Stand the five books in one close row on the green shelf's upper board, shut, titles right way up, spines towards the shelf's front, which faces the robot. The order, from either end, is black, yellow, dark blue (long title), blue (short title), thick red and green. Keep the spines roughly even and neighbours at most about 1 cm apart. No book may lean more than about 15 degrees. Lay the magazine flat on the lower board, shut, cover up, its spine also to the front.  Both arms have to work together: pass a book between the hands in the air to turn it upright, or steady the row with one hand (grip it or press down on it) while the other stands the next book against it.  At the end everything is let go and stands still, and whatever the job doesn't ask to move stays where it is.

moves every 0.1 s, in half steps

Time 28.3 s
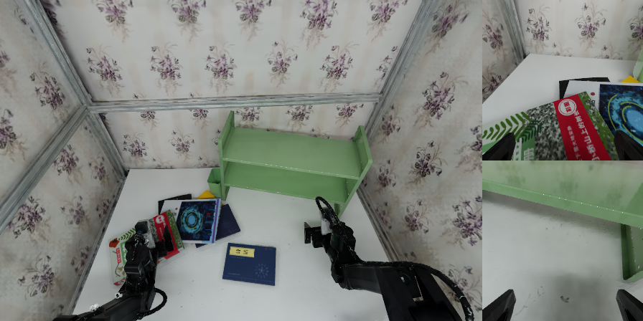C545 R574704368493541591599494511094 L422692354480525595598499521094

L502500496500496487500
L502502493499490476500
L508490484505482454500
L515474476511476434500
L518464471516472421500
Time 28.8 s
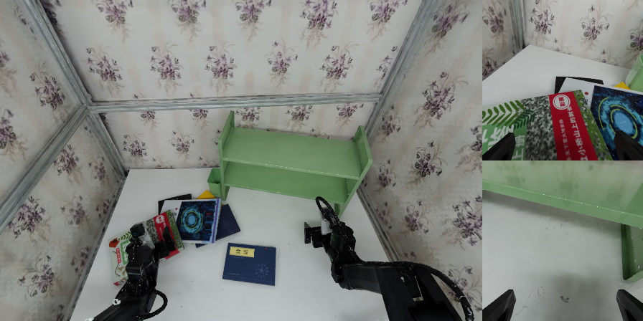C545 R574704368493541591599494511094 L424690351480527594594479526094

L516468468515468414500
L512480466511464409500
L509488466510462407500
L504494462510460407500
L502496459509458408500
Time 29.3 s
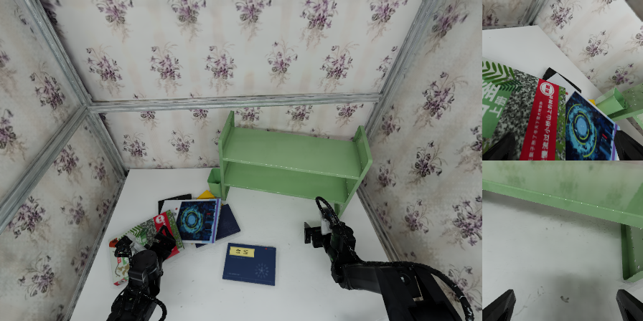C545 R574704368493541591599494511094 L428686344478530593563432537094

L498500454509458408500
L498502451510456410500
L499514446508456414500
L502526443504458419500
L500532450501464432500
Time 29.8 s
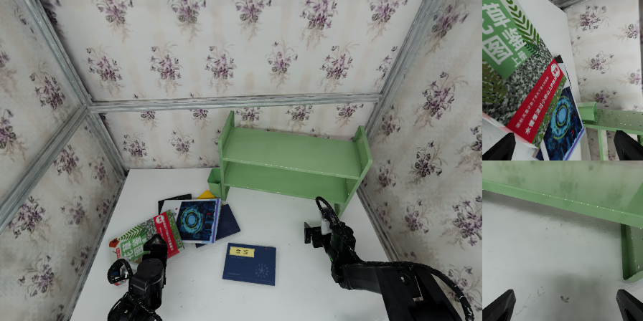C545 R574704367493541591599494511094 L431688335476537590512409541094

L498536454498468444500
L495532466497476462500
L496528475498484477500
L492520483498488487500
L493514488498492494500
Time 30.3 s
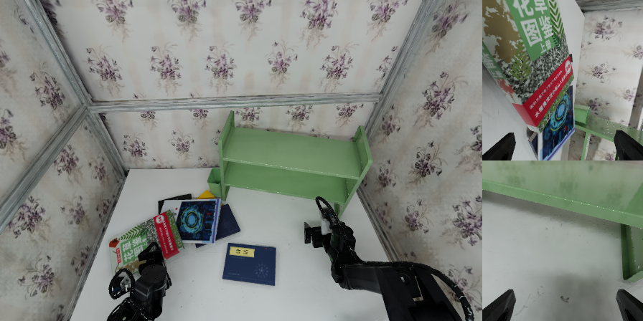C545 R574704367493541591599494511094 L432691330476542588488409540094

L494508492499494498500
L494506492
L494506492
L492506493
L494506495
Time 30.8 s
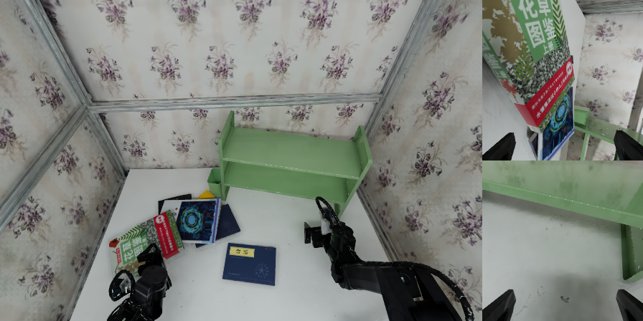C545 R574704367493541591599494511094 L432691330475542587487409540094

L496504498
hold
hold
hold
hold
L500498507506496498500
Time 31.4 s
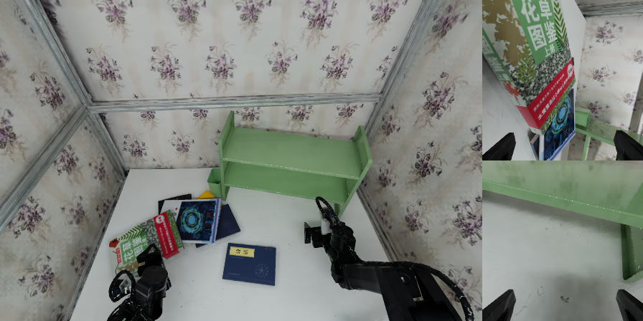C545 R574704367493541591599494511094 L431692329474542587487409540094

L500498513512492496500
L504510522518486494500
L506518531524482492500
L510530533525482494500
L509532536527482492500
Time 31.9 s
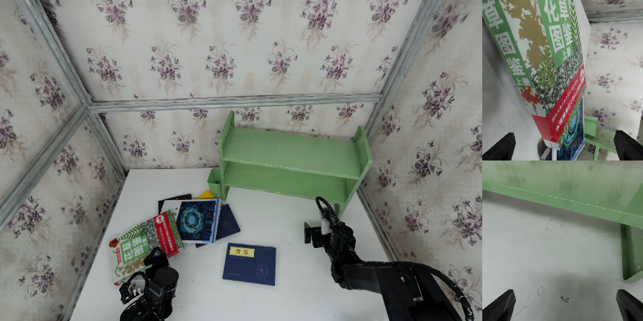C545 R574704367493541591599494511094 L432701331468541585487409539094

L506520535527486492500
L505508536526490491500
L503494538524496489500
L500492537520498490500
L495494536514500495500
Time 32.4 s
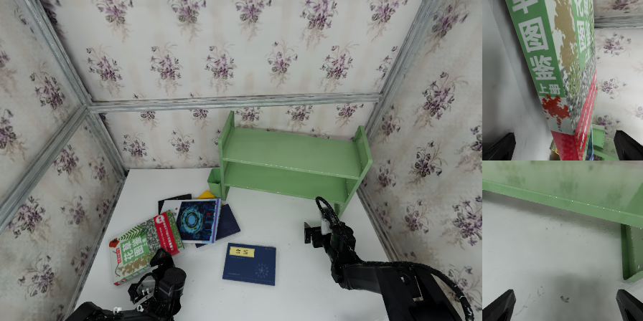C545 R574704367493541591599494511094 L432710336463538585485407534094

L492500536506504498500
L493500538503506500500
L493502540498508501500
L494504542497508502500
L494504542496508501500
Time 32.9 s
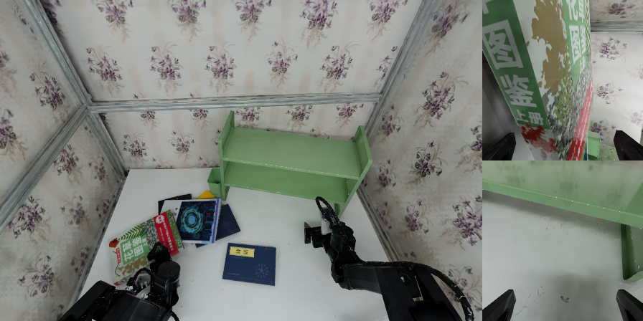C545 R574704367493541591599494511094 L428710341461536585484407532093

L495504544497508502500
L494504542496508501500
L496504538497508502500
L495504534497506500500
L501506522498506501486
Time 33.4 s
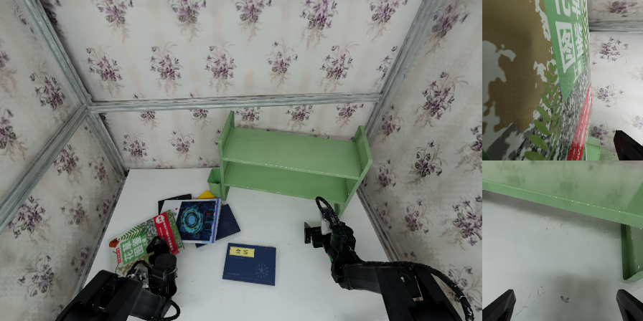C545 R574704367493541591599494511094 L426711347461536585484407532090

L504506512498504501486
L508512501498506501460
L511514494497504500465
L507504492494504502472
L506480498497504502488
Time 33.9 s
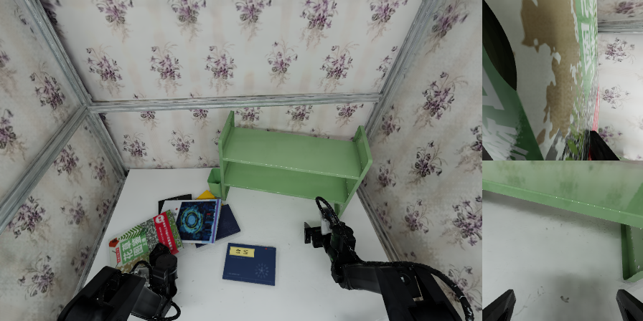C545 R574704367493541591599494511094 L425712346461537584483407533044

L503470498492506503482
L506472498486508505487
L505470504485510506481
L506470508483510508486
L507476510483512508480
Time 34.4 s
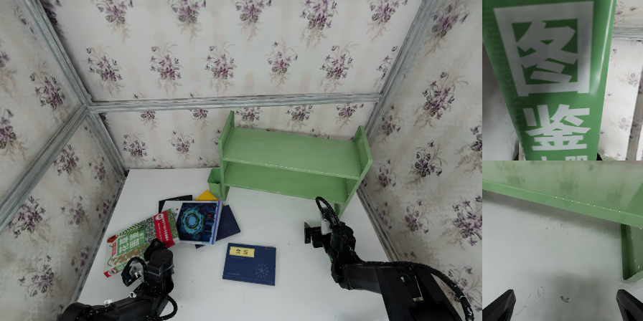C545 R574704367493541591599494511094 L424701346459535585481406529026

L507482510482512509483
L506472508486510508475
L508462507486510508475
L508438507492510509475
L506416508494508509490
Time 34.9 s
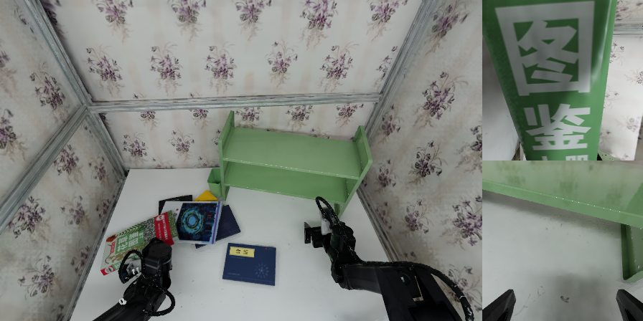C545 R574704367493541591599494511094 L425698345461542582481409538026

L505400514502508509490
L504386522510506507490
L503388528518504504490
L504388532525502504490
L502392533530502503490
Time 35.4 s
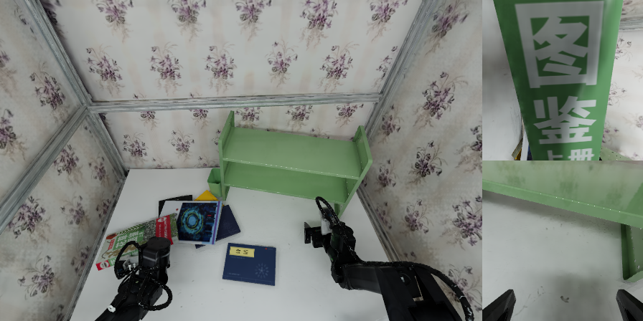C545 R574704367493541591599494511094 L426693344463549579484413547026

L501396534532500503490
L499398536534500502490
L499398536534500502490
L499398536534500502490
L500398537534500502490
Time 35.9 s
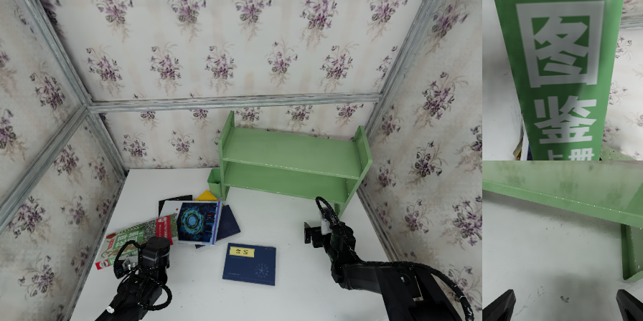C545 R574704367493541591599494511094 L426692343464549579485413547026

L500402537533498500490
L500412533532498499490
L498432524528496497490
L496456515522496499490
L497472512516496498490
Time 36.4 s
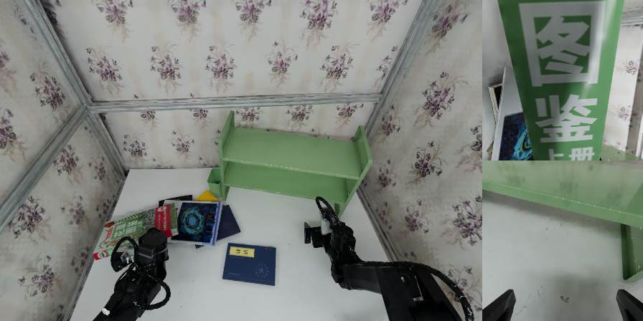C545 R574704367493541591599494511094 L426683347465541584487409539025

L496480511513496498490
L496484508510496497490
L499492506506498498490
hold
hold
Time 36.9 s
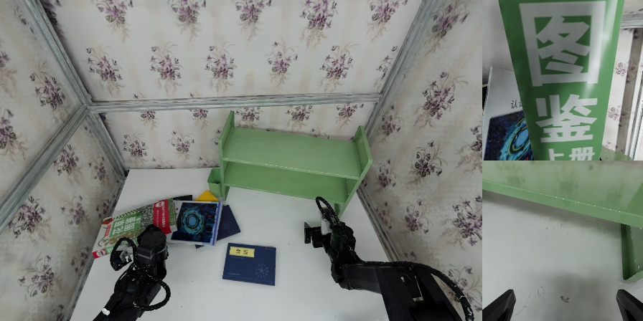C545 R574704367493541591599494511094 L426680348463537585486407534025

L500506500
L500508500
L500508500
L503506500
L503506500
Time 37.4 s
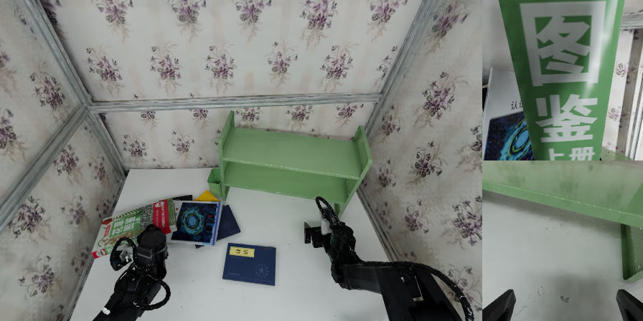C545 R574704367493541591599494511094 L426680348463537585485407534025

L503504500
L503504500
L503504500
L513490500502508506490
L522478503504514512490
L549448506511526524490
L572420506520538533490
L592392503529546538490
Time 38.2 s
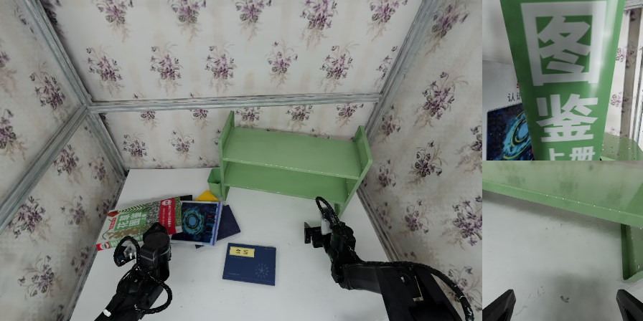C545 R574704367493541591599494511094 L431678349468534588496406535025

L594372499537548540490
L595366493540546540490
L596364491542546539490
L598362487544544539490
L601354484546544538490
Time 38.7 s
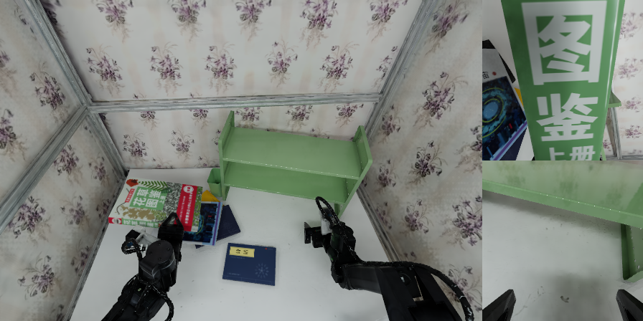C545 R574704367493541591599494511094 L449659348491511599528405513025

L604346482549544538490
L606342481552542539490
L609344485552538543490
L611354491550532547490
L616370508546526555490
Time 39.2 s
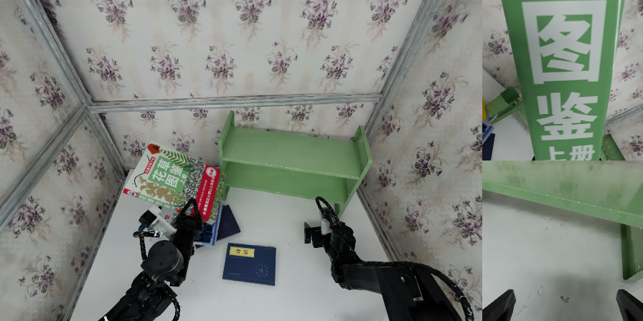C545 R574704367493541591599494511094 L467639348509490599552416487025

L619380518543520560490
L618390534540514563490
L618396541538508564490
L613406550537502562490
L608414557536498561490
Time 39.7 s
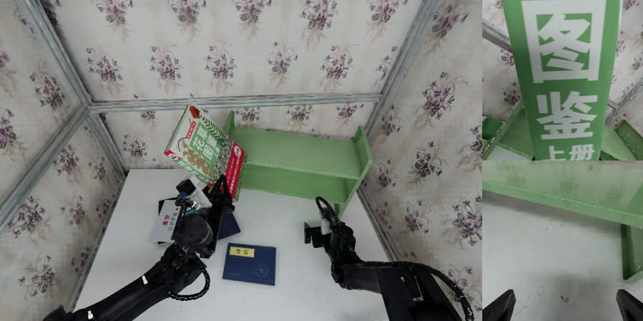C545 R574704367493541591599494511094 L485627359515482597578441478025

L596426565532498556490
L587434569530498550490
L573442568527500542490
L565448564525504536490
L550454567521506532490
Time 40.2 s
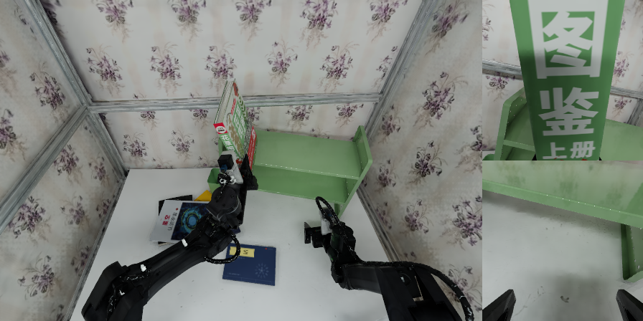C545 R574704367493541591599494511094 L502623379513478597595474481025

L543458570522508529490
L541462574519510526490
L545472576516512528490
L548478574513514528490
L551482572510516527490
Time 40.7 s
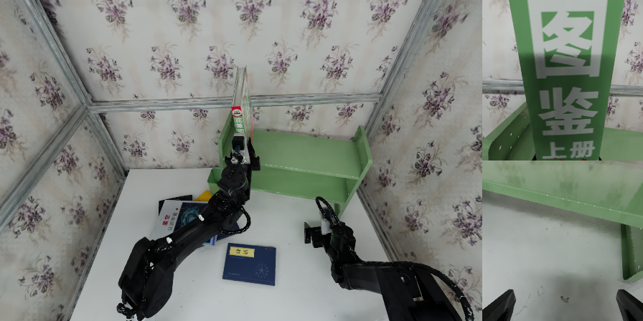C545 R574704367493541591599494511094 L504624398509475596599490488025

L549480558510518523490
L546476548510518520490
L539468526512520513490
L534460512513520508490
L529454496512522503490
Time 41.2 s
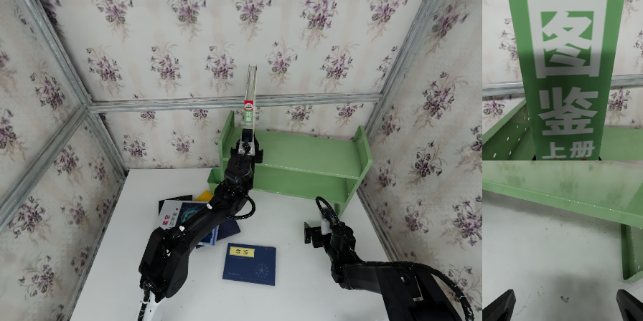C545 R574704367493541591599494511094 L507628409511477597599501489025

L526448488514522499490
L524446482513520498490
L524446482514520495490
L522446483514520495490
L522448483514520495490
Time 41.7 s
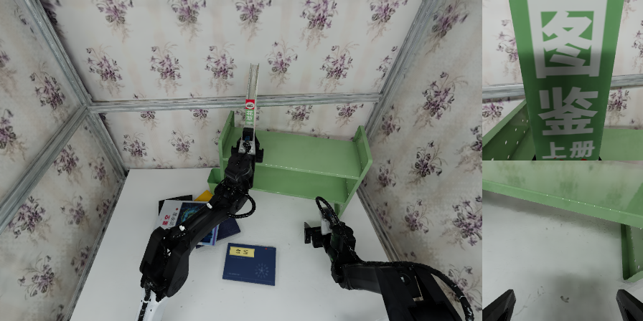C545 R574704367493541591599494511094 L508626409512477596599502488025

L522454483512520496490
L519466486510516497490
L513474488508512497490
L506476488505508496490
L500478490505504496490
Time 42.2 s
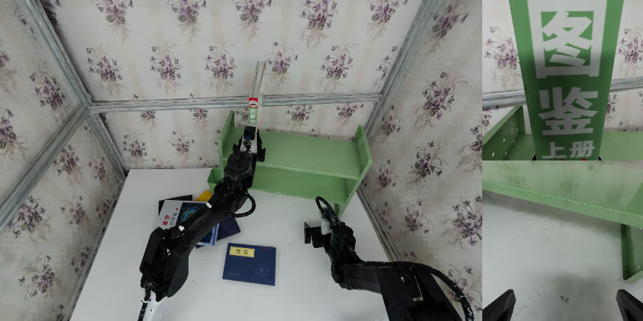C545 R574704367493541591599494511094 L511624408520474595598502480025

L496478491505502496490
L494480492505500496490
L492480493505498496490
L491480494505498496490
L491480494505498496490
L496506501492498499490
L499530508477498502490
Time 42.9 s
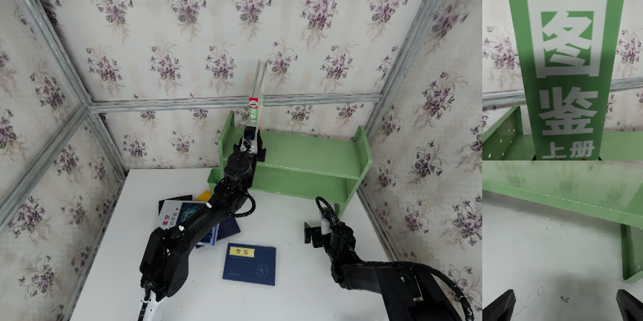C545 R574704367493541591599494511094 L512624408521475595598501479025

L500542513470498503490
L499550516466498505490
L497542510477496502490
L495534506487496502490
L494530505493496500490
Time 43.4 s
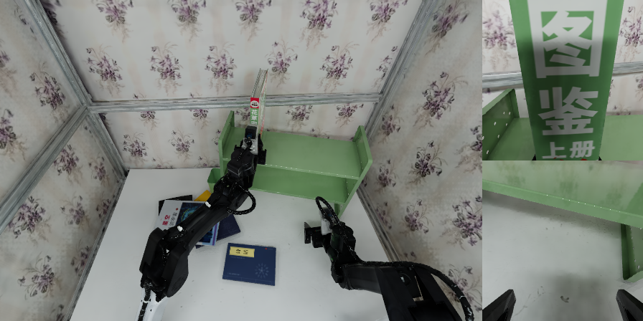C545 R574704367493541591599494511094 L513630410522487597597500478025

L492534503496496501490
L492534503496496501490
L492534503495496504490
L492524503497496502525
L492518503498496501525
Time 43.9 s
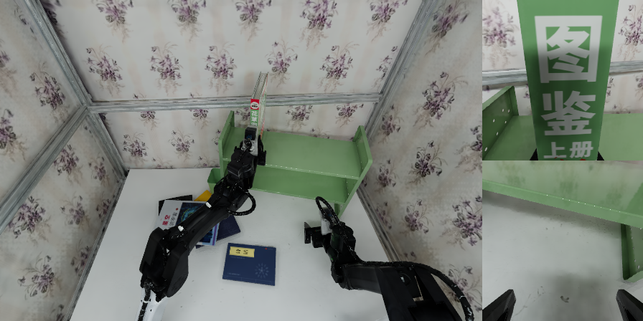C545 R574704367493541591599494511094 L512627409522483596597497478038

L492522503497494502521
L504586519478494514500
L518652541462496526500
L527678552454496532500
L527676550456496531500
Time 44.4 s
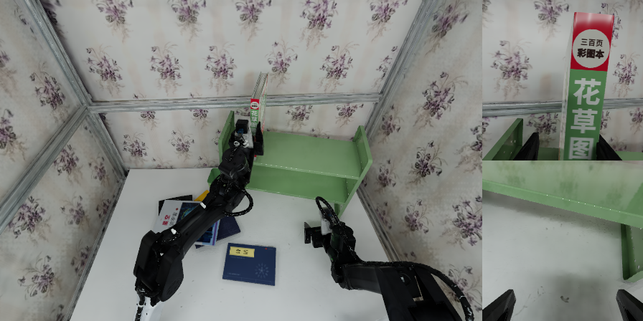C545 R574704367493541591599494511094 L509616406519471594597492478049

L524656545459496528500
L517616530467498522500
L510562513478500517500
L503522500487500510500
L500508497492500506500
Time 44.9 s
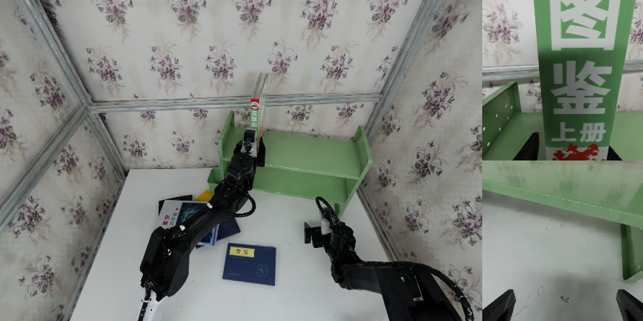C545 R574704367493541591599494511094 L512634410520488597598499480049

hold
L499490496
L499484496
L498480494
L498476494
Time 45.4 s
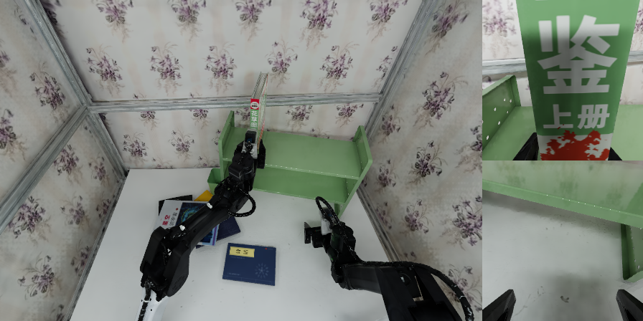C545 R574704367493541591599494511094 L512637411520491598598501480049

L498476494505502496500
L498476494505502496500
L498476494505500496500
L498478494
L499484496
L499488498
L500492500
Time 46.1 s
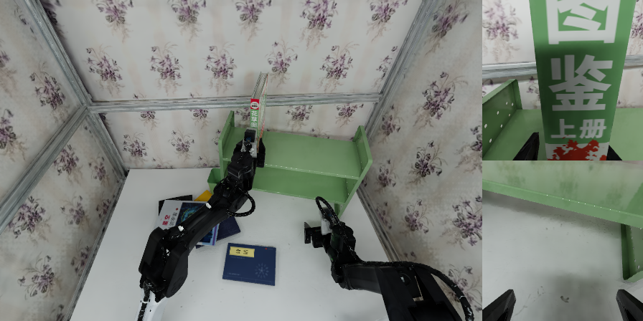C545 R574704367493541591599494511094 L511634410520490597598500480049

L502494499
L500496500
hold
hold
hold
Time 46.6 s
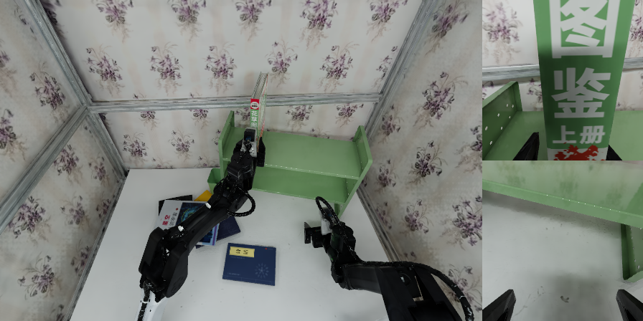C545 R574704367493541591599494511094 L511633410520489597598500480049

hold
L501504502
L496500478502500499500
L490498457503500498500
L482504426500500497500
L481504409501500494500
L480524390490506480500
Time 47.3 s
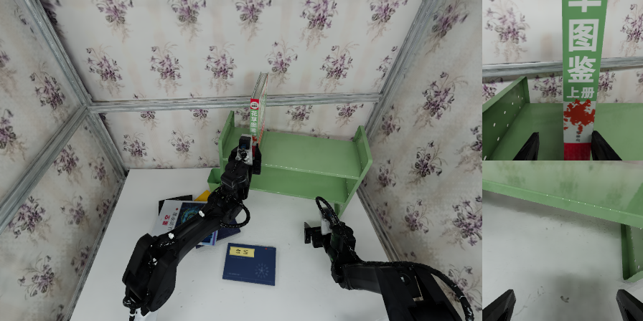C545 R574704367493541591599494511094 L507633399520489597598498480049

L475546384480512467500
L454578389464514449510
L439596396453516438510
L423608408449512428511
L416618415445512426507
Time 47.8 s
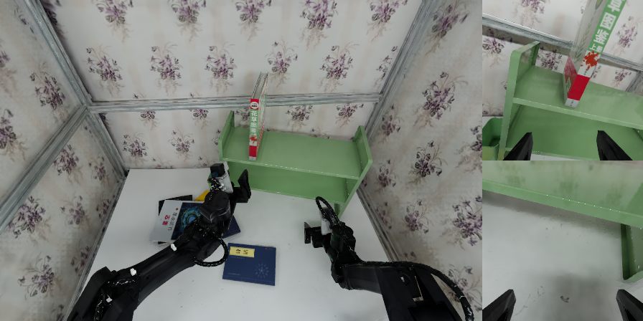C545 R574704367493541591599494511094 L495643375525500597590463477063

L406626428442506423510
L398632434441500422507
L400634433443496420509
L403636431446492421506
L403636431448486421510
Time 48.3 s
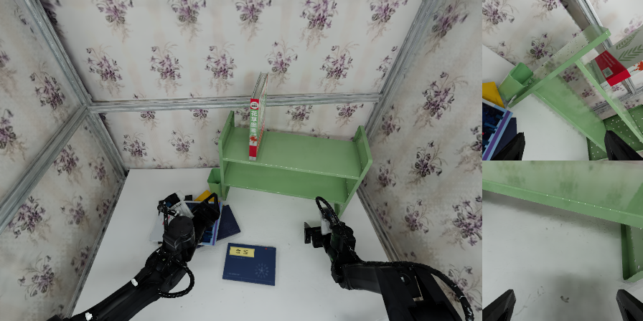C545 R574704367493541591599494511094 L471660361524514596560420497078

L401636432450480423507
L402634433452474426509
L401632435456470428506
L416622441462472439507
L428614447466474448505
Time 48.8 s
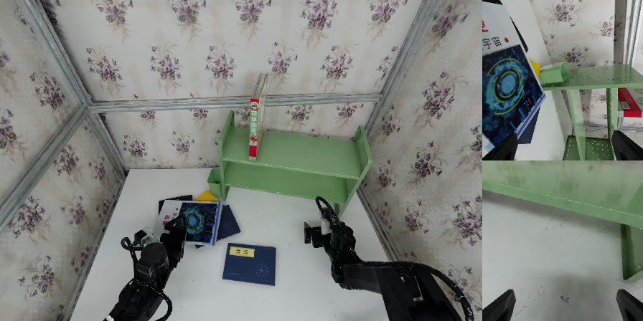C545 R574704367493541591599494511094 L450678349513524596518404522090

L453592460472484463500
L468578471478490477500
L486562481480496487500
L496554485484500495500
L500546487486500498500
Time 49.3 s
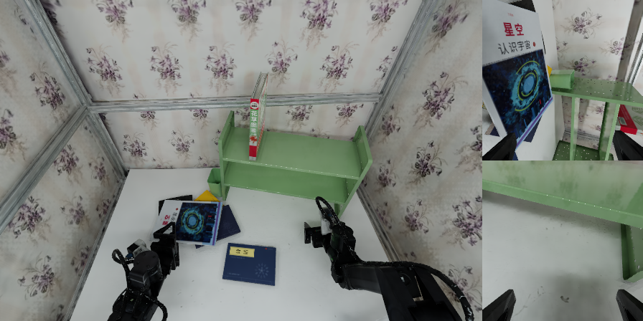C545 R574704367493541591599494511094 L445683345510527596504404527092

L499546488484500499500
L499546488486500501500
L499546488486502501500
L500542490487502502500
L500530493490502503500
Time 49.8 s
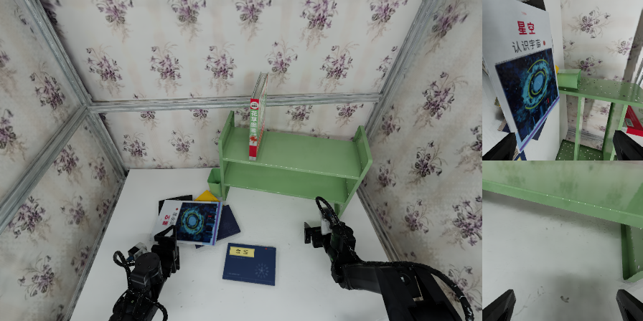C545 R574704367493541591599494511094 L445687344510531594503405531092

L499516498494500502500
L499508498
L497504500
hold
hold
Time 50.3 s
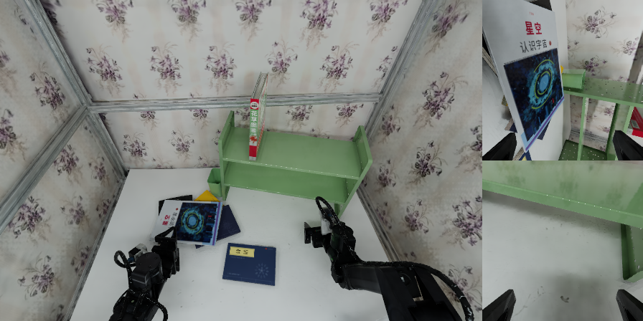C545 R574704367493541591599494511094 L444689344510533594504406533092

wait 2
L503496508506500498500
L505490516515498496500
L512512526516498495500
L518526534518498494500
L519530536516498495500
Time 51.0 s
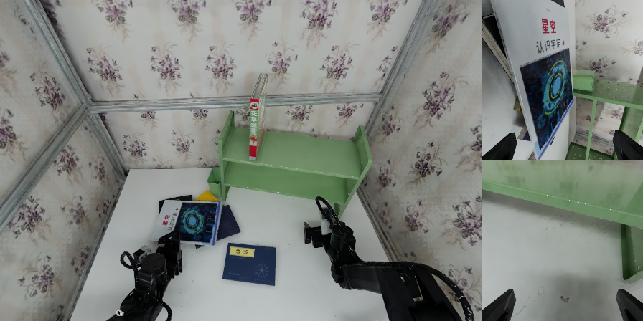C545 R574704367493541591599494511094 L445700346510537592505407537092

L518520534518498494500
L514498535521498494500
L510492533518498494500
L508488534516498495500
L508486537514498495500
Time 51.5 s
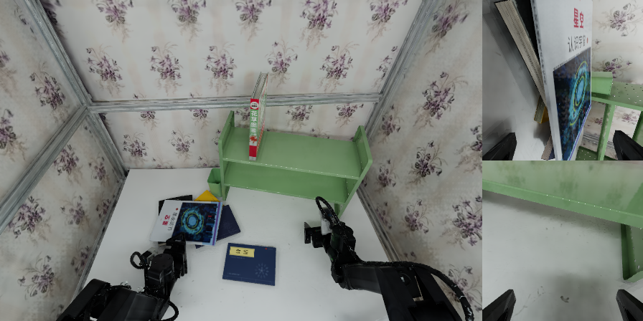C545 R574704367493541591599494511094 L447709349510538592505408538092

L509480546512500496500
L510470553512500496500
L511468554513500498500
L507476552510500497500
L506484545507500500500
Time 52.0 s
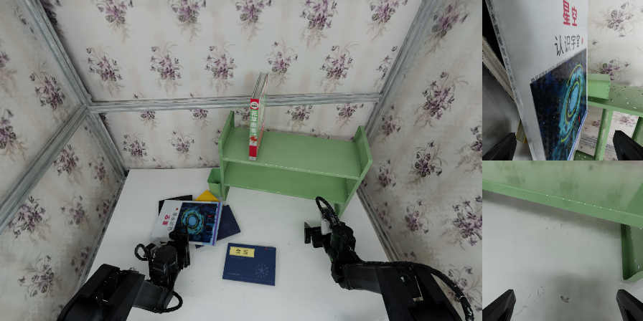C545 R574704367493541591599494511094 L448708357509536593504407536092

L504484542507500500500
L506482528507500500492
L505486516503500500492
L504482505503500500461
L502474499503500500465
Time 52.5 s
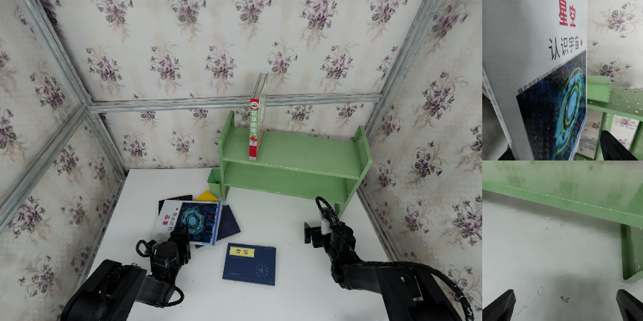C545 R574704367493541591599494511094 L448709359509537592503407537059

L503464500504502499460
L504460502504500499460
L503468500500500500460
L502468499497500502480
L503444500496500501494
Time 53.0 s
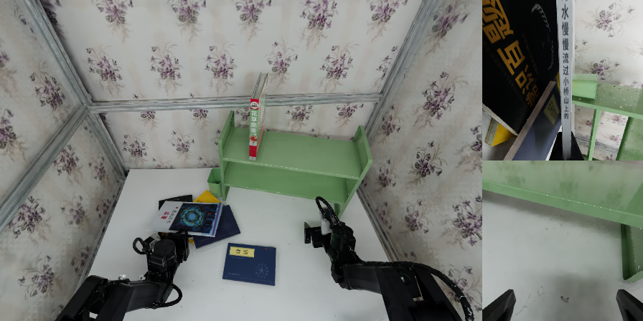C545 R574704367493541591599494511094 L448701359510535593503406534005

L501442494490500503500
L502420503497500500500
L504406512506500498500
L505416516510500497496
L505426516512500496496
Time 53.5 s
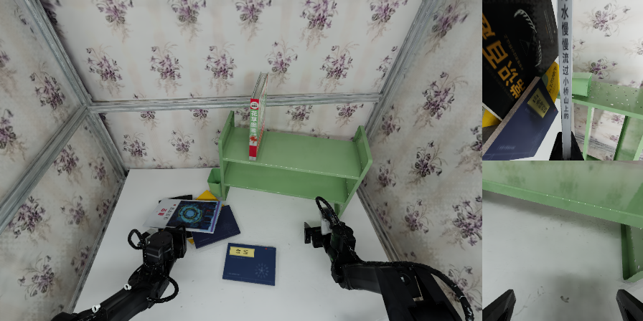C545 R574704367493541591599494511094 L448692357509539592505408539005

L504440515514500495496
L505444516515500496496
L503444518516500495496
L504440519519500496496
L506438521519500496496
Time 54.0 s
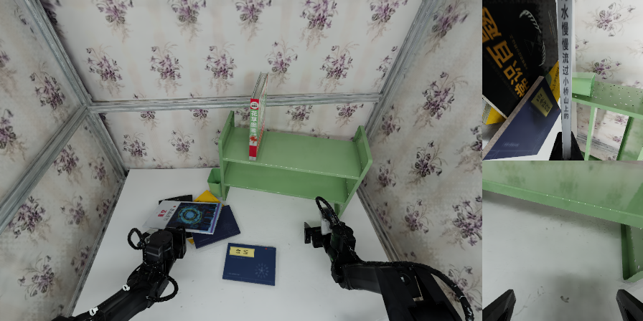C545 R574704367493541591599494511094 L448692357510541591505409541005

L506436521521498494496
L504442519519498496496
L504456512515498496496
L500476507509498498496
L500488503
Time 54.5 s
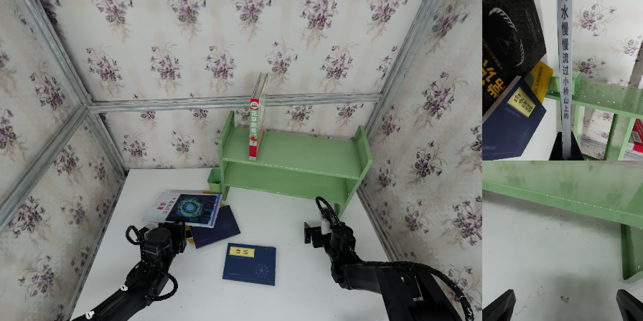C545 R574704367493541591599494511094 L449685359510534593503406534005

L498496501
hold
hold
hold
hold
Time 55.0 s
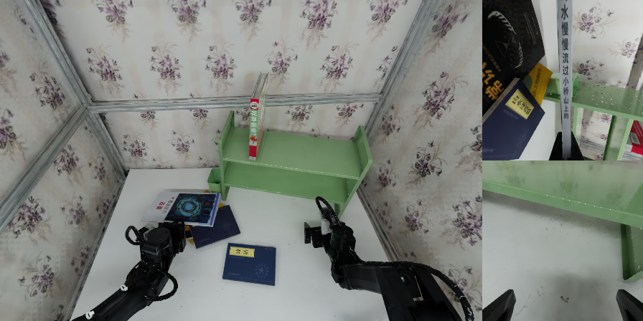C545 R574704367493541591599494511094 L448685360509533594503406533005

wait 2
L510508490496500501496
L520516480493500500496
L556518461488502501496
L580526443482504503496
L608520447485504504496
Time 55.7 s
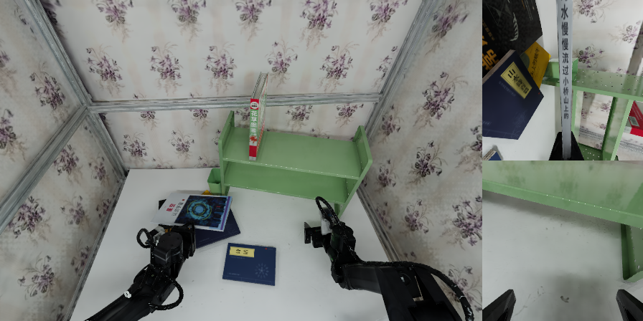C545 R574704367493541591599494511094 L461683354515533593504406533005

L614508462488498504496
L616494478496492505496
L616492485500490507496
L610498477506488511496
L607498469510488513496
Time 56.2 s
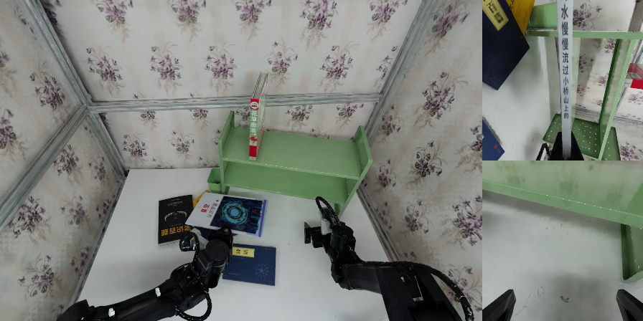C545 R574704367493541591599494511094 L489677348521530593505405530005

L608492467515488506496
L612480469520490500496
L606482488518490494496
L599488505517492492496
L568504547510494497496
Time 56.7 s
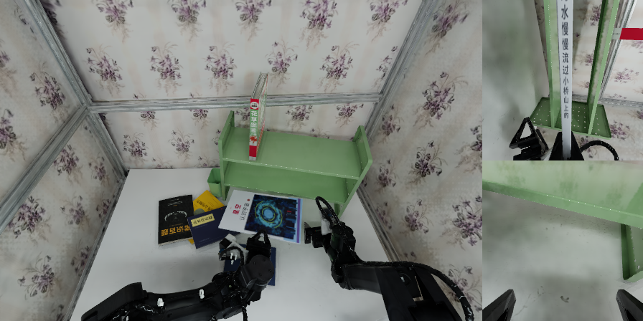C545 R574704367493541591599494511094 L518671342524518595501402518005

L542518576504496505496
L521528604500496513496
L516532618498498514496
L522538619496502515496
L525546614493506518496
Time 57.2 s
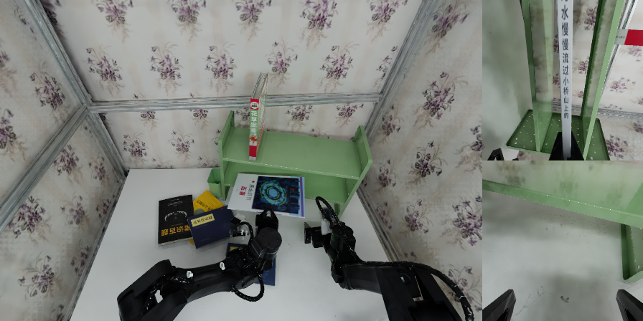C545 R574704367493541591599494511094 L524669363519513597496401514005

L529548611493508518496
L529550611492508519496
L527556612490508520496
L525560614487506520496
L521568602487506520496
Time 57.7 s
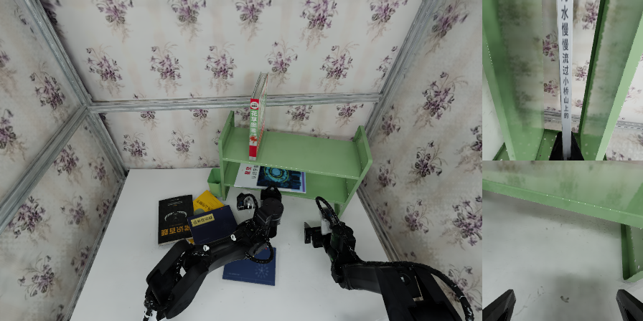C545 R574704367493541591599494511094 L529668387519510598495401511005

L518574587489506518496
L512584559489506518496
L510590540488506517496
L506598525486504518496
L506602521483504518496
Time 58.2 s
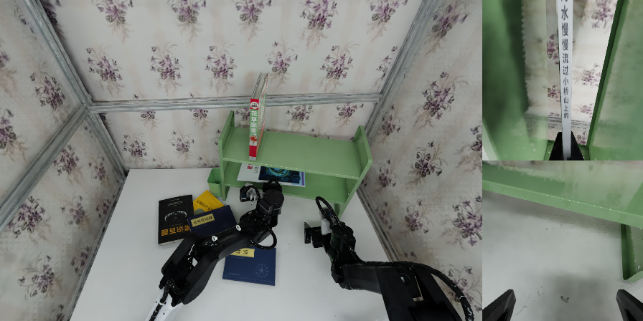C545 R574704367493541591599494511094 L532674396519511598496401512005

L499598518473504520517
L496594515463504520517
L491584512456504521516
L489590508451504522500
L484604502445504526505
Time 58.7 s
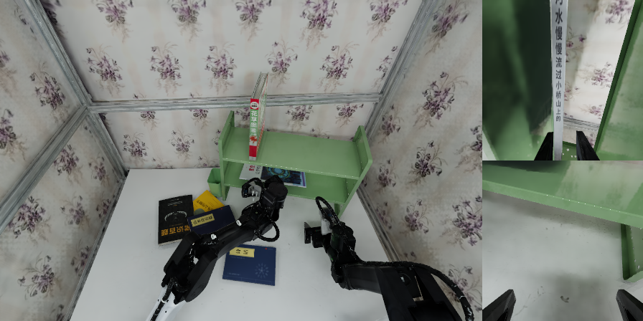C545 R574704367493541591599494511094 L534675399521523595499403523024

L482616499437502530500
L479626496434502532500
L474632492430502533500
L476620498437502530506
L479604506444502525506
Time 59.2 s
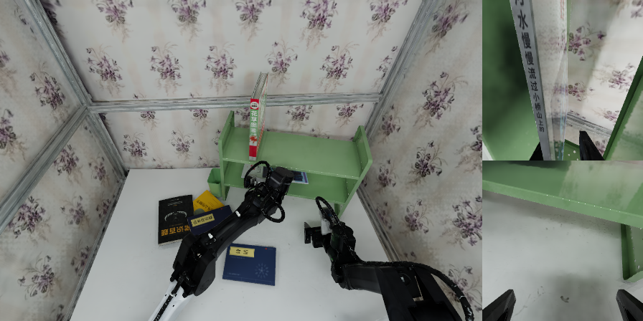C545 R574704367493541591599494511094 L536673402522541588503409542030

L474606499452500523500
L468620487458500527500
L464624482460500527500
L469608488468500524500
L474594495474498519500
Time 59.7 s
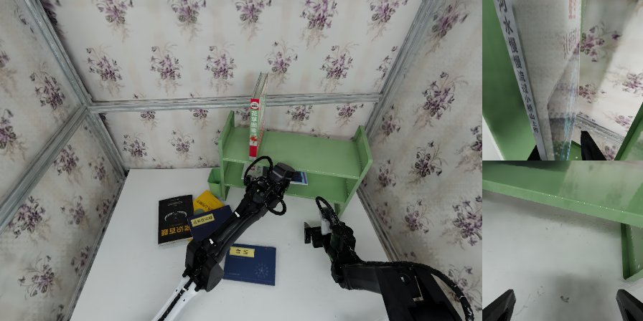C545 R574704367493541591599494511094 L535677401521551583506414551031

L478588497478498517500
L479580496479498516500
L484558495484500512500
L489528496490500507500
L496506495
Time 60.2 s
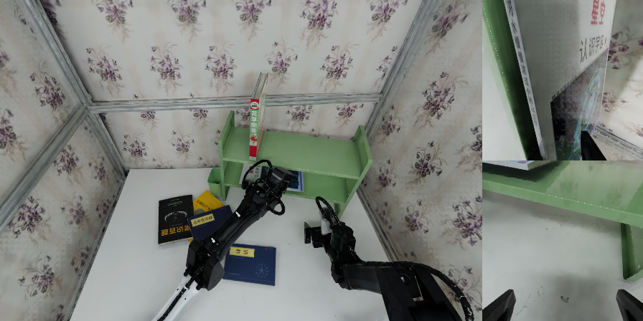C545 R574704367493541591599494511094 L533686401518558579510419557031

L496506495
L496506495
L496506495
L496506495
L496506495
L496506495
L496506495
L496506495
L498506497
L498504497
L499504498
hold
L499504498
L498498487500500500500
L498494477502500499500
L494494465
L495490456505498496500
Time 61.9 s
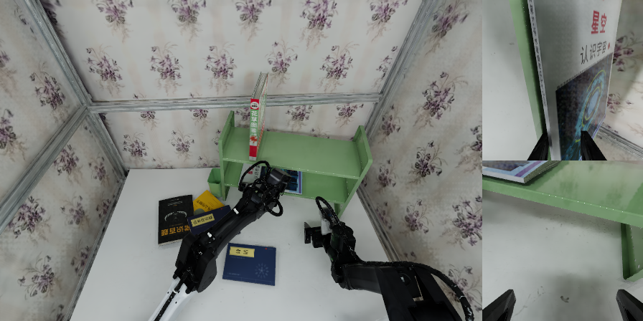C545 R574704367493541591599494511094 L528687396515563576514423562031

L507488452510498493500
L515470446515498486500
L507430430518500484500
L497418420513502488500
L471380452518502481507
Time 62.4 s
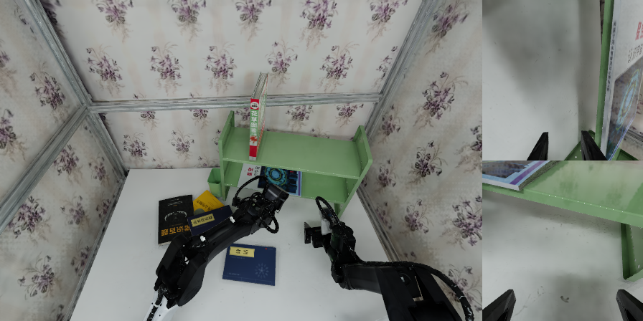C545 R574704368493541591599494511094 L522692379512570570520429567033

L441348482523500478507
L415340504525500474511
R500502500499500498500 L396348518524498475507
R487500500499494488500 L386374525525498476510
R474500502499490478500 L391392525526498475507
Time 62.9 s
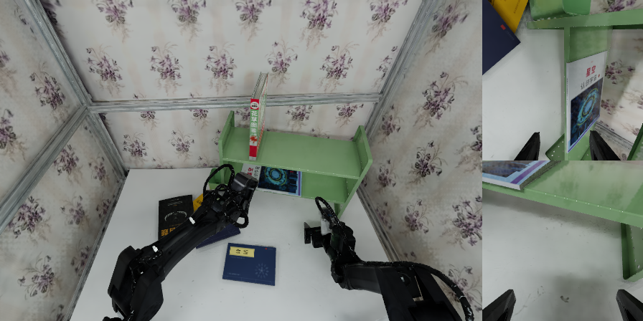C545 R573704367492542591599492512094 L498672377514567573512426566049

R433494500502476459500 L388412521529498476510
R401486505504464445500 L389414526534496475507
R377478503508456434500 L387418520539494478510
R370476500512454429500 L385420514543494480507
R371480495513456428500 L388430497545492486510
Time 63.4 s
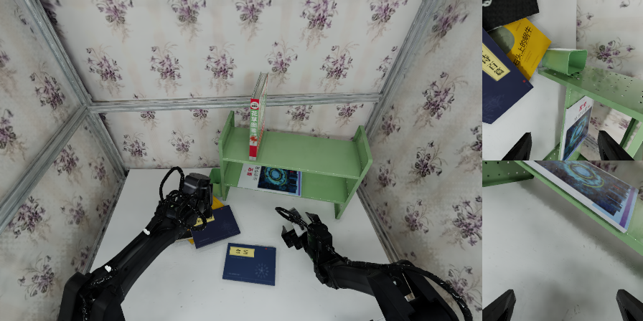C545 R551700367481541589587464535094 L471670375511565575502424565063

R372486489514458425500 L388436487546492491507
R374492485515462426500 L390440477548490497510
R374492482518464427500 L392442473548488501507
R375492477520466427500 L391444472549484506510
R378492474523468428500 L387444473550482507507
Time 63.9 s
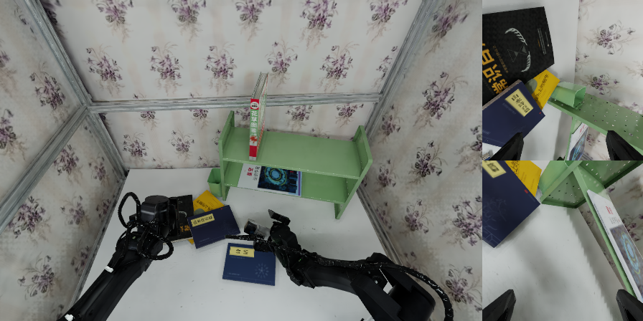C545 R517695362468540586546427551094 L441675362500557582495418557080

R377490470526470431500 L385444474553478508510
R378492467528472431500 L382444473554476509507
R381492465529476436500 L403440481553480510507
R382494463529476438500 L418436487548482511500
R403496468526482448500 L446430501546488511500
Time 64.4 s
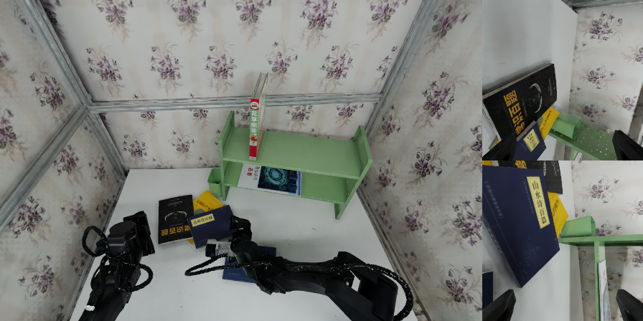C545 R489692354461536585505409541094 L418679351482548586490412547091

R420498473522486456500 L463430508540492510500
R448504481516494468500 L482430516536498508500
R466506488510496477500 L493430520533500508500
R486508495506500485500 L498432521532502506500
R497506500503502490500 L500434520530502507500
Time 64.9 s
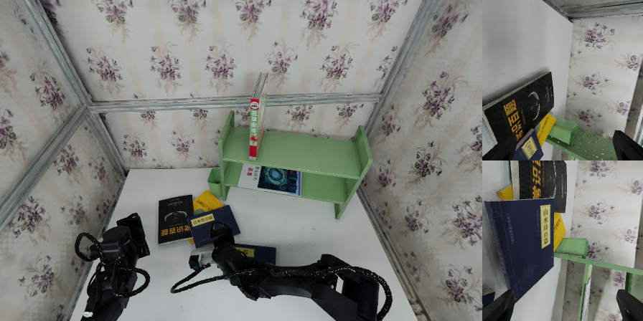C545 R479691350460535585489406533094 L415678349479545587489411544091

R498506501502504493500 L498434521530500507500
R498506501501502494500 L498434521530500507500
R497506500 L498438521529500506500
R497506500 L500446517525500504500
R497506500 L499456516521500504500
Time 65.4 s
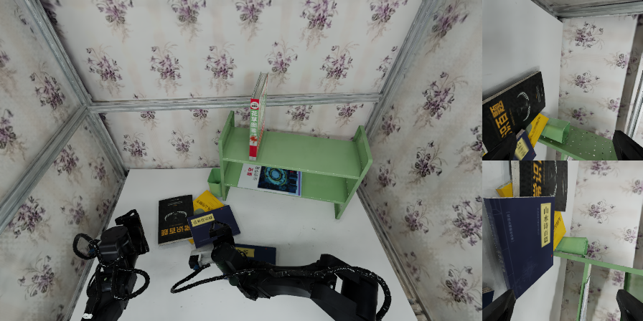C545 R479691350461535585488406533094 L414674351479538590491408537091

R497506500 L498466511515500504500
L499476508511500502500
L499486506507500502500
L500494503
hold
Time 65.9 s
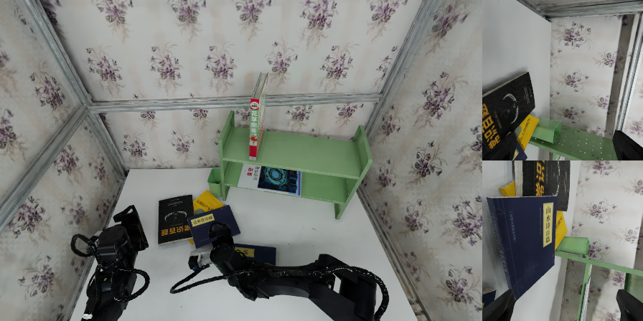C545 R479692350462535586486406533094 L414670352479532592493405531091

hold
L499504498
hold
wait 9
R497504502501502502500
R492510506501502504500
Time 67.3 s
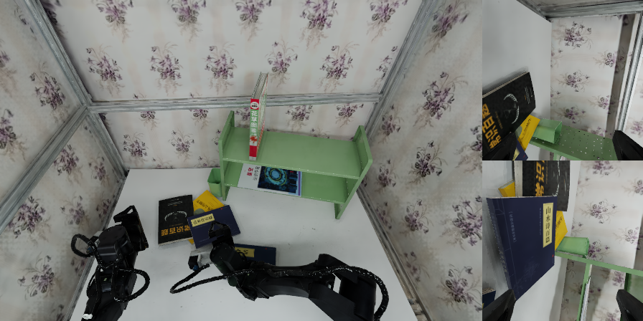C545 R478692350462535586486406533094 L414670352479532592493405532091

R484536509502504506500
R478556511503504508500
R477568512503504508500
R478568514503504508500
R480542517504504509500
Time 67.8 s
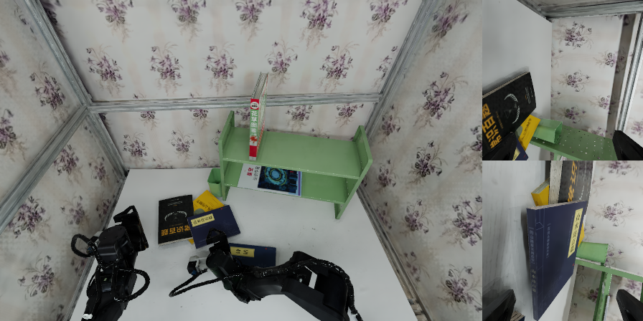C545 R475708352464537586484407534094 L414670352479533592493405532091

R484520519504504509500
R487506522503502510500
R492516523502502506500
R492518526
R494520532
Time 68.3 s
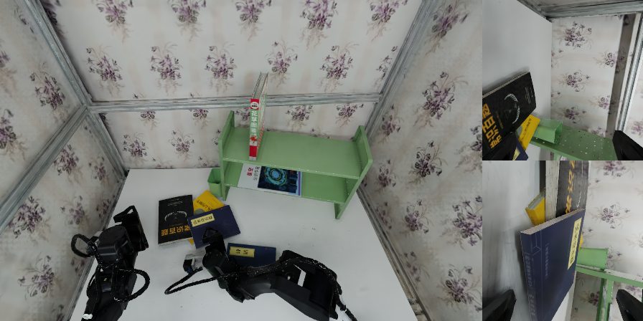C545 R471709355463533587488406531093 L414670352479533592493405532091

R498522537
R499522538
R499522538495498496500
R496520538495498494500
R492512533496498495500
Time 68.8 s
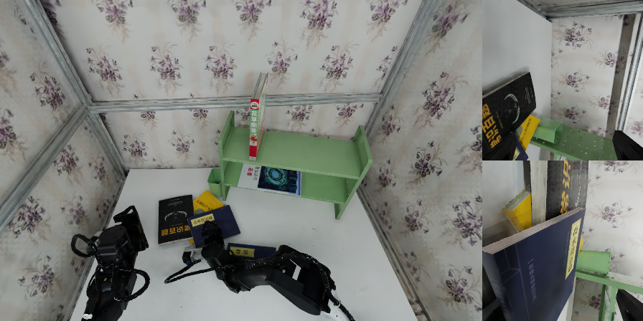C545 R469710362464533587489406531093 L414670352479533592493405532091

R494512529
R500512517496498498490
R506510508496498498490
R510498500497498500460
R512490496497500500460
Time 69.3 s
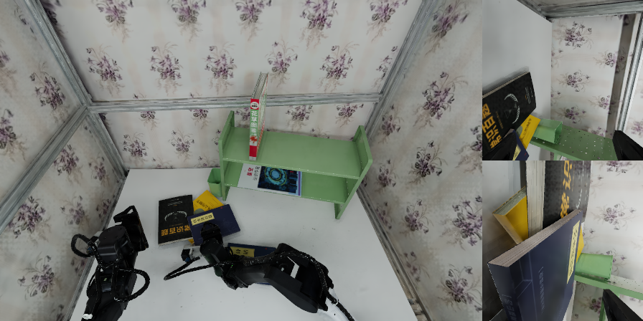C545 R468711364464534587488406532058 L414670352479533592493405532091

R514486495497500500460
R512482493497500500460
R512464493498500501464
R512444496498500501484
R518456491493496488492
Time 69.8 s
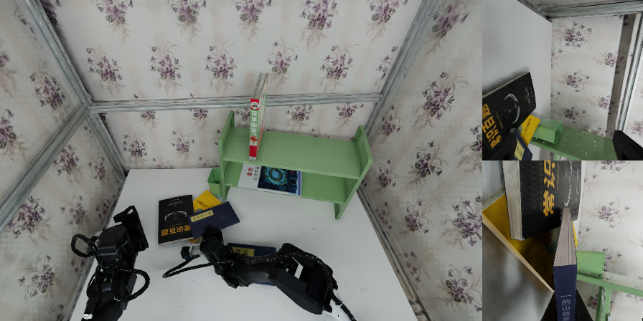C545 R469706364465534587489406532009 L414670352479533592493405532091

R515434494494498492492
R511412494498498497492
R504400499
R498400504504498509492
R496410505507498512492
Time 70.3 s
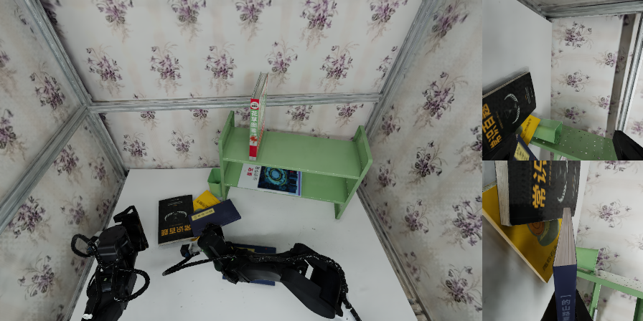C545 R470700363467539586483408535009 L414670352479533592493405532091

R497428502507498512492
R498440501506498511492
R498444504506498511492
R498442504506498511492
R498440504507498512492
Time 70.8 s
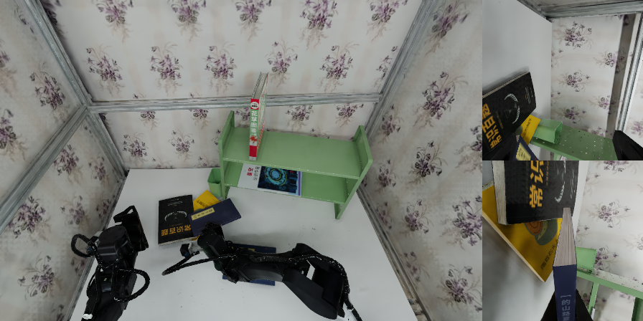C545 R470698362466539586483408535009 L414670352479533592493405532091

R496438505507498512492
R496442505507498512492
R498458504504500509492
R499480506504500505492
R499498506
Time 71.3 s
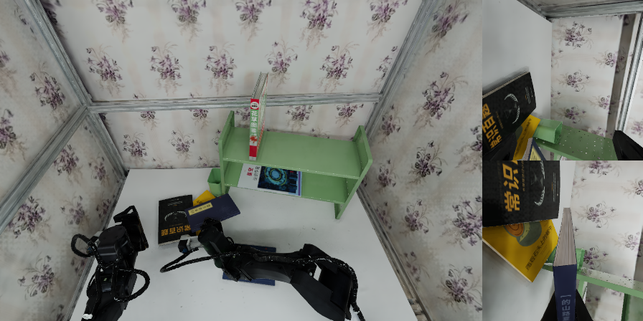C545 R469690362463535586487406533009 L414670352479533592493405532091

R501504504
R501504504
R500506503
R500506500
R500508500
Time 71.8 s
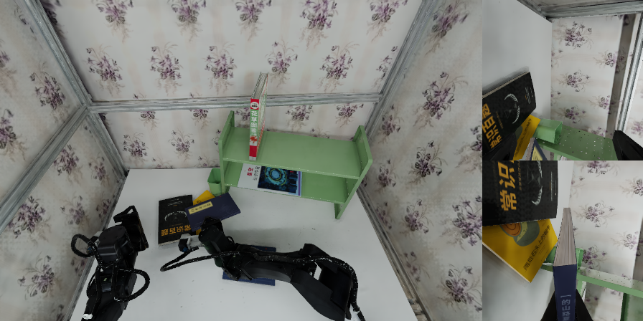C545 R469690363463534587488406532009 L414670352479533592493405532091

R500508500
R500510500
R502510499
R502510499
R500510500
R502510499
R502510499
R502510499
R502510499
R502508499
R516500495496508505492
R533492490496516511492 L501500502
R572468476496530521492
R605434463500542530492
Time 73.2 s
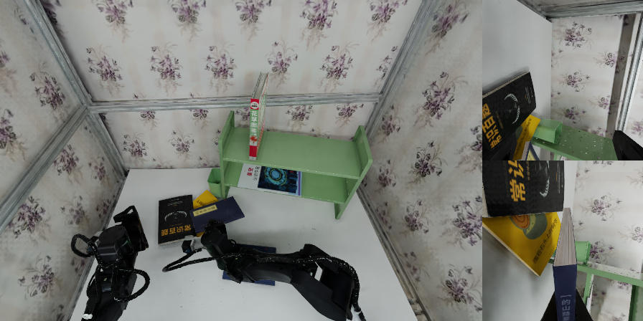C545 R475693361469537588492407536009 L414670352479533592493405532091

R628384461511548532492
R631352464522550533492
R630350473528550521492
R632366479530550507492
R633378490529552496492 L498498501502498499500
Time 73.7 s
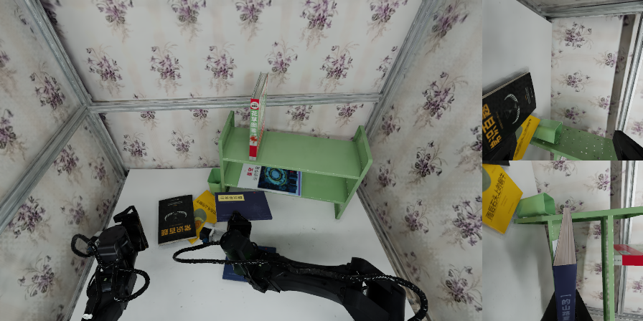C545 R495671357487522597513404524009 L414670352478533592493405532091

R636382495529552488492 L497496502
R639384505525554486492 L504502502503494498500
R647388512520556487492 L510508503506492498500
R646396528516552488492 L536532501506490495500
R639404535512546489492 L553556498505488494500
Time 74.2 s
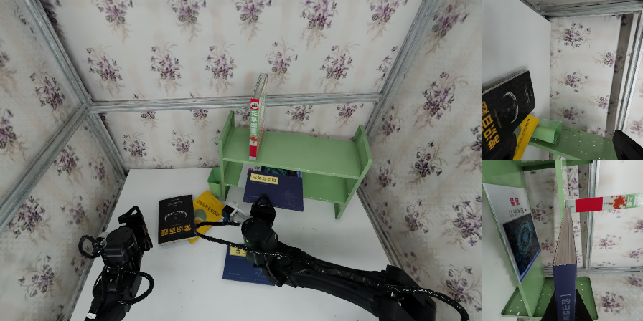C545 R519651360517507598510401506009 L417671352477531592493405530091

R610416567508528491492 L571572492502490493500
R585422593507510492492 L573572488505490494500
R548442617507488492492 L561558484506490495500
R513470630504472492492 L549548486506492495500
R487514605500470490492 L530528490506492495500
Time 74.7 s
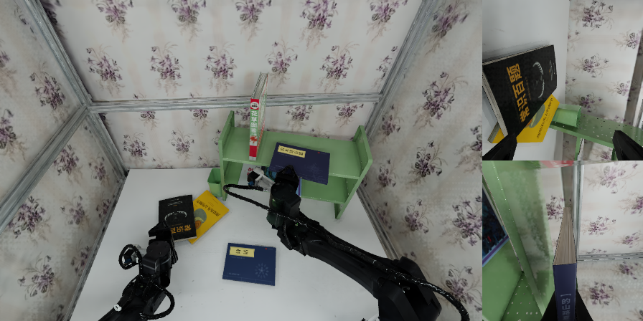C545 R540641382530502595506400500009 L436689350480534592493406533091

R480538573500476493492 L518518491505494496500
R478538534500482497492 L506510495502494496500
R482530513503488500492 L499508496
R488530504503492500504 L496508498
R494532502 L498508497
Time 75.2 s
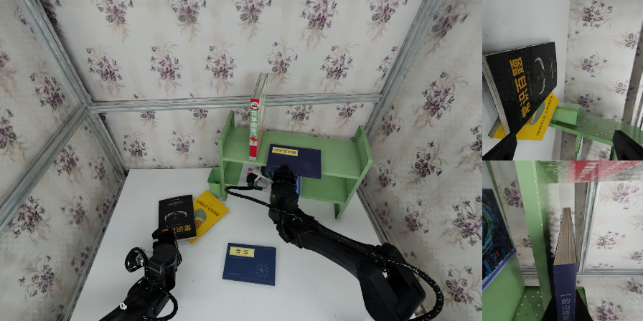C545 R538648389523502597503400502009 L438690349479532592492405531091

R494524502500496500540 L498510497
R496514501500498500540 L498510497
R497510500499498498526 L499508498
R497516500 L500508497
R497520500495498496500 L500504497
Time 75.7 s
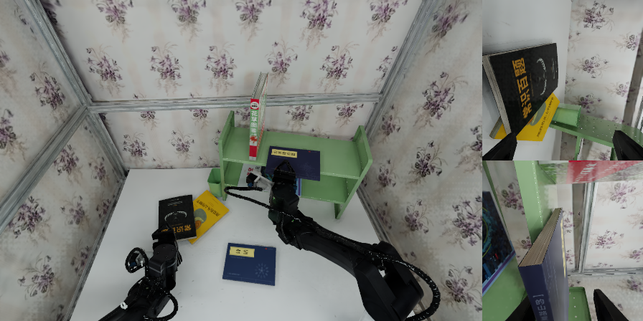C545 R538649389523500597504400499050 L437690349478533592491406532091

R496522501493498498500
R496522501493498498500
R496518501493498498500
R497518500495498496500
R497514500
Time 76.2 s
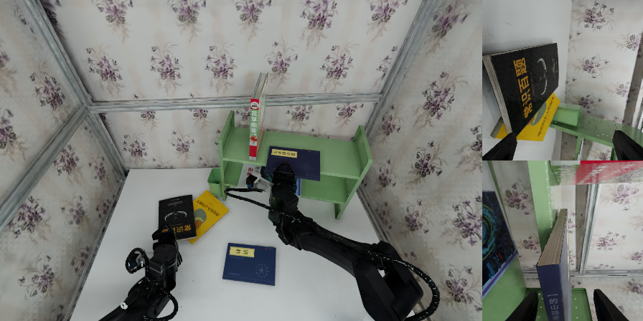C545 R538651389522501598503400501050 L437691349478533592490406532091

R500508500
R498502501
hold
hold
hold
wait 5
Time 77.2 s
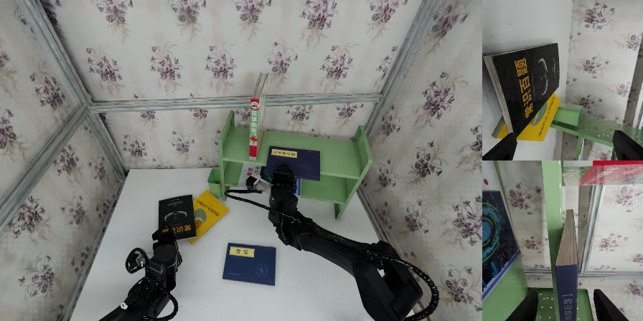C545 R538652389522502598502400502050 L437691349478534592491406532091

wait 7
R499496478501502502500 L500500507506502498500
R498494454500504503500 L502500516510502497500
R492494426 L501522524513502498500
R485486401500500503500 L502540533515502496500
R482482393502490509500 L500556533512502499500
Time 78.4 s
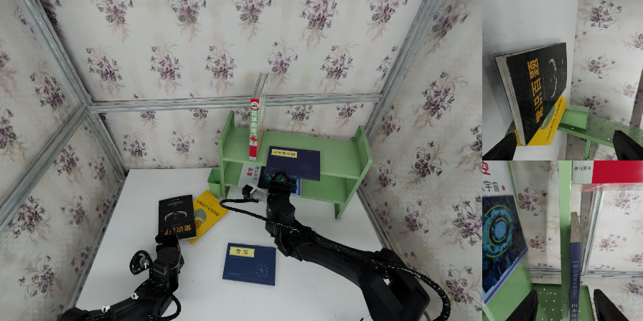C545 R533653380519504598502400503051 L437700350478535591492406534091

R482486396501480514500 L495554534513502498500
R483500400497470520500 L496530535515504496500
R476512405496464521500 L498516534512504496500
R470518407494458525500 L499502536512504496500
R466520408494454525500 L499504536510504497500
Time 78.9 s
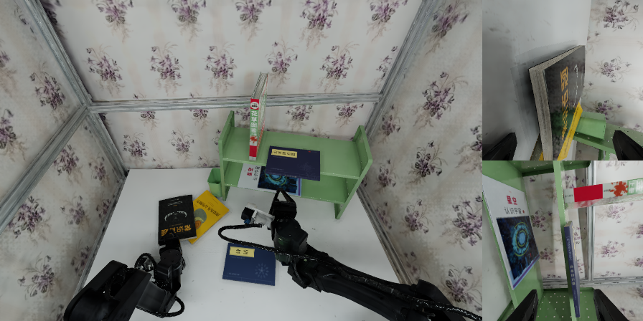C545 R529653361499505600514401506051 L436710354477534591492406533091

R463520408492452526505 L497506542506504498500
R465520406490450527505 L494508542
R465520406489448528505 L494508542498504501500
R463524405487448530500 L494510542497504502500
R462526403487448530500 L495510544496506501500
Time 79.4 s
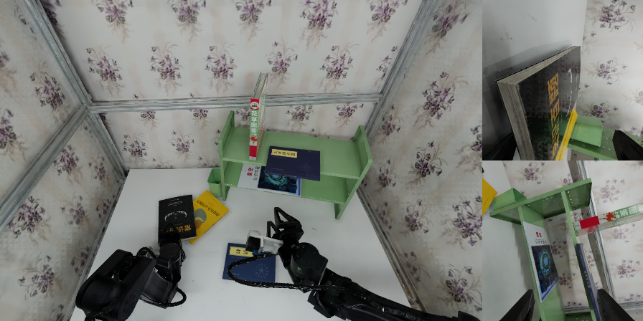C545 R524655345471506595527405515057 L435710360477532592491405531091

R462530403484448529500 L492510543496504501500
R465530404485448526500 L494510535
R469526406484450525500 L496510525
R478520427487462520500 L498508511496504501490
R486518448490474513500 L498502504496502501490
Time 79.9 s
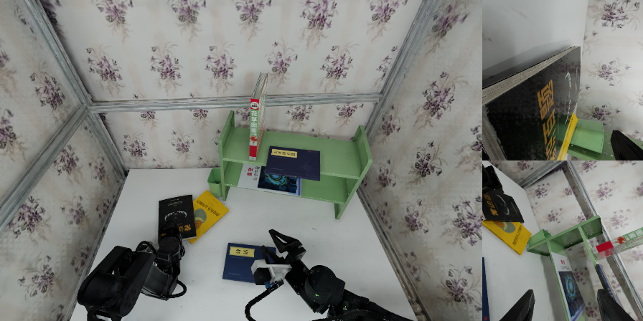C545 R518658327441505581537413532057 L434711364478534591491406532085

R493514470494484505500 L499492498497502502477
R497512482497490502500 L501480494498502501482
R489506498500494503500 L502470493501502502469
R481506512 L502468493501502502477
R470504527 L499468498501500502460
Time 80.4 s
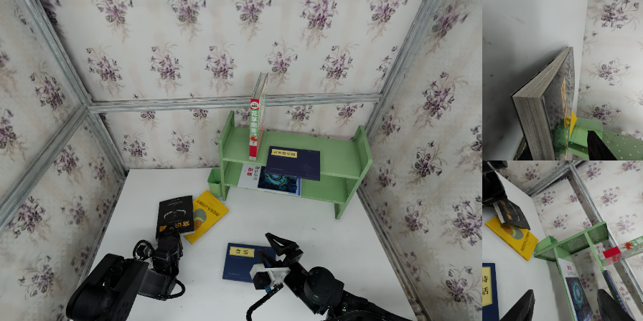C545 R516659326437506578536414536057 L434708363478535591492406534044

R466492538504498505500 L500464503501500502466
R465478544506498508500 L500472503501500502471
R464462542508498511500 L499480506500500500486
R478460527510498513500 L501472504496502501488
R488466511507498510500 L502458503494502502488
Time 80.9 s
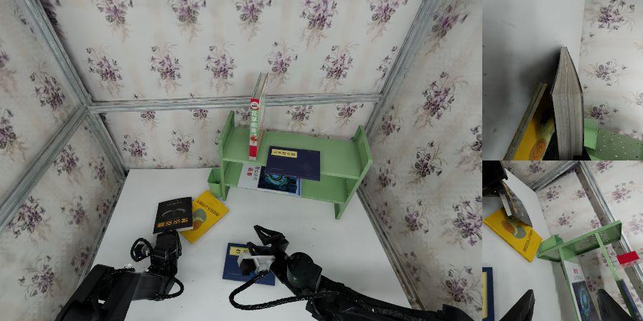C545 R508664335438511578533414539057 L433704361477537590492407536013

R498470501507498510500 L502436499492502503488
R500470500506498508500 L501418502494504505490
R500472500506500508500 L504410499489508508490
R503474500506500508500 L506408495486512511490
R503472500508500507500 L525410484477528512490
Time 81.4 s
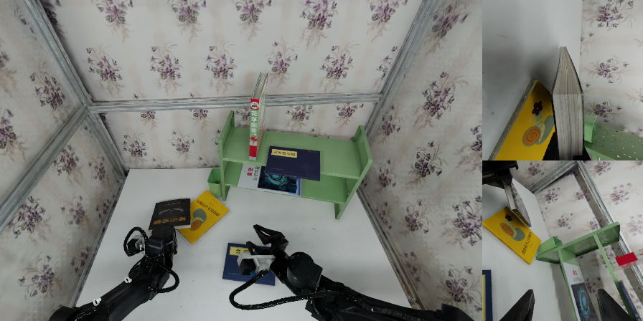C545 R508663335437509577534414538057 L433693358478546586498412547013

R503476500506500505500 L543418470471542514490
R503480500 L586416465474566502490
R502484499 L624412462477584490490
R502490499 L650406457482596476490
L663398450486600468490
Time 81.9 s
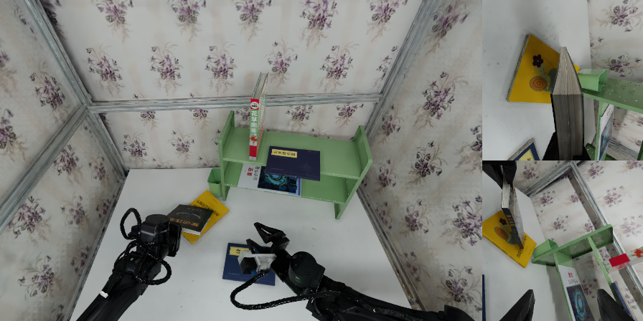C545 R508660335437506578536414536057 L449680350513562577518422560013

L653380457498594467490
L644364465507588470490
L618360494523572478490
L596366521535556486490
L567394530534538489490
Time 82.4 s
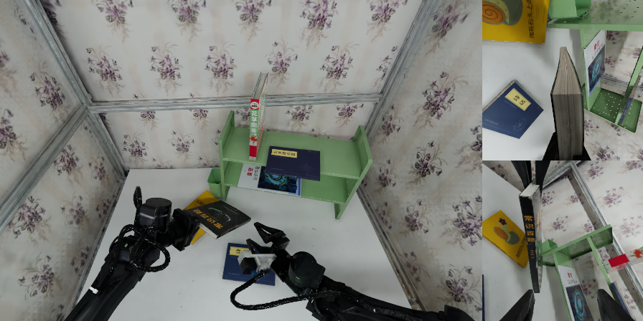C545 R508660335437506578536414536057 L469665346549560564532420551013

L547414530531526492490
L532426523526518491490
L526428521526512491490
L522428519524510489490
L522430519524510489490
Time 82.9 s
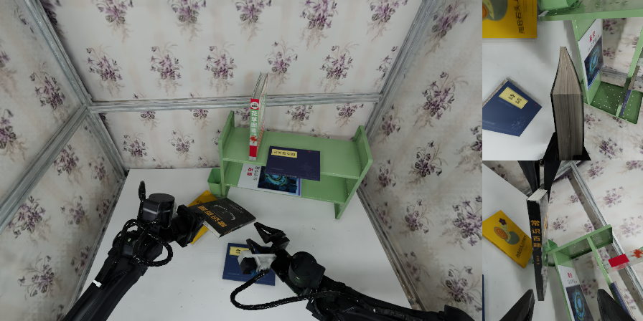C545 R508660335437506578536414536057 L472663347553559561536419546013

L519430518524510489490
L519430518524508489490
L518438517522508489490
L514454515518504491490
L508472511512504493490
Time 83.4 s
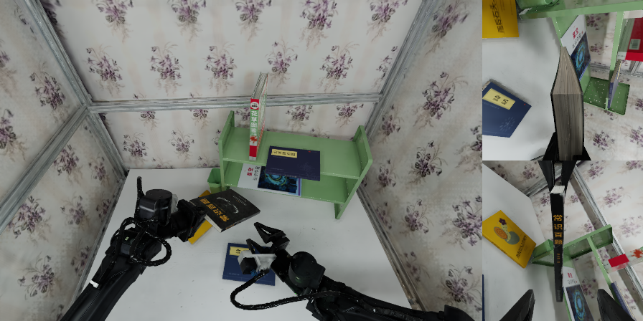C545 R508660335437506578536414536057 L475655349558551564534414538013

L503484508508500497490
L501492504
L498498504
hold
hold
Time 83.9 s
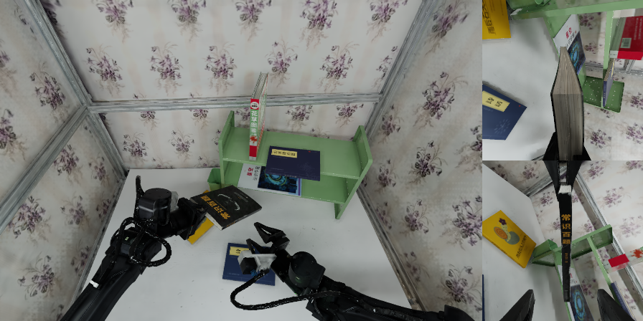C545 R508660335437506578536414536057 L475654349559549565533413535013

hold
L497502500
hold
hold
hold
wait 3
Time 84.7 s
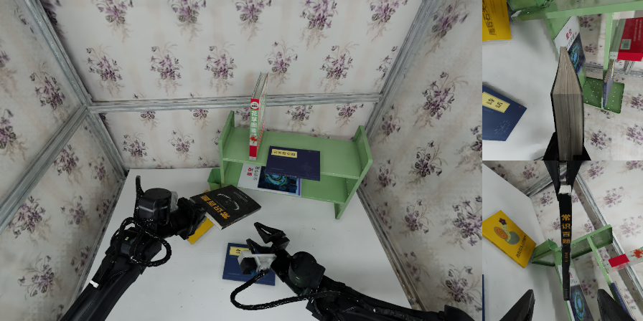C545 R508660335437506578536414536057 L475654350558549565533413536013

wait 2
R485498516
R471496532501498502500
R458496547502500503492
R453490550505500504492
R452482549506498505490
R452476549508498507494
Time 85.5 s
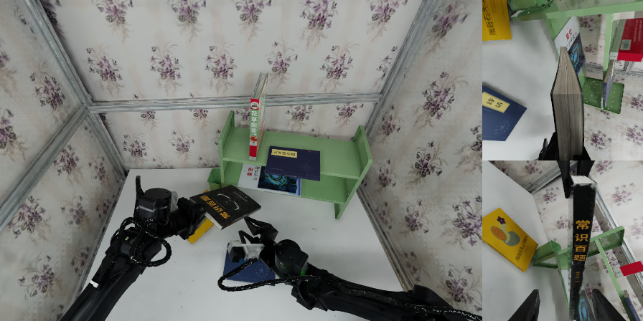C545 R501663343438509578534414537046 L475654350558549565533413536013

R453478550508500507491
R453484550508500504494
R468488534507500502483
R483488518505500504486
R492486506505500504482
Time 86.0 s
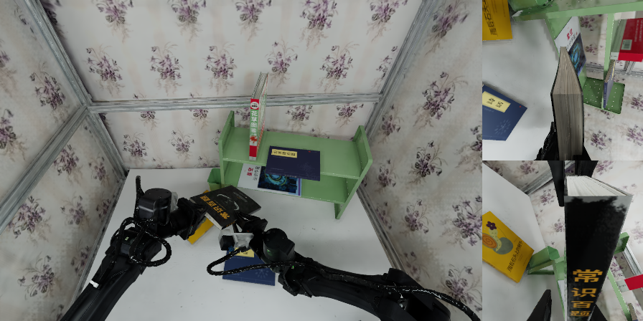C545 R495663350438508578534413536023 L475654350558549565533413536013

R494486505505500504488
R494488505505500504494
R492490503 L501496502
R492492503 L501496502
R495492504 L501496502
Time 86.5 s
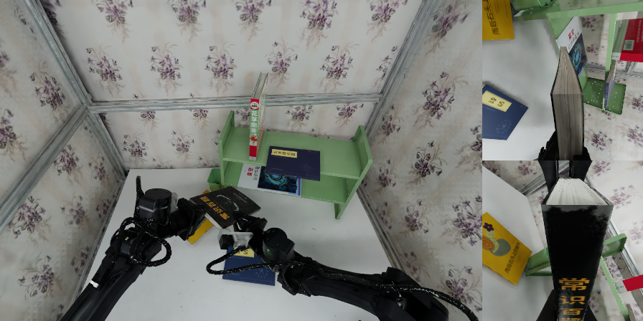C545 R495662351438507578535413535014 L475654349558550565533413537013

R498492501502500503487
R500494500501500502486
R499494498501500502488
R500494500501500502488
R500494500501500502488
R500494500
R500496500
R500496500
R500496500
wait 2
L501500502500502500528
L501500502500500500528
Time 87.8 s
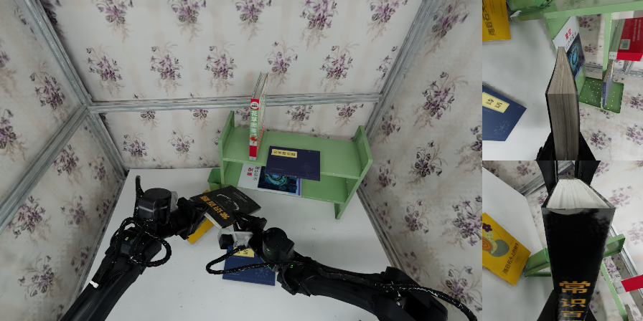C545 R495662351438506578535413534013 L475654350558548565533413535019

L500506497496502501526
R500494500 L496526491488500504506
R500496500 L479520468485500506500
R500498500500498503490 L462514449483500508500
R506488495491498512490 L447500430483502508500
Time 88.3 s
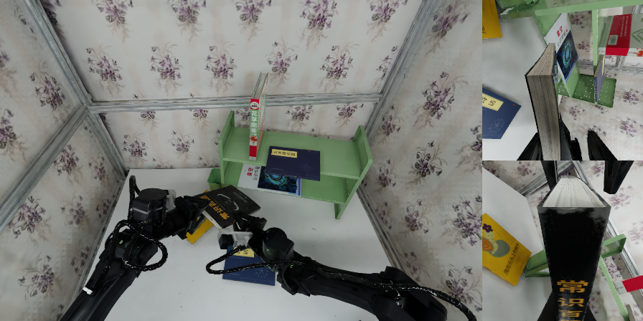C545 R494662351438506578536414535013 L474648347561544566531410531044

R513480490484496519490 L438492424484500509500
R537448480472496539490 L445496434484500509500
R560408470463496558490 L454512442480502510500
R582372466462498573490 L466534458477500510500
R590366467462496579490 L473544470476500511500
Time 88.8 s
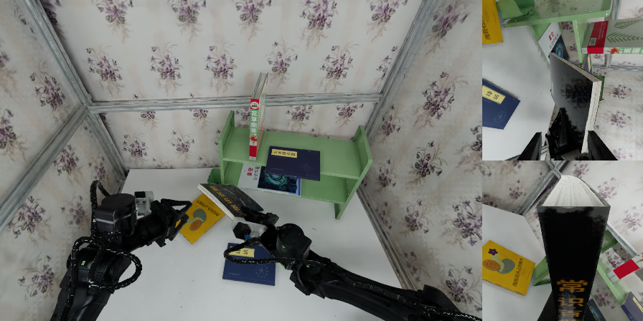C545 R503647347436500577558434548013 L465637338560540569531409527044

R592384479461498572490 L484550479476500508500
R589398488461498564490 L488546487479500508500
R590402503466504555490 L490546490480500507500
R596396511473508550490 L490546490480498507500
R608402521478518544490 L490544490480498507500
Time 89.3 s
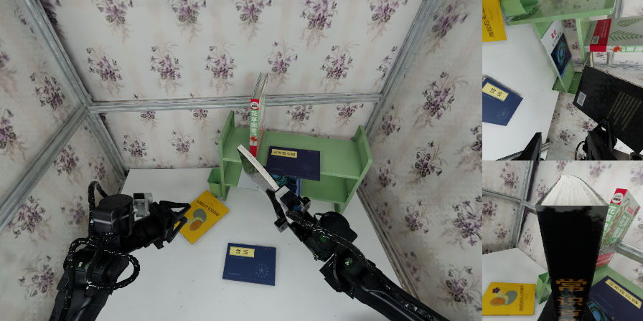C545 R520627348441490580578468553013 L464638337560542568531409528044

R618412527479526538490 L490544490480498507500
R627432532476534531490 L490542493482498506500
R632450536472540526490 L492534496485498506500
R639470538470548523490 L496528498488498504500
R646486541467554520490 L499520498492498503500
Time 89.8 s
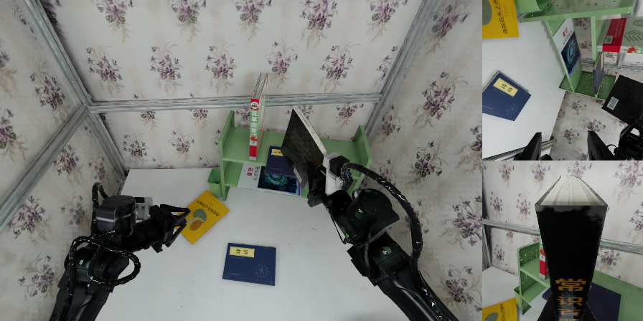C545 R548609357467490594594493532013 L463643336559548565533412535044

R648500544466558518490 L497508500
R649510548463560518490 L500504500
R647516549463560518490
R645518546466558518490
R627516552475548514490
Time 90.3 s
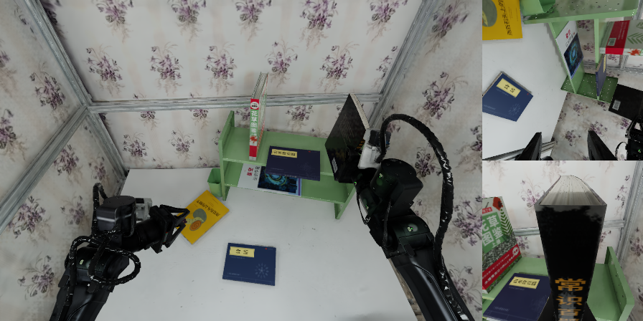C545 R574607367501505600600506499013 L463643336558549565534413536044

R607514559482540513490
R573520570490526507490
R549522578495516504490
R533520570498508501490
R525506564504504499490
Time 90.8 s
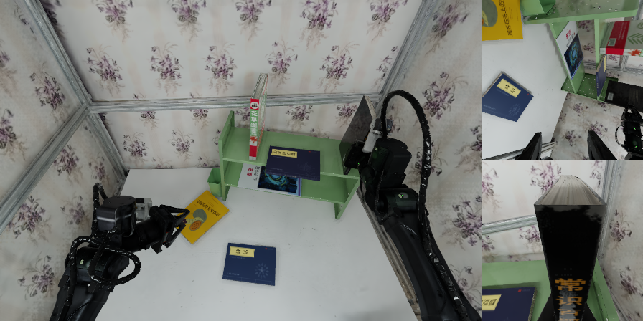C545 R589617384519519596597509479013 L462643336557549565534413536044

R518484541510504500490
R514470525513502500490
R507462510514502499490
R508460501514502499490
R507464500514502499490
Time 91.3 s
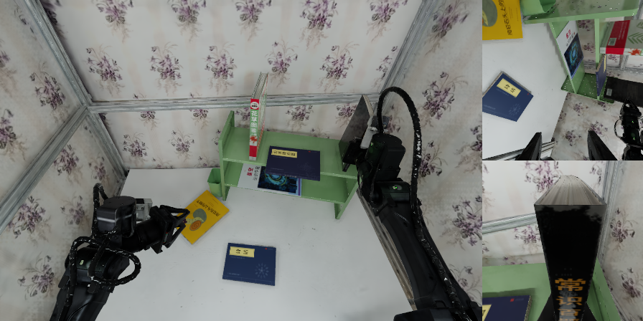C545 R590618389519519596597509479013 L463643336558549565534413536044

R506468498512502499490
R506470498512502499490
R508472497510502500490
R506474498510502500490
R505480496507500500490
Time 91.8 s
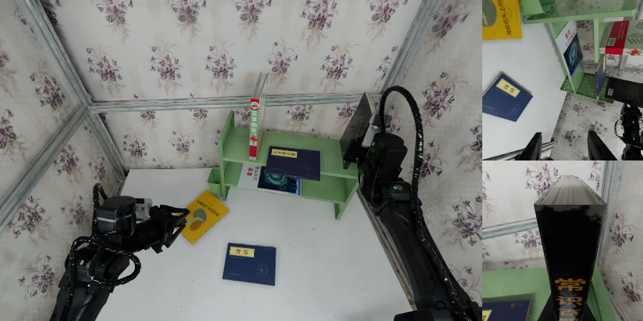C545 R591616389520516597597509478013 L463643336558549565534413536044

R502486496
R502492496
R499494496
R498496497
R498496497
R498496497
R499498496
R499498496
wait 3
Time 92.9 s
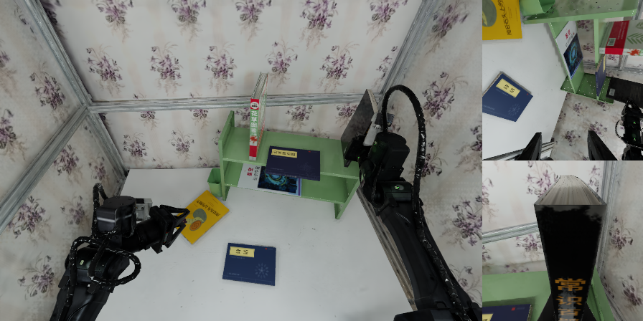C545 R591614389520514597597510479013 L463643336558549565534413536044

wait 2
R500506500
R501506502
R500506503
R509518506
R517532510496498501490
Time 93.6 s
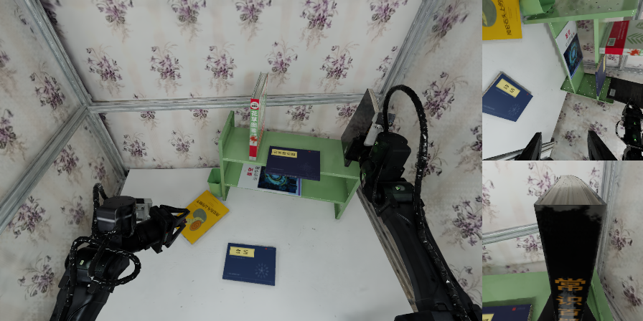C545 R592613388520514597597510479013 L463643336558549565534413536044

R527546512493498500490
R531558514492498499490
R528552511493498500490
R528536507
R527520502499500498490
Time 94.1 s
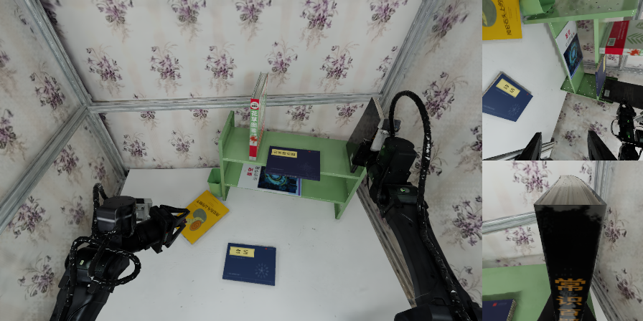C545 R599620389520518596597510478013 L463643336558549565534413536044

R528514501502502499490
R526514501502504499490
R523516500502504499490
R517516500
R514518499
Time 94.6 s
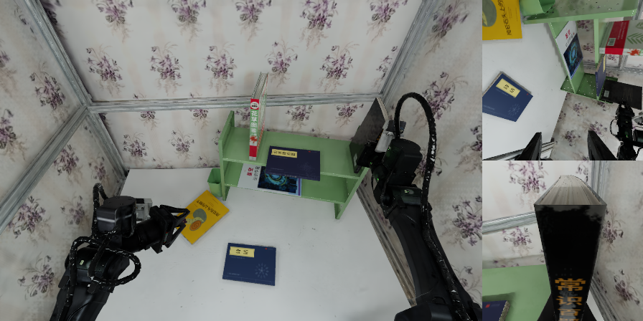C545 R602621389520517596597510478013 L463643336558549565534413536044

R511522502
R508526501499504498490
R504526502499502498490
R500524503499500498490
R500518503499500498507
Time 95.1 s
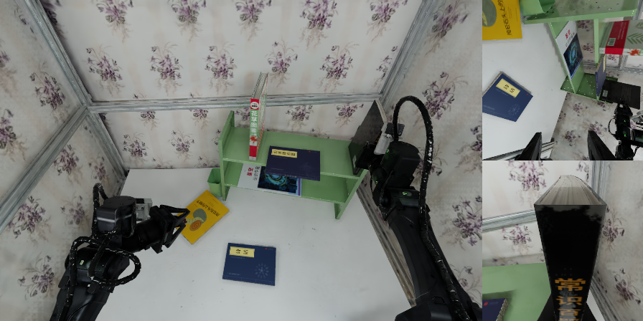C545 R601623389519517597597510479013 L463643336558549565534413536044

R500516503
R497514502499500498514
R495514504497500500506
R492520503496500501510
R492540509488500501505
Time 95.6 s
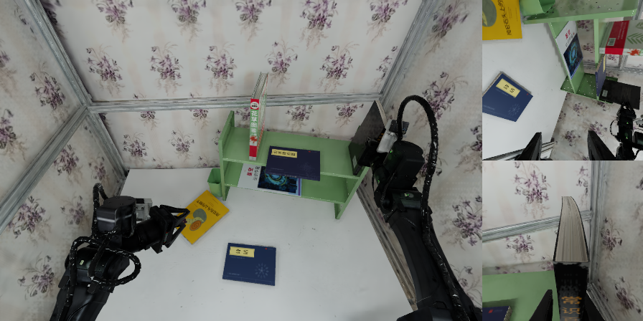C545 R601617388520510598597511479025 L463643336558549565534413536044

R494552512484500502505
R494558512481500502500
R494558512481500502500
R494558512481500502500
R494558512481500502500
R494558512481500502500
R497558512481502502500
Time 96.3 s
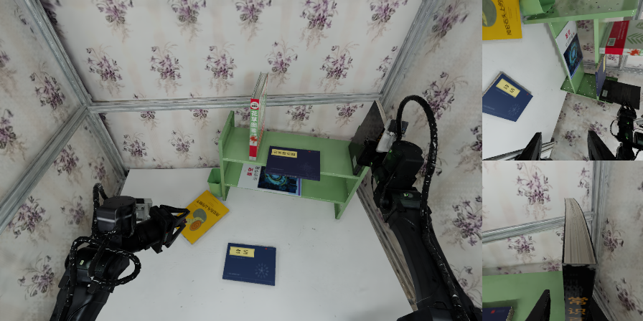C545 R600618388519510598597511480027 L463643336558549565534413536044

R501556512484502502500
R503550510486502501500
R503540508488502501500
R502522503493500500500
R500506500
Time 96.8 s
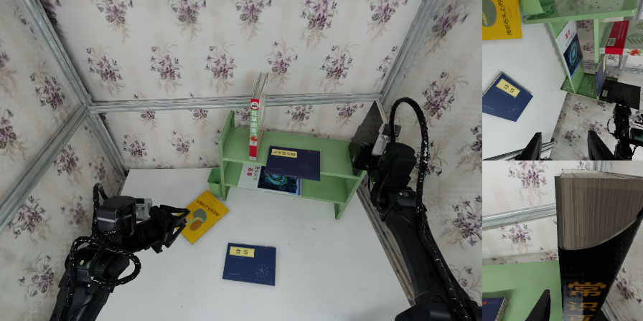C545 R601624389520518596597510478027 L463643336558549565534413536044

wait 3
R500496500
R500496500
R500494500
R500496500
R500496500
R502496499
R502496499
R500496500
R499496498
R500496500
R496494478
R492492456498500501500
R488484427
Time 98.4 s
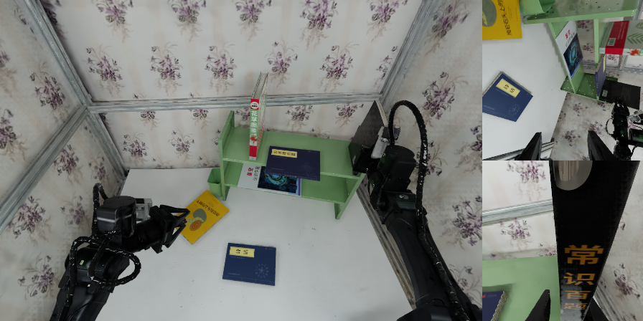C545 R600626386520519596597509478027 L463643336558549565534413536044

R486470405500502500500
R466482398496500495500
R447502402491496492500
R417544420479486486509
R401576435470478480509
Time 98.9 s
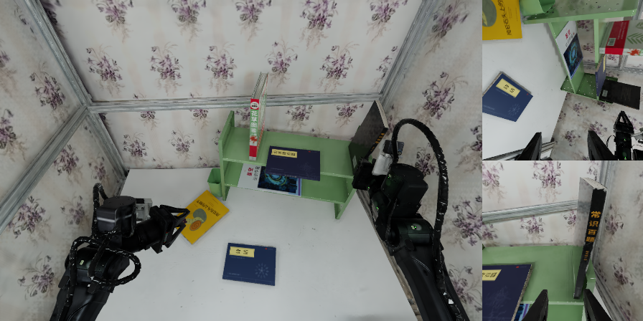C545 R591621369515516597598506484031 L463643336558549565534413536044

R388598451464470479511
R386608461464466479506
R390610473465462484509
R390608480465460486506
R388604491467460490510
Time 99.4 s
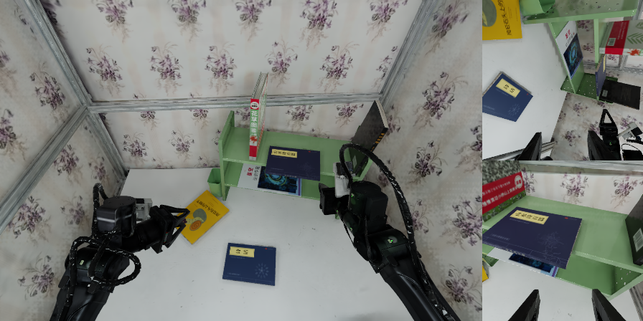C545 R566639362493535593599495510047 L463643336558549565534413536044

R380608500467458492507
R378618507467458492510
R380616510468460491506
R381606512474462492509
R379596516481462492507
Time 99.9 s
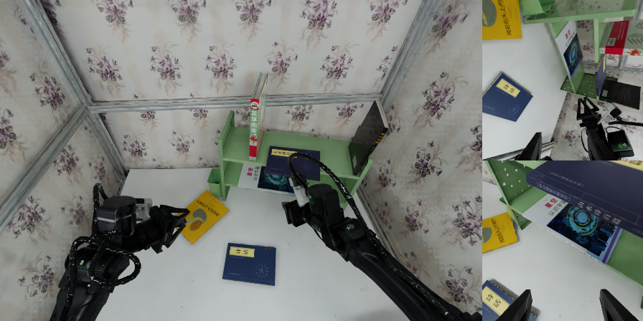C545 R540664364470557577592494540064 L463643336558549565534413536044

R378592517487462492510
R376590521491460492506
R372584523494458495509
R369578529498456497507
R362564536499452506510
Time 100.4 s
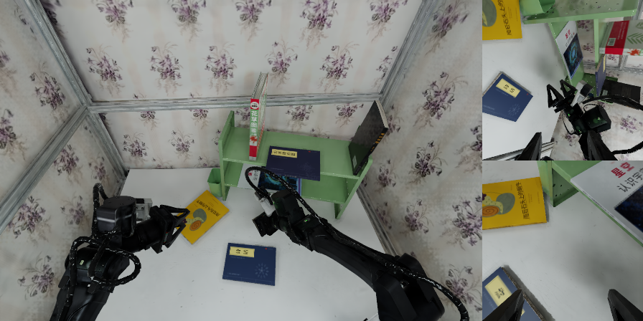C545 R519687366459568561579493561077 L463643336558549565534413536044

R357556540501448512507
R361554542499444518509
R366556541495442524506
R386550538493446528507
R408546534493452528500
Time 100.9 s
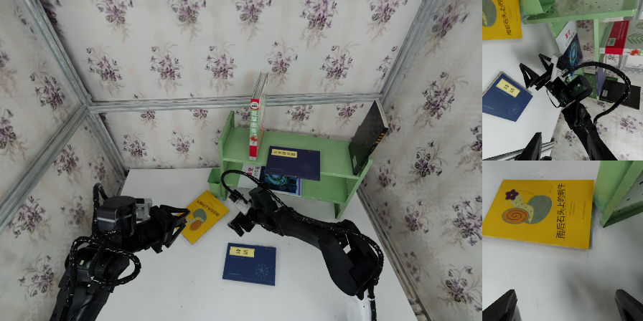C545 R493705375436567538554504584092 L463643336558549565534413536044

R439530526494464522500
R464518525498476517500
R479502516498486511500
R486494508499490508500
R489494506499494506500
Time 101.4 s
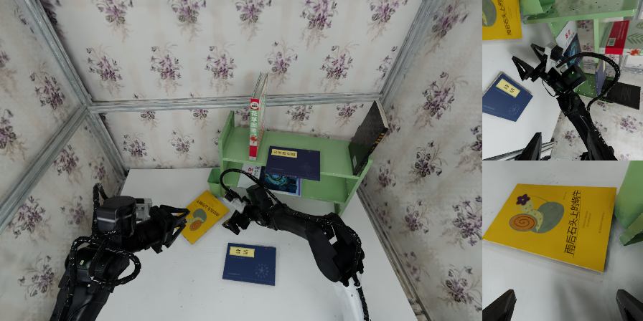C545 R488709378427562529544509589093 L463643336558549565534413536044

R492498506
R495502506
R495502506
R498504504
R501504502
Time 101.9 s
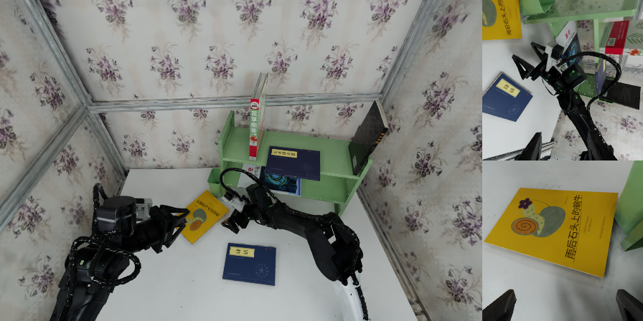C545 R487709379426561528542510590093 L463643336558549565534413536044

R503504500
hold
hold
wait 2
R490518513
R480534527
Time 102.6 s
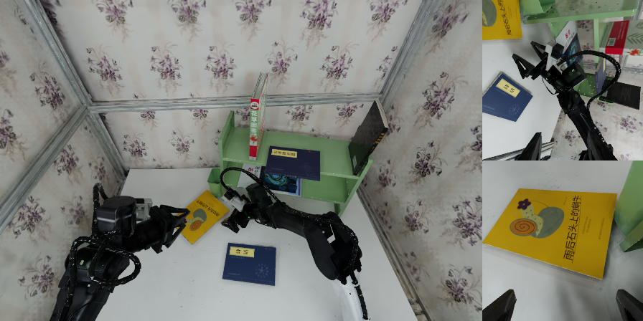C545 R486709380425560528542510590093 L463643336558549565534413536044

R475548536
R474554535
R476542525
R479528518
R480512503501502502500
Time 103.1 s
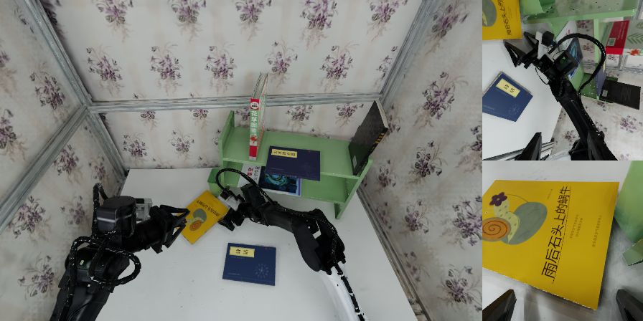C545 R482719387426561528542511590093 L463643336558549565534413536044

R477506492
R470502477
R464502462
R459504446
R462504439
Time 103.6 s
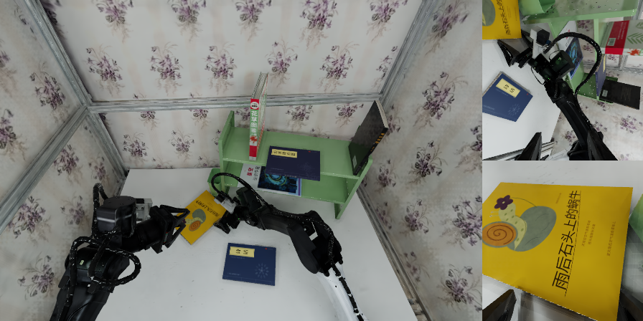C545 R478719384425559529542509590093 L463643336558549565534413536044

R464500429 L494514505498502504500
R459500418494502499500 L486526511496502508500
R458500414492500499500 L467558522492502516500
R459500416492500499500 L447590532486500521500
R466500421492500499500 L430614537481500524496
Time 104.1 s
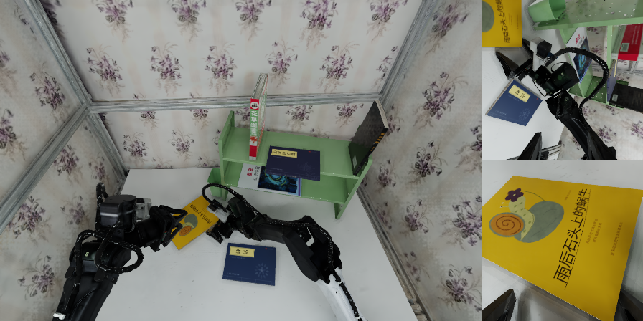C545 R471719374425559531543508590093 L458652340554555563539417539044

R470502423492500499500 L423620538479504526500
R479504436490500497500 L422618536481508522495
R488506447489500496500 L422616533483510520500
R501490464491500494500 L422618529485512516500
R511472474490500493500 L423616528488512514500
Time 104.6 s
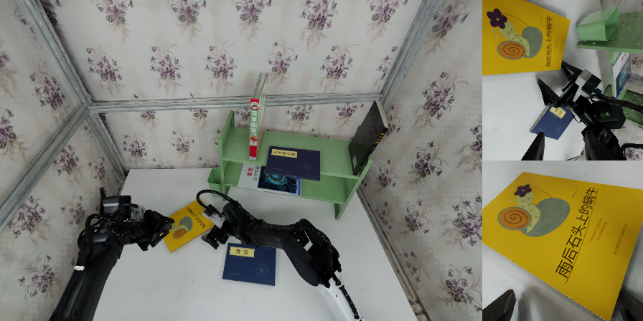C545 R468719369425559530543509590093 L441676347547571552549429552039

R514448502489512496481 L419614529492514513495
R514424532493524500481 L418610531497516512495
R518416561487544512460 L419606529500516510495
R526412581480562523460 L421602524503516508500
R531438582474560525460 L433588518505514506500
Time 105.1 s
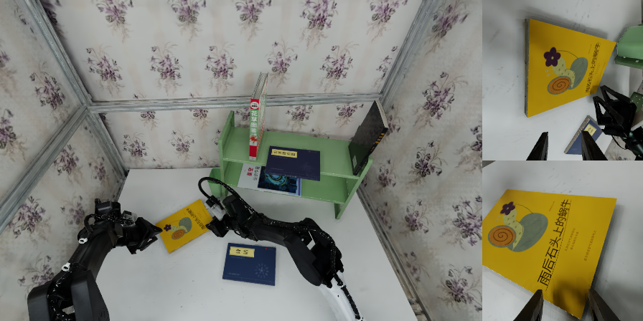C545 R469714375429561536557519580035 L425700352546577545555436553032

R528462574472552526469 L445574514504512505500
R519480556478538521472 L465550506504508502500
R513502538484526512485 L477534502502506499500
R507516520489516506500 L487518500
R503514510494512502500 L493512498
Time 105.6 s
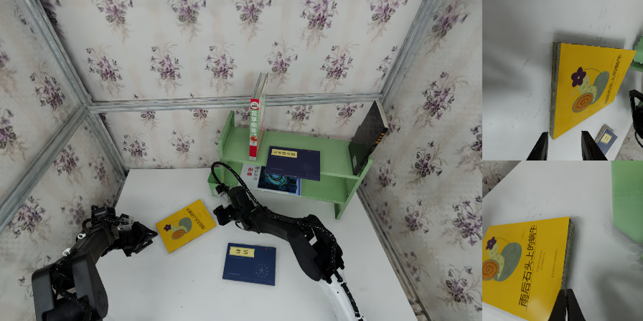C545 R473711384430558542567534566000 L419708354546577544558436550032

R503502508498508501500 L495508496
R502494509501508502500 L496506495
R502494509501506502500 L496506495
R502494509501506502500 L496506495
R500494507503506500500 L499504496
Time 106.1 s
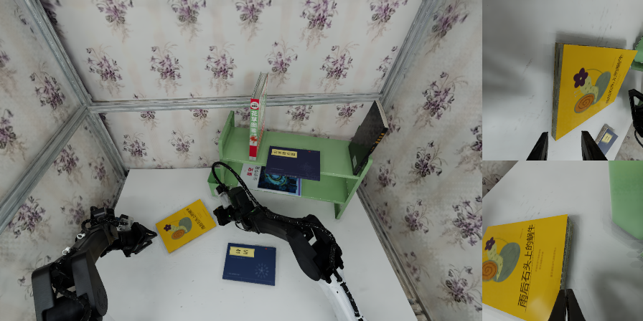C545 R473712384430558542568535564000 L418709354547576544558435550032

R500494507
R499494506
R497494502
R497494500
R497496500
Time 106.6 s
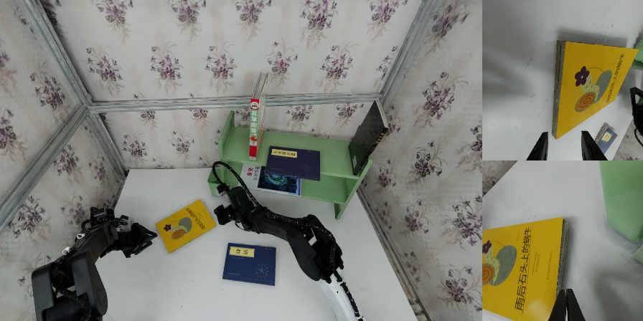C545 R473711385432558544570534563000 L418709353548576543557435550032

R497496500
hold
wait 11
R490514507522474489500 L512514516504488502500
R480530513544448475500 L526530531508478501500
R481548512537454480500 L526548521506482501500
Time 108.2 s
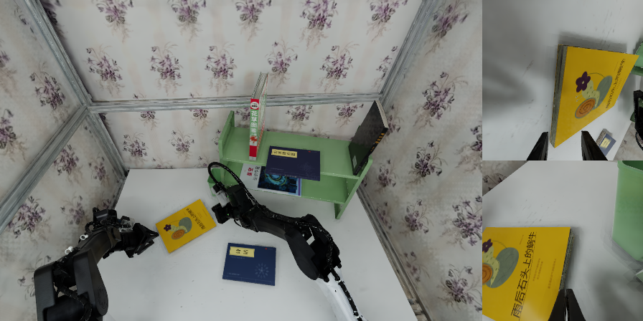C545 R470710388429555543563523574000 L420712355546576546554435553032

R495568504519472486500 L520552510502490503500
R508572494500490493500 L501540512504494505500
R508560494493498498500 L496542508501494504500
R504550492474512509500 L506542505500494503500
R504548489456526521500 L516542508497494502500
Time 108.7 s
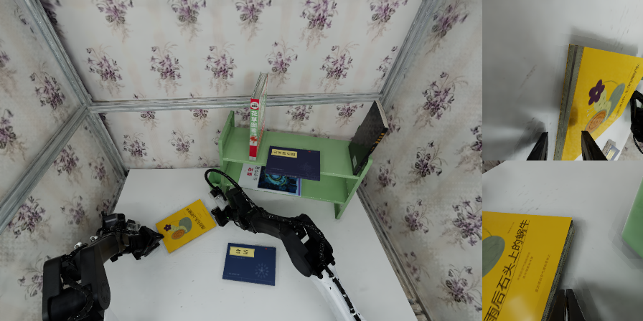C545 R469718388428556542561522576000 L422718357545575549553434553032

R504544489462522516500 L526532511
R506538488476512508500 L532526513
R506534488487502502500 L539520508497502500500
R506532488490500500500 L538516507498502497500
R500532480490496500500 L541514504500506493500
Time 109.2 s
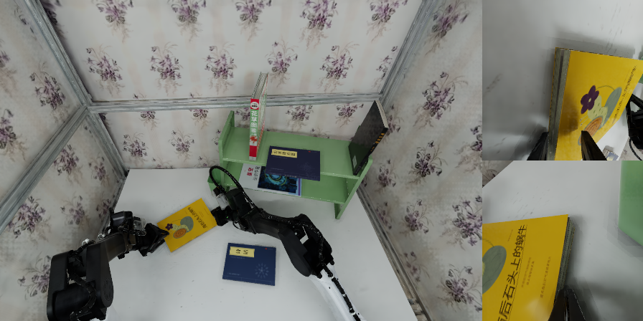C545 R469718388428556542565532569000 L426719361545573550553432551032

R494530472490492500500 L545510504503510490500
R478528454488484504500 L550494500505512486500
R463524438488476507500 L559478498505516484500
R447522420486468508500 L558446494502514483500
R433518400486462511500 L557414492501514484500
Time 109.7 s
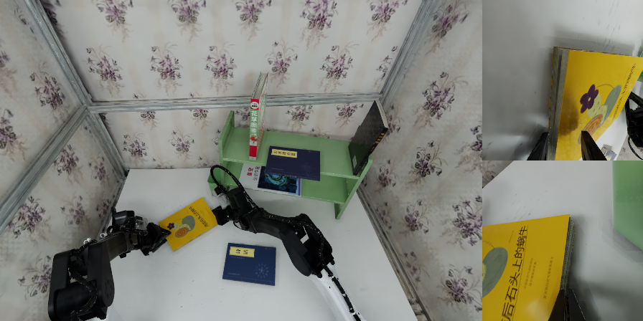C545 R470718389428556542566533568000 L428719361547573550552432551032

R435520404486464511500 L557394492500512487500
R437520407484466509500 L552376503506510488500
R439520408486466508500 L554376512508508491500
R439520408486466508500 L558386514504508492500
R441522412486468508500 L565396514501508492500
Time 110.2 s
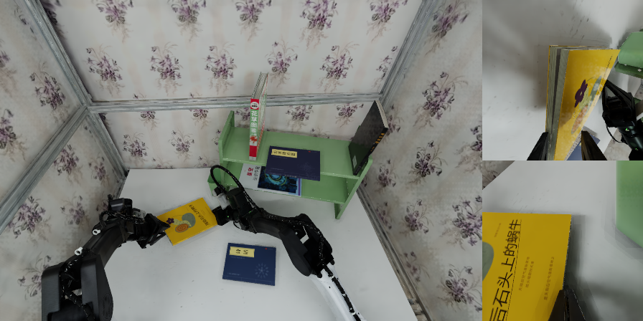C545 R470718389428555541565533568000 L430703360547575546551434555032

R443520415486470508500 L570402517500508493500
R446522418488470507500 L576410518498506494500
R448522421488472507500 L580418520498506494500
R450520423488472507500 L584432519495504494500
R451520424489474506500 L586448518491504494500
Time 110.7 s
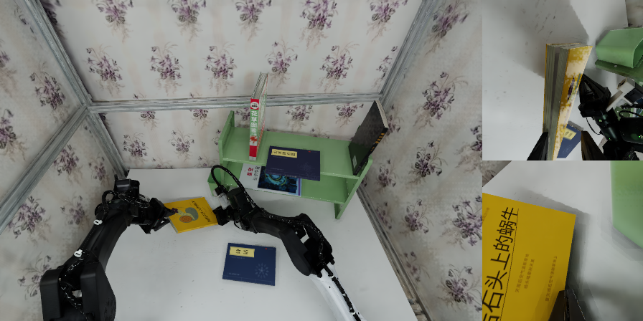C545 R470719389428556542565533568000 L438687365545578543553437557032

R456520431489476506500 L585464516488502497500
R458520437491478504500 L580484517483500498500
R462520443491480504500 L575506516478498501500
R469520448492482503500 L572520516474498502500
R472522453492484503500 L572530516474498505500
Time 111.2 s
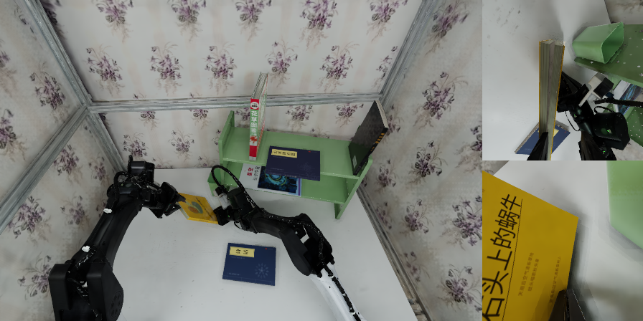C545 R471719389429556542566533567000 L447676371544579543553438558032

R476522458491486502500 L571540514474498505500
R480522463493488500500 L568550511473498508500
R486524468493490500500 L563562508470498507500
R490524473494492499500 L553572500469498508500
R493524478494492499500 L544582492467498510500
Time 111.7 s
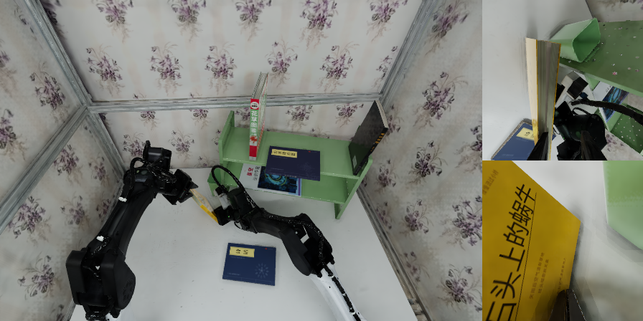C545 R471720390429557543567533567000 L459669380544577545553437556032

R512506476497494500500 L527590480467498510500
R530486473498496501500 L518592471467500510500
R545466464510502500514 L510594467466500511500
R550444457520508497509 L510594467464500509500
R547428450539516496520 L510594467464500509500
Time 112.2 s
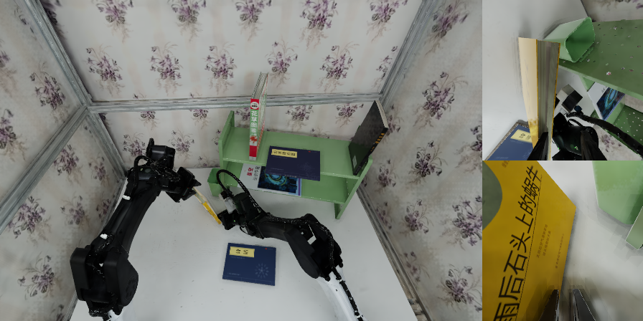C545 R478718384432556546569530566013 L461668382544577546553436556032

R540418443554522495512 L509594466466500511500
R522412439562524493524 L509594466466500511500
R508410444566526495516 L509594466466500511500
R497408460566528495523 L508594467466500511500
R497412470565530494515 L508594467466500511500
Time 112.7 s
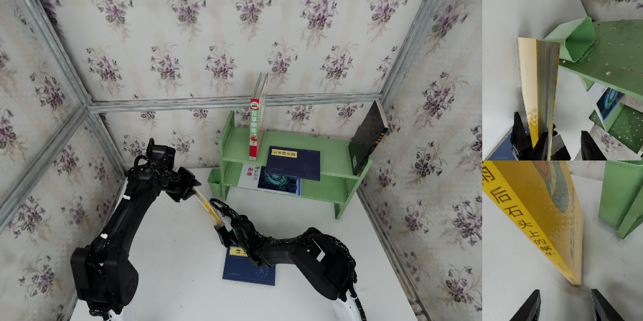C545 R479709369441542569577504564049 L461668382544577546553436556032

R498422477556528495517 L509594466466500511500
R500430480546524495510 L508594467466500511500
R506448488533518498508 L508594467466500511500
R510464490523512498500 L508594467466500511500
R514478495513508498500 L509594466466500511500
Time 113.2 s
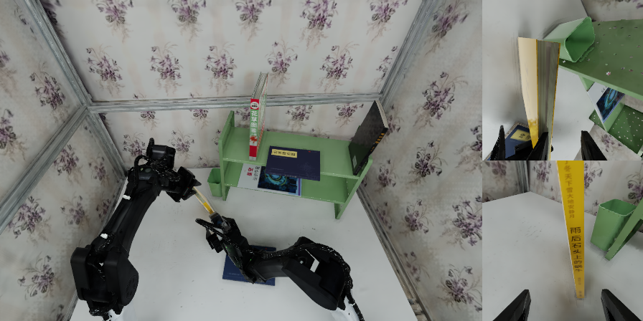C545 R475701366448526581582488557065 L461668382544577546553436556032

R516488495508506497500 L509594466466500511500
R514492495503504498500 L508594467466500511500
R512494493 L506594465466498511500
R510494493 L506594465466500511500
R510494493 L506594465466500511500
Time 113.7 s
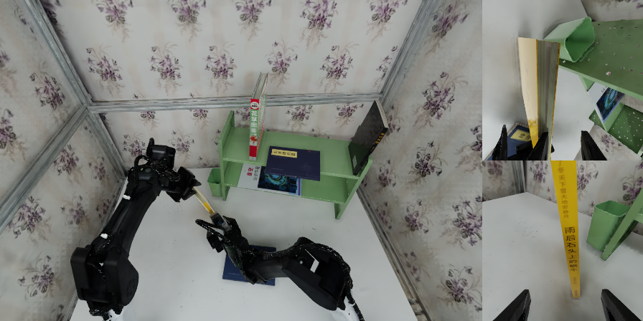C545 R476701366449526582582486555065 L461668382544577546553436556032

R507490492 L509594466466500511500
R504488495 L509594466467500510500
R500488497 L506594465466500511500
R500494500 L508594464466500511500
L506594465466498511500
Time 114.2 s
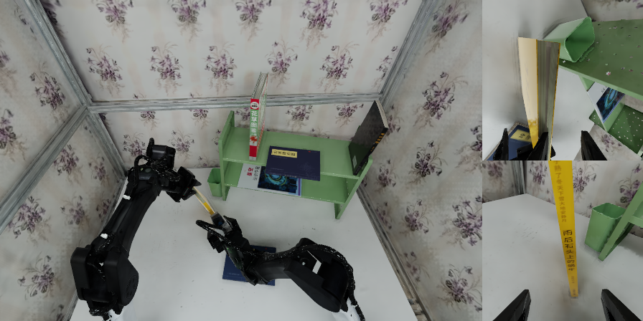C545 R477699365450525583583486554065 L461668382544577546553436556032

L509594466466500511500
L509594466467500510500
R496498505509494498500 L506594465466500511500
R491494512516488498500 L506594465466500511500
R486504528525482496494 L508594464466500511500
R484524542527478492494 L506594465466500511500
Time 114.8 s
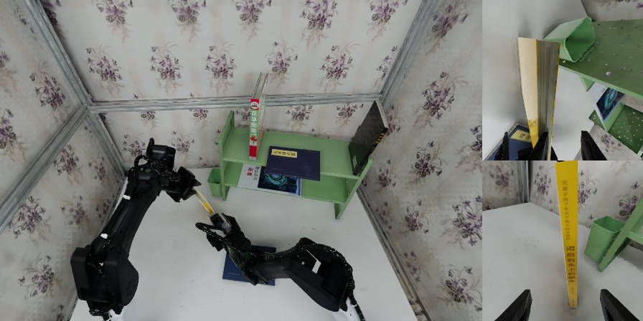C545 R476696366446517582580481557061 L461668382544577546553436556032

R482548556517484490486 L506594465466500511500
R476550558508488491489 L509594466466500511500
R462528553505492496483 L508594464466500511500
R457516550503492500488 L506594465466498511500
R469522536499494498480 L506594465466500511500
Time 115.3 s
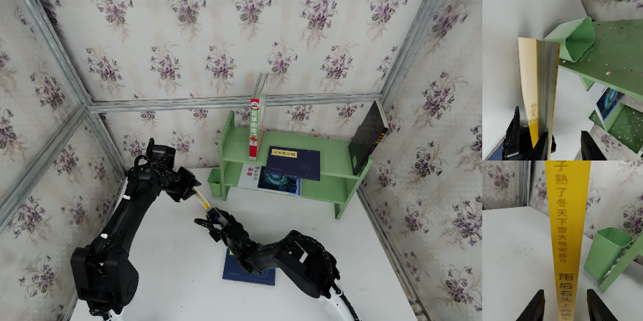C545 R472698376443512582578476558038 L461668382544577546553436556032

R487536522495496494486 L506594465466500511500
R498548511493498490482 L508594464466500511500
R497550510491498492488 L508594464466500511500
R497548510492498493494 L508594467466500511500
R500546510492498493500 L506594465466498511500
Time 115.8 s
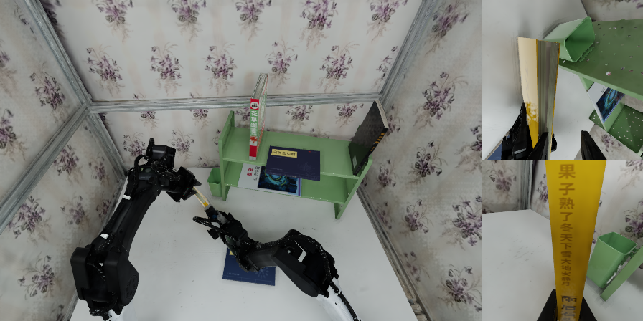C545 R470697377442510581577476558013 L461668382544577546553436556032

R502546509492498493500 L506594465467500510500
R504542505492498493500 L508594464466500511500
R502536503492500493487 L508594464466500511500
R501526502494500495487 L508594464466500511500
R500522500495500496488 L506594465466500511500
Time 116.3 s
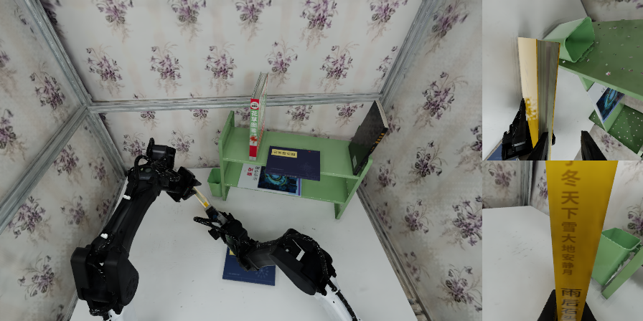C545 R470700378442511580577475559013 L461668382544577546553436556032

R500522500495500496488 L506594465466500511500
R500522500495500496488 L508594464466500511500
R500522500495500496490 L506594465466500511500
R500522500495500496490 L506594465466500511500
R500522500495500496490 L508594464466500511500
R500522500495500496490 L508594464466500511500
R500522500495500496490 L506594465466500511500
R500522500495500496490 L506594465466500511500
R500522500495500496490 L506594465466500511500
R501522502495500496490 L508594464466500511500
R501522502494500495490 L506582465469500508500
R500524500494500495490 L505572466470500507500
R502516499492500493490 L498538471479502506500
R502510499491500494490 L492506476487502502500
R504480492488496497490 L472480466492502503500
R508450484484494499490 L458454461503504500500
R524414465477486510490 L430444443506504501500
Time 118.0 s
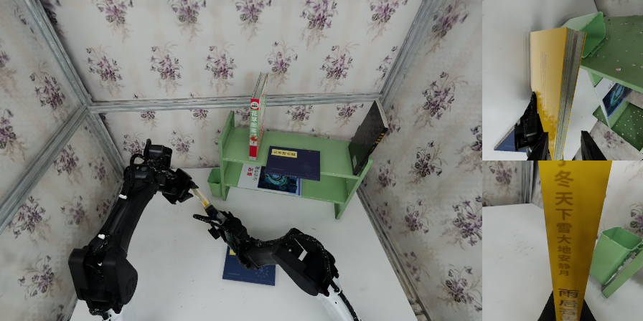C545 R470699378441515580576475560012 L459669378545580541554440559032

R536380448473482520490 L411432422508504501500
R555352436473480530490 L416434418508502501500
R561324434477480540490 L431454422504504502500
R572304439488484547490 L460478443501504502500
R576294445494488549490 L476496458
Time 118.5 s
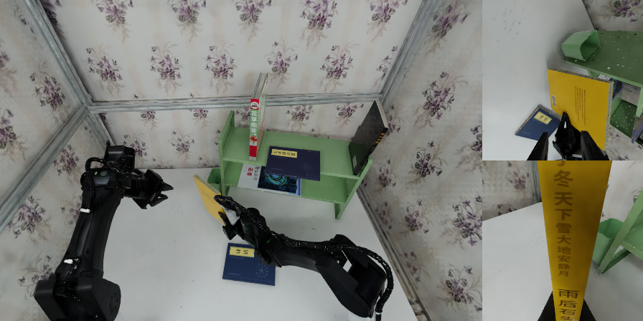C545 R484682367433528569571498570012 L441657367544578546552437558032

R584300452499494548490 L491500472
R590310457501498544490 L498496481
R597322462506502541490 L502494483
R602328466509508538490 L503494488
R607334469514514535490 L502494489
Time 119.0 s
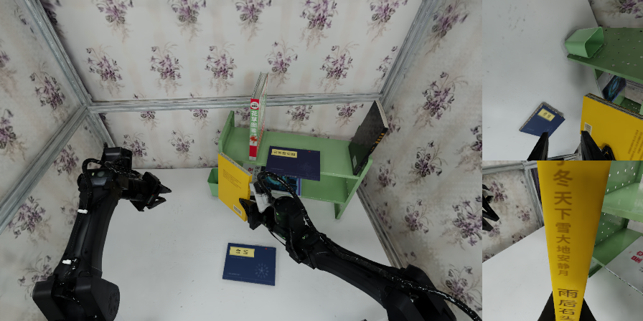C545 R503656363433518572574515566012 L440658366544578544553438558032

R613336470515518534490 L502494489
R620344470518524531490 L502494489
R626350471519528528490 L501494494
R632360473519536526490
R640368477517542522490
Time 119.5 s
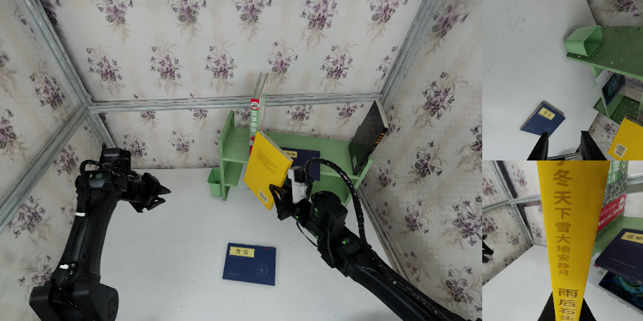C545 R527637360445510583582522552012 L440656364544578545553437557032

R651378484515550516490
R660380487515556514490
R666388491513562508490
R674400495510570500490
R675416496506572495490
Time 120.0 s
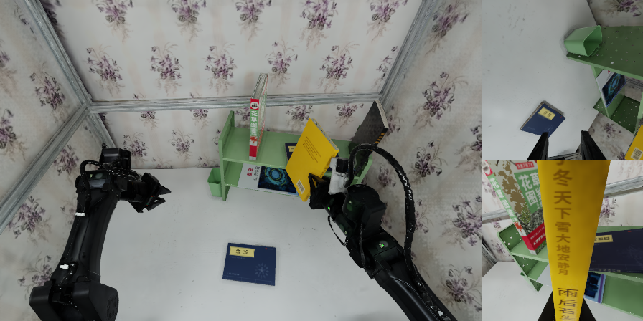C545 R552629362473514595594524524012 L440656364544578545553437557032

R675428496502572489490
R654438509504562489490
R641444524508556487490
R640456553512556486490
R644464569515558484490
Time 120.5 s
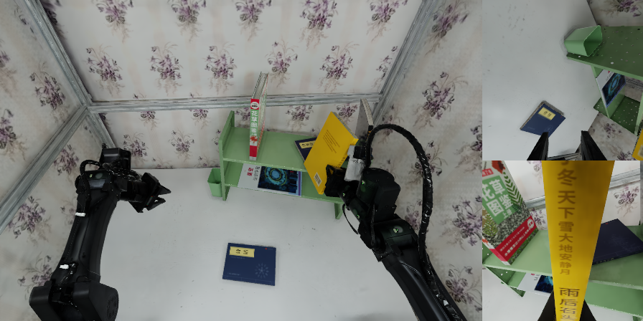C545 R566626367486522597597525508012 L440656364544578545553437557032

R643474570516560481490
R645480566516560478490
R645480543513562478490
R646480528510564477490
R646476511510566477490
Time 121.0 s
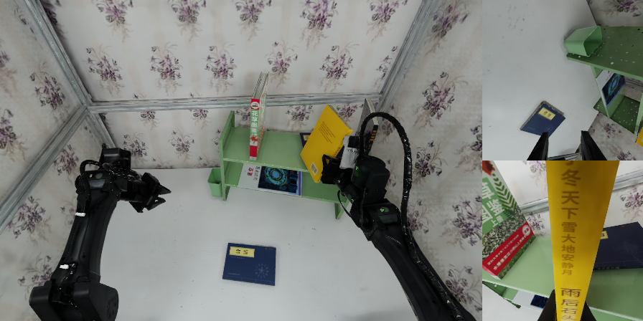C545 R567628380484520597596527511013 L440656364544578545553437557032

R644474502510566477490
R644476499508566477490
R645474496508566477490
R645474496508566477490
R645474496508566477490
R645474496508566477490
R645474496508566477490
R634480499514568489490
R626486501518572501490
R614500502520574513490
R601510501517572520490
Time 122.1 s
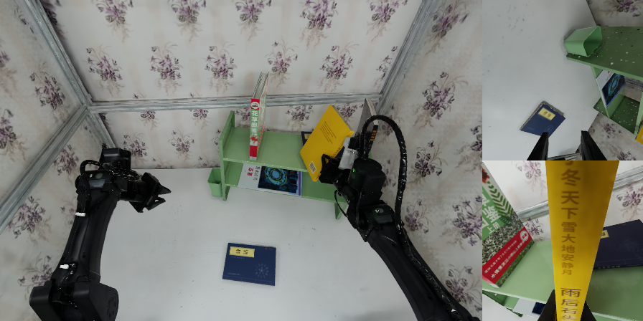C545 R567630382487516598594534506013 L440656364544578545553437557032

R594510499514566522490
R590510497510560523490
R585508496508554527490
R579508498507550530490
R572510499507546532490
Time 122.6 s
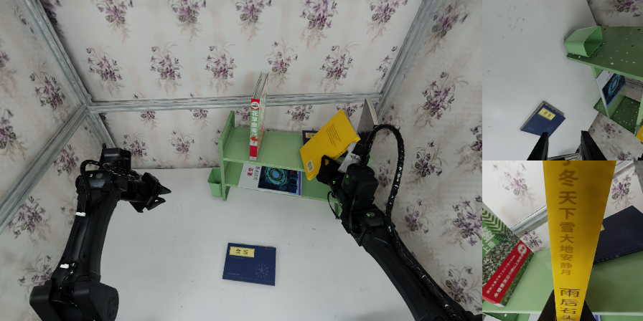C545 R568632383494513599586550498013 L440657364544578545553437557032

R564512499508542534490
R559510498506538528490
R555508496504536522490
R554494495503532510490
R556484491501530502490
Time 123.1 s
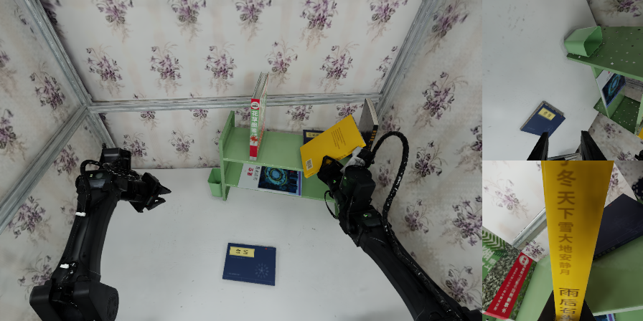C545 R570634384499512599574567493013 L440657364544578545553437557032

R557474490502528496490
R562464489504528495490
R568462487504526495490
R574460485505526494490
R581462484507528492490
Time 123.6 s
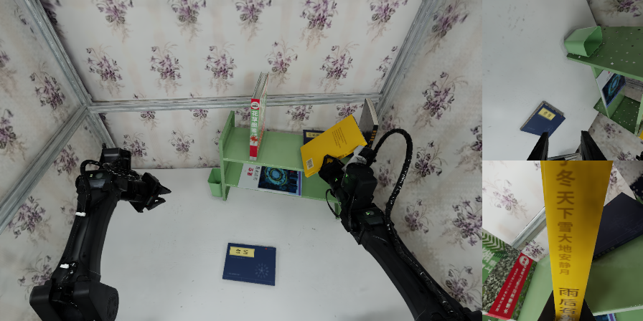C545 R571633384499514599573568492013 L440657364544578545553437557032

R584460482508530491490
R583462480508530491490
R581462481508532491490
R580462480508534491490
R578462481508534491490
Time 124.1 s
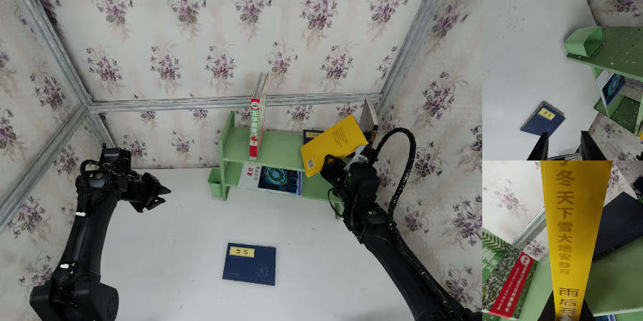C545 R571633384497514599573569493012 L440657364544578545553437557032

R578462481508534491490
R578462481508534491490
R578462481508534491490
R578462481508534491490
R573460480509534498490
R568458481509536506490
R564456482510536510490
R558454484511534512490
R551450484511534512490
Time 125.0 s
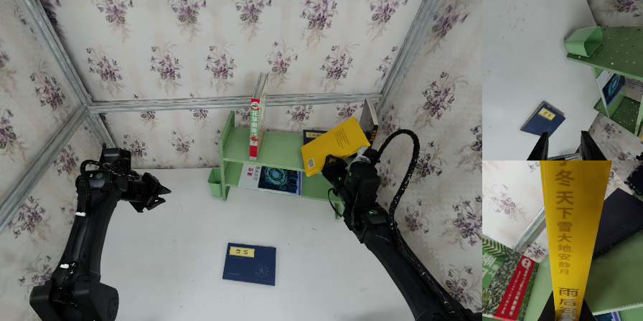C545 R572633384498515599567574490012 L440657364544578545553437557032

R545446486513532510490
R543446488514530505490
R542448489514526502490
R542448489514524499490
R542448489515522496490
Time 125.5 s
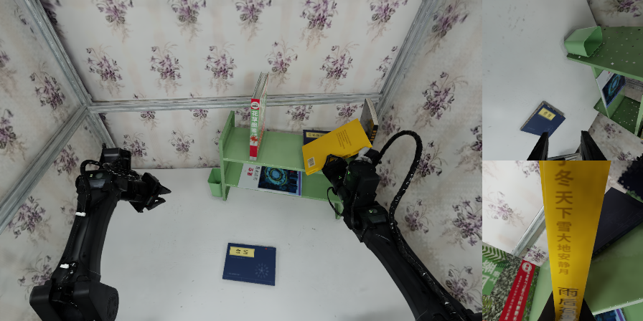C545 R573633384501517599563577486012 L440657364544578545553437557032

R540450487515522496490
R540448487516522495490
R539452488515522496490
R539452488515522496490
R537454490515520496490
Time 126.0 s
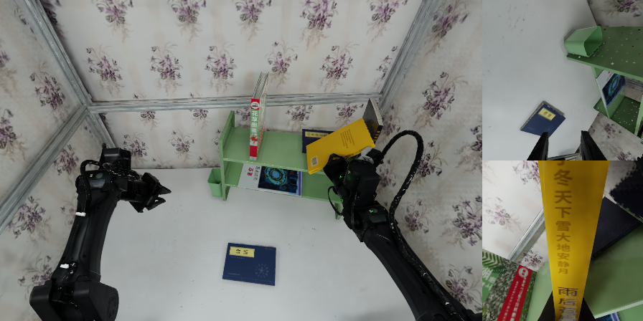C545 R575632384506516599564575484012 L440657364544578545553437557032

R523458490514512499490
R504460492514502505490
R491464494514496505490
R482476499509490506490
R478492504505488504490
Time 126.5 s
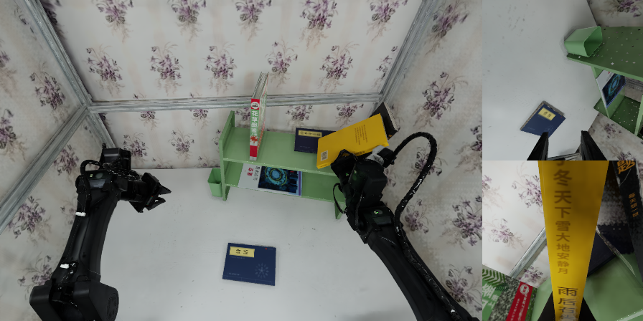C545 R581625382517509598563576482012 L440657364544578545553437557032

R476508505500488503490
R478514507497488502490
R482516506496490501490
R486516505494492499490
R491516504494496499490
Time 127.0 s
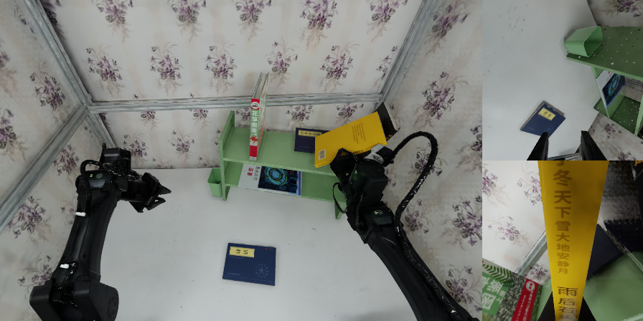C545 R579625382513508599563577486012 L440657364544578545553437557032

R495516504
R498516504
R501516504
R501516504
R500514503
R501512502
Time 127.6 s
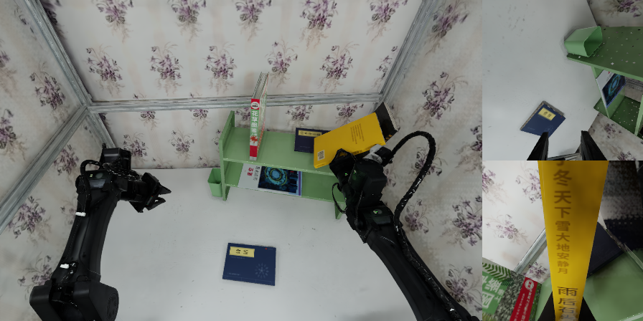C545 R578626383512509599563576485012 L440657364544578545553437557032

R500508500
hold
hold
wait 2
R495502504499500506490
R490502510497500512490
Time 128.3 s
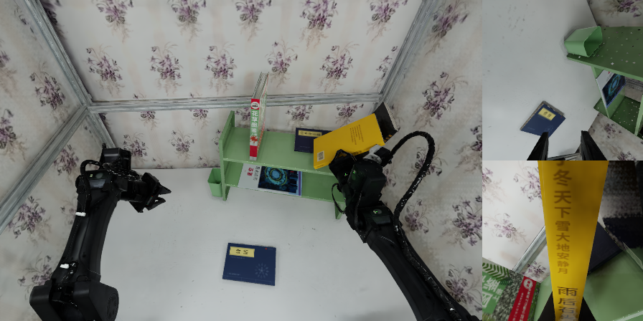C545 R578627383512510599563576485012 L440657364544578545553437557032

R475498524495502524490
R465488534495502534490
R457472540498502541490
R457466540499504546490
R458466541498506547490
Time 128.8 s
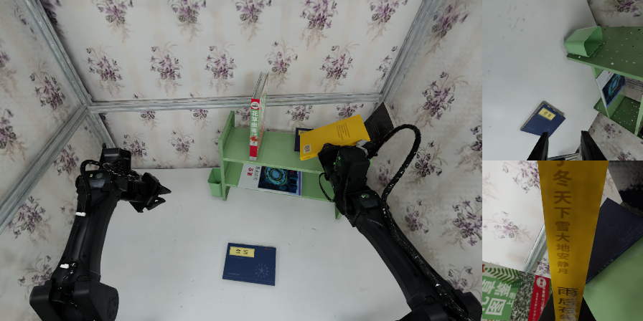C545 R569626391507517598545587482012 L440657364544578545553437557032

R458470541495506546490
R462476543494506545490
R466482545492506543490
R478490547493508538490
R488496547492508533490
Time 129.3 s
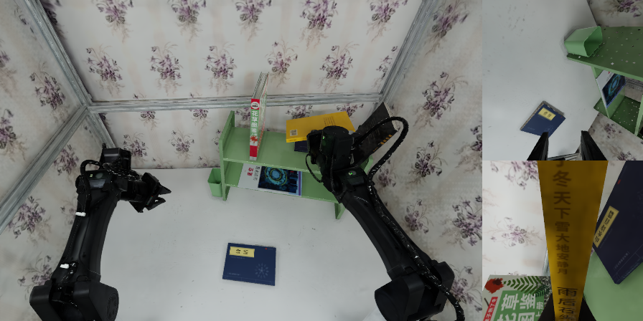C545 R560622402503521598521595479012 L440657364544578545553437557032

R499504548490508530490
R507508550490508527490
R514510552490506527490
R520514553489506526490
R525516554489508526490
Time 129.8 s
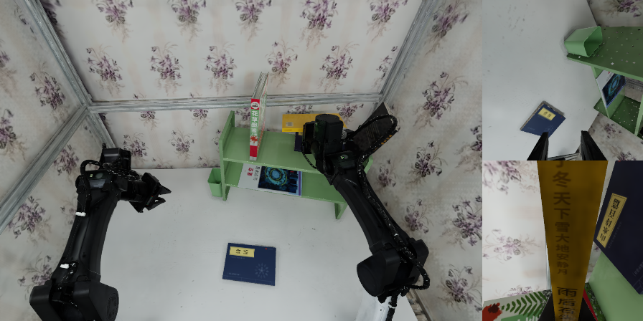C545 R559624413503527596504596473012 L440657364544578545553437557032

R525516554491508524490
R521520552490506523490
R519520548490504520490
R518520537491504514490
R518522527492502509490
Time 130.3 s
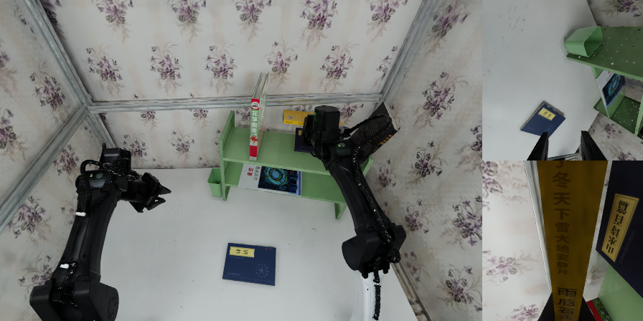C545 R562628424503532595492595469012 L440657364544578545553437557032

R516526518489502506490
R515524516490502503490
R515526516491502502490
R516532515490502503490
R516534515491502502490
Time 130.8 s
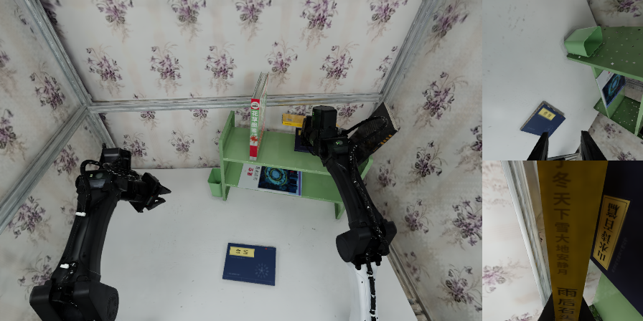C545 R562633428502537593490593463012 L440657364544578545553437557032

R517528520491502502490
R517518512
R515506506
R515506496
R515500496
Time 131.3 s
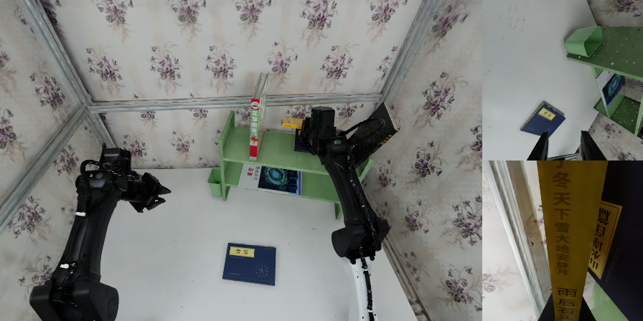C545 R562637430502540592490591460012 L440657364544578545553437557032

R514494499
R514494499
R513494500
R508498501
hold
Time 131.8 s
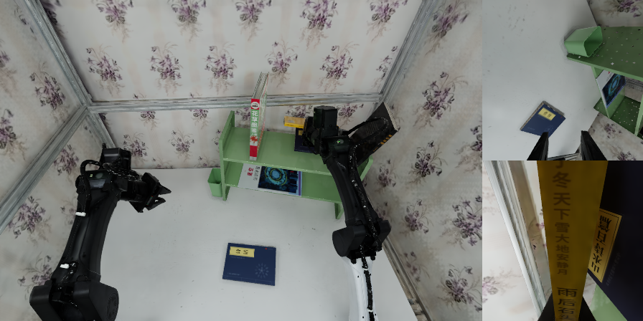C545 R564636430503540592489591460012 L440657364544578545553437557032

hold
R498504501
R498508501
R498506501
R498504501
R498504501
R498504501
R498504501
R498504501
hold
R498504501
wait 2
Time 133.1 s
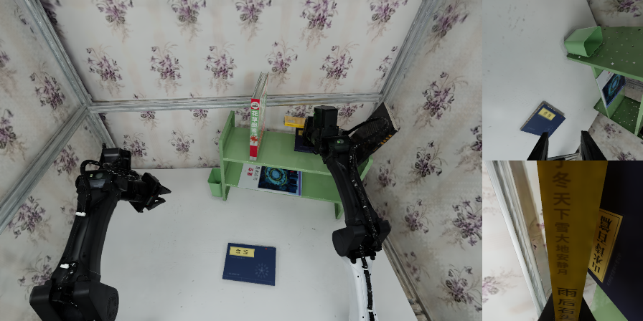C545 R564636430503540592489591461012 L440657364544578545553437557032

hold
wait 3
R497502492
R495502484
R493498470498500501490
R494458455504502505490
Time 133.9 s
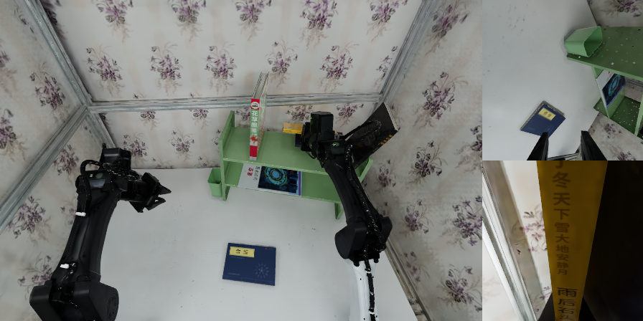C545 R564643430503543590490590457012 L440657364544578545553437557032

R484456442499502506490
R475464436494502505490
R468472434491502504490
R465474434488502504490
R467474432488502504490
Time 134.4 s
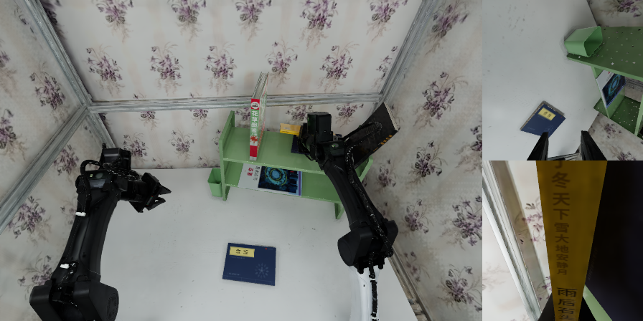C545 R559640424503545589488589456012 L440657364544578545553437557032

R468474431488502504490
R469476428488500504490
R470476427490500503490
R472480426491502502490
R475482426493502500490
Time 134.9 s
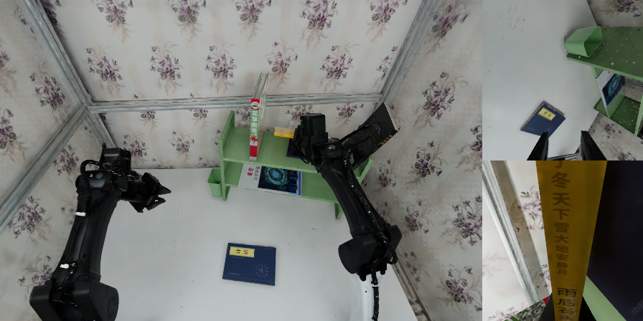C545 R553638416502547588487588453012 L440657364544578545553437557032

R476484428493502500490
R476490428492504503490
R476496428491504504490
R473500428490504503490
R474504429490502503490
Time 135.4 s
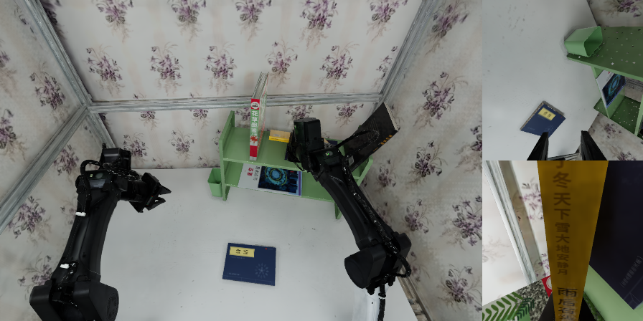C545 R547636408502546589487588454012 L440657364544578545553437557032

R476506431488502501490
R474506429488500501490
R472508429488500501490
R481510442488500501490
R491510454487500500490
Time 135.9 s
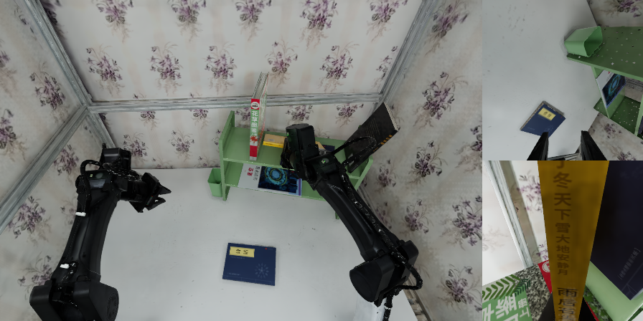C545 R542635401501546589487588454012 L440657364544578545553437557032

R500512467487500500490
R503512470487500500490
R503512470487502500490
R503512470487500500490
R503512470487502500490
R504512472487500500490
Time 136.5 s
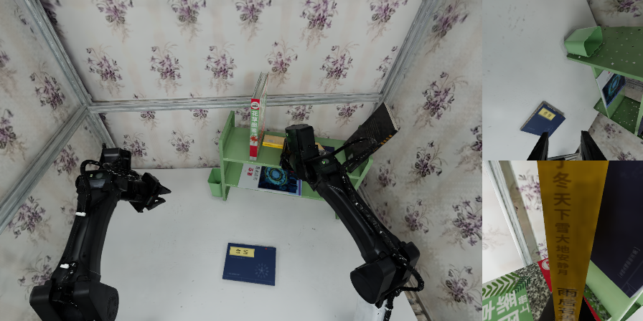C545 R542634399501547588486587453012 L440657364544578545553437557032

R504514479489500498490
R505516486490500497490
R505518494492500496490
R505518496492500496490
R503518498492500496490
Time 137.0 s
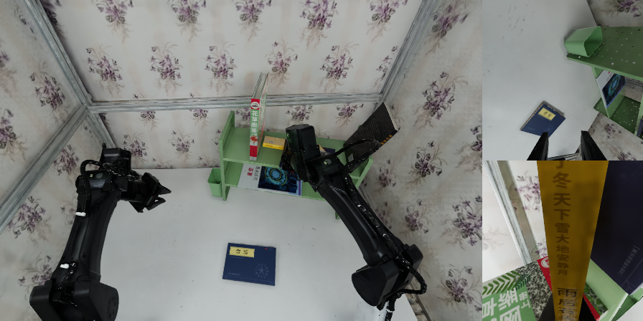C545 R542634397501549587485586452012 L440657364544578545553437557032

R503516498495500496490
R503516500
R501518502
R501516502
R501516502
R501516502
R501516502
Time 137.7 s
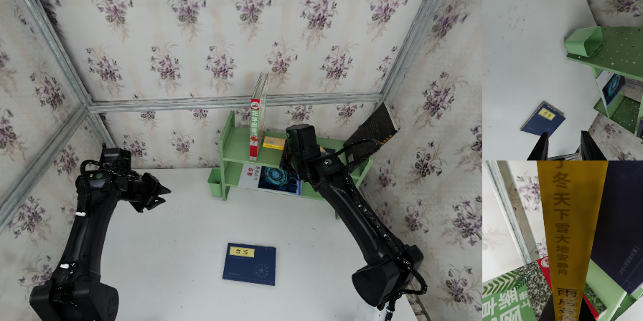C545 R542634397501549587485586452012 L440657364544578545553437557032

R501516502
R501514502
R501514502
R501514502
R501514502
R500512493
R496510485493498498490
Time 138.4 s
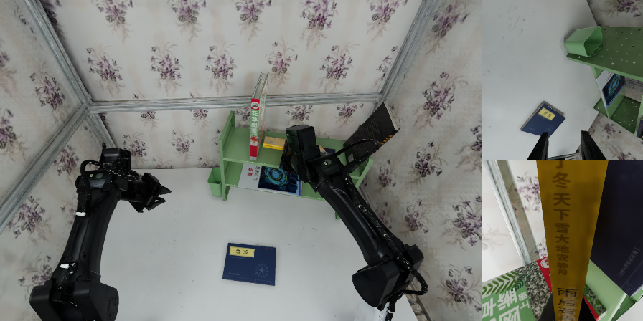C545 R542634397501548588485587452012 L440657364544578545553437557032

R495510476493496498490
R492508469493496498490
R489510458493494498490
R486510455493492498490
R487510462494494499490
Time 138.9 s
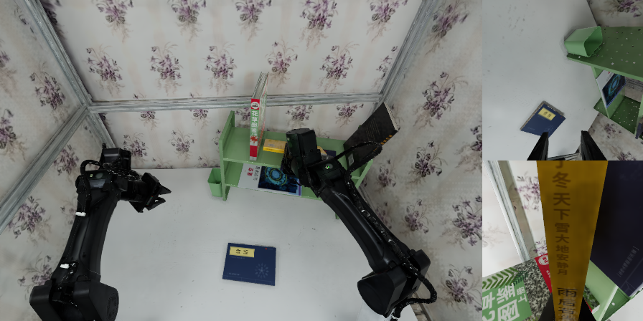C545 R542634393501548588487587452012 L440657364544578545553437557032

R488510471493494500490
R494496485496496498490
R501482494500498497490
R507462502507498492490
R513442510513498490490
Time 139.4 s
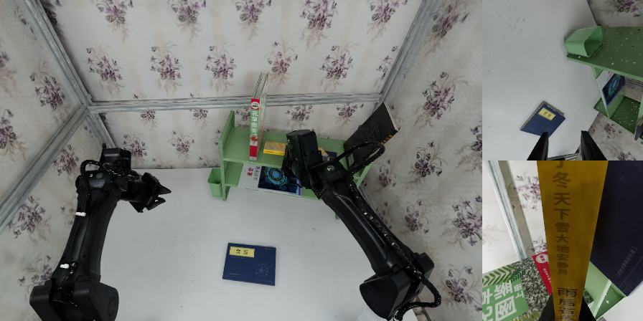C545 R542634391501550587491586450012 L440657364544578545553437557032

R520420517527496480490
R524400519537492470490
R538384517549488456490
R551366512558486447490
R565358504560486440490
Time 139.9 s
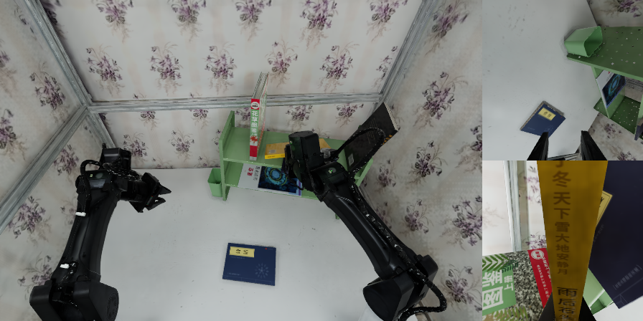C545 R544633391501546589518587455012 L440657364544578545553437557032

R576354498559488436490
R577356492556490435490
R574358489555492434490
R572362486552492433490
R572366483551492432490
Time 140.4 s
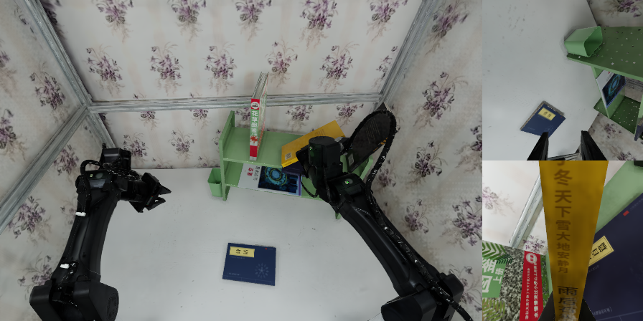C545 R555630389505536593557576468012 L440657364544578545553437557032

R576370481548494431490
R579376478546494431490
R586386478540494427490
R595394476534496422490
R614404475530504420490
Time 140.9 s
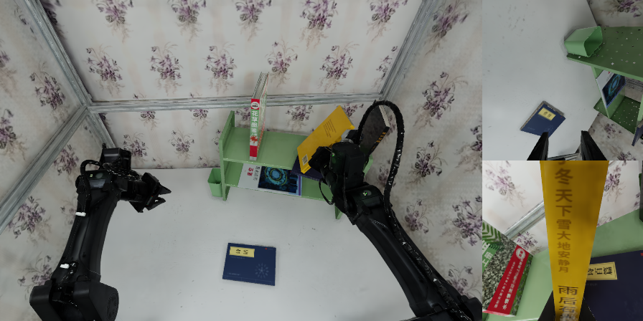C545 R566626385505527596585549482012 L440657364544578545553437557032

R621418474524508419490
R597434479522506436490
R568446484520500450490
R547466490518498467490
R544484492515500476490
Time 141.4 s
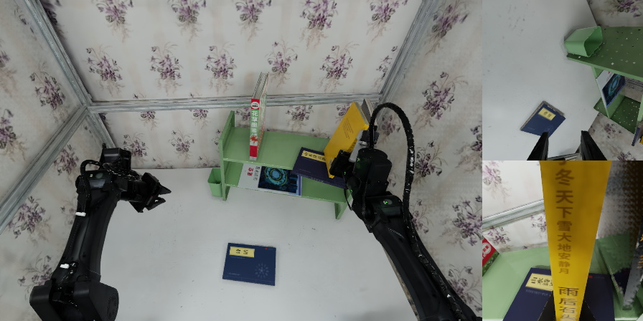C545 R580626382511523597596522484012 L440657364544578545553437557032

R539482496515504484490
R533478498512508486490
R530476500509510488490
R530476500507510490490
R530476500508510491490
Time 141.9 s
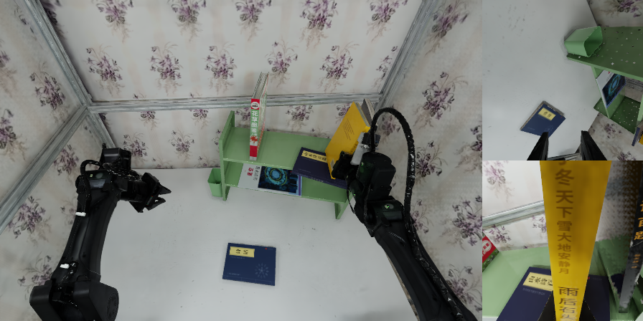C545 R581626382509520597597519487012 L440657364544578545553437557032

R530476500508510491490
R527476500508510494490
R518476501509508496490
R508476501509506498490
R503476500510504500490
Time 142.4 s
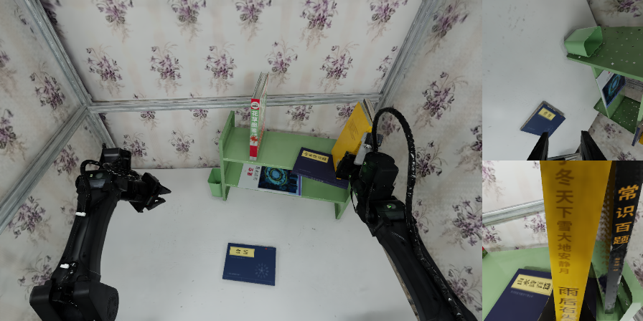C545 R585626382514521597597515483012 L440657364544578545553437557032

R501478502508500501490
R497478502510498503490
R494478502510498503490
R492478503510496503490
R491478502510496503490
R491478502510496503490
R491478502508496504490
R491480502508496504490
R493478500508496504490
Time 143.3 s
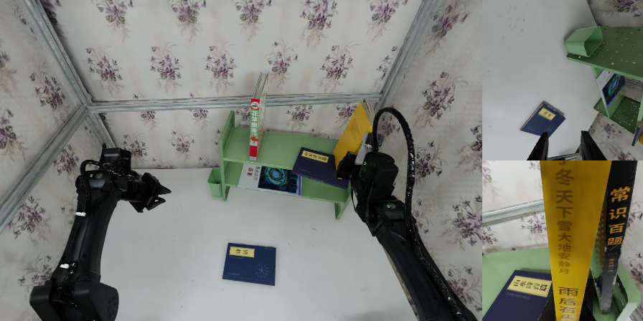C545 R586627382516520597597514481012 L440657364544578545553437557032

R493478500507496502490
R493480500507496502490
R494480499508498501490
R494480499507498502490
R496484498
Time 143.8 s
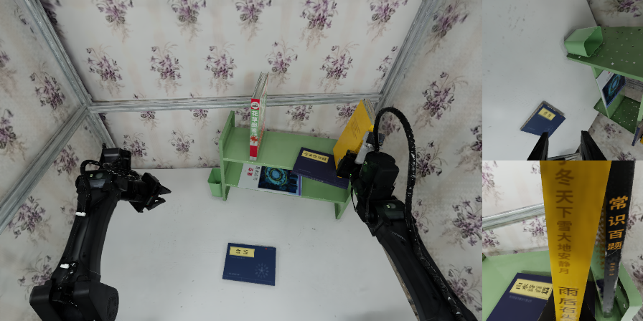C545 R585625382515518597597516482012 L440657364544578545553437557032

R499490498
R499490498
R499490498
R500490497
R500490497
R500492497 L512500503502498503500
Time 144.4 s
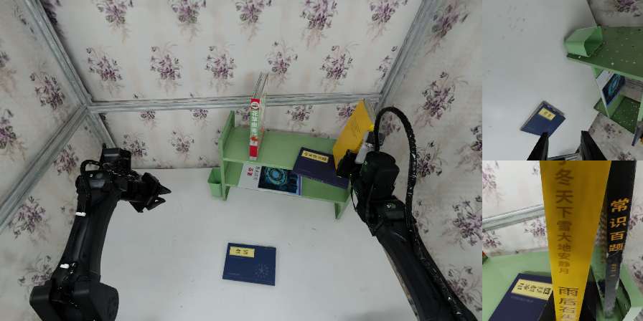C545 R585625382515518597597516482012 L440657364544578545553437557032

R500492497 L524498509505498506500
R500496497 L564494515508498511500
L600486517515502514500
L629476518521502512500
L634466519527500510500
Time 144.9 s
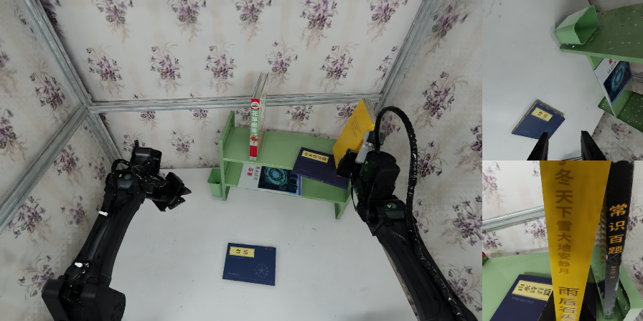C545 R585624382515517597597516482012 L456659366542580544560440553032

L631456524532494506505
L630452527536490501505
L629452528536486495506
L630454530538482491500
L632458529538480487500
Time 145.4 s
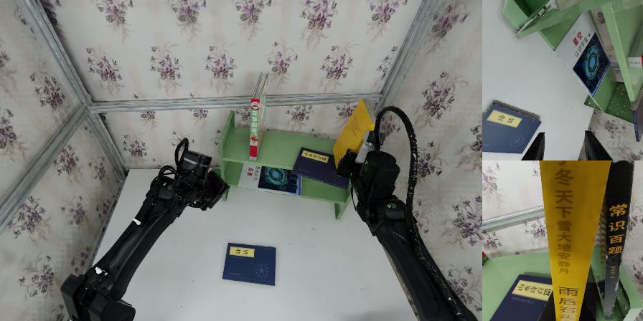C545 R585624382515517597597516482012 L490652366543570557562431538039

L634464529538476484500
L638470527538474477505
L638468527538470471505
L637460529538468461505
L637450532540466453500
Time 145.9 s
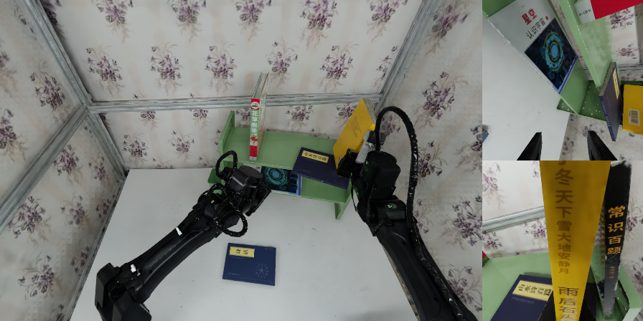C545 R585624382515517597597517482012 L517650366545555571552420529044

L633446537537466442500
L631438541535468434500
L611434541532472433500
L592436536529476436500
L560444527522482449505
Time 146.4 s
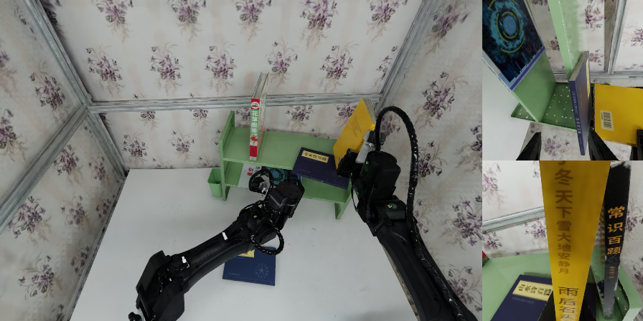C545 R585624382515517597597517482012 L544651370546531583525405521045

L542452519517486462505
L521456512511490474500
L510458507510494483500
L506466505508496487500
L505472504507496490500
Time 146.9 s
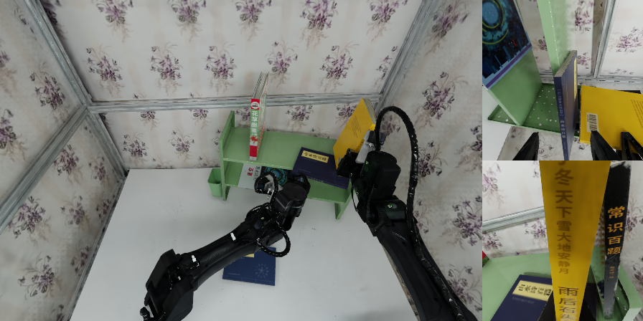C545 R585624382515517597597517482012 L549648372546521586512402518049

L505476504506496491500
L505476504506496491500
L506482501505498494500
L504490499
hold
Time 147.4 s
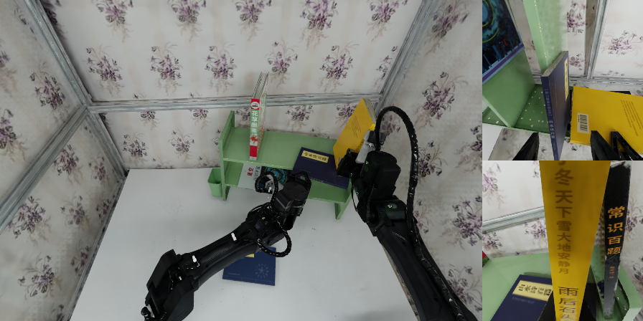C545 R585624382515517597597517482012 L550645372545517588508401515049

hold
hold
hold
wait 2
L505494506508500494500
L508486511516502488500
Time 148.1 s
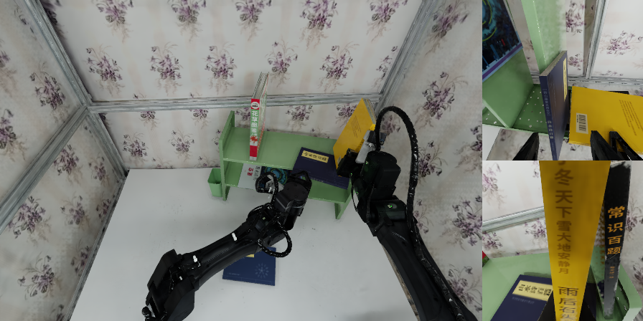C545 R585624382515517597597517482012 L550645373545516588507401515049

L515508526525502486500
L519538536530500487500
L525562546520500497493
L526564555511502504493
L520528560505500504487
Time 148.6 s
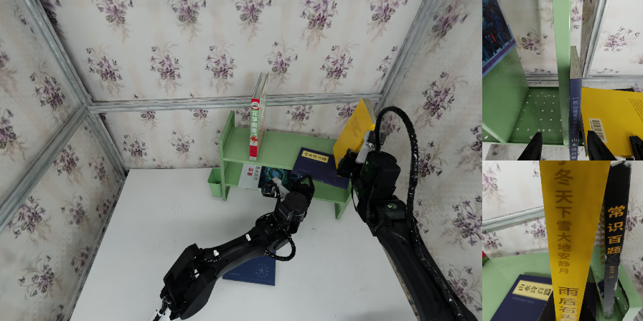C545 R585624382515517597597517482012 L557654379546504589502400503041

L515486564506500498490
L505470544506502498481
L498490524502502503485
L497516510499502508482
L500518507498502507489
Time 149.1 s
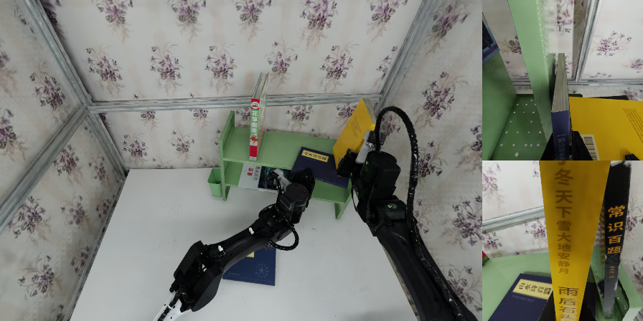C545 R585624382515517597597517482012 L558650385545499589498400500013

L498510507499504506494
L496506505
L496500505
L496500505
L497500502500502503491
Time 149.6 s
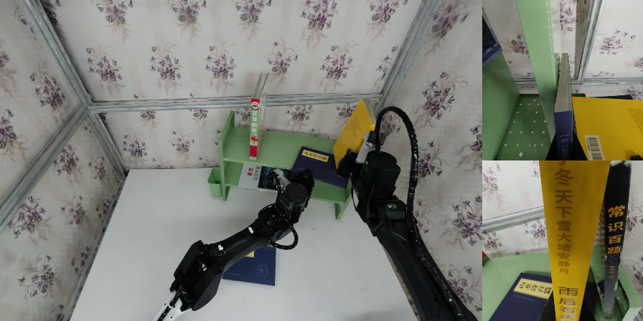C545 R585624382515517597597517482012 L558651386546500589500400500009

L498500501500500503491
L497500500498500501492
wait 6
L490498503500496500492
L481496504500494500492
L460496507502488499492
L439496508502482499492
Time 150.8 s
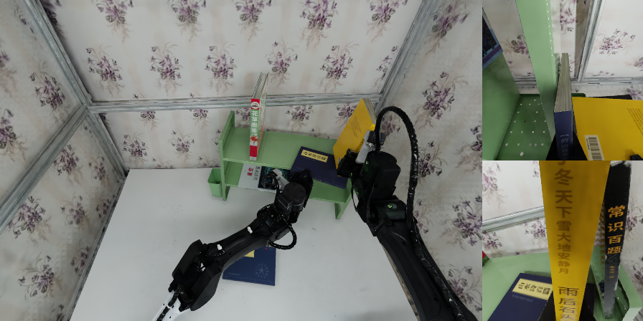C545 R585624382515517597597517482012 L557651386546500589500400500009

L420494513500476497492
L409494519500470497492
L402494523500466497492
L398494524500464497492
L404496522502466499492
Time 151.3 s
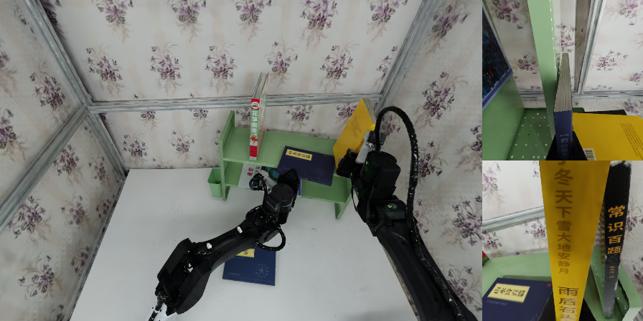C545 R585624382515517597597517482012 L544651387537500593500400500009

L412500519502470499492
L435500516502476499508
L457500512502482499500
L472500509500486500517
L475500506500488500516
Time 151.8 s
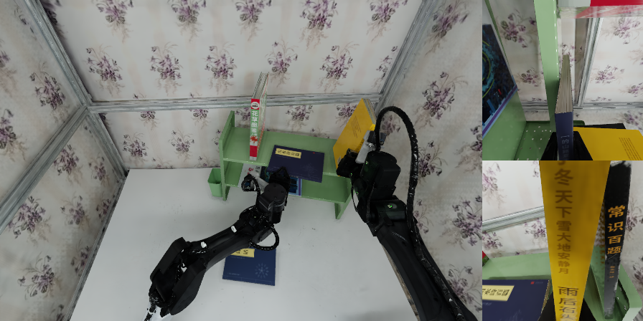C545 R585624382515517597597517482012 L536652389529500596501400500019

L479498506502490499510
L486494501502492499500
L492488499503494498500
L496486498
L499484496504498495517
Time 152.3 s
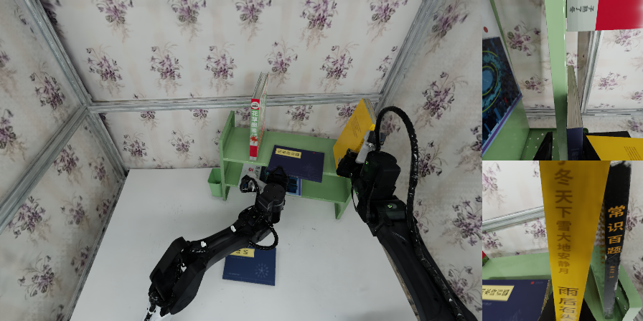C545 R585624382515517597597517482012 L534653390525501597502400501028

L499482496504500495517
L495484474504500495509
L492484449504502495500
L488488431502506496500
L495482424502512496500
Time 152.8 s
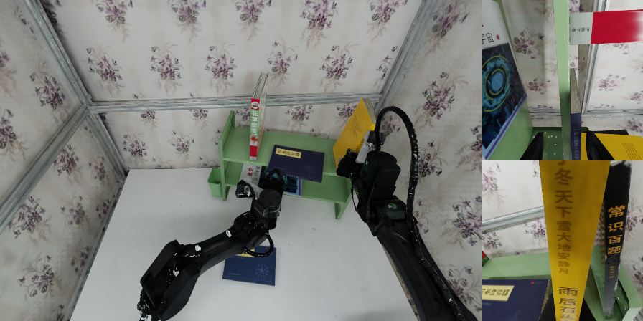C545 R585624382515517597597517482012 L530654384524502597503400502041

L469480426497530500500
L437482432491544504500
L406480441485556506500
L387474453482560509500
L388486451478564511500
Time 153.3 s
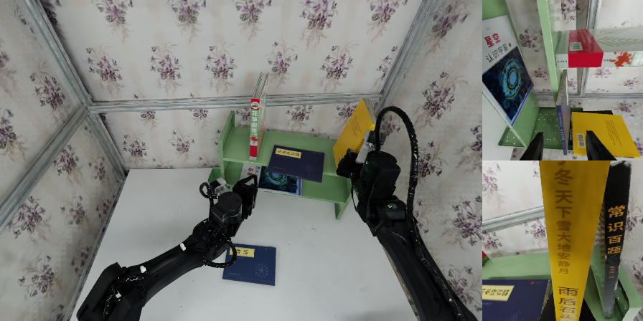C545 R585624382515517597597517482012 L508646373543508590506400506041

L400506440474570515500
L409520436473570518500
L410524437470568517500
L425522444474560515500
L438518451478552511500
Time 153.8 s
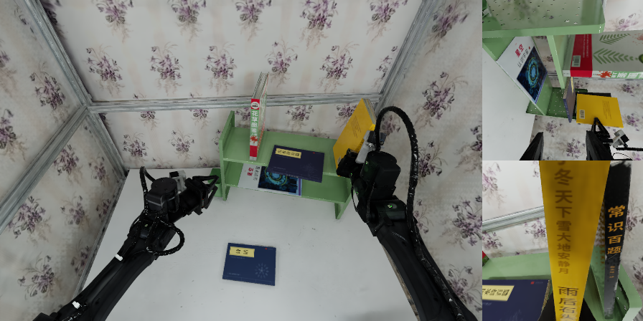C545 R585624382515517597597517482012 L480644367564521574516402514041

L466504465485540506500
L482486476494528502500
L501482482497520500500
L509484486499516498500
L511486492500512497500
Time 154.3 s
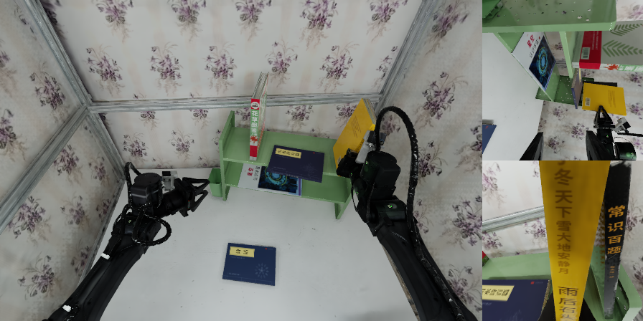C545 R585624382515517597597517482012 L475645364571527565520404517041

L509484496502510499500
L508482497502508499500
L506484498502506499500
L506488501
L504498502
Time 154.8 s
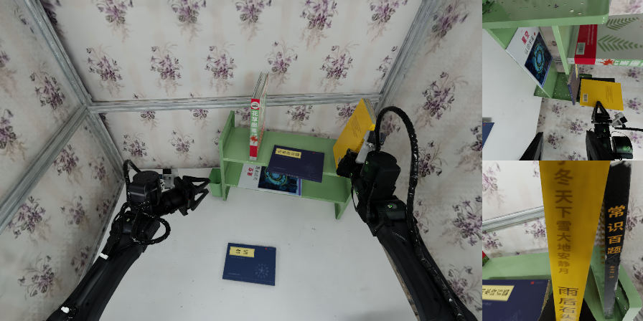C545 R585624382515517597597517482012 L475642363573525564520403515041

L501504502
L502506503
L501508504
L501506504
L500506503
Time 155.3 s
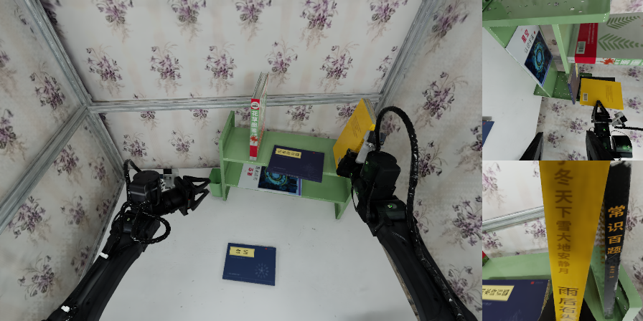C545 R585624382515517597597517482012 L476642363573526563520403516041

hold
hold
hold
R512506499502498499490
R520512497504498499490
R531516494
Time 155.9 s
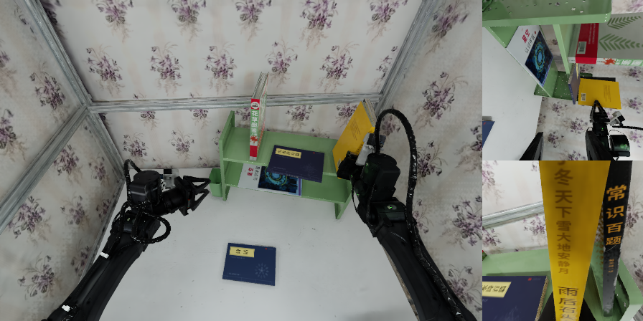C545 R586627382514519597597517483012 L476642363573526563520403516041

R536508491509498498490
R536502491508500497490
R536508491506500495490
R531510494505502496490
R530514493502504496490
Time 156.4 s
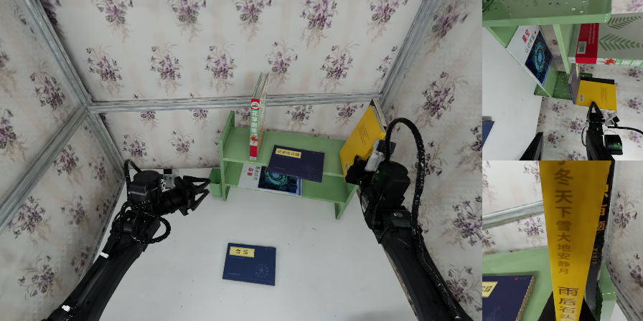C545 R593630380514515598597518483012 L476642363573526563520403516041

R531516494499506496490
R532520493498508497490
R531524494498510497490
R528526494496510498490
R522524496493508498490
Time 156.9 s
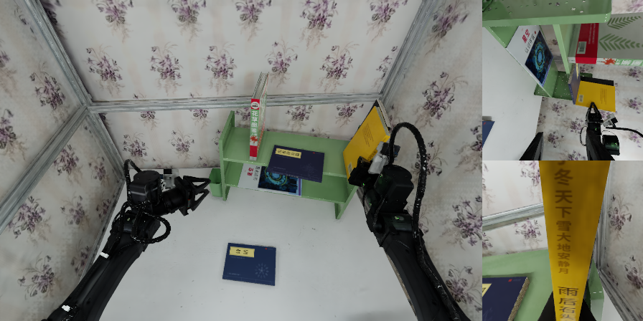C545 R595630380515513598597517483012 L476642363573526563520403516041

R520524497493508498490
R510522500494504499490
R501518502496500498490
R498518501496500498505
R496520501
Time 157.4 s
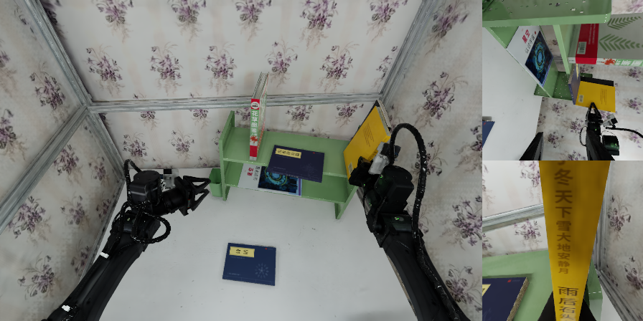C545 R596630380515512598597517483012 L476642363573526563520403516041

R494520502496498498508
R498520501
R498520501494500499514
R498520501494500499507
R498522501492500499521
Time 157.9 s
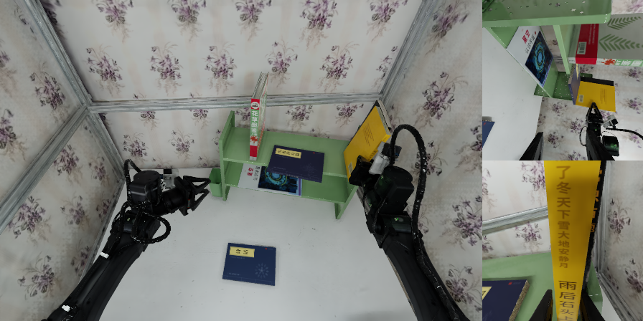C545 R596629380516510598597517483025 L476642363573526563520403516041

R498526501492500499516
R498524501492500499510
R498522501492500499500
R498516501493500500500
R498512501
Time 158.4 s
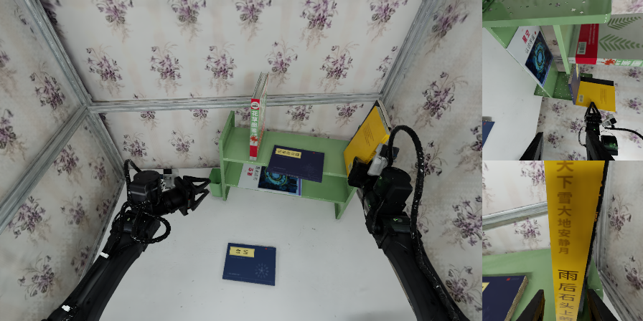C545 R595632380515512598597516483038 L476642363573526563520403516041

R500510500
R501508502
R497506480
R493506458
R492502439
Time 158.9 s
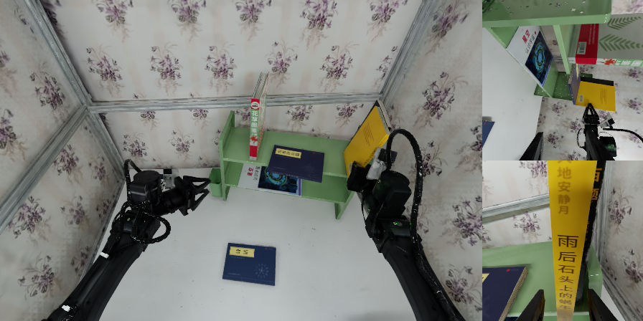C545 R595635376515515598597516483038 L476642363573526563520403516041

R488488431
R494486455
R498496477
R503510498
R502516503
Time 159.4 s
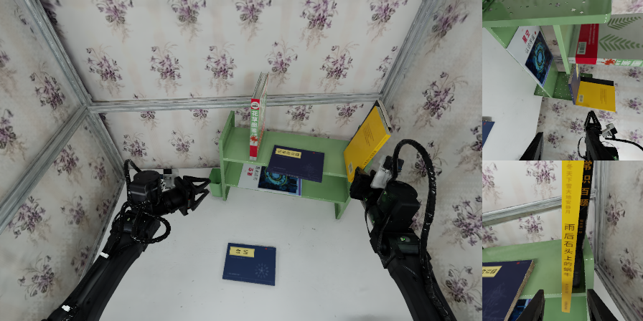C545 R593631369515512598597516483038 L476642363573526563520403516041

R502512503
R502510503
R502508503
R502506503
R501504502
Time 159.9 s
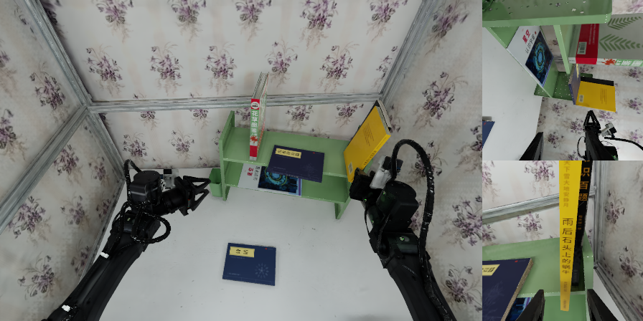C545 R593632369515513598597516483038 L476642363573526563520403516041

hold
hold
hold
hold
R502496503503500500470
R504496505503500500470
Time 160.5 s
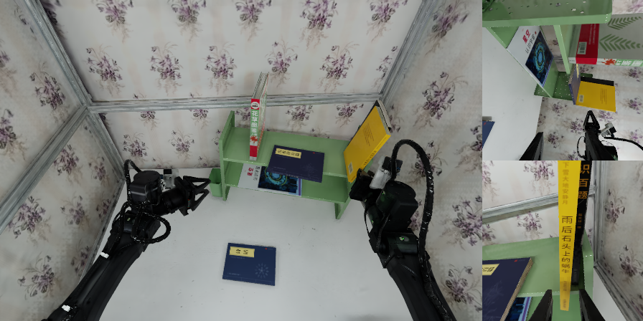C545 R593633369515514598597516483023 L476643363573526563520403516041

R505494516503500500485
R505492526
R506486538
R508472541509498498500
R510454543513498498500
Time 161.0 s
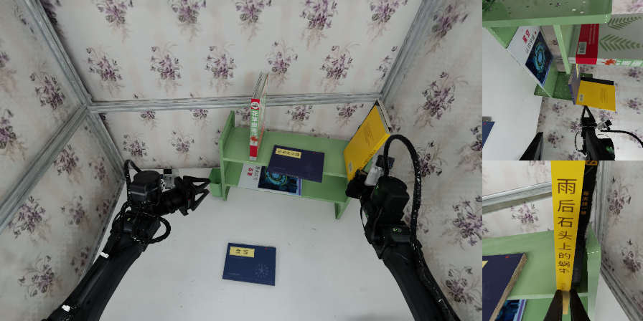C545 R594639375516519597597516481006 L476642363573526563520403516041

R512448543516498498500
R511450544514498499500
R511456544513498498500
R507458532512498499500
R503460518512498499500
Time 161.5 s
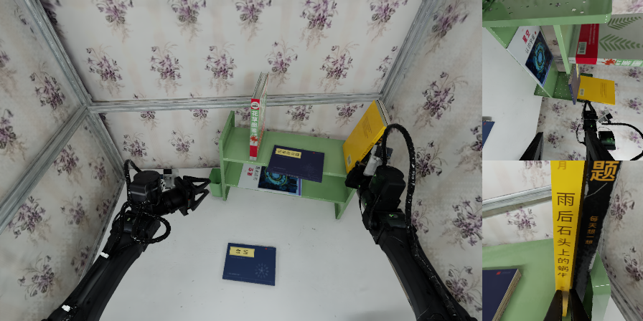C545 R596637382516519597597516481006 L476642363573526563520403516041

R503460508512498499500
R502462506512498499500
R501462504512498499500
R501462504512498499500
R502464503512498499500
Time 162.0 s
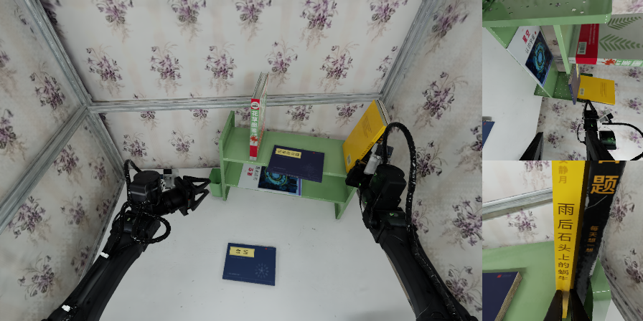C545 R596636383516517597597516481006 L476642363573526563520403516041

R501470502510498497500
R498482501506498498500
R498494501
hold
R500504500
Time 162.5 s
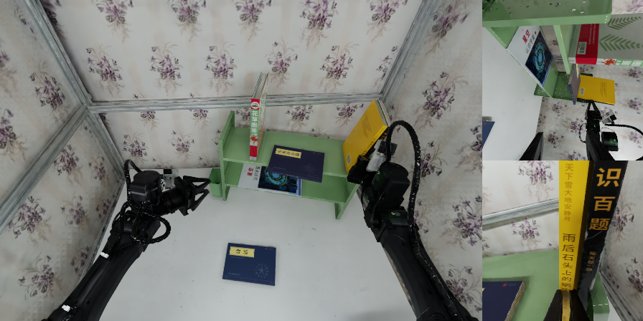C545 R596632383516512598597517483006 L476642363573526563520403516041

R500506500
R500506500
R500506500
R500506500
R500506500
R500506500
R500506500
R500506500
R500506500
R500506500
R500506500
R500506500
R500506500
R497506480
R494506459494500502500
R491502432494502499500
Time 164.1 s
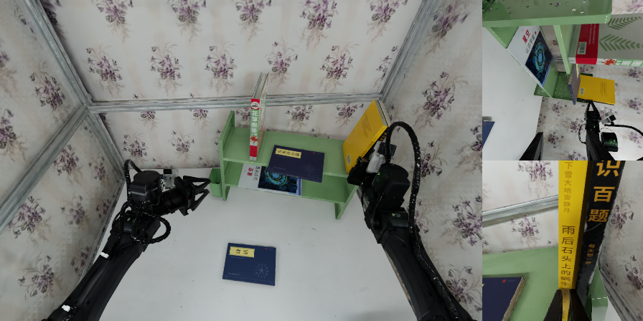C545 R596633382515514598597516482006 L476642363573526563520403516041

R490492410
R485486406498502484500
R479490416494504472500
R462508449485502446509
R452526479478504427509
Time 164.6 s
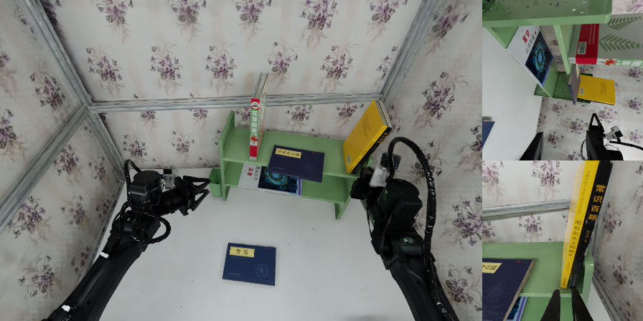C545 R591627367516512598598505483009 L476642363573526563520403516041

R446540498472504413513
R445544504472504406508
R446540505471504404511
R445536504473504405508
R444532502475504404511
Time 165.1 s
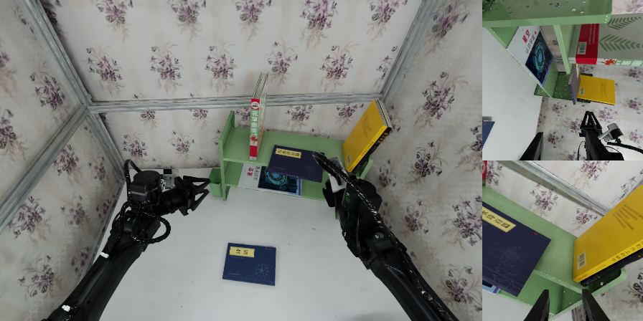C545 R573635369518519597584446495031 L476642363573526563520403516041

R443524500478504404508
R442518499481504404511
R439512498483504408508
R440504497487502412511
R440498497489502418507
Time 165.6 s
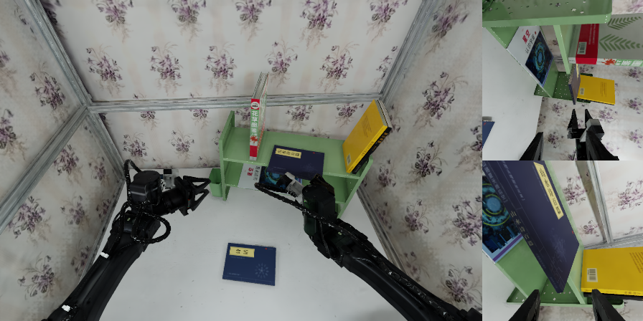C545 R558644369523523595543410512047 L476642363573526563520403516041

R450494497494504432508
R455492496495504444500
R472488496500504463500
R482484496503504478500
R495478496506504491500
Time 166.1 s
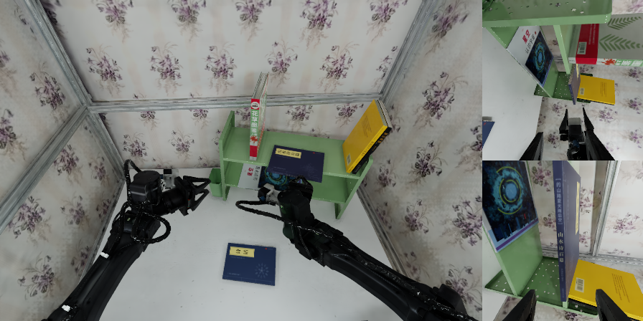C545 R547648369528522594507402521054 L476642363573526563520403516041

R499476498508506497500
R500478497508504501500
R499480498507504502500
R499482498508504504500
R498482497508504504500
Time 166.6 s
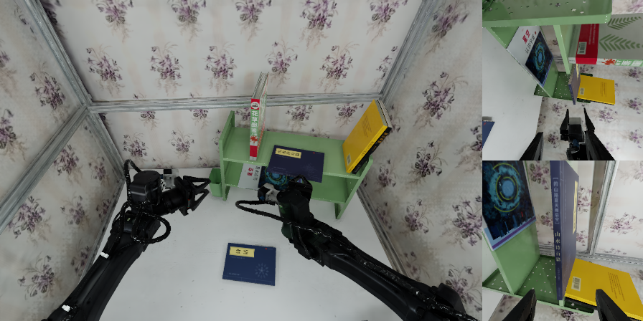C545 R547647369529520594505402520054 L476642363573526563520403516041

R499484498505502504500
R502488499
R502492499
hold
hold
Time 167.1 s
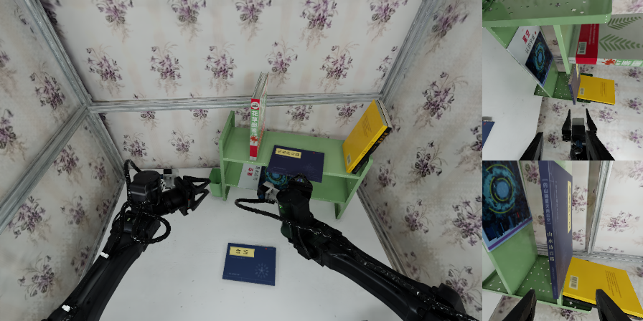C545 R547645369530519594506402518054 L475642363573526563520403516041

hold
R504496515516498501500
R506494531533498500500
R508518541534498495500
R512540549527496490500
R511536554517494490491
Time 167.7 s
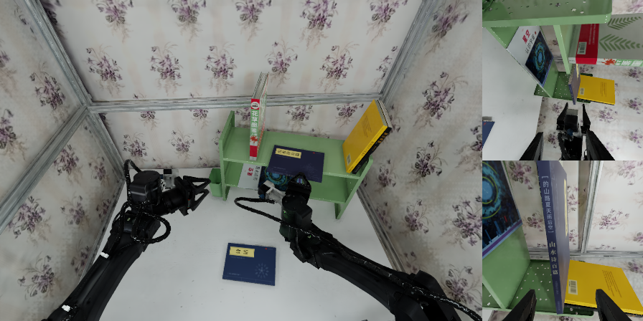C545 R549649375531506595503400505052 L476642363573526563520403516041

R511522554511494492491
R513508558508494497484
R513506560503494498489
R508500544502494499480
R501496524502494499485
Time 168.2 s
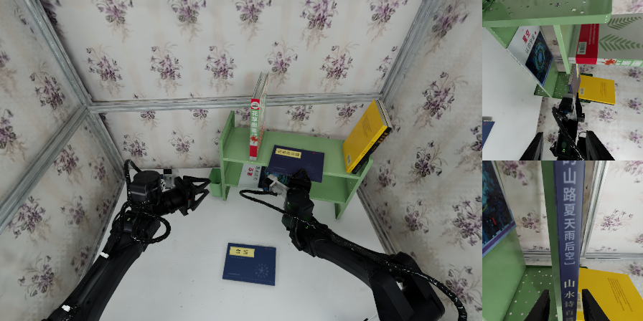C545 R553652384532502595502400502025 L476642363573526563520403516041

R494500509502492499482
R493502508500494497489
R495502506499494498494
R495504506
R495504506
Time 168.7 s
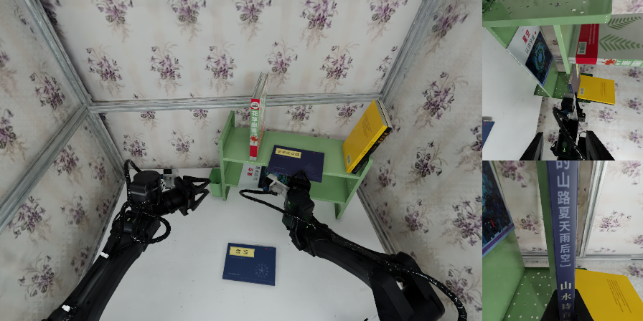C545 R552651385531502595502400501010 L475642363573526563520403516041

R496504505
R498504504499498498491
R500504503499498498491
R500506503500500500492
R500506503500500500492
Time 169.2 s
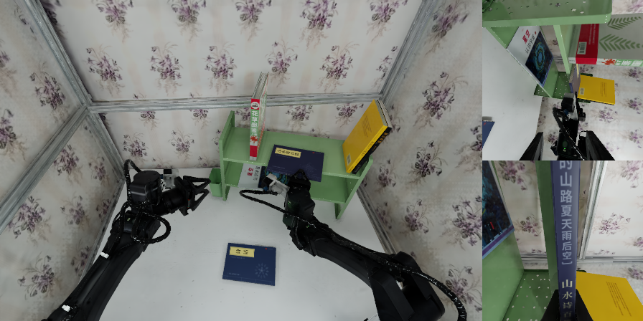C545 R552651385530501596501400501009 L475642363573526563520403516041

R500506500500500500492
R500506500
R500506500
R500506500
R500504500
R500506500
R500504500
R500504500
R500504500
R500504500
R500504500
R500504500
R502504499
R500504500
R500504500
R500504500
R502504499
R500504500
R500504500
R500504500
R500504500
R500504500
R502504499
R500504500
R500504500
R500504500
R501500494496500498493
R500496490493500498493
R496474481496500501493
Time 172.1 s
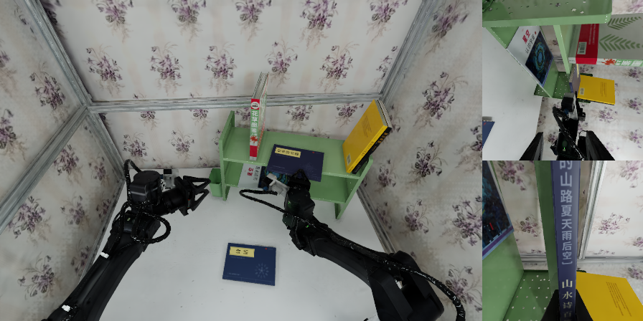C545 R552651386530501596501400501009 L475642363573526563520403516041

R494450472495500504493
R501430474505498524493
R504410479514494542493
R520398490528494567493
R533390500535494584493
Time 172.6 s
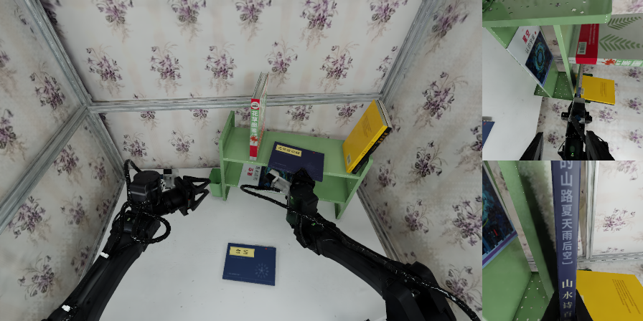C545 R552647384526507596520402501009 L475642363573526563520403516041

R546390505541494594493
R553390508542496599493
R551390502543494600493
R546392498543494600493
R542392489542490599493
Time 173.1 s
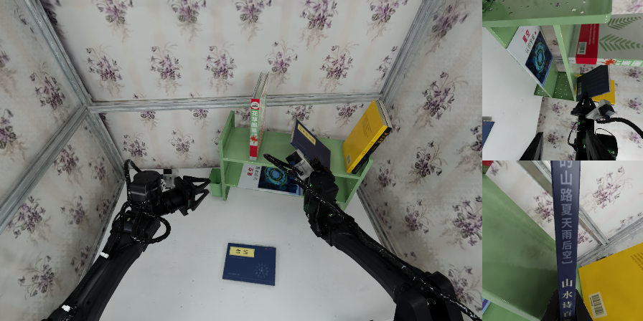C545 R563638388524505597569429487009 L475642363573526563520403516041

R540390483542488599493
R540392477540486600493
R541392474539484598493
R550404473537488595493
R557414472531492592493
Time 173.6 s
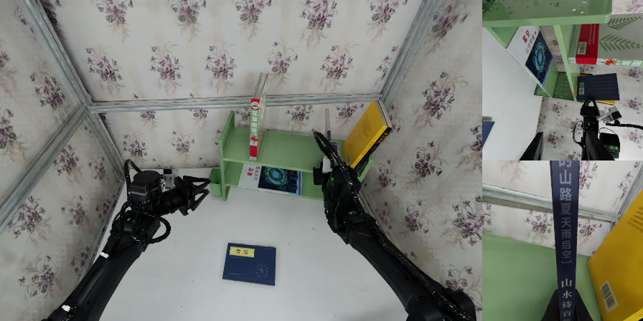C545 R573634387519506598597481482009 L475642363573526563520403516041

R560426473528496577493
R558438474522500563493
R544440475520502543493
R530442477516504525493
R514444479516502511492
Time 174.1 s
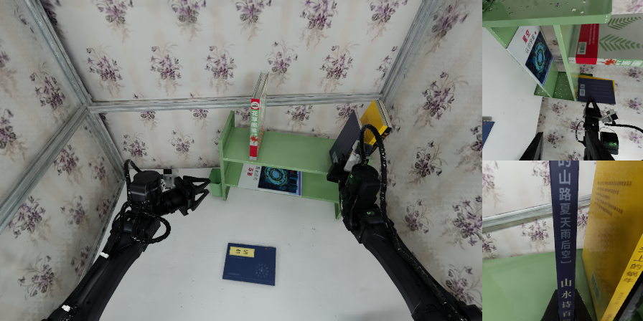C545 R583633386519508598597517480009 L475642363573526563520403516041

R510442480515502504492
R507442480514502499492
R506442481514502495492
R506442481514502495492
R506442481514502495492
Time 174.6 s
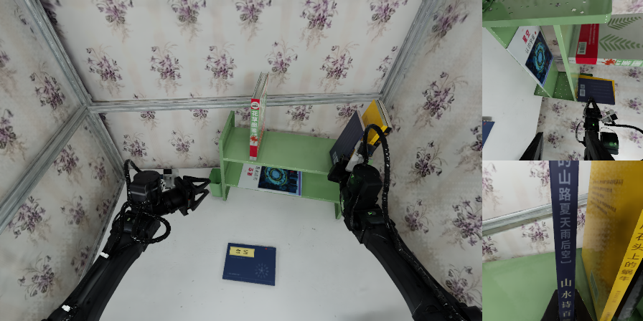C545 R584633386519508598596519480009 L475642363573526563520403516041

R505444484514502495492
R503446488514502495492
R502452493514502495492
R502466496510502497492
R502480499507502500492
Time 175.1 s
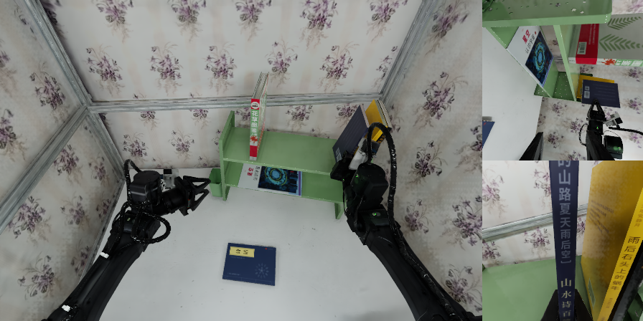C545 R584627384519504598597517481009 L475642363573526563520403516041

R501488502
R500492500
R500494500
hold
hold
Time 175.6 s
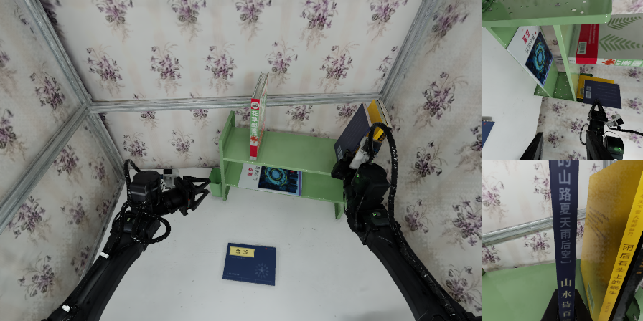C545 R585626383520502598596518480009 L475642363573526563520403516041

hold
R500504503
R500504503
R498504501
R498504501
R498504501
R501504502
R501504502
R500504500
R504512499500498500492
R512520496503498500492
R518532494
R523544490
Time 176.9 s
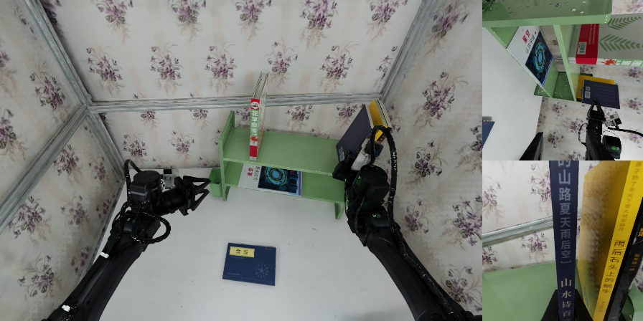C545 R587628383521501598596518479009 L475642363573526563520403516041

R526542488
R525530486
R523520488504496499492
R520514487504498499492
R517514490503500500492
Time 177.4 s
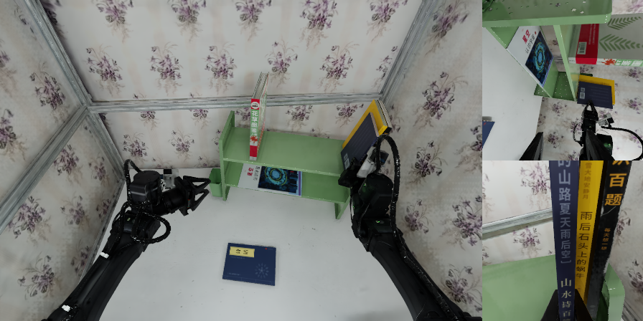C545 R592634382521501598596518479009 L475642363573526563520403516041

R523518488502504499492
R523522488
R524526489499506498492
R523524490497506500492
R520522490496506498492
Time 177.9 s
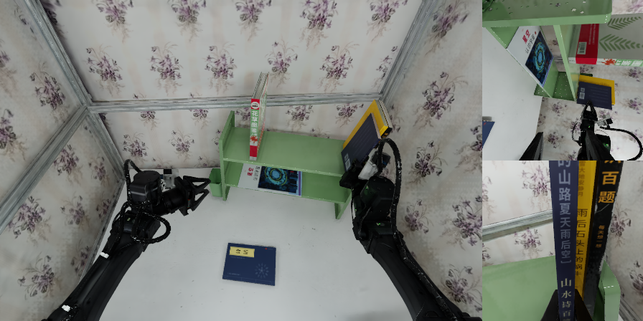C545 R593634382520499598596519480009 L475642363573526563520403516041

R510520493499504498492
R501518494500500497492
R498516494500500497505
R495516496
R495516496498498497508
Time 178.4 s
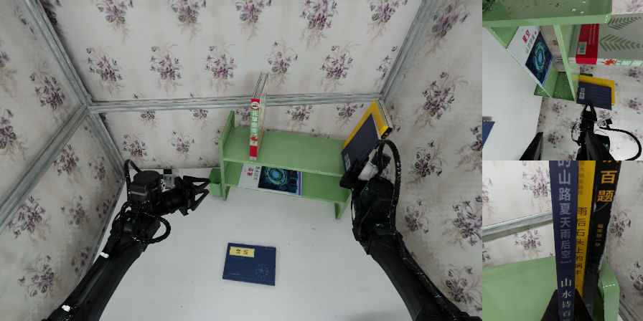C545 R593634382520498598596519480009 L475642363573526563520403516041

R498516497
R498516497498500497514
R499518496498500497508
R498520497496500498522
R498530497492500499516
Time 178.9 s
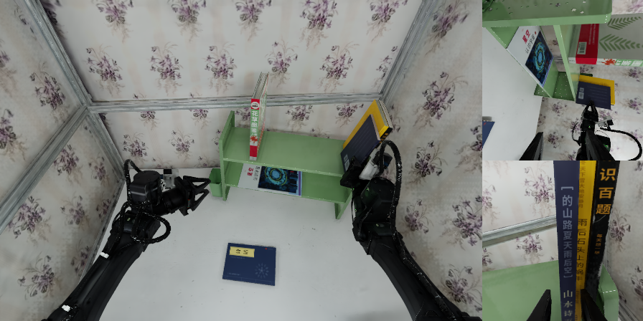C545 R593632382520495598596520481026 L475642363573526563520403516041

R498532497490500497510
R499528498492500499500
R497518500494500499500
R498512501
R498510501
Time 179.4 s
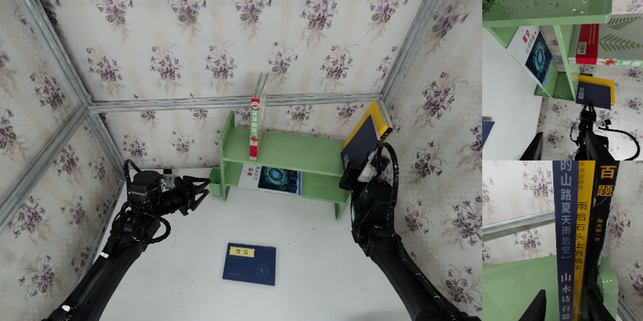C545 R593635381520497598596519480035 L475642363573526563520403516041

R500510500494500499500
R497510480
R493510458
R489504438
R486494435501500502500
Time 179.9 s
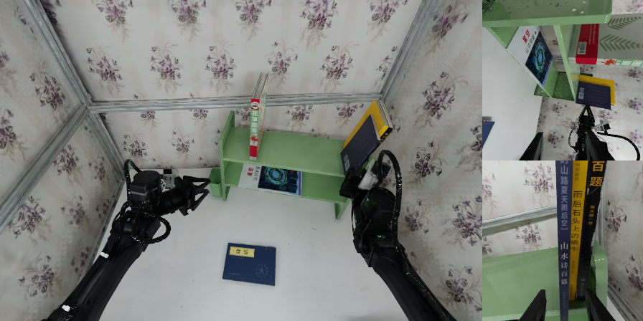C545 R591636374520499598596518481035 L475642363573526563520403516041

R493496460
R498504484
R502514503
R502520506
R502516506
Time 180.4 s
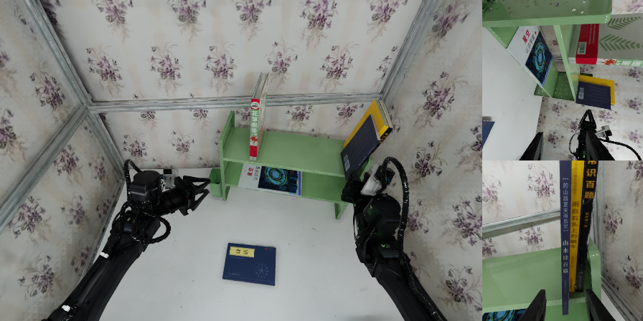C545 R591635370520497598596518481035 L475642363573526563520403516041

R500514507
R500510507
R501508504
R500504503
hold
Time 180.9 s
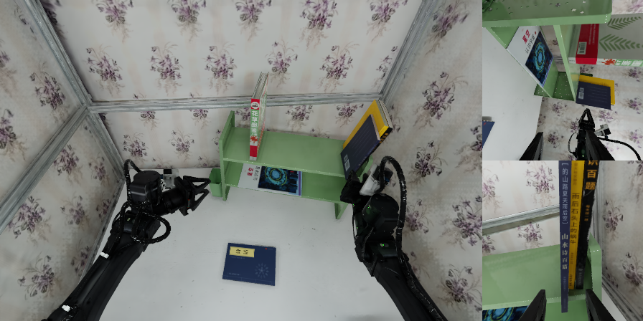C545 R591637370520499598596518480035 L475642363573526563520403516041

hold
R499498506503500500473
R500496510503500500473
R500494517503498500486
R502486519
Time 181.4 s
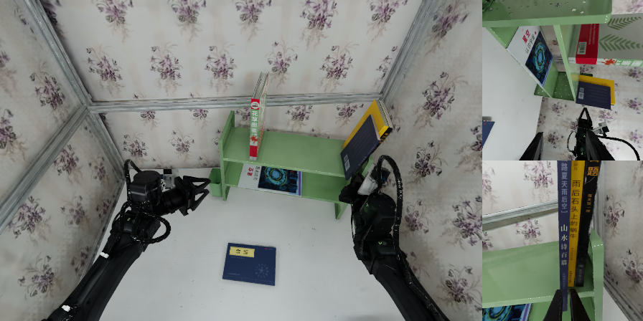C545 R591640372520502598596517480006 L475642363573526563520403516041

R505476526507498500500
R505464534512498499500
R507454540514498499500
R508450541514498499500
R510454540514498499500
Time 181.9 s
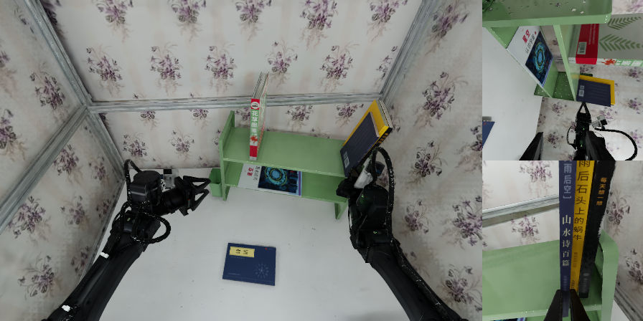C545 R591641379521504598596517479005 L475642363573526563520403516041

R511458542513498500500
R509460528512498499500
R506460515512498499500
R502458503512498499500
R501458502512498499500
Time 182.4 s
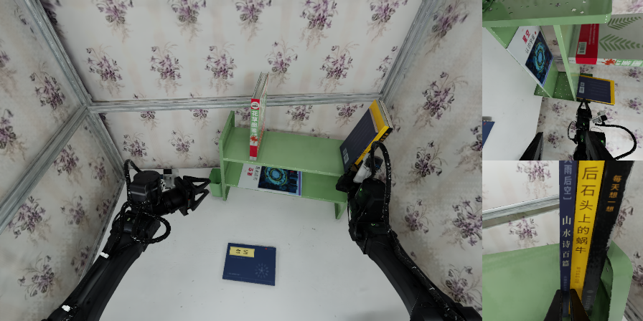C545 R592641383521504598596517479005 L475642363573526563520403516041

R501458502512498499500
R501460502512498499500
R501466502512498499500
R503478500507498500500
R500488500
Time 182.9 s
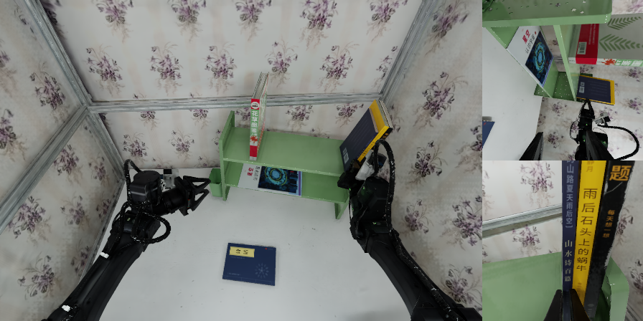C545 R593637384520500598596518480005 L475642363573526563520403516041

R500494500
hold
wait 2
R499506478497502500500
R499508458 L501500502
R493510430496504501500
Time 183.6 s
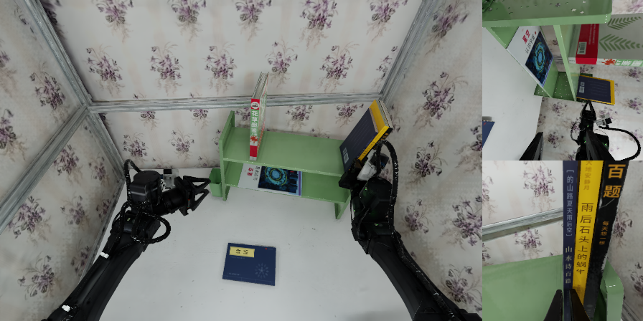C545 R593635382520498598596518481005 L475642363573526563520403516041

R488520411493504500500
R476540408489502506500
R465560414484500509500
R448604434476494518500
R437636452470492523500
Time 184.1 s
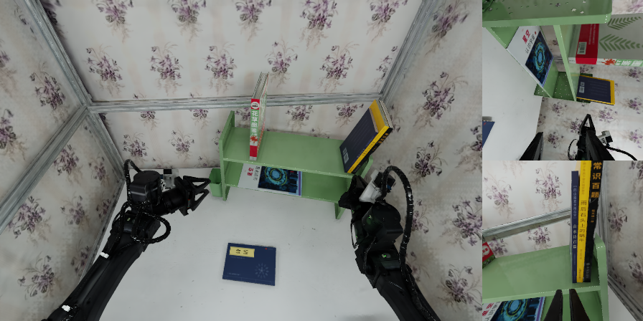C545 R585636364516497599596523485005 L475642363573526563520403516041

R428662461465488524500
R427666462462488523500 L500502500
R429656456464488522500 L502518496499504506500
R431644452467488520500 L503536490497506512500
R430644447468488517500 L508578477494514525500
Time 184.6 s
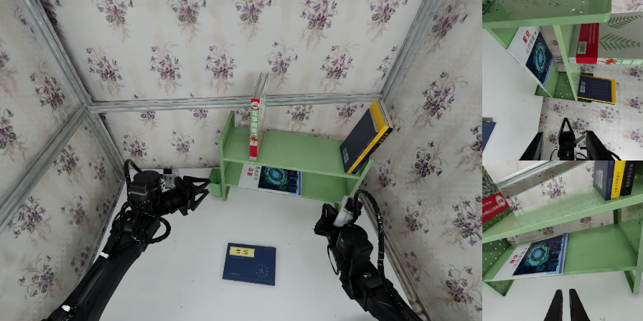C545 R567663356500517599594533495005 L475643363573527563523404515041

R434646445466488515500 L512618463486520535500
R434644439466488511500 L514654449481528542500
R439640438464488509500 L518666441478534544500
R440642433464486505500 L518672437478538544494
R442644429461484502500 L517670432478540544494
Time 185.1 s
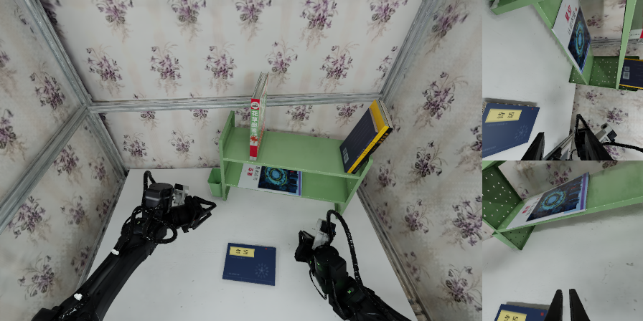C545 R550686345482535592592539503005 L478668356573549548547413518038

R444638425462484499495 L516666425480544543494
R448628424465484496495 L512662423481546542500
R461610432471486494500 L507656422482548539500
R476594438474490492500 L504650422480546537500
R491566454482496493500 L502630429481542532500
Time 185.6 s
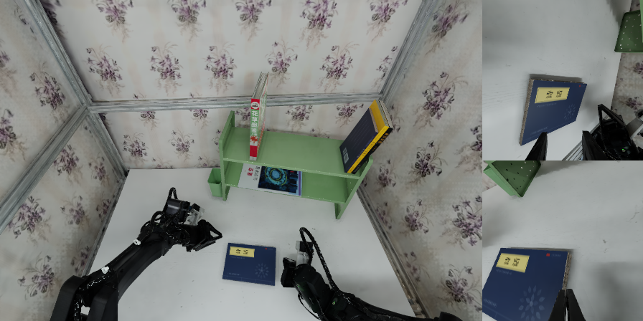C545 R538706333470553579592538509000 L480693346570567525567427512034

R498550467488498494500 L500610433482538526500
R512538479492502493500 L498580447486528518500
R518532484495504494500 L495560454487518512500
R519524488497504492500 L495540464489512508500
R519524488497504492500 L496530468488508507500
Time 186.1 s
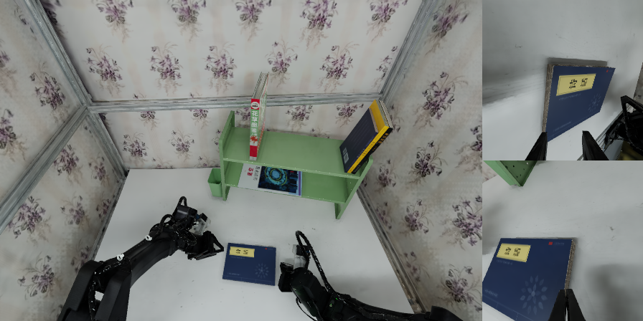C545 R535709330468556576591539510000 L481705340566575512575434504034

R519522488497504492500 L497524472489506506500
R519522488497504492500 L497522472488504507500
R516520491497504492500 L495522474489504506500
R514514495498502494500 L495522474488504504500
R510508497 L496520478488504504500
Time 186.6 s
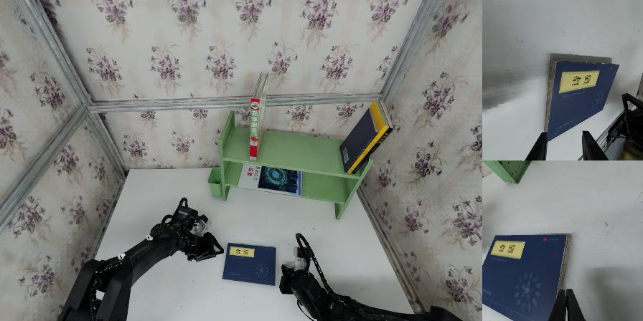C545 R537711329469557576592538509000 L481706338565575510576435504034

R508508497 L497514482490502503500
R504504499 L499506488
L501500494
hold
hold
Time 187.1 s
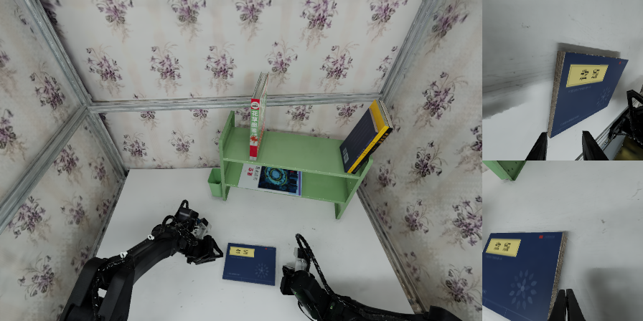C545 R537712328471558576593536508000 L480709336564577506577436506034

hold
L501496502
L501496502
hold
L501496502
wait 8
R485506506504500505500 L516516505503500498500
R470512513507500510500 L531532512508498497500
R473528510506502508500 L529550508505500496500
R480534507506502508500 L515562506
R490524507507504510500 L501556512
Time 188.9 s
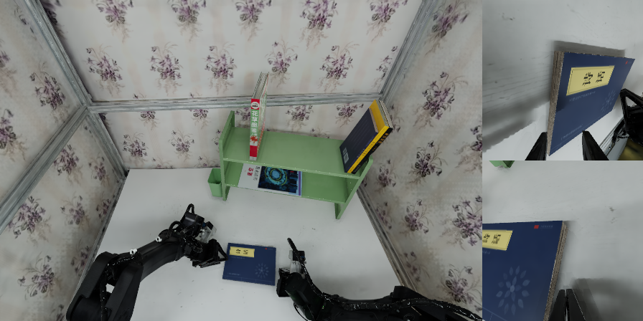C545 R535719328471560575594534509000 L484715335565576506576435504034

R496520508507504510500 L498546511501494502500
R495512506506504508500 L508538514
R498520501 L517540510
R504522495497502500500 L525534504498496501500
R508524491495502496500 L529526498
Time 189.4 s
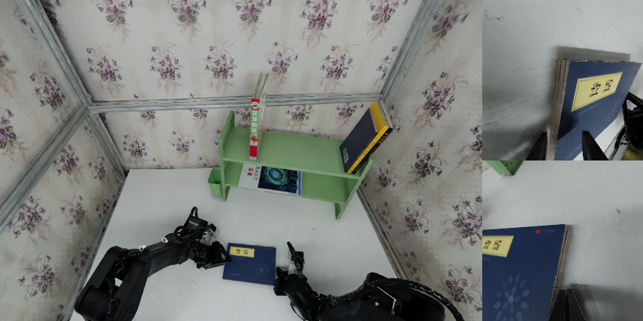C545 R533720331469555578592538510000 L488718336567574507574433503034

R510524487494500495500 L528522494496498501500
R510524487494500495500 L530518493494500499500
R500518487493498498500 L532514489495504494500
R490514487493494500500 L541512484494510489500
R472502486494488509500 L545496476494514485500
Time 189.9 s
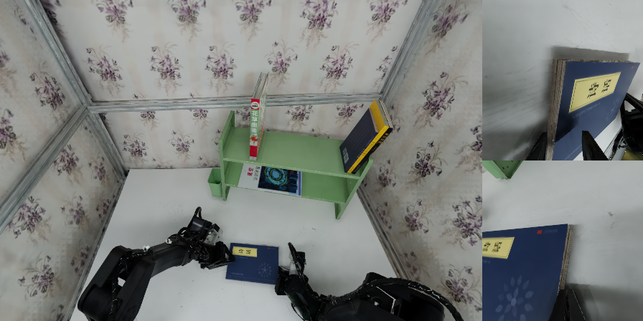C545 R535720331472554579593537508000 L491718336567574508574433503034

R452490486496482518500 L549480468491516482500
R436480485496478525500 L548450467491516484500
R422468486498474531500 L546422465491516484500
R425470486499474528500 L548402467492514486500
R428472487499474528500 L550388480498512484500
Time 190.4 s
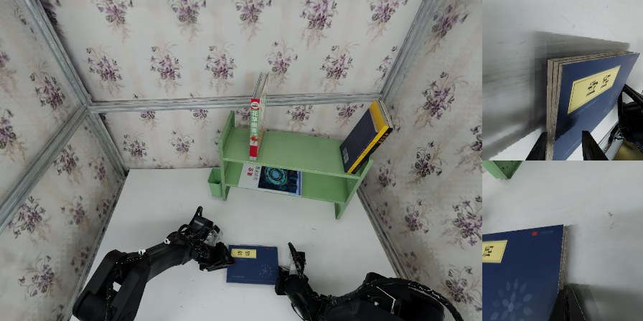C545 R535720331472554579593537508000 L491714333565576503576435506034

R428472487499474528500 L555386486499510486500
R428472487498476527500 L558394484498508487500
R430474487498476527500 L563402478494508489500
R435476486498478524500 L565410474493508490500
R438478487498478524500 L570422470490508493500
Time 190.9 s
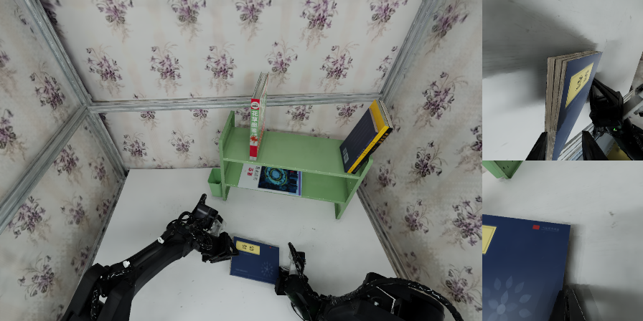C545 R535720331472554579593537508000 L495698333563577504577437507034

R440480487497480522500 L572432469489506496500
R443482488498480521500 L572448466487506500500
R445484486497480520500 L572462463486504501500
R450488487496482518500 L570478463484504505500
R455492486496484515500 L565496466482500509500
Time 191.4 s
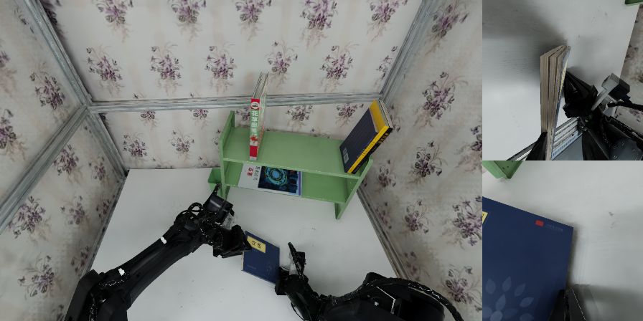C545 R535720331472554579593537508000 L504685331563577504577437506034

R460496487495486514500 L560514470481498514500
R466500488496486511500 L555530474480496520500
R473504488494488509500 L550542477481496522500
R478506487493490508500 L549550478481494524500
R483510488492492503500 L542560479482494526500
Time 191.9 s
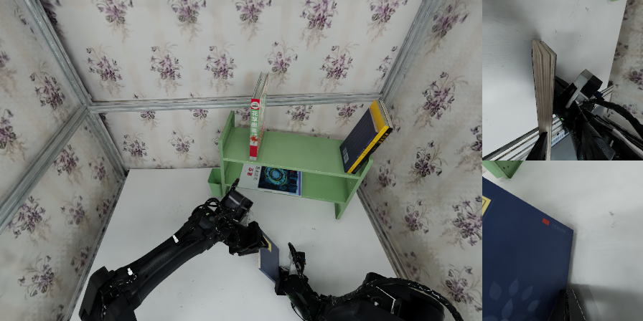C545 R535720331472554579592537508000 L517677329563577504577437506034

R488514487491492502500 L536570481482494529500
R500524483489496496500 L521578482480494530500
R510534480487498492500 L511586482481494532500
R528522464486502488500 L497588482481494532500
R546510445485504484500 L488590481480496530500
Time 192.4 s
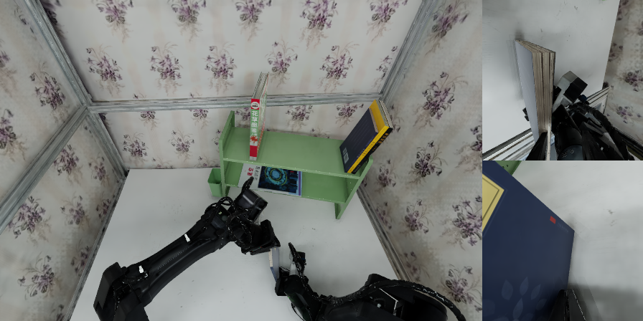C545 R535720329471555578593537508000 L526674329564577505577436506033

R550496433492508479514 L486592481480498530500
R550486440499518476508 L480592483480498530500
R541492442505524466514 L480592483480496530500
R536490448510530460507 L478590481480496530500
R524474455518530461517 L478592481480496530500
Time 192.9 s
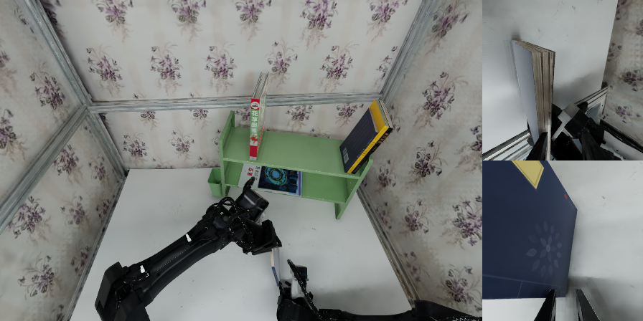C545 R535715316478557579596526508020 L526674329564577505577436506033

R521466462523532460512 L478592481480498530500
R517460472527532460520 L477592482480498530500
R514454482530530457514 L477592482480498530500
R510450493532528456520 L478592481480496530500
R506446498534526455513 L477592482480496530500
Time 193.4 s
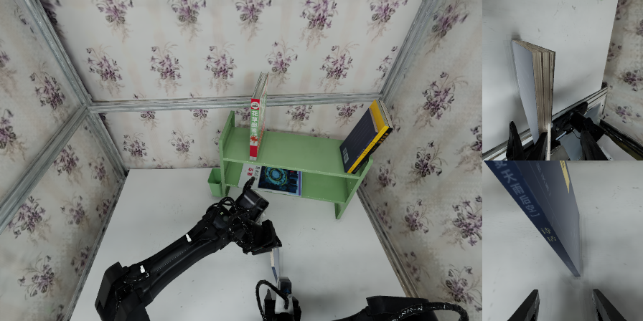C545 R528709309498551586600508498048 L526674329564577505576436506033

R504450502530522460515 L477592482480496530500
R504456502527516462509 L478592481480498530500
R510464503523510470507 L477592482480498530500
R508472501518504474500 L477592482480498530500
R512478503513502480500 L478592481480496530500
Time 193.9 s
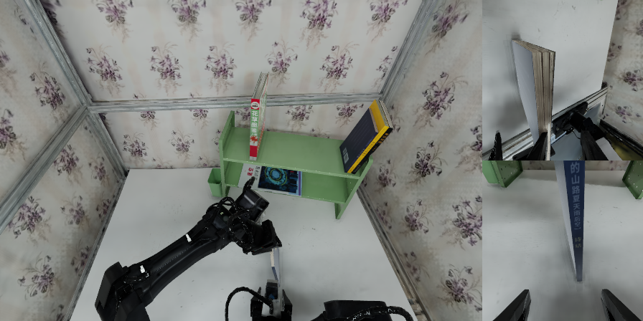C545 R524704308514541590599494487065 L526674329564577505576436506033

R512482503511500484500 L477592482480496530500
R512484503509498486500 L478592481480498530500
R510486503509498486500 L478592481480498530500
R510488503509498486500 L477592482480496530500
R508488504509498486500 L477592482480496530500
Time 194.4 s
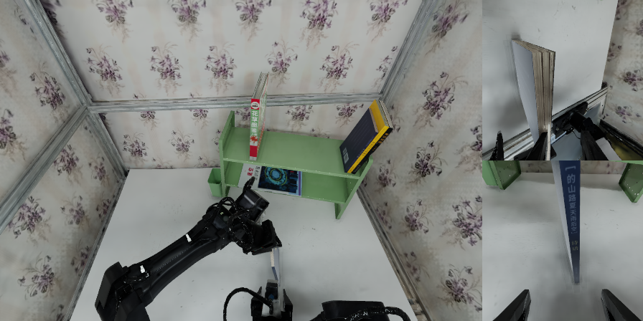C545 R525703308516540590599492486065 L526674329564577505576436506033

R507490502509496488500 L478592481480496530500
R507492502506498491500 L477592482480498530500
R504494502504498495500 L477592482480498530500
R503498500 L477592482480498530500
L477592482480496530500
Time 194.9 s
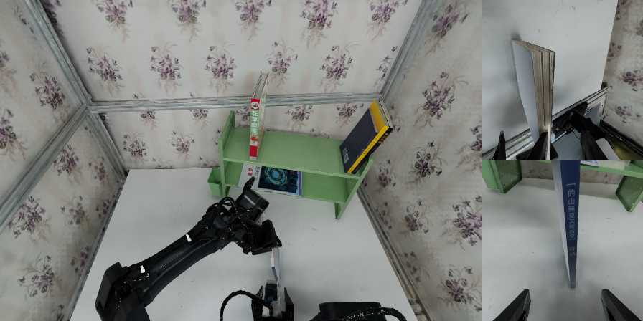C545 R525702309516536592598488487065 L526674329564577505576436506033

L477592482480496530500
L477592482480496530500
L477592482480498530500
L477592482480498530500
R497504510510490500500 L477592482480498530500
R496504518522482499500 L477592482480496530500
R501510524526476495500 L477592482480496530500
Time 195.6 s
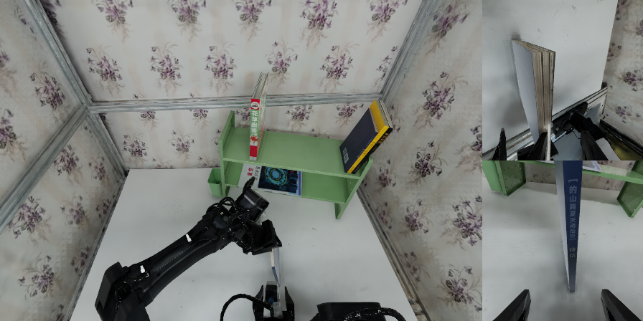C545 R526703309514532594599486490065 L527674329564577505576436506033

R499508526528476497500 L477592482480496530500
R493502528524478502493 L477592482480498530500
R486494531520482507493 L477592482480498530500
R482490536516490511488 L477592482480498530500
R476486538511494514492 L477592482480496530500
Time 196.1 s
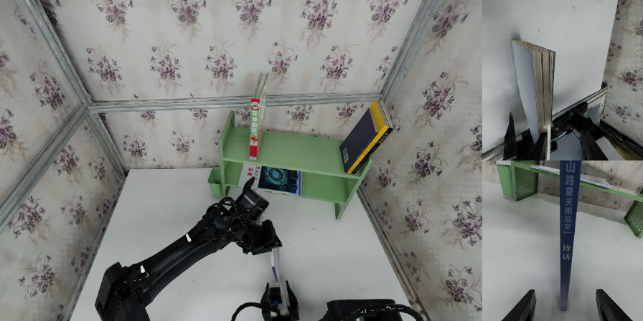C545 R529707314502519598598479502053 L527674329564577505576436506033

R474484539508496514488 L477592482480496530500
R477482540506498515492 L477592482480496530500
R483480540504498515488 L477592482480498530500
R486482541504500515492 L477592482480498530500
R490488527502500513482 L477592482480498530500
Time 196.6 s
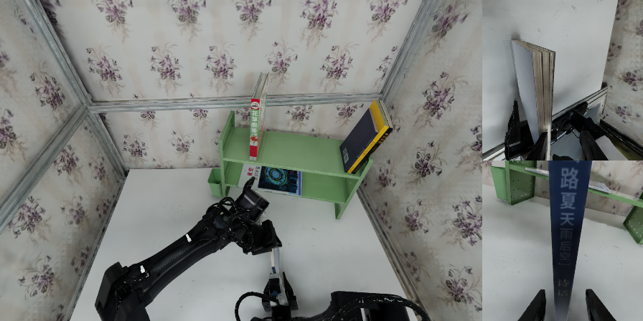C545 R530706322504516599597477500032 L527674329564577505576436506033

R489494516500498513485 L477592482480496530500
R489498506498496511481 L477592482480496530500
R494500505497496510489 L477592482480496530500
R494500505497496510495 L477592482480498530500
R496500505497498510500 L477592482480498530500
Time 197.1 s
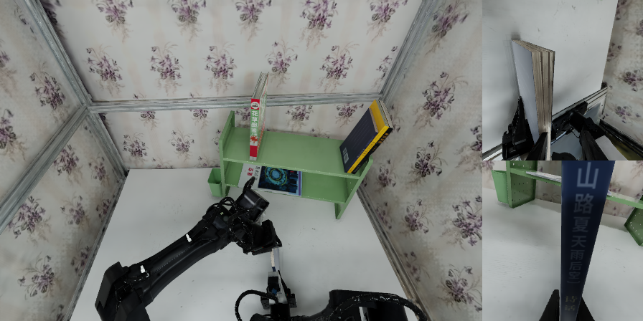C545 R529706322503515599598478500011 L527674329564577505576436506033

R496500505497498510500 L477592482480498530500
R496500505497498510500 L477590482480498530500
R498500504497498510490 L477592482480498530500
R497500502499498508490 L477592482480498530500
R498498501499500506492 L477592482480498530500
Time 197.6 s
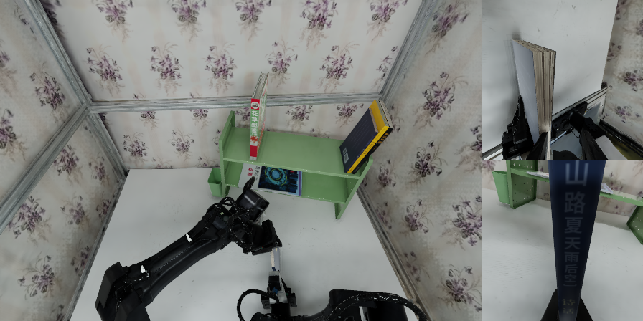C545 R529706323502516599598480501009 L527674329564577505576436506033

R498498501498500504492 L477590482480498530500
R498498501498500504493 L477592482481496532500
L477590482481496532500
L477592482481498532500
L474592482480496530500
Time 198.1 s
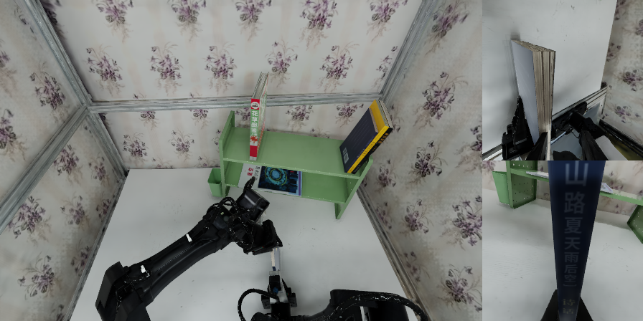C545 R529706323502516599598481501009 L527674329564576505576435506033

L474592482481496532500
L474592482481496532500
L473592480480496533500
L473592480480496533500
L471592482480496533500
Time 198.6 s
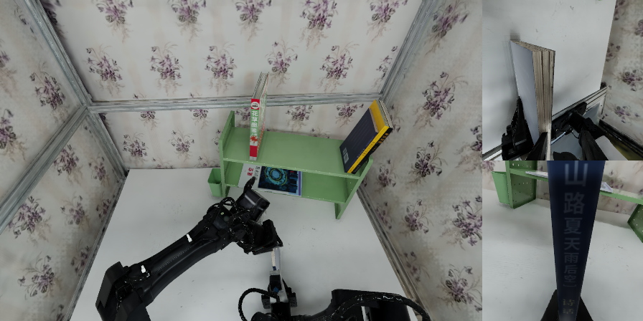C545 R530706323502517599598482501009 L527673329565576505576435506033

L471592482480496533500
L471592482480496533500
L473592480480496533500
L471592482480496533500
L471592482480496533500
L473592480480496533500
L473592480480496533500
L471592482480496533500
L471592482480496533500
L473592480480496533500
L473592480480496533500
L471592482480496533500
L471592482480496533500
L473592480480496533500
L474580482482498529500
L475568484482498526500
R498500501 L475536486488500517500
R500502500500500500492 L476504491493502510500
R502494499499500496492 L457482492496504505500
R506484498500500493492 L437462492498506501500
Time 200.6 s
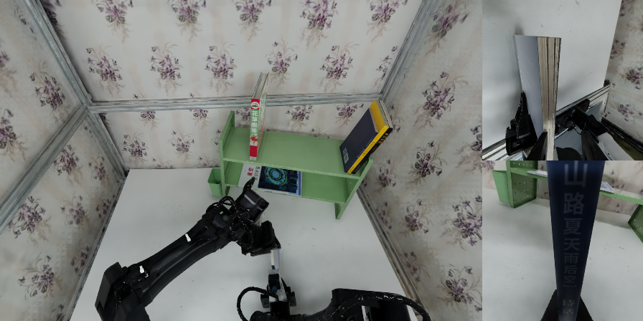C545 R528706323502518598598481502009 L524673327562578502578438506033

R512454503498502494492 L398454494
R522424509501504494492 L366454495505504496500
R536396528503512500492 L348466491504504499500
R544386542502518503492 L349476489501506502500
R556384551500520503492 L362478496502506499500
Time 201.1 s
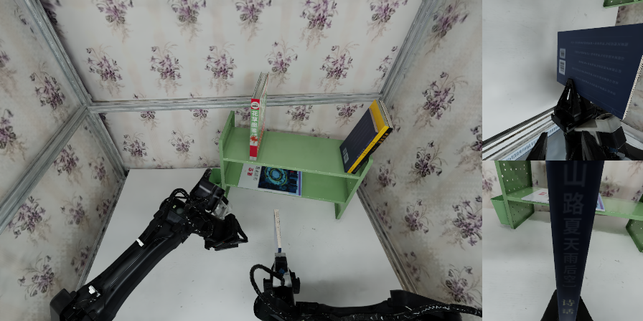C545 R531687329504520598600493497009 L498664328564576505576435507033

R561384552496518505492 L368478501502502493500
R563382548496512505492 L379470516506492485500
R561384544496506508492 L389460529509486476500
R556382538498500507492 L401444552515474466500
R551382534499494506492 L410434573518466457500
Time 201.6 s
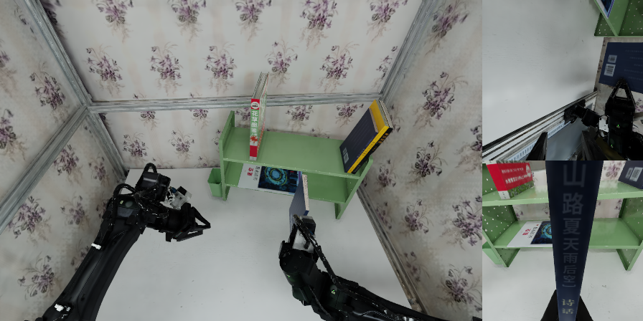C545 R543659341510520597599509488009 L473656336571567519566426515033

R550378533501490504492 L421428584520458453500
R548376531504488502492 L428420594523454448500
R554380532504488499492 L441428584522458453500
R555384534506488498492 L450434573520464460500
R565396546503494498492 L465448554517476472500
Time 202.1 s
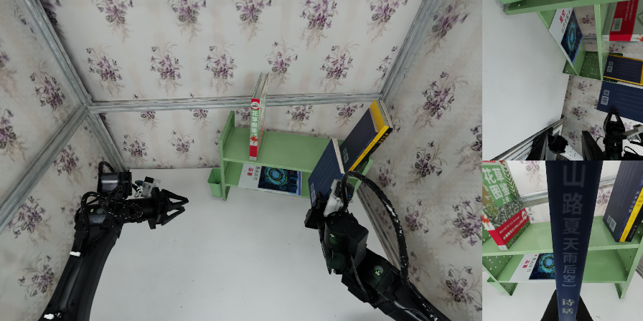C545 R556633349508516598598516490009 L459648350576547545540412523033

R569406558502500499492 L474460539513482480500
R570436577497504500492 L485474524510490487500
R569466591494506502492 L490482513508494494500
R551496592496502501492 L492486509508496497500
R535508589498500501492 L492488509507498500500
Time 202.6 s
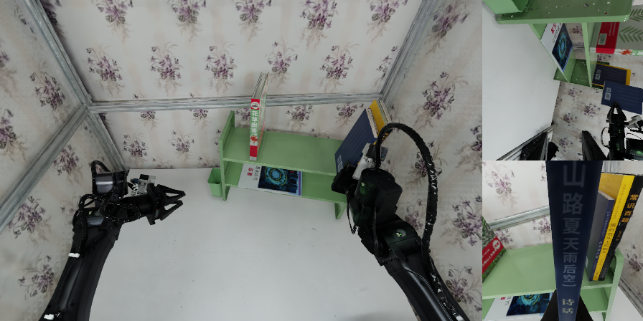C545 R576619364518517597596518479009 L457645353577540551532408523033

R518516584 L492488506507498500500
R513508588510496500492 L492488506507498500500
R513498578516498501492 L492488506507498500500
R513490568516500501492 L492490506507498500500
R508480547517500500492 L495492504
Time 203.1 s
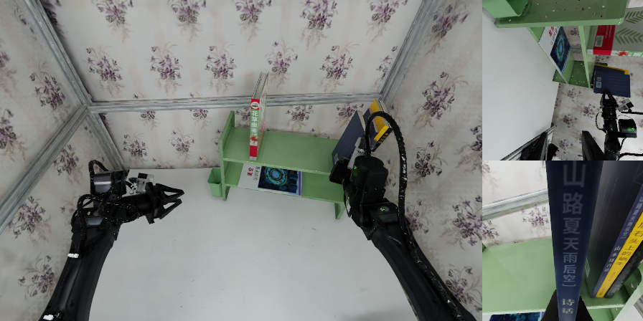C545 R582631381517525595596516479009 L456644354576538552532408521033

R505472534517500500492 L498496501
R501466522517500500492
R501464514516502501492
R500466510516502501492
R499468508514502499492
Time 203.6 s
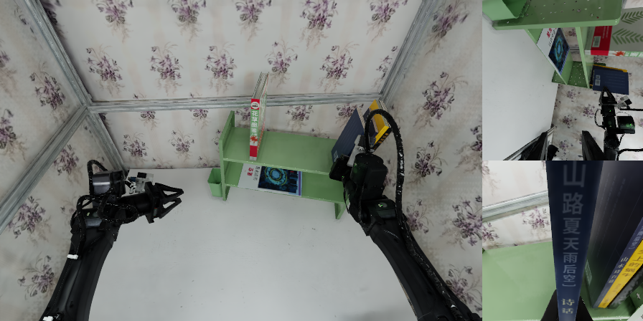C545 R582631383516523596597517480009 L456643354576537553532407520033

R499470508513502500492
R500472507513504500492
R500474507513504500492
R499482506510502500492
R501490502504502499492
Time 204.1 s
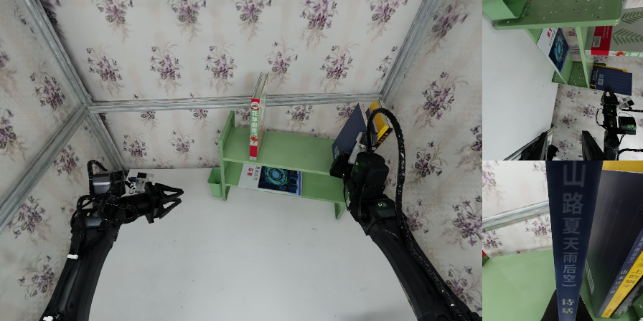C545 R582627384516518597596518481009 L456643354576537553531407520033

R503498500
hold
hold
hold
hold
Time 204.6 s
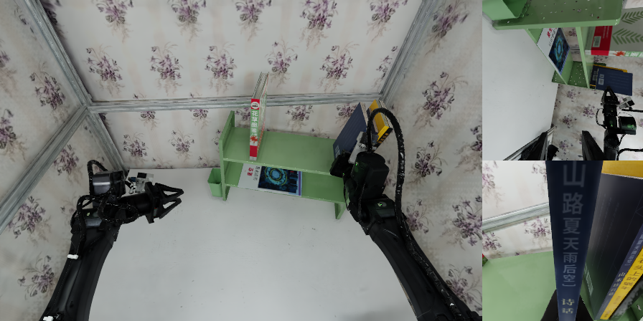C545 R583627384517517597596518480009 L456643354576537553531407520033

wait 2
R499504498
R497504500
R506514498
R512524496500498500492
R520538493
R523550490
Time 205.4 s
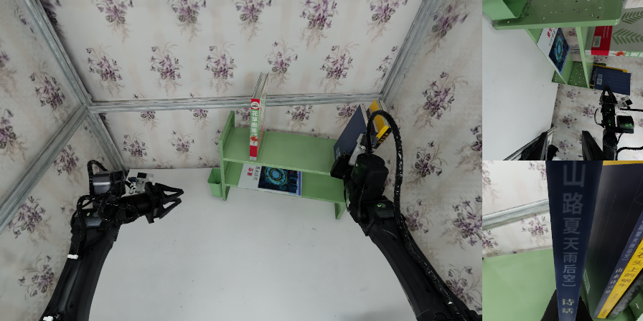C545 R584631384518519597596517479009 L456643354576537553531407520033

R528542487
R528522484506496501492
R526506485507498500492
R525510486
R523514488503502500492
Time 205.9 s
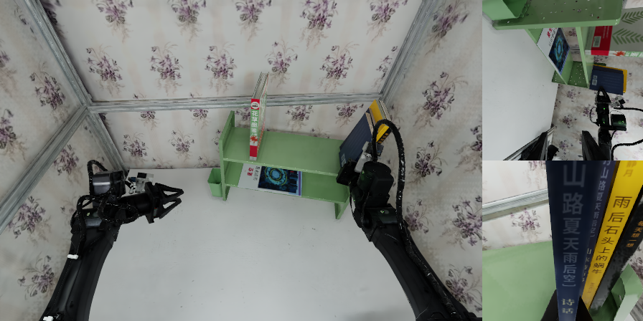C545 R590636383518519596596517478009 L456643354576537553531407520033

R525518486
R523520488500504500492
R525524486500506500492
R523522488500508500492
R520520487497508500492
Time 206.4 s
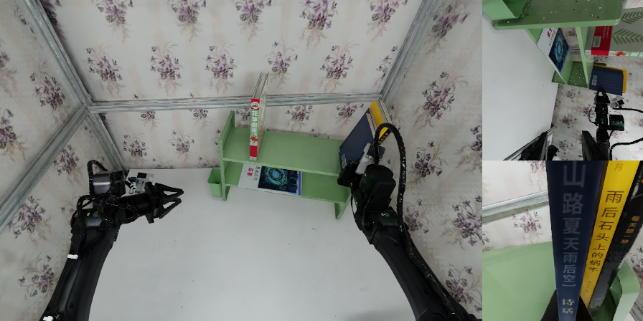C545 R590636383517517597596518480009 L456643354576537553531407520033

R512518489499504498492
R503514490502500499492
R501516492502500499506
R498516491
R498516491500498500509
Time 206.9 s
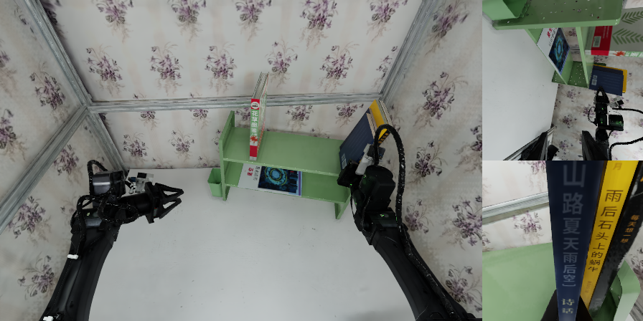C545 R590636383517515597596518480009 L456643354576537553531407520033

R498516491
R501516492497500500514
R500516490497500500508
R501518492497500500521
R501520492496500501516
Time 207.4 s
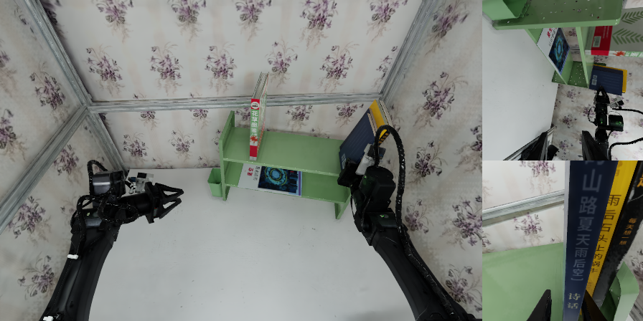C545 R590636383517514598596518480030 L456643354576537553531407520033

R501520492496500501510
R501518494
R500514497
R499508498
R500504500
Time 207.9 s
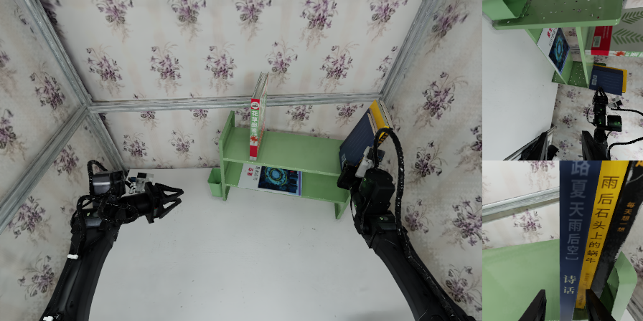C545 R590638382517515597596518480035 L456643354576537553531407520033

R500506500
R497506480
R492508459496500501500
R487502442
R486496438500500500500
R488502461
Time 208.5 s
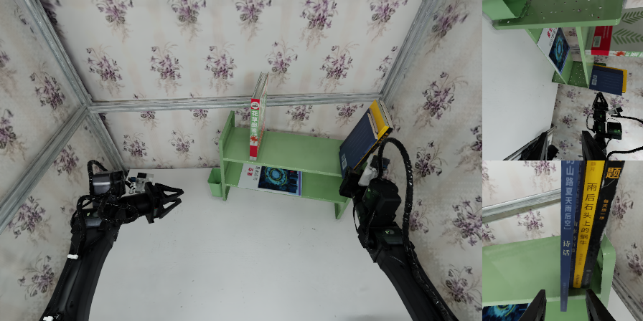C545 R589636373516513598597518481035 L456643354576537553531407520033

R495514484
R500520500493502500500
R498522504493502500500
R498520504493500500500
R498518504493500500500
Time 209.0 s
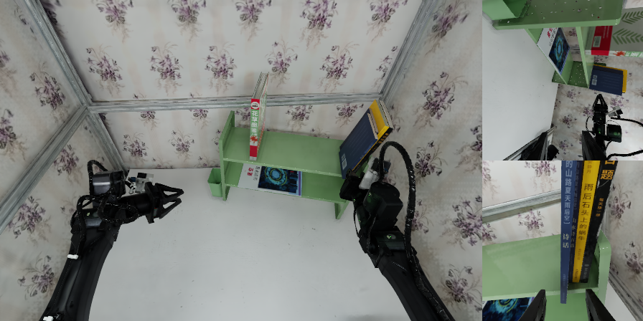C545 R589637371517514598597518481035 L456643354576537553531407520033

R498514504
R499512506
R501508504
hold
R500496500
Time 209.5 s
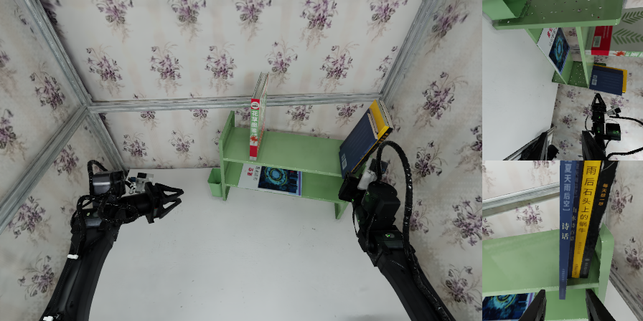C545 R589639372517517597597517480035 L456643354576537553531407520033

R500494500
R500494500
R500494500
R500494500
R500494500
R500494500
R500494500
R500494500
R500494500
R500494500
R500494500
R500494500
R500494500
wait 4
R500500510501500502473
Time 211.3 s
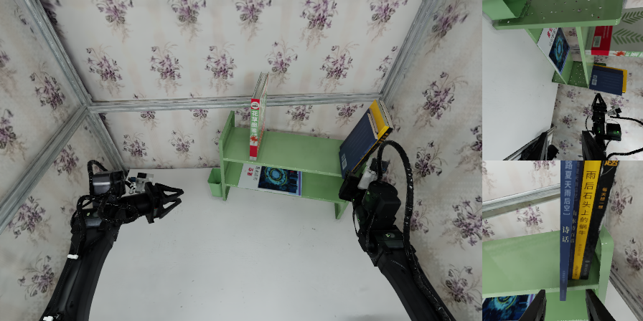C545 R589638372517516597597517480029 L456643354576537553531407520033

R499500518501500502473
R500498520501500502487
R499496516
R503490520
R506488531
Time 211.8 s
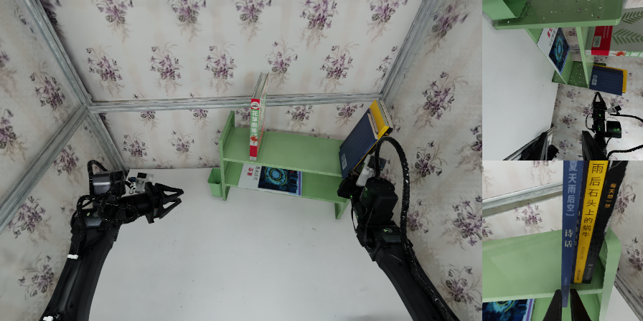C545 R588639375517518597596518480007 L456643354576537553531407520033

R507490542
R508494544
R511496544
R514494542
R510492530
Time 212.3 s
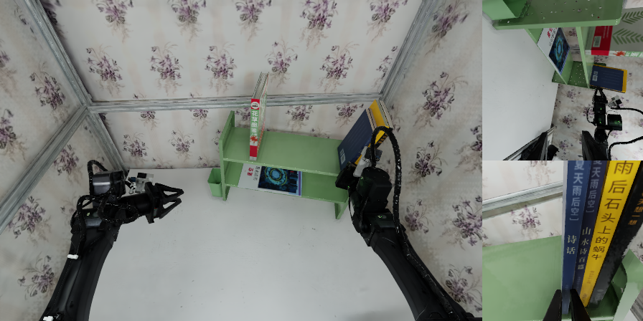C545 R589639383518518597596518479007 L456643354576537553531407520033

R505492516
R503492508
R504492505
R504492505
R504492505
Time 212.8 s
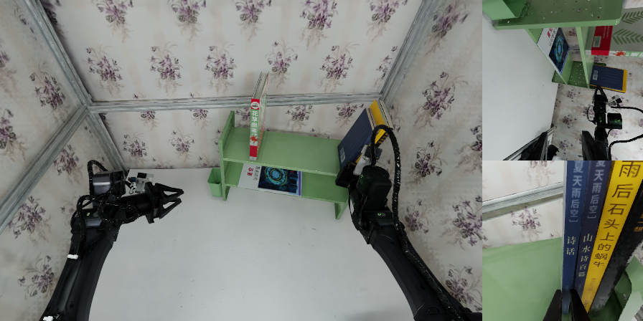C545 R590639384517517597596518480007 L456643354576537553531407520033

R502494503
R502496503
hold
hold
hold
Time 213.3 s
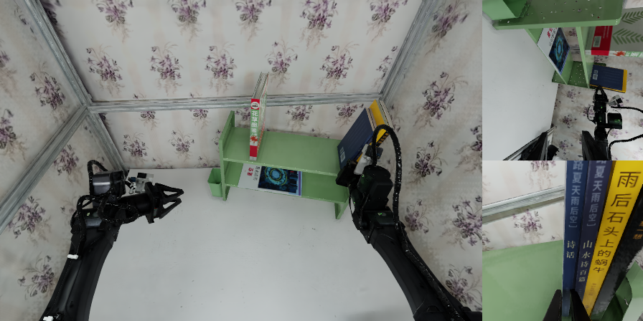C545 R590638385516516597596519481007 L456643354576537553531407520033

hold
R499502478496502498500
R497502460
R492498433494502499500
R490498410493504498500
R479502408490504497500
R464510419488502494500
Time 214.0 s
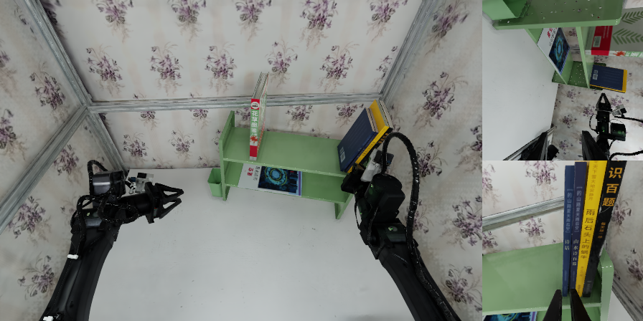C545 R588630373517511598596519481007 L456643354576537553531407520033

R429524468483498490511
R404534509478498487511
R384536539477498482516
R384522545480500480510
R389510539487506480514
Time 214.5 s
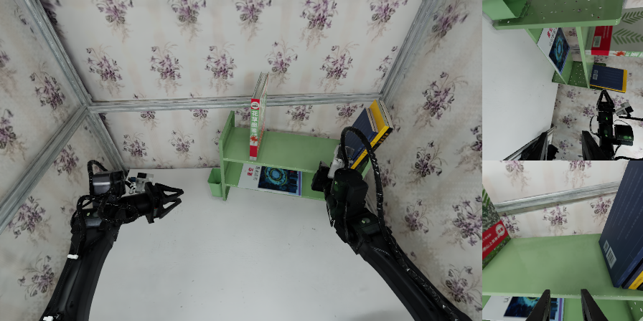C545 R567632377510517598599512488027 L456643354576537553531407520033

R391502535492510479510
R388502531494514479515
R387506530497516480510
R388508527501520482514
R385506524504522485510
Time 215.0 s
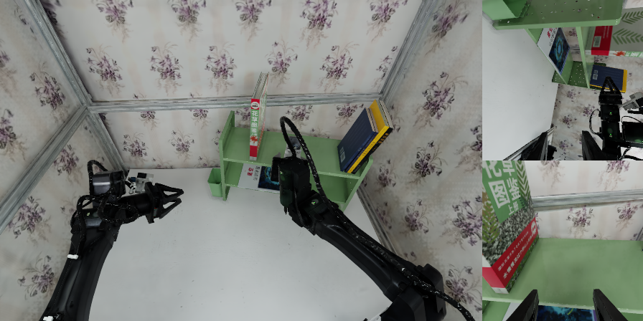C545 R538631386512517598599502487049 L456643354576537553531407520033

R387502523507522490514
R389498519511522494509
R408500511510520497510
R422504506510516500506
R448506501504512499505
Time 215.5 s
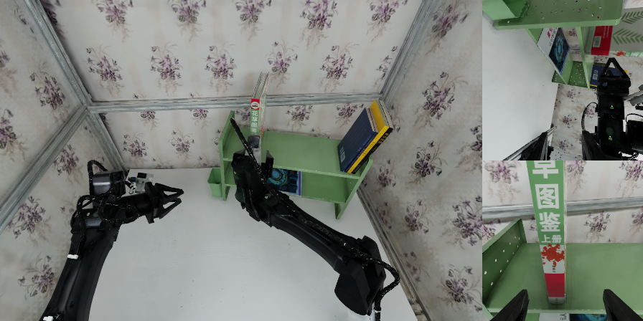C545 R512632392520509598598501480069 L456643354576537553531407520033

R465506496503510498500
R482506493500508497500
R491506492499506496500
R494510492498504497500
R494510492496502495500
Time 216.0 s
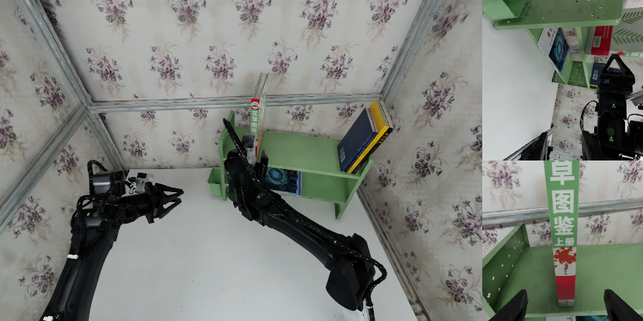C545 R510631392522507597597503477070 L456643354576537553531407520033

R494512492496502495500
R494514492496502495500
R492514493496502495500
R494512495496500495500
R497512500
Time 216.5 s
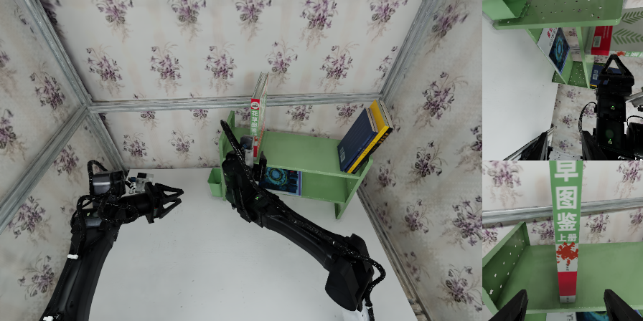C545 R509632391523507597597502477070 L456643354576537553531407520033

R500508500
R503506500
R503506500
R500504500
R503504500
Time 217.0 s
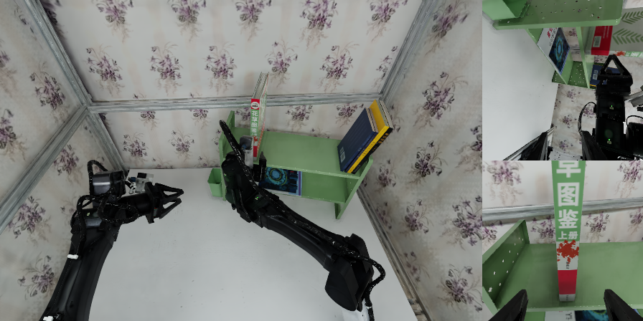C545 R509633391523508597597501477070 L456643354576537553531407520033

hold
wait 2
R503504518500500500496
R505504536
R507506552500498500492
R512502563500498500494
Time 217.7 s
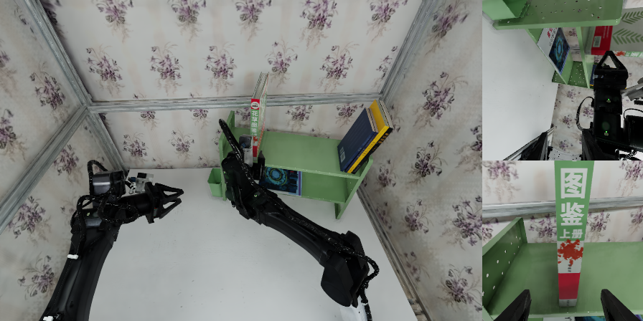C545 R509634394524509597597500476064 L456643354576537553531407520033

R517496562501496502492
R512490559502496503495
R508488557502494503492
R508490557502496503494
R506494541502496503483
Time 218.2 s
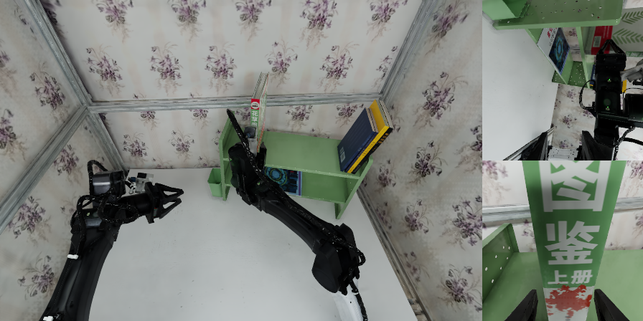C545 R513635407525509596597500474048 L456643354576537553531407520033

R502494523502496503486
R497492510501496502482
R494488505502496503488
R495488504502496503494
R496488505
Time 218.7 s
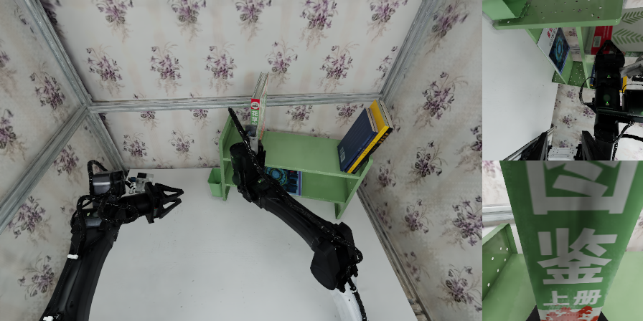C545 R514636408525509596597500475026 L456643354576537553531407520033

R498490504
R498492504
R500498503501498502474
R500498503501500502474
R500498503501500502476
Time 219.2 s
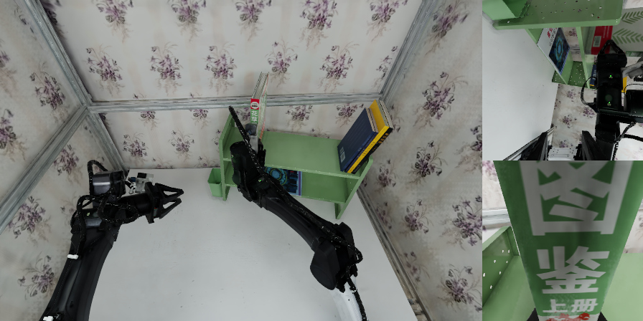C545 R513635409524509597597500476025 L456643354576537553531407520033

R500498503501500502476
R498498501501500502476
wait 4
R498486491
R497472482502498503490
R532468469505496504490
R565466456505494504490
R604468442504494502490
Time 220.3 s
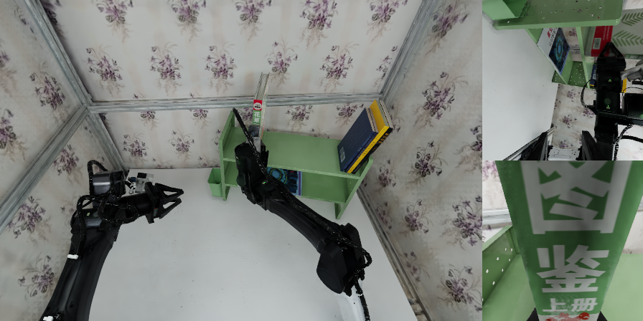C545 R516635406518508598598502482025 L456643354576537553531407520033

R632472439
R651474441503506500490
R662476443503508500490
R665478443503510498490
R664480442503510498490
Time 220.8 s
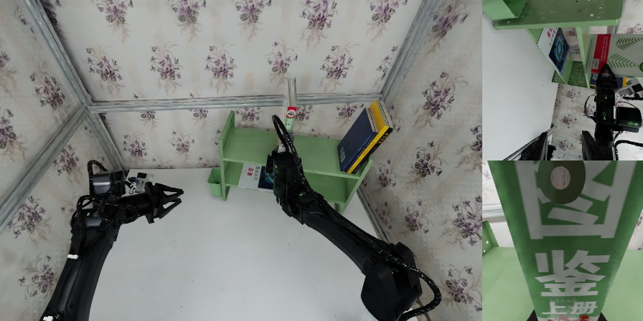C545 R539635397513510599599503487025 L456643354576537553531407520033

R658480441503510498490
R652482439502508496490
R649482438504506495490
R648484437505506496490
R637490442505508496490
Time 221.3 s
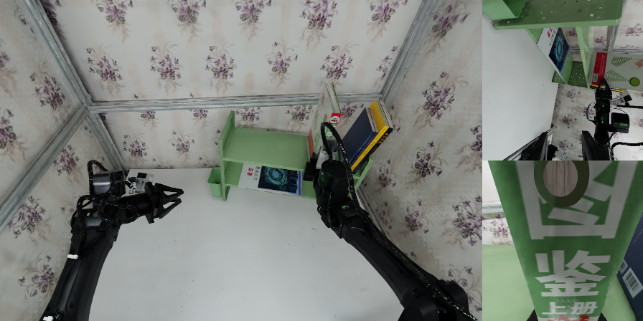C545 R567635389513511599599503486025 L456643354576537553531407520033

R624494452505512496490
R601494461504518495490
R585494466502522493490
R582496466500528490490
R590494463500534490490
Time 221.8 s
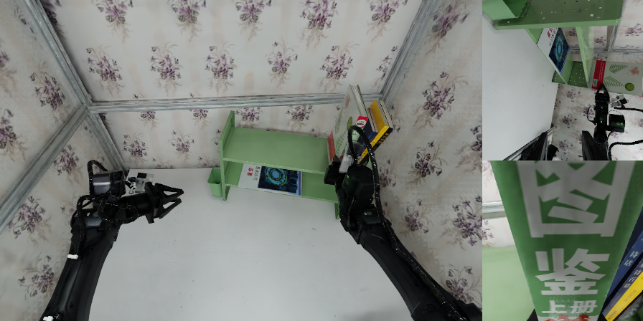C545 R581635386518510598598503481025 L456643354576537553531407520033

R603496457499544488490
R614496452499550488490
R614496449499552488490
R626496445498558487490
R631496444498560487490
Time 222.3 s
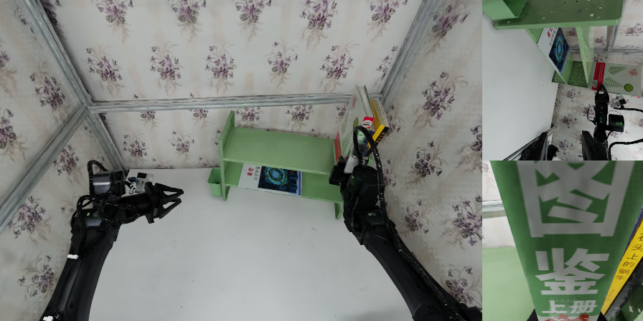C545 R586635385522510597598502478025 L456643354576537553531407520033

R628496444498560487490
R614494445499558488490
R614494445498558491490
R614494445498558491490
R614494445498558491490
R614494445498558491490
R614494445498558491490
R614494445498558491490
R614494445498558491490
R586496455500544493490
R559498466499530496490
R541498472500522497490
R526498478499514498490
R512500483500508500506
R499500488500502500500
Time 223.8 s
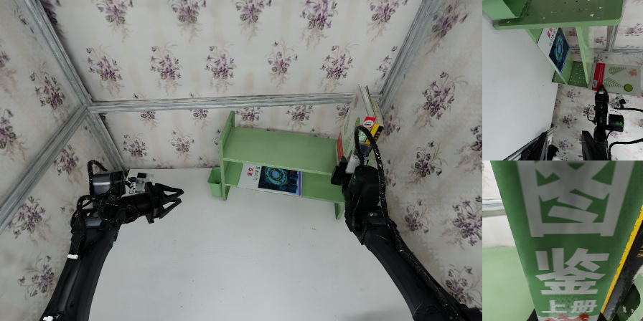C545 R587635385522510597597501477025 L456643354576537553531407520033

R499500488500502500509
R497500490
R499500488500502500514
R502500489500502500508
R502500489500504500521
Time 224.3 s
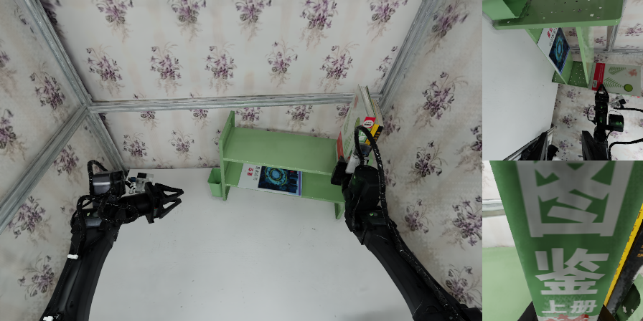C545 R587635385522510597597501477039 L456643354576537553531407520033

R502500489500504500516
R502500489500504500510
R502500489
R500500490
R501500492
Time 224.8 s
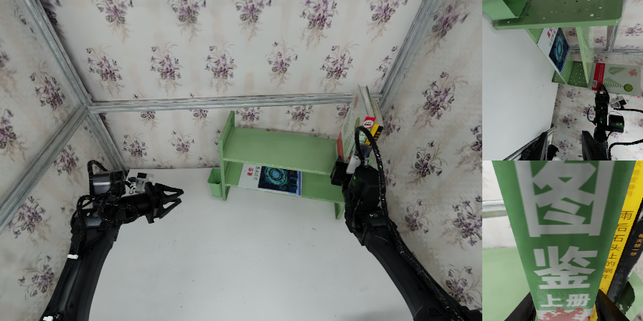C545 R587634384524509597597501476052 L456643354576537553531407520033

R501504494
R500508497
R496510478496500501500
R492508456
R489500438
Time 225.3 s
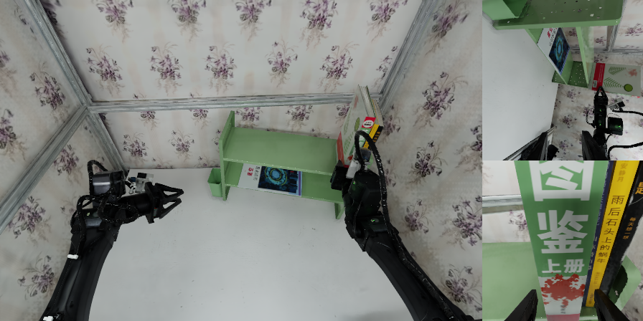C545 R586636379524511596597500476052 L456643354576537553531407520033

R488492434503500500500
R494496459
R498504484
R501512502
R499514506
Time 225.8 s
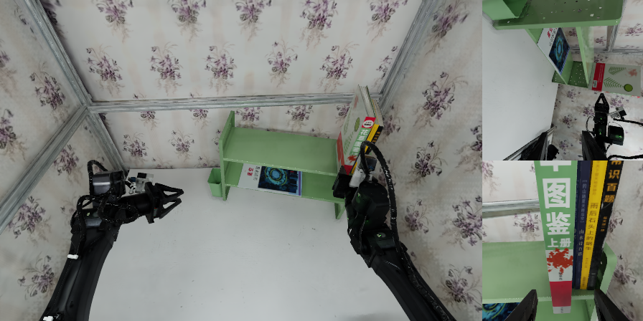C545 R585633372524508597597502476052 L456643354576537553531407520033

R499514506
R499512506
R500510507
R499508506
R499506506
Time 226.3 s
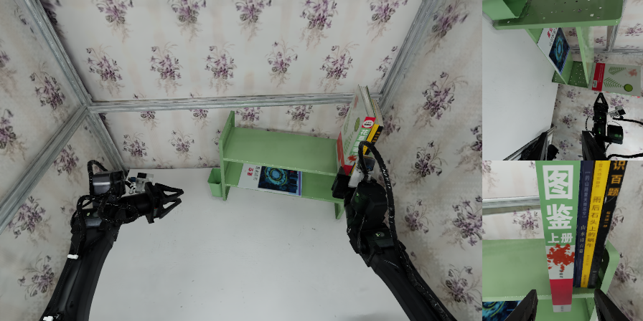C545 R585635372524510597597501476052 L456643354576537553531407520033

hold
hold
hold
hold
R498496507500500500461
R498496514500500500461
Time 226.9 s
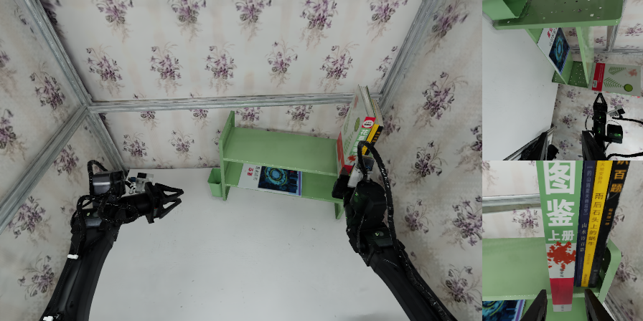C545 R585636373524511596597500476023 L456643354576537553531407520033

R498494517502498499480
R499484516
R502472523508498501500
R504466532510498500500
R506464541510498500500
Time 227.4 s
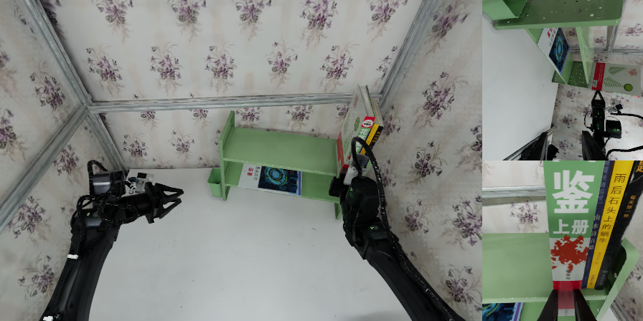C545 R584639377524514596597499476013 L456643354576537553531407520033

R508464544510498500500
R512468546510500500500
R515470546510500500500
R511472532508500501500
R509472518508498501500
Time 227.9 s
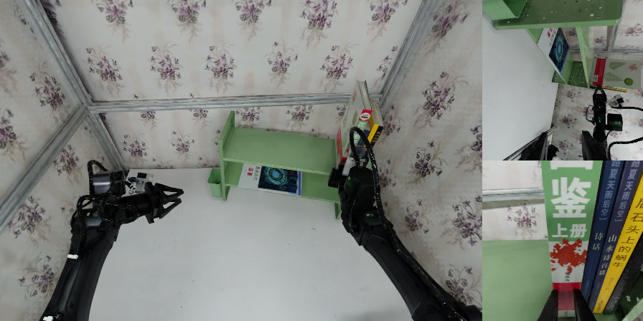C545 R586638385524514596597500475013 L456643354576537553531407520033

R506472508509498498500
R505472506509498498500
R505472506509498498500
R505472506509498498500
R505474506507500500500
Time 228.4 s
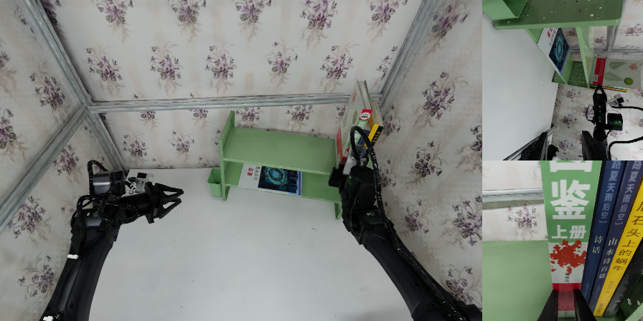C545 R586638385524514596597500476013 L456643354576537553531407520033

R502474503507500500500
R501478502507500500500
R502486499
R499496498
R499500498
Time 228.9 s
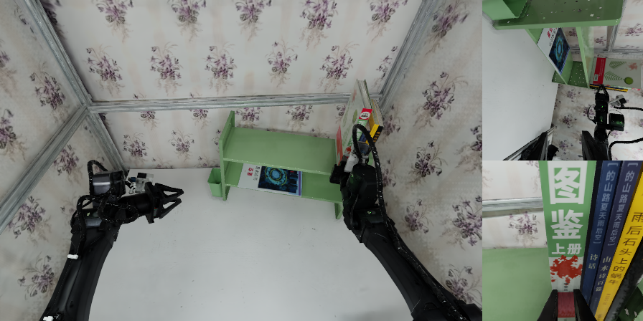C545 R586635386524510597597500476013 L456643354576537553531407520033

hold
R499504498
R499504498
R499504498
R499504498
R499504498
R499504498
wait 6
R499504486
R498506474496502501500
R493506440496502501511
R486506415493504500511
R481506399493504500515
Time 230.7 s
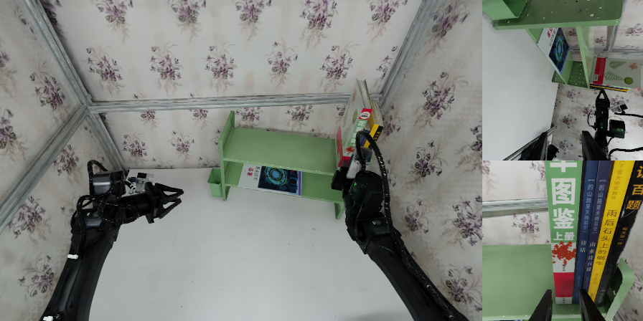C545 R585633379523510597597500477024 L456643354576537553531407520033

R482504396493504500510
R487512412493506500511
R490518427490506500506
R492524453490504500505
R496528471490504500500
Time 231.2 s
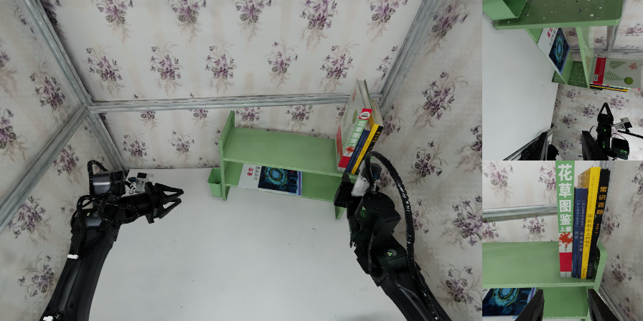C545 R580627360522506597597502478040 L456643354576537553531407520033

R499530486490504500500
R501530494492504499500
R502528499492504499500
R502524499493504500500
R502520499494502499500
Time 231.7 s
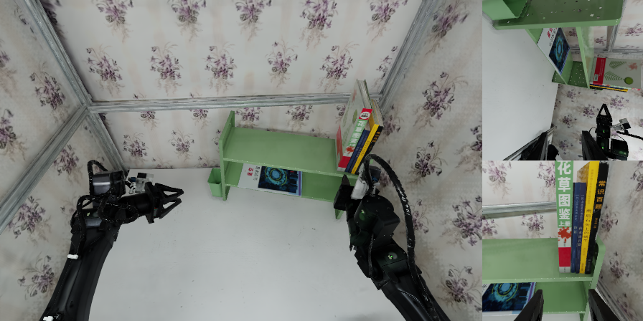C545 R580629359523508597597501477040 L456643354576537553531407520033

R502518499494502499500
R502518499
R500510500
R500506500
hold
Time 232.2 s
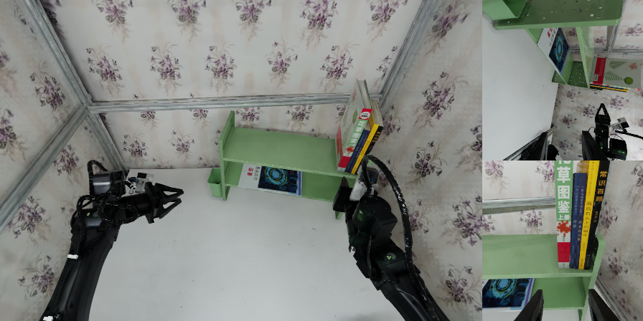C545 R580631359524510597597500476040 L456643354576537553531407520033

hold
hold
hold
hold
hold
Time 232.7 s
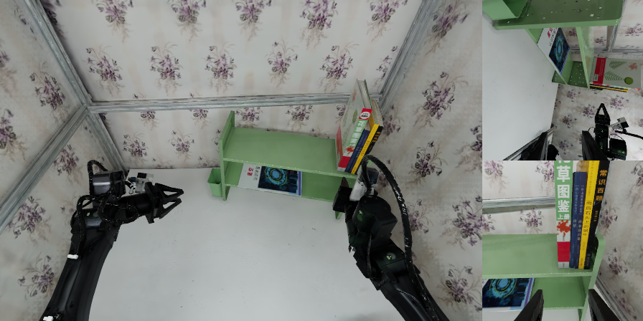C545 R580631359524510597597500476040 L456643354576537553531407520033

hold
hold
hold
hold
hold
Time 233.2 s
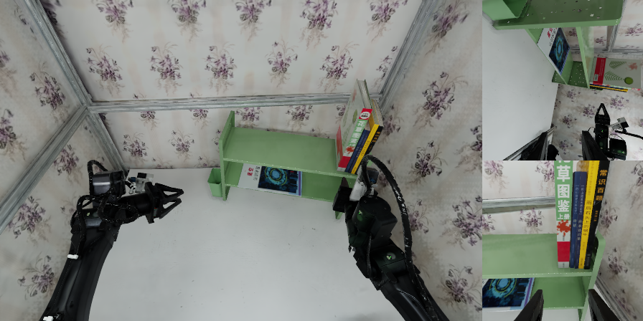C545 R580631359524510597597500476040 L456643354576537553531407520033

hold
hold
hold
hold
hold
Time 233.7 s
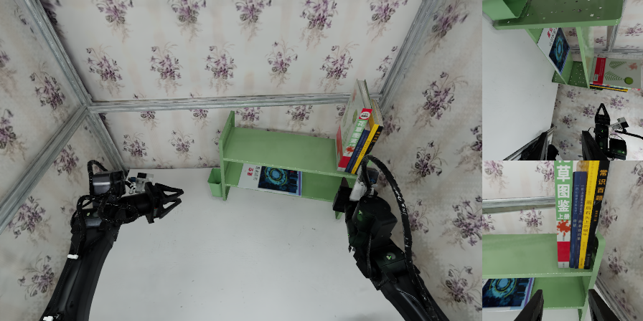C545 R580631359524510597597500476040 L456643354576537553531407520033

done
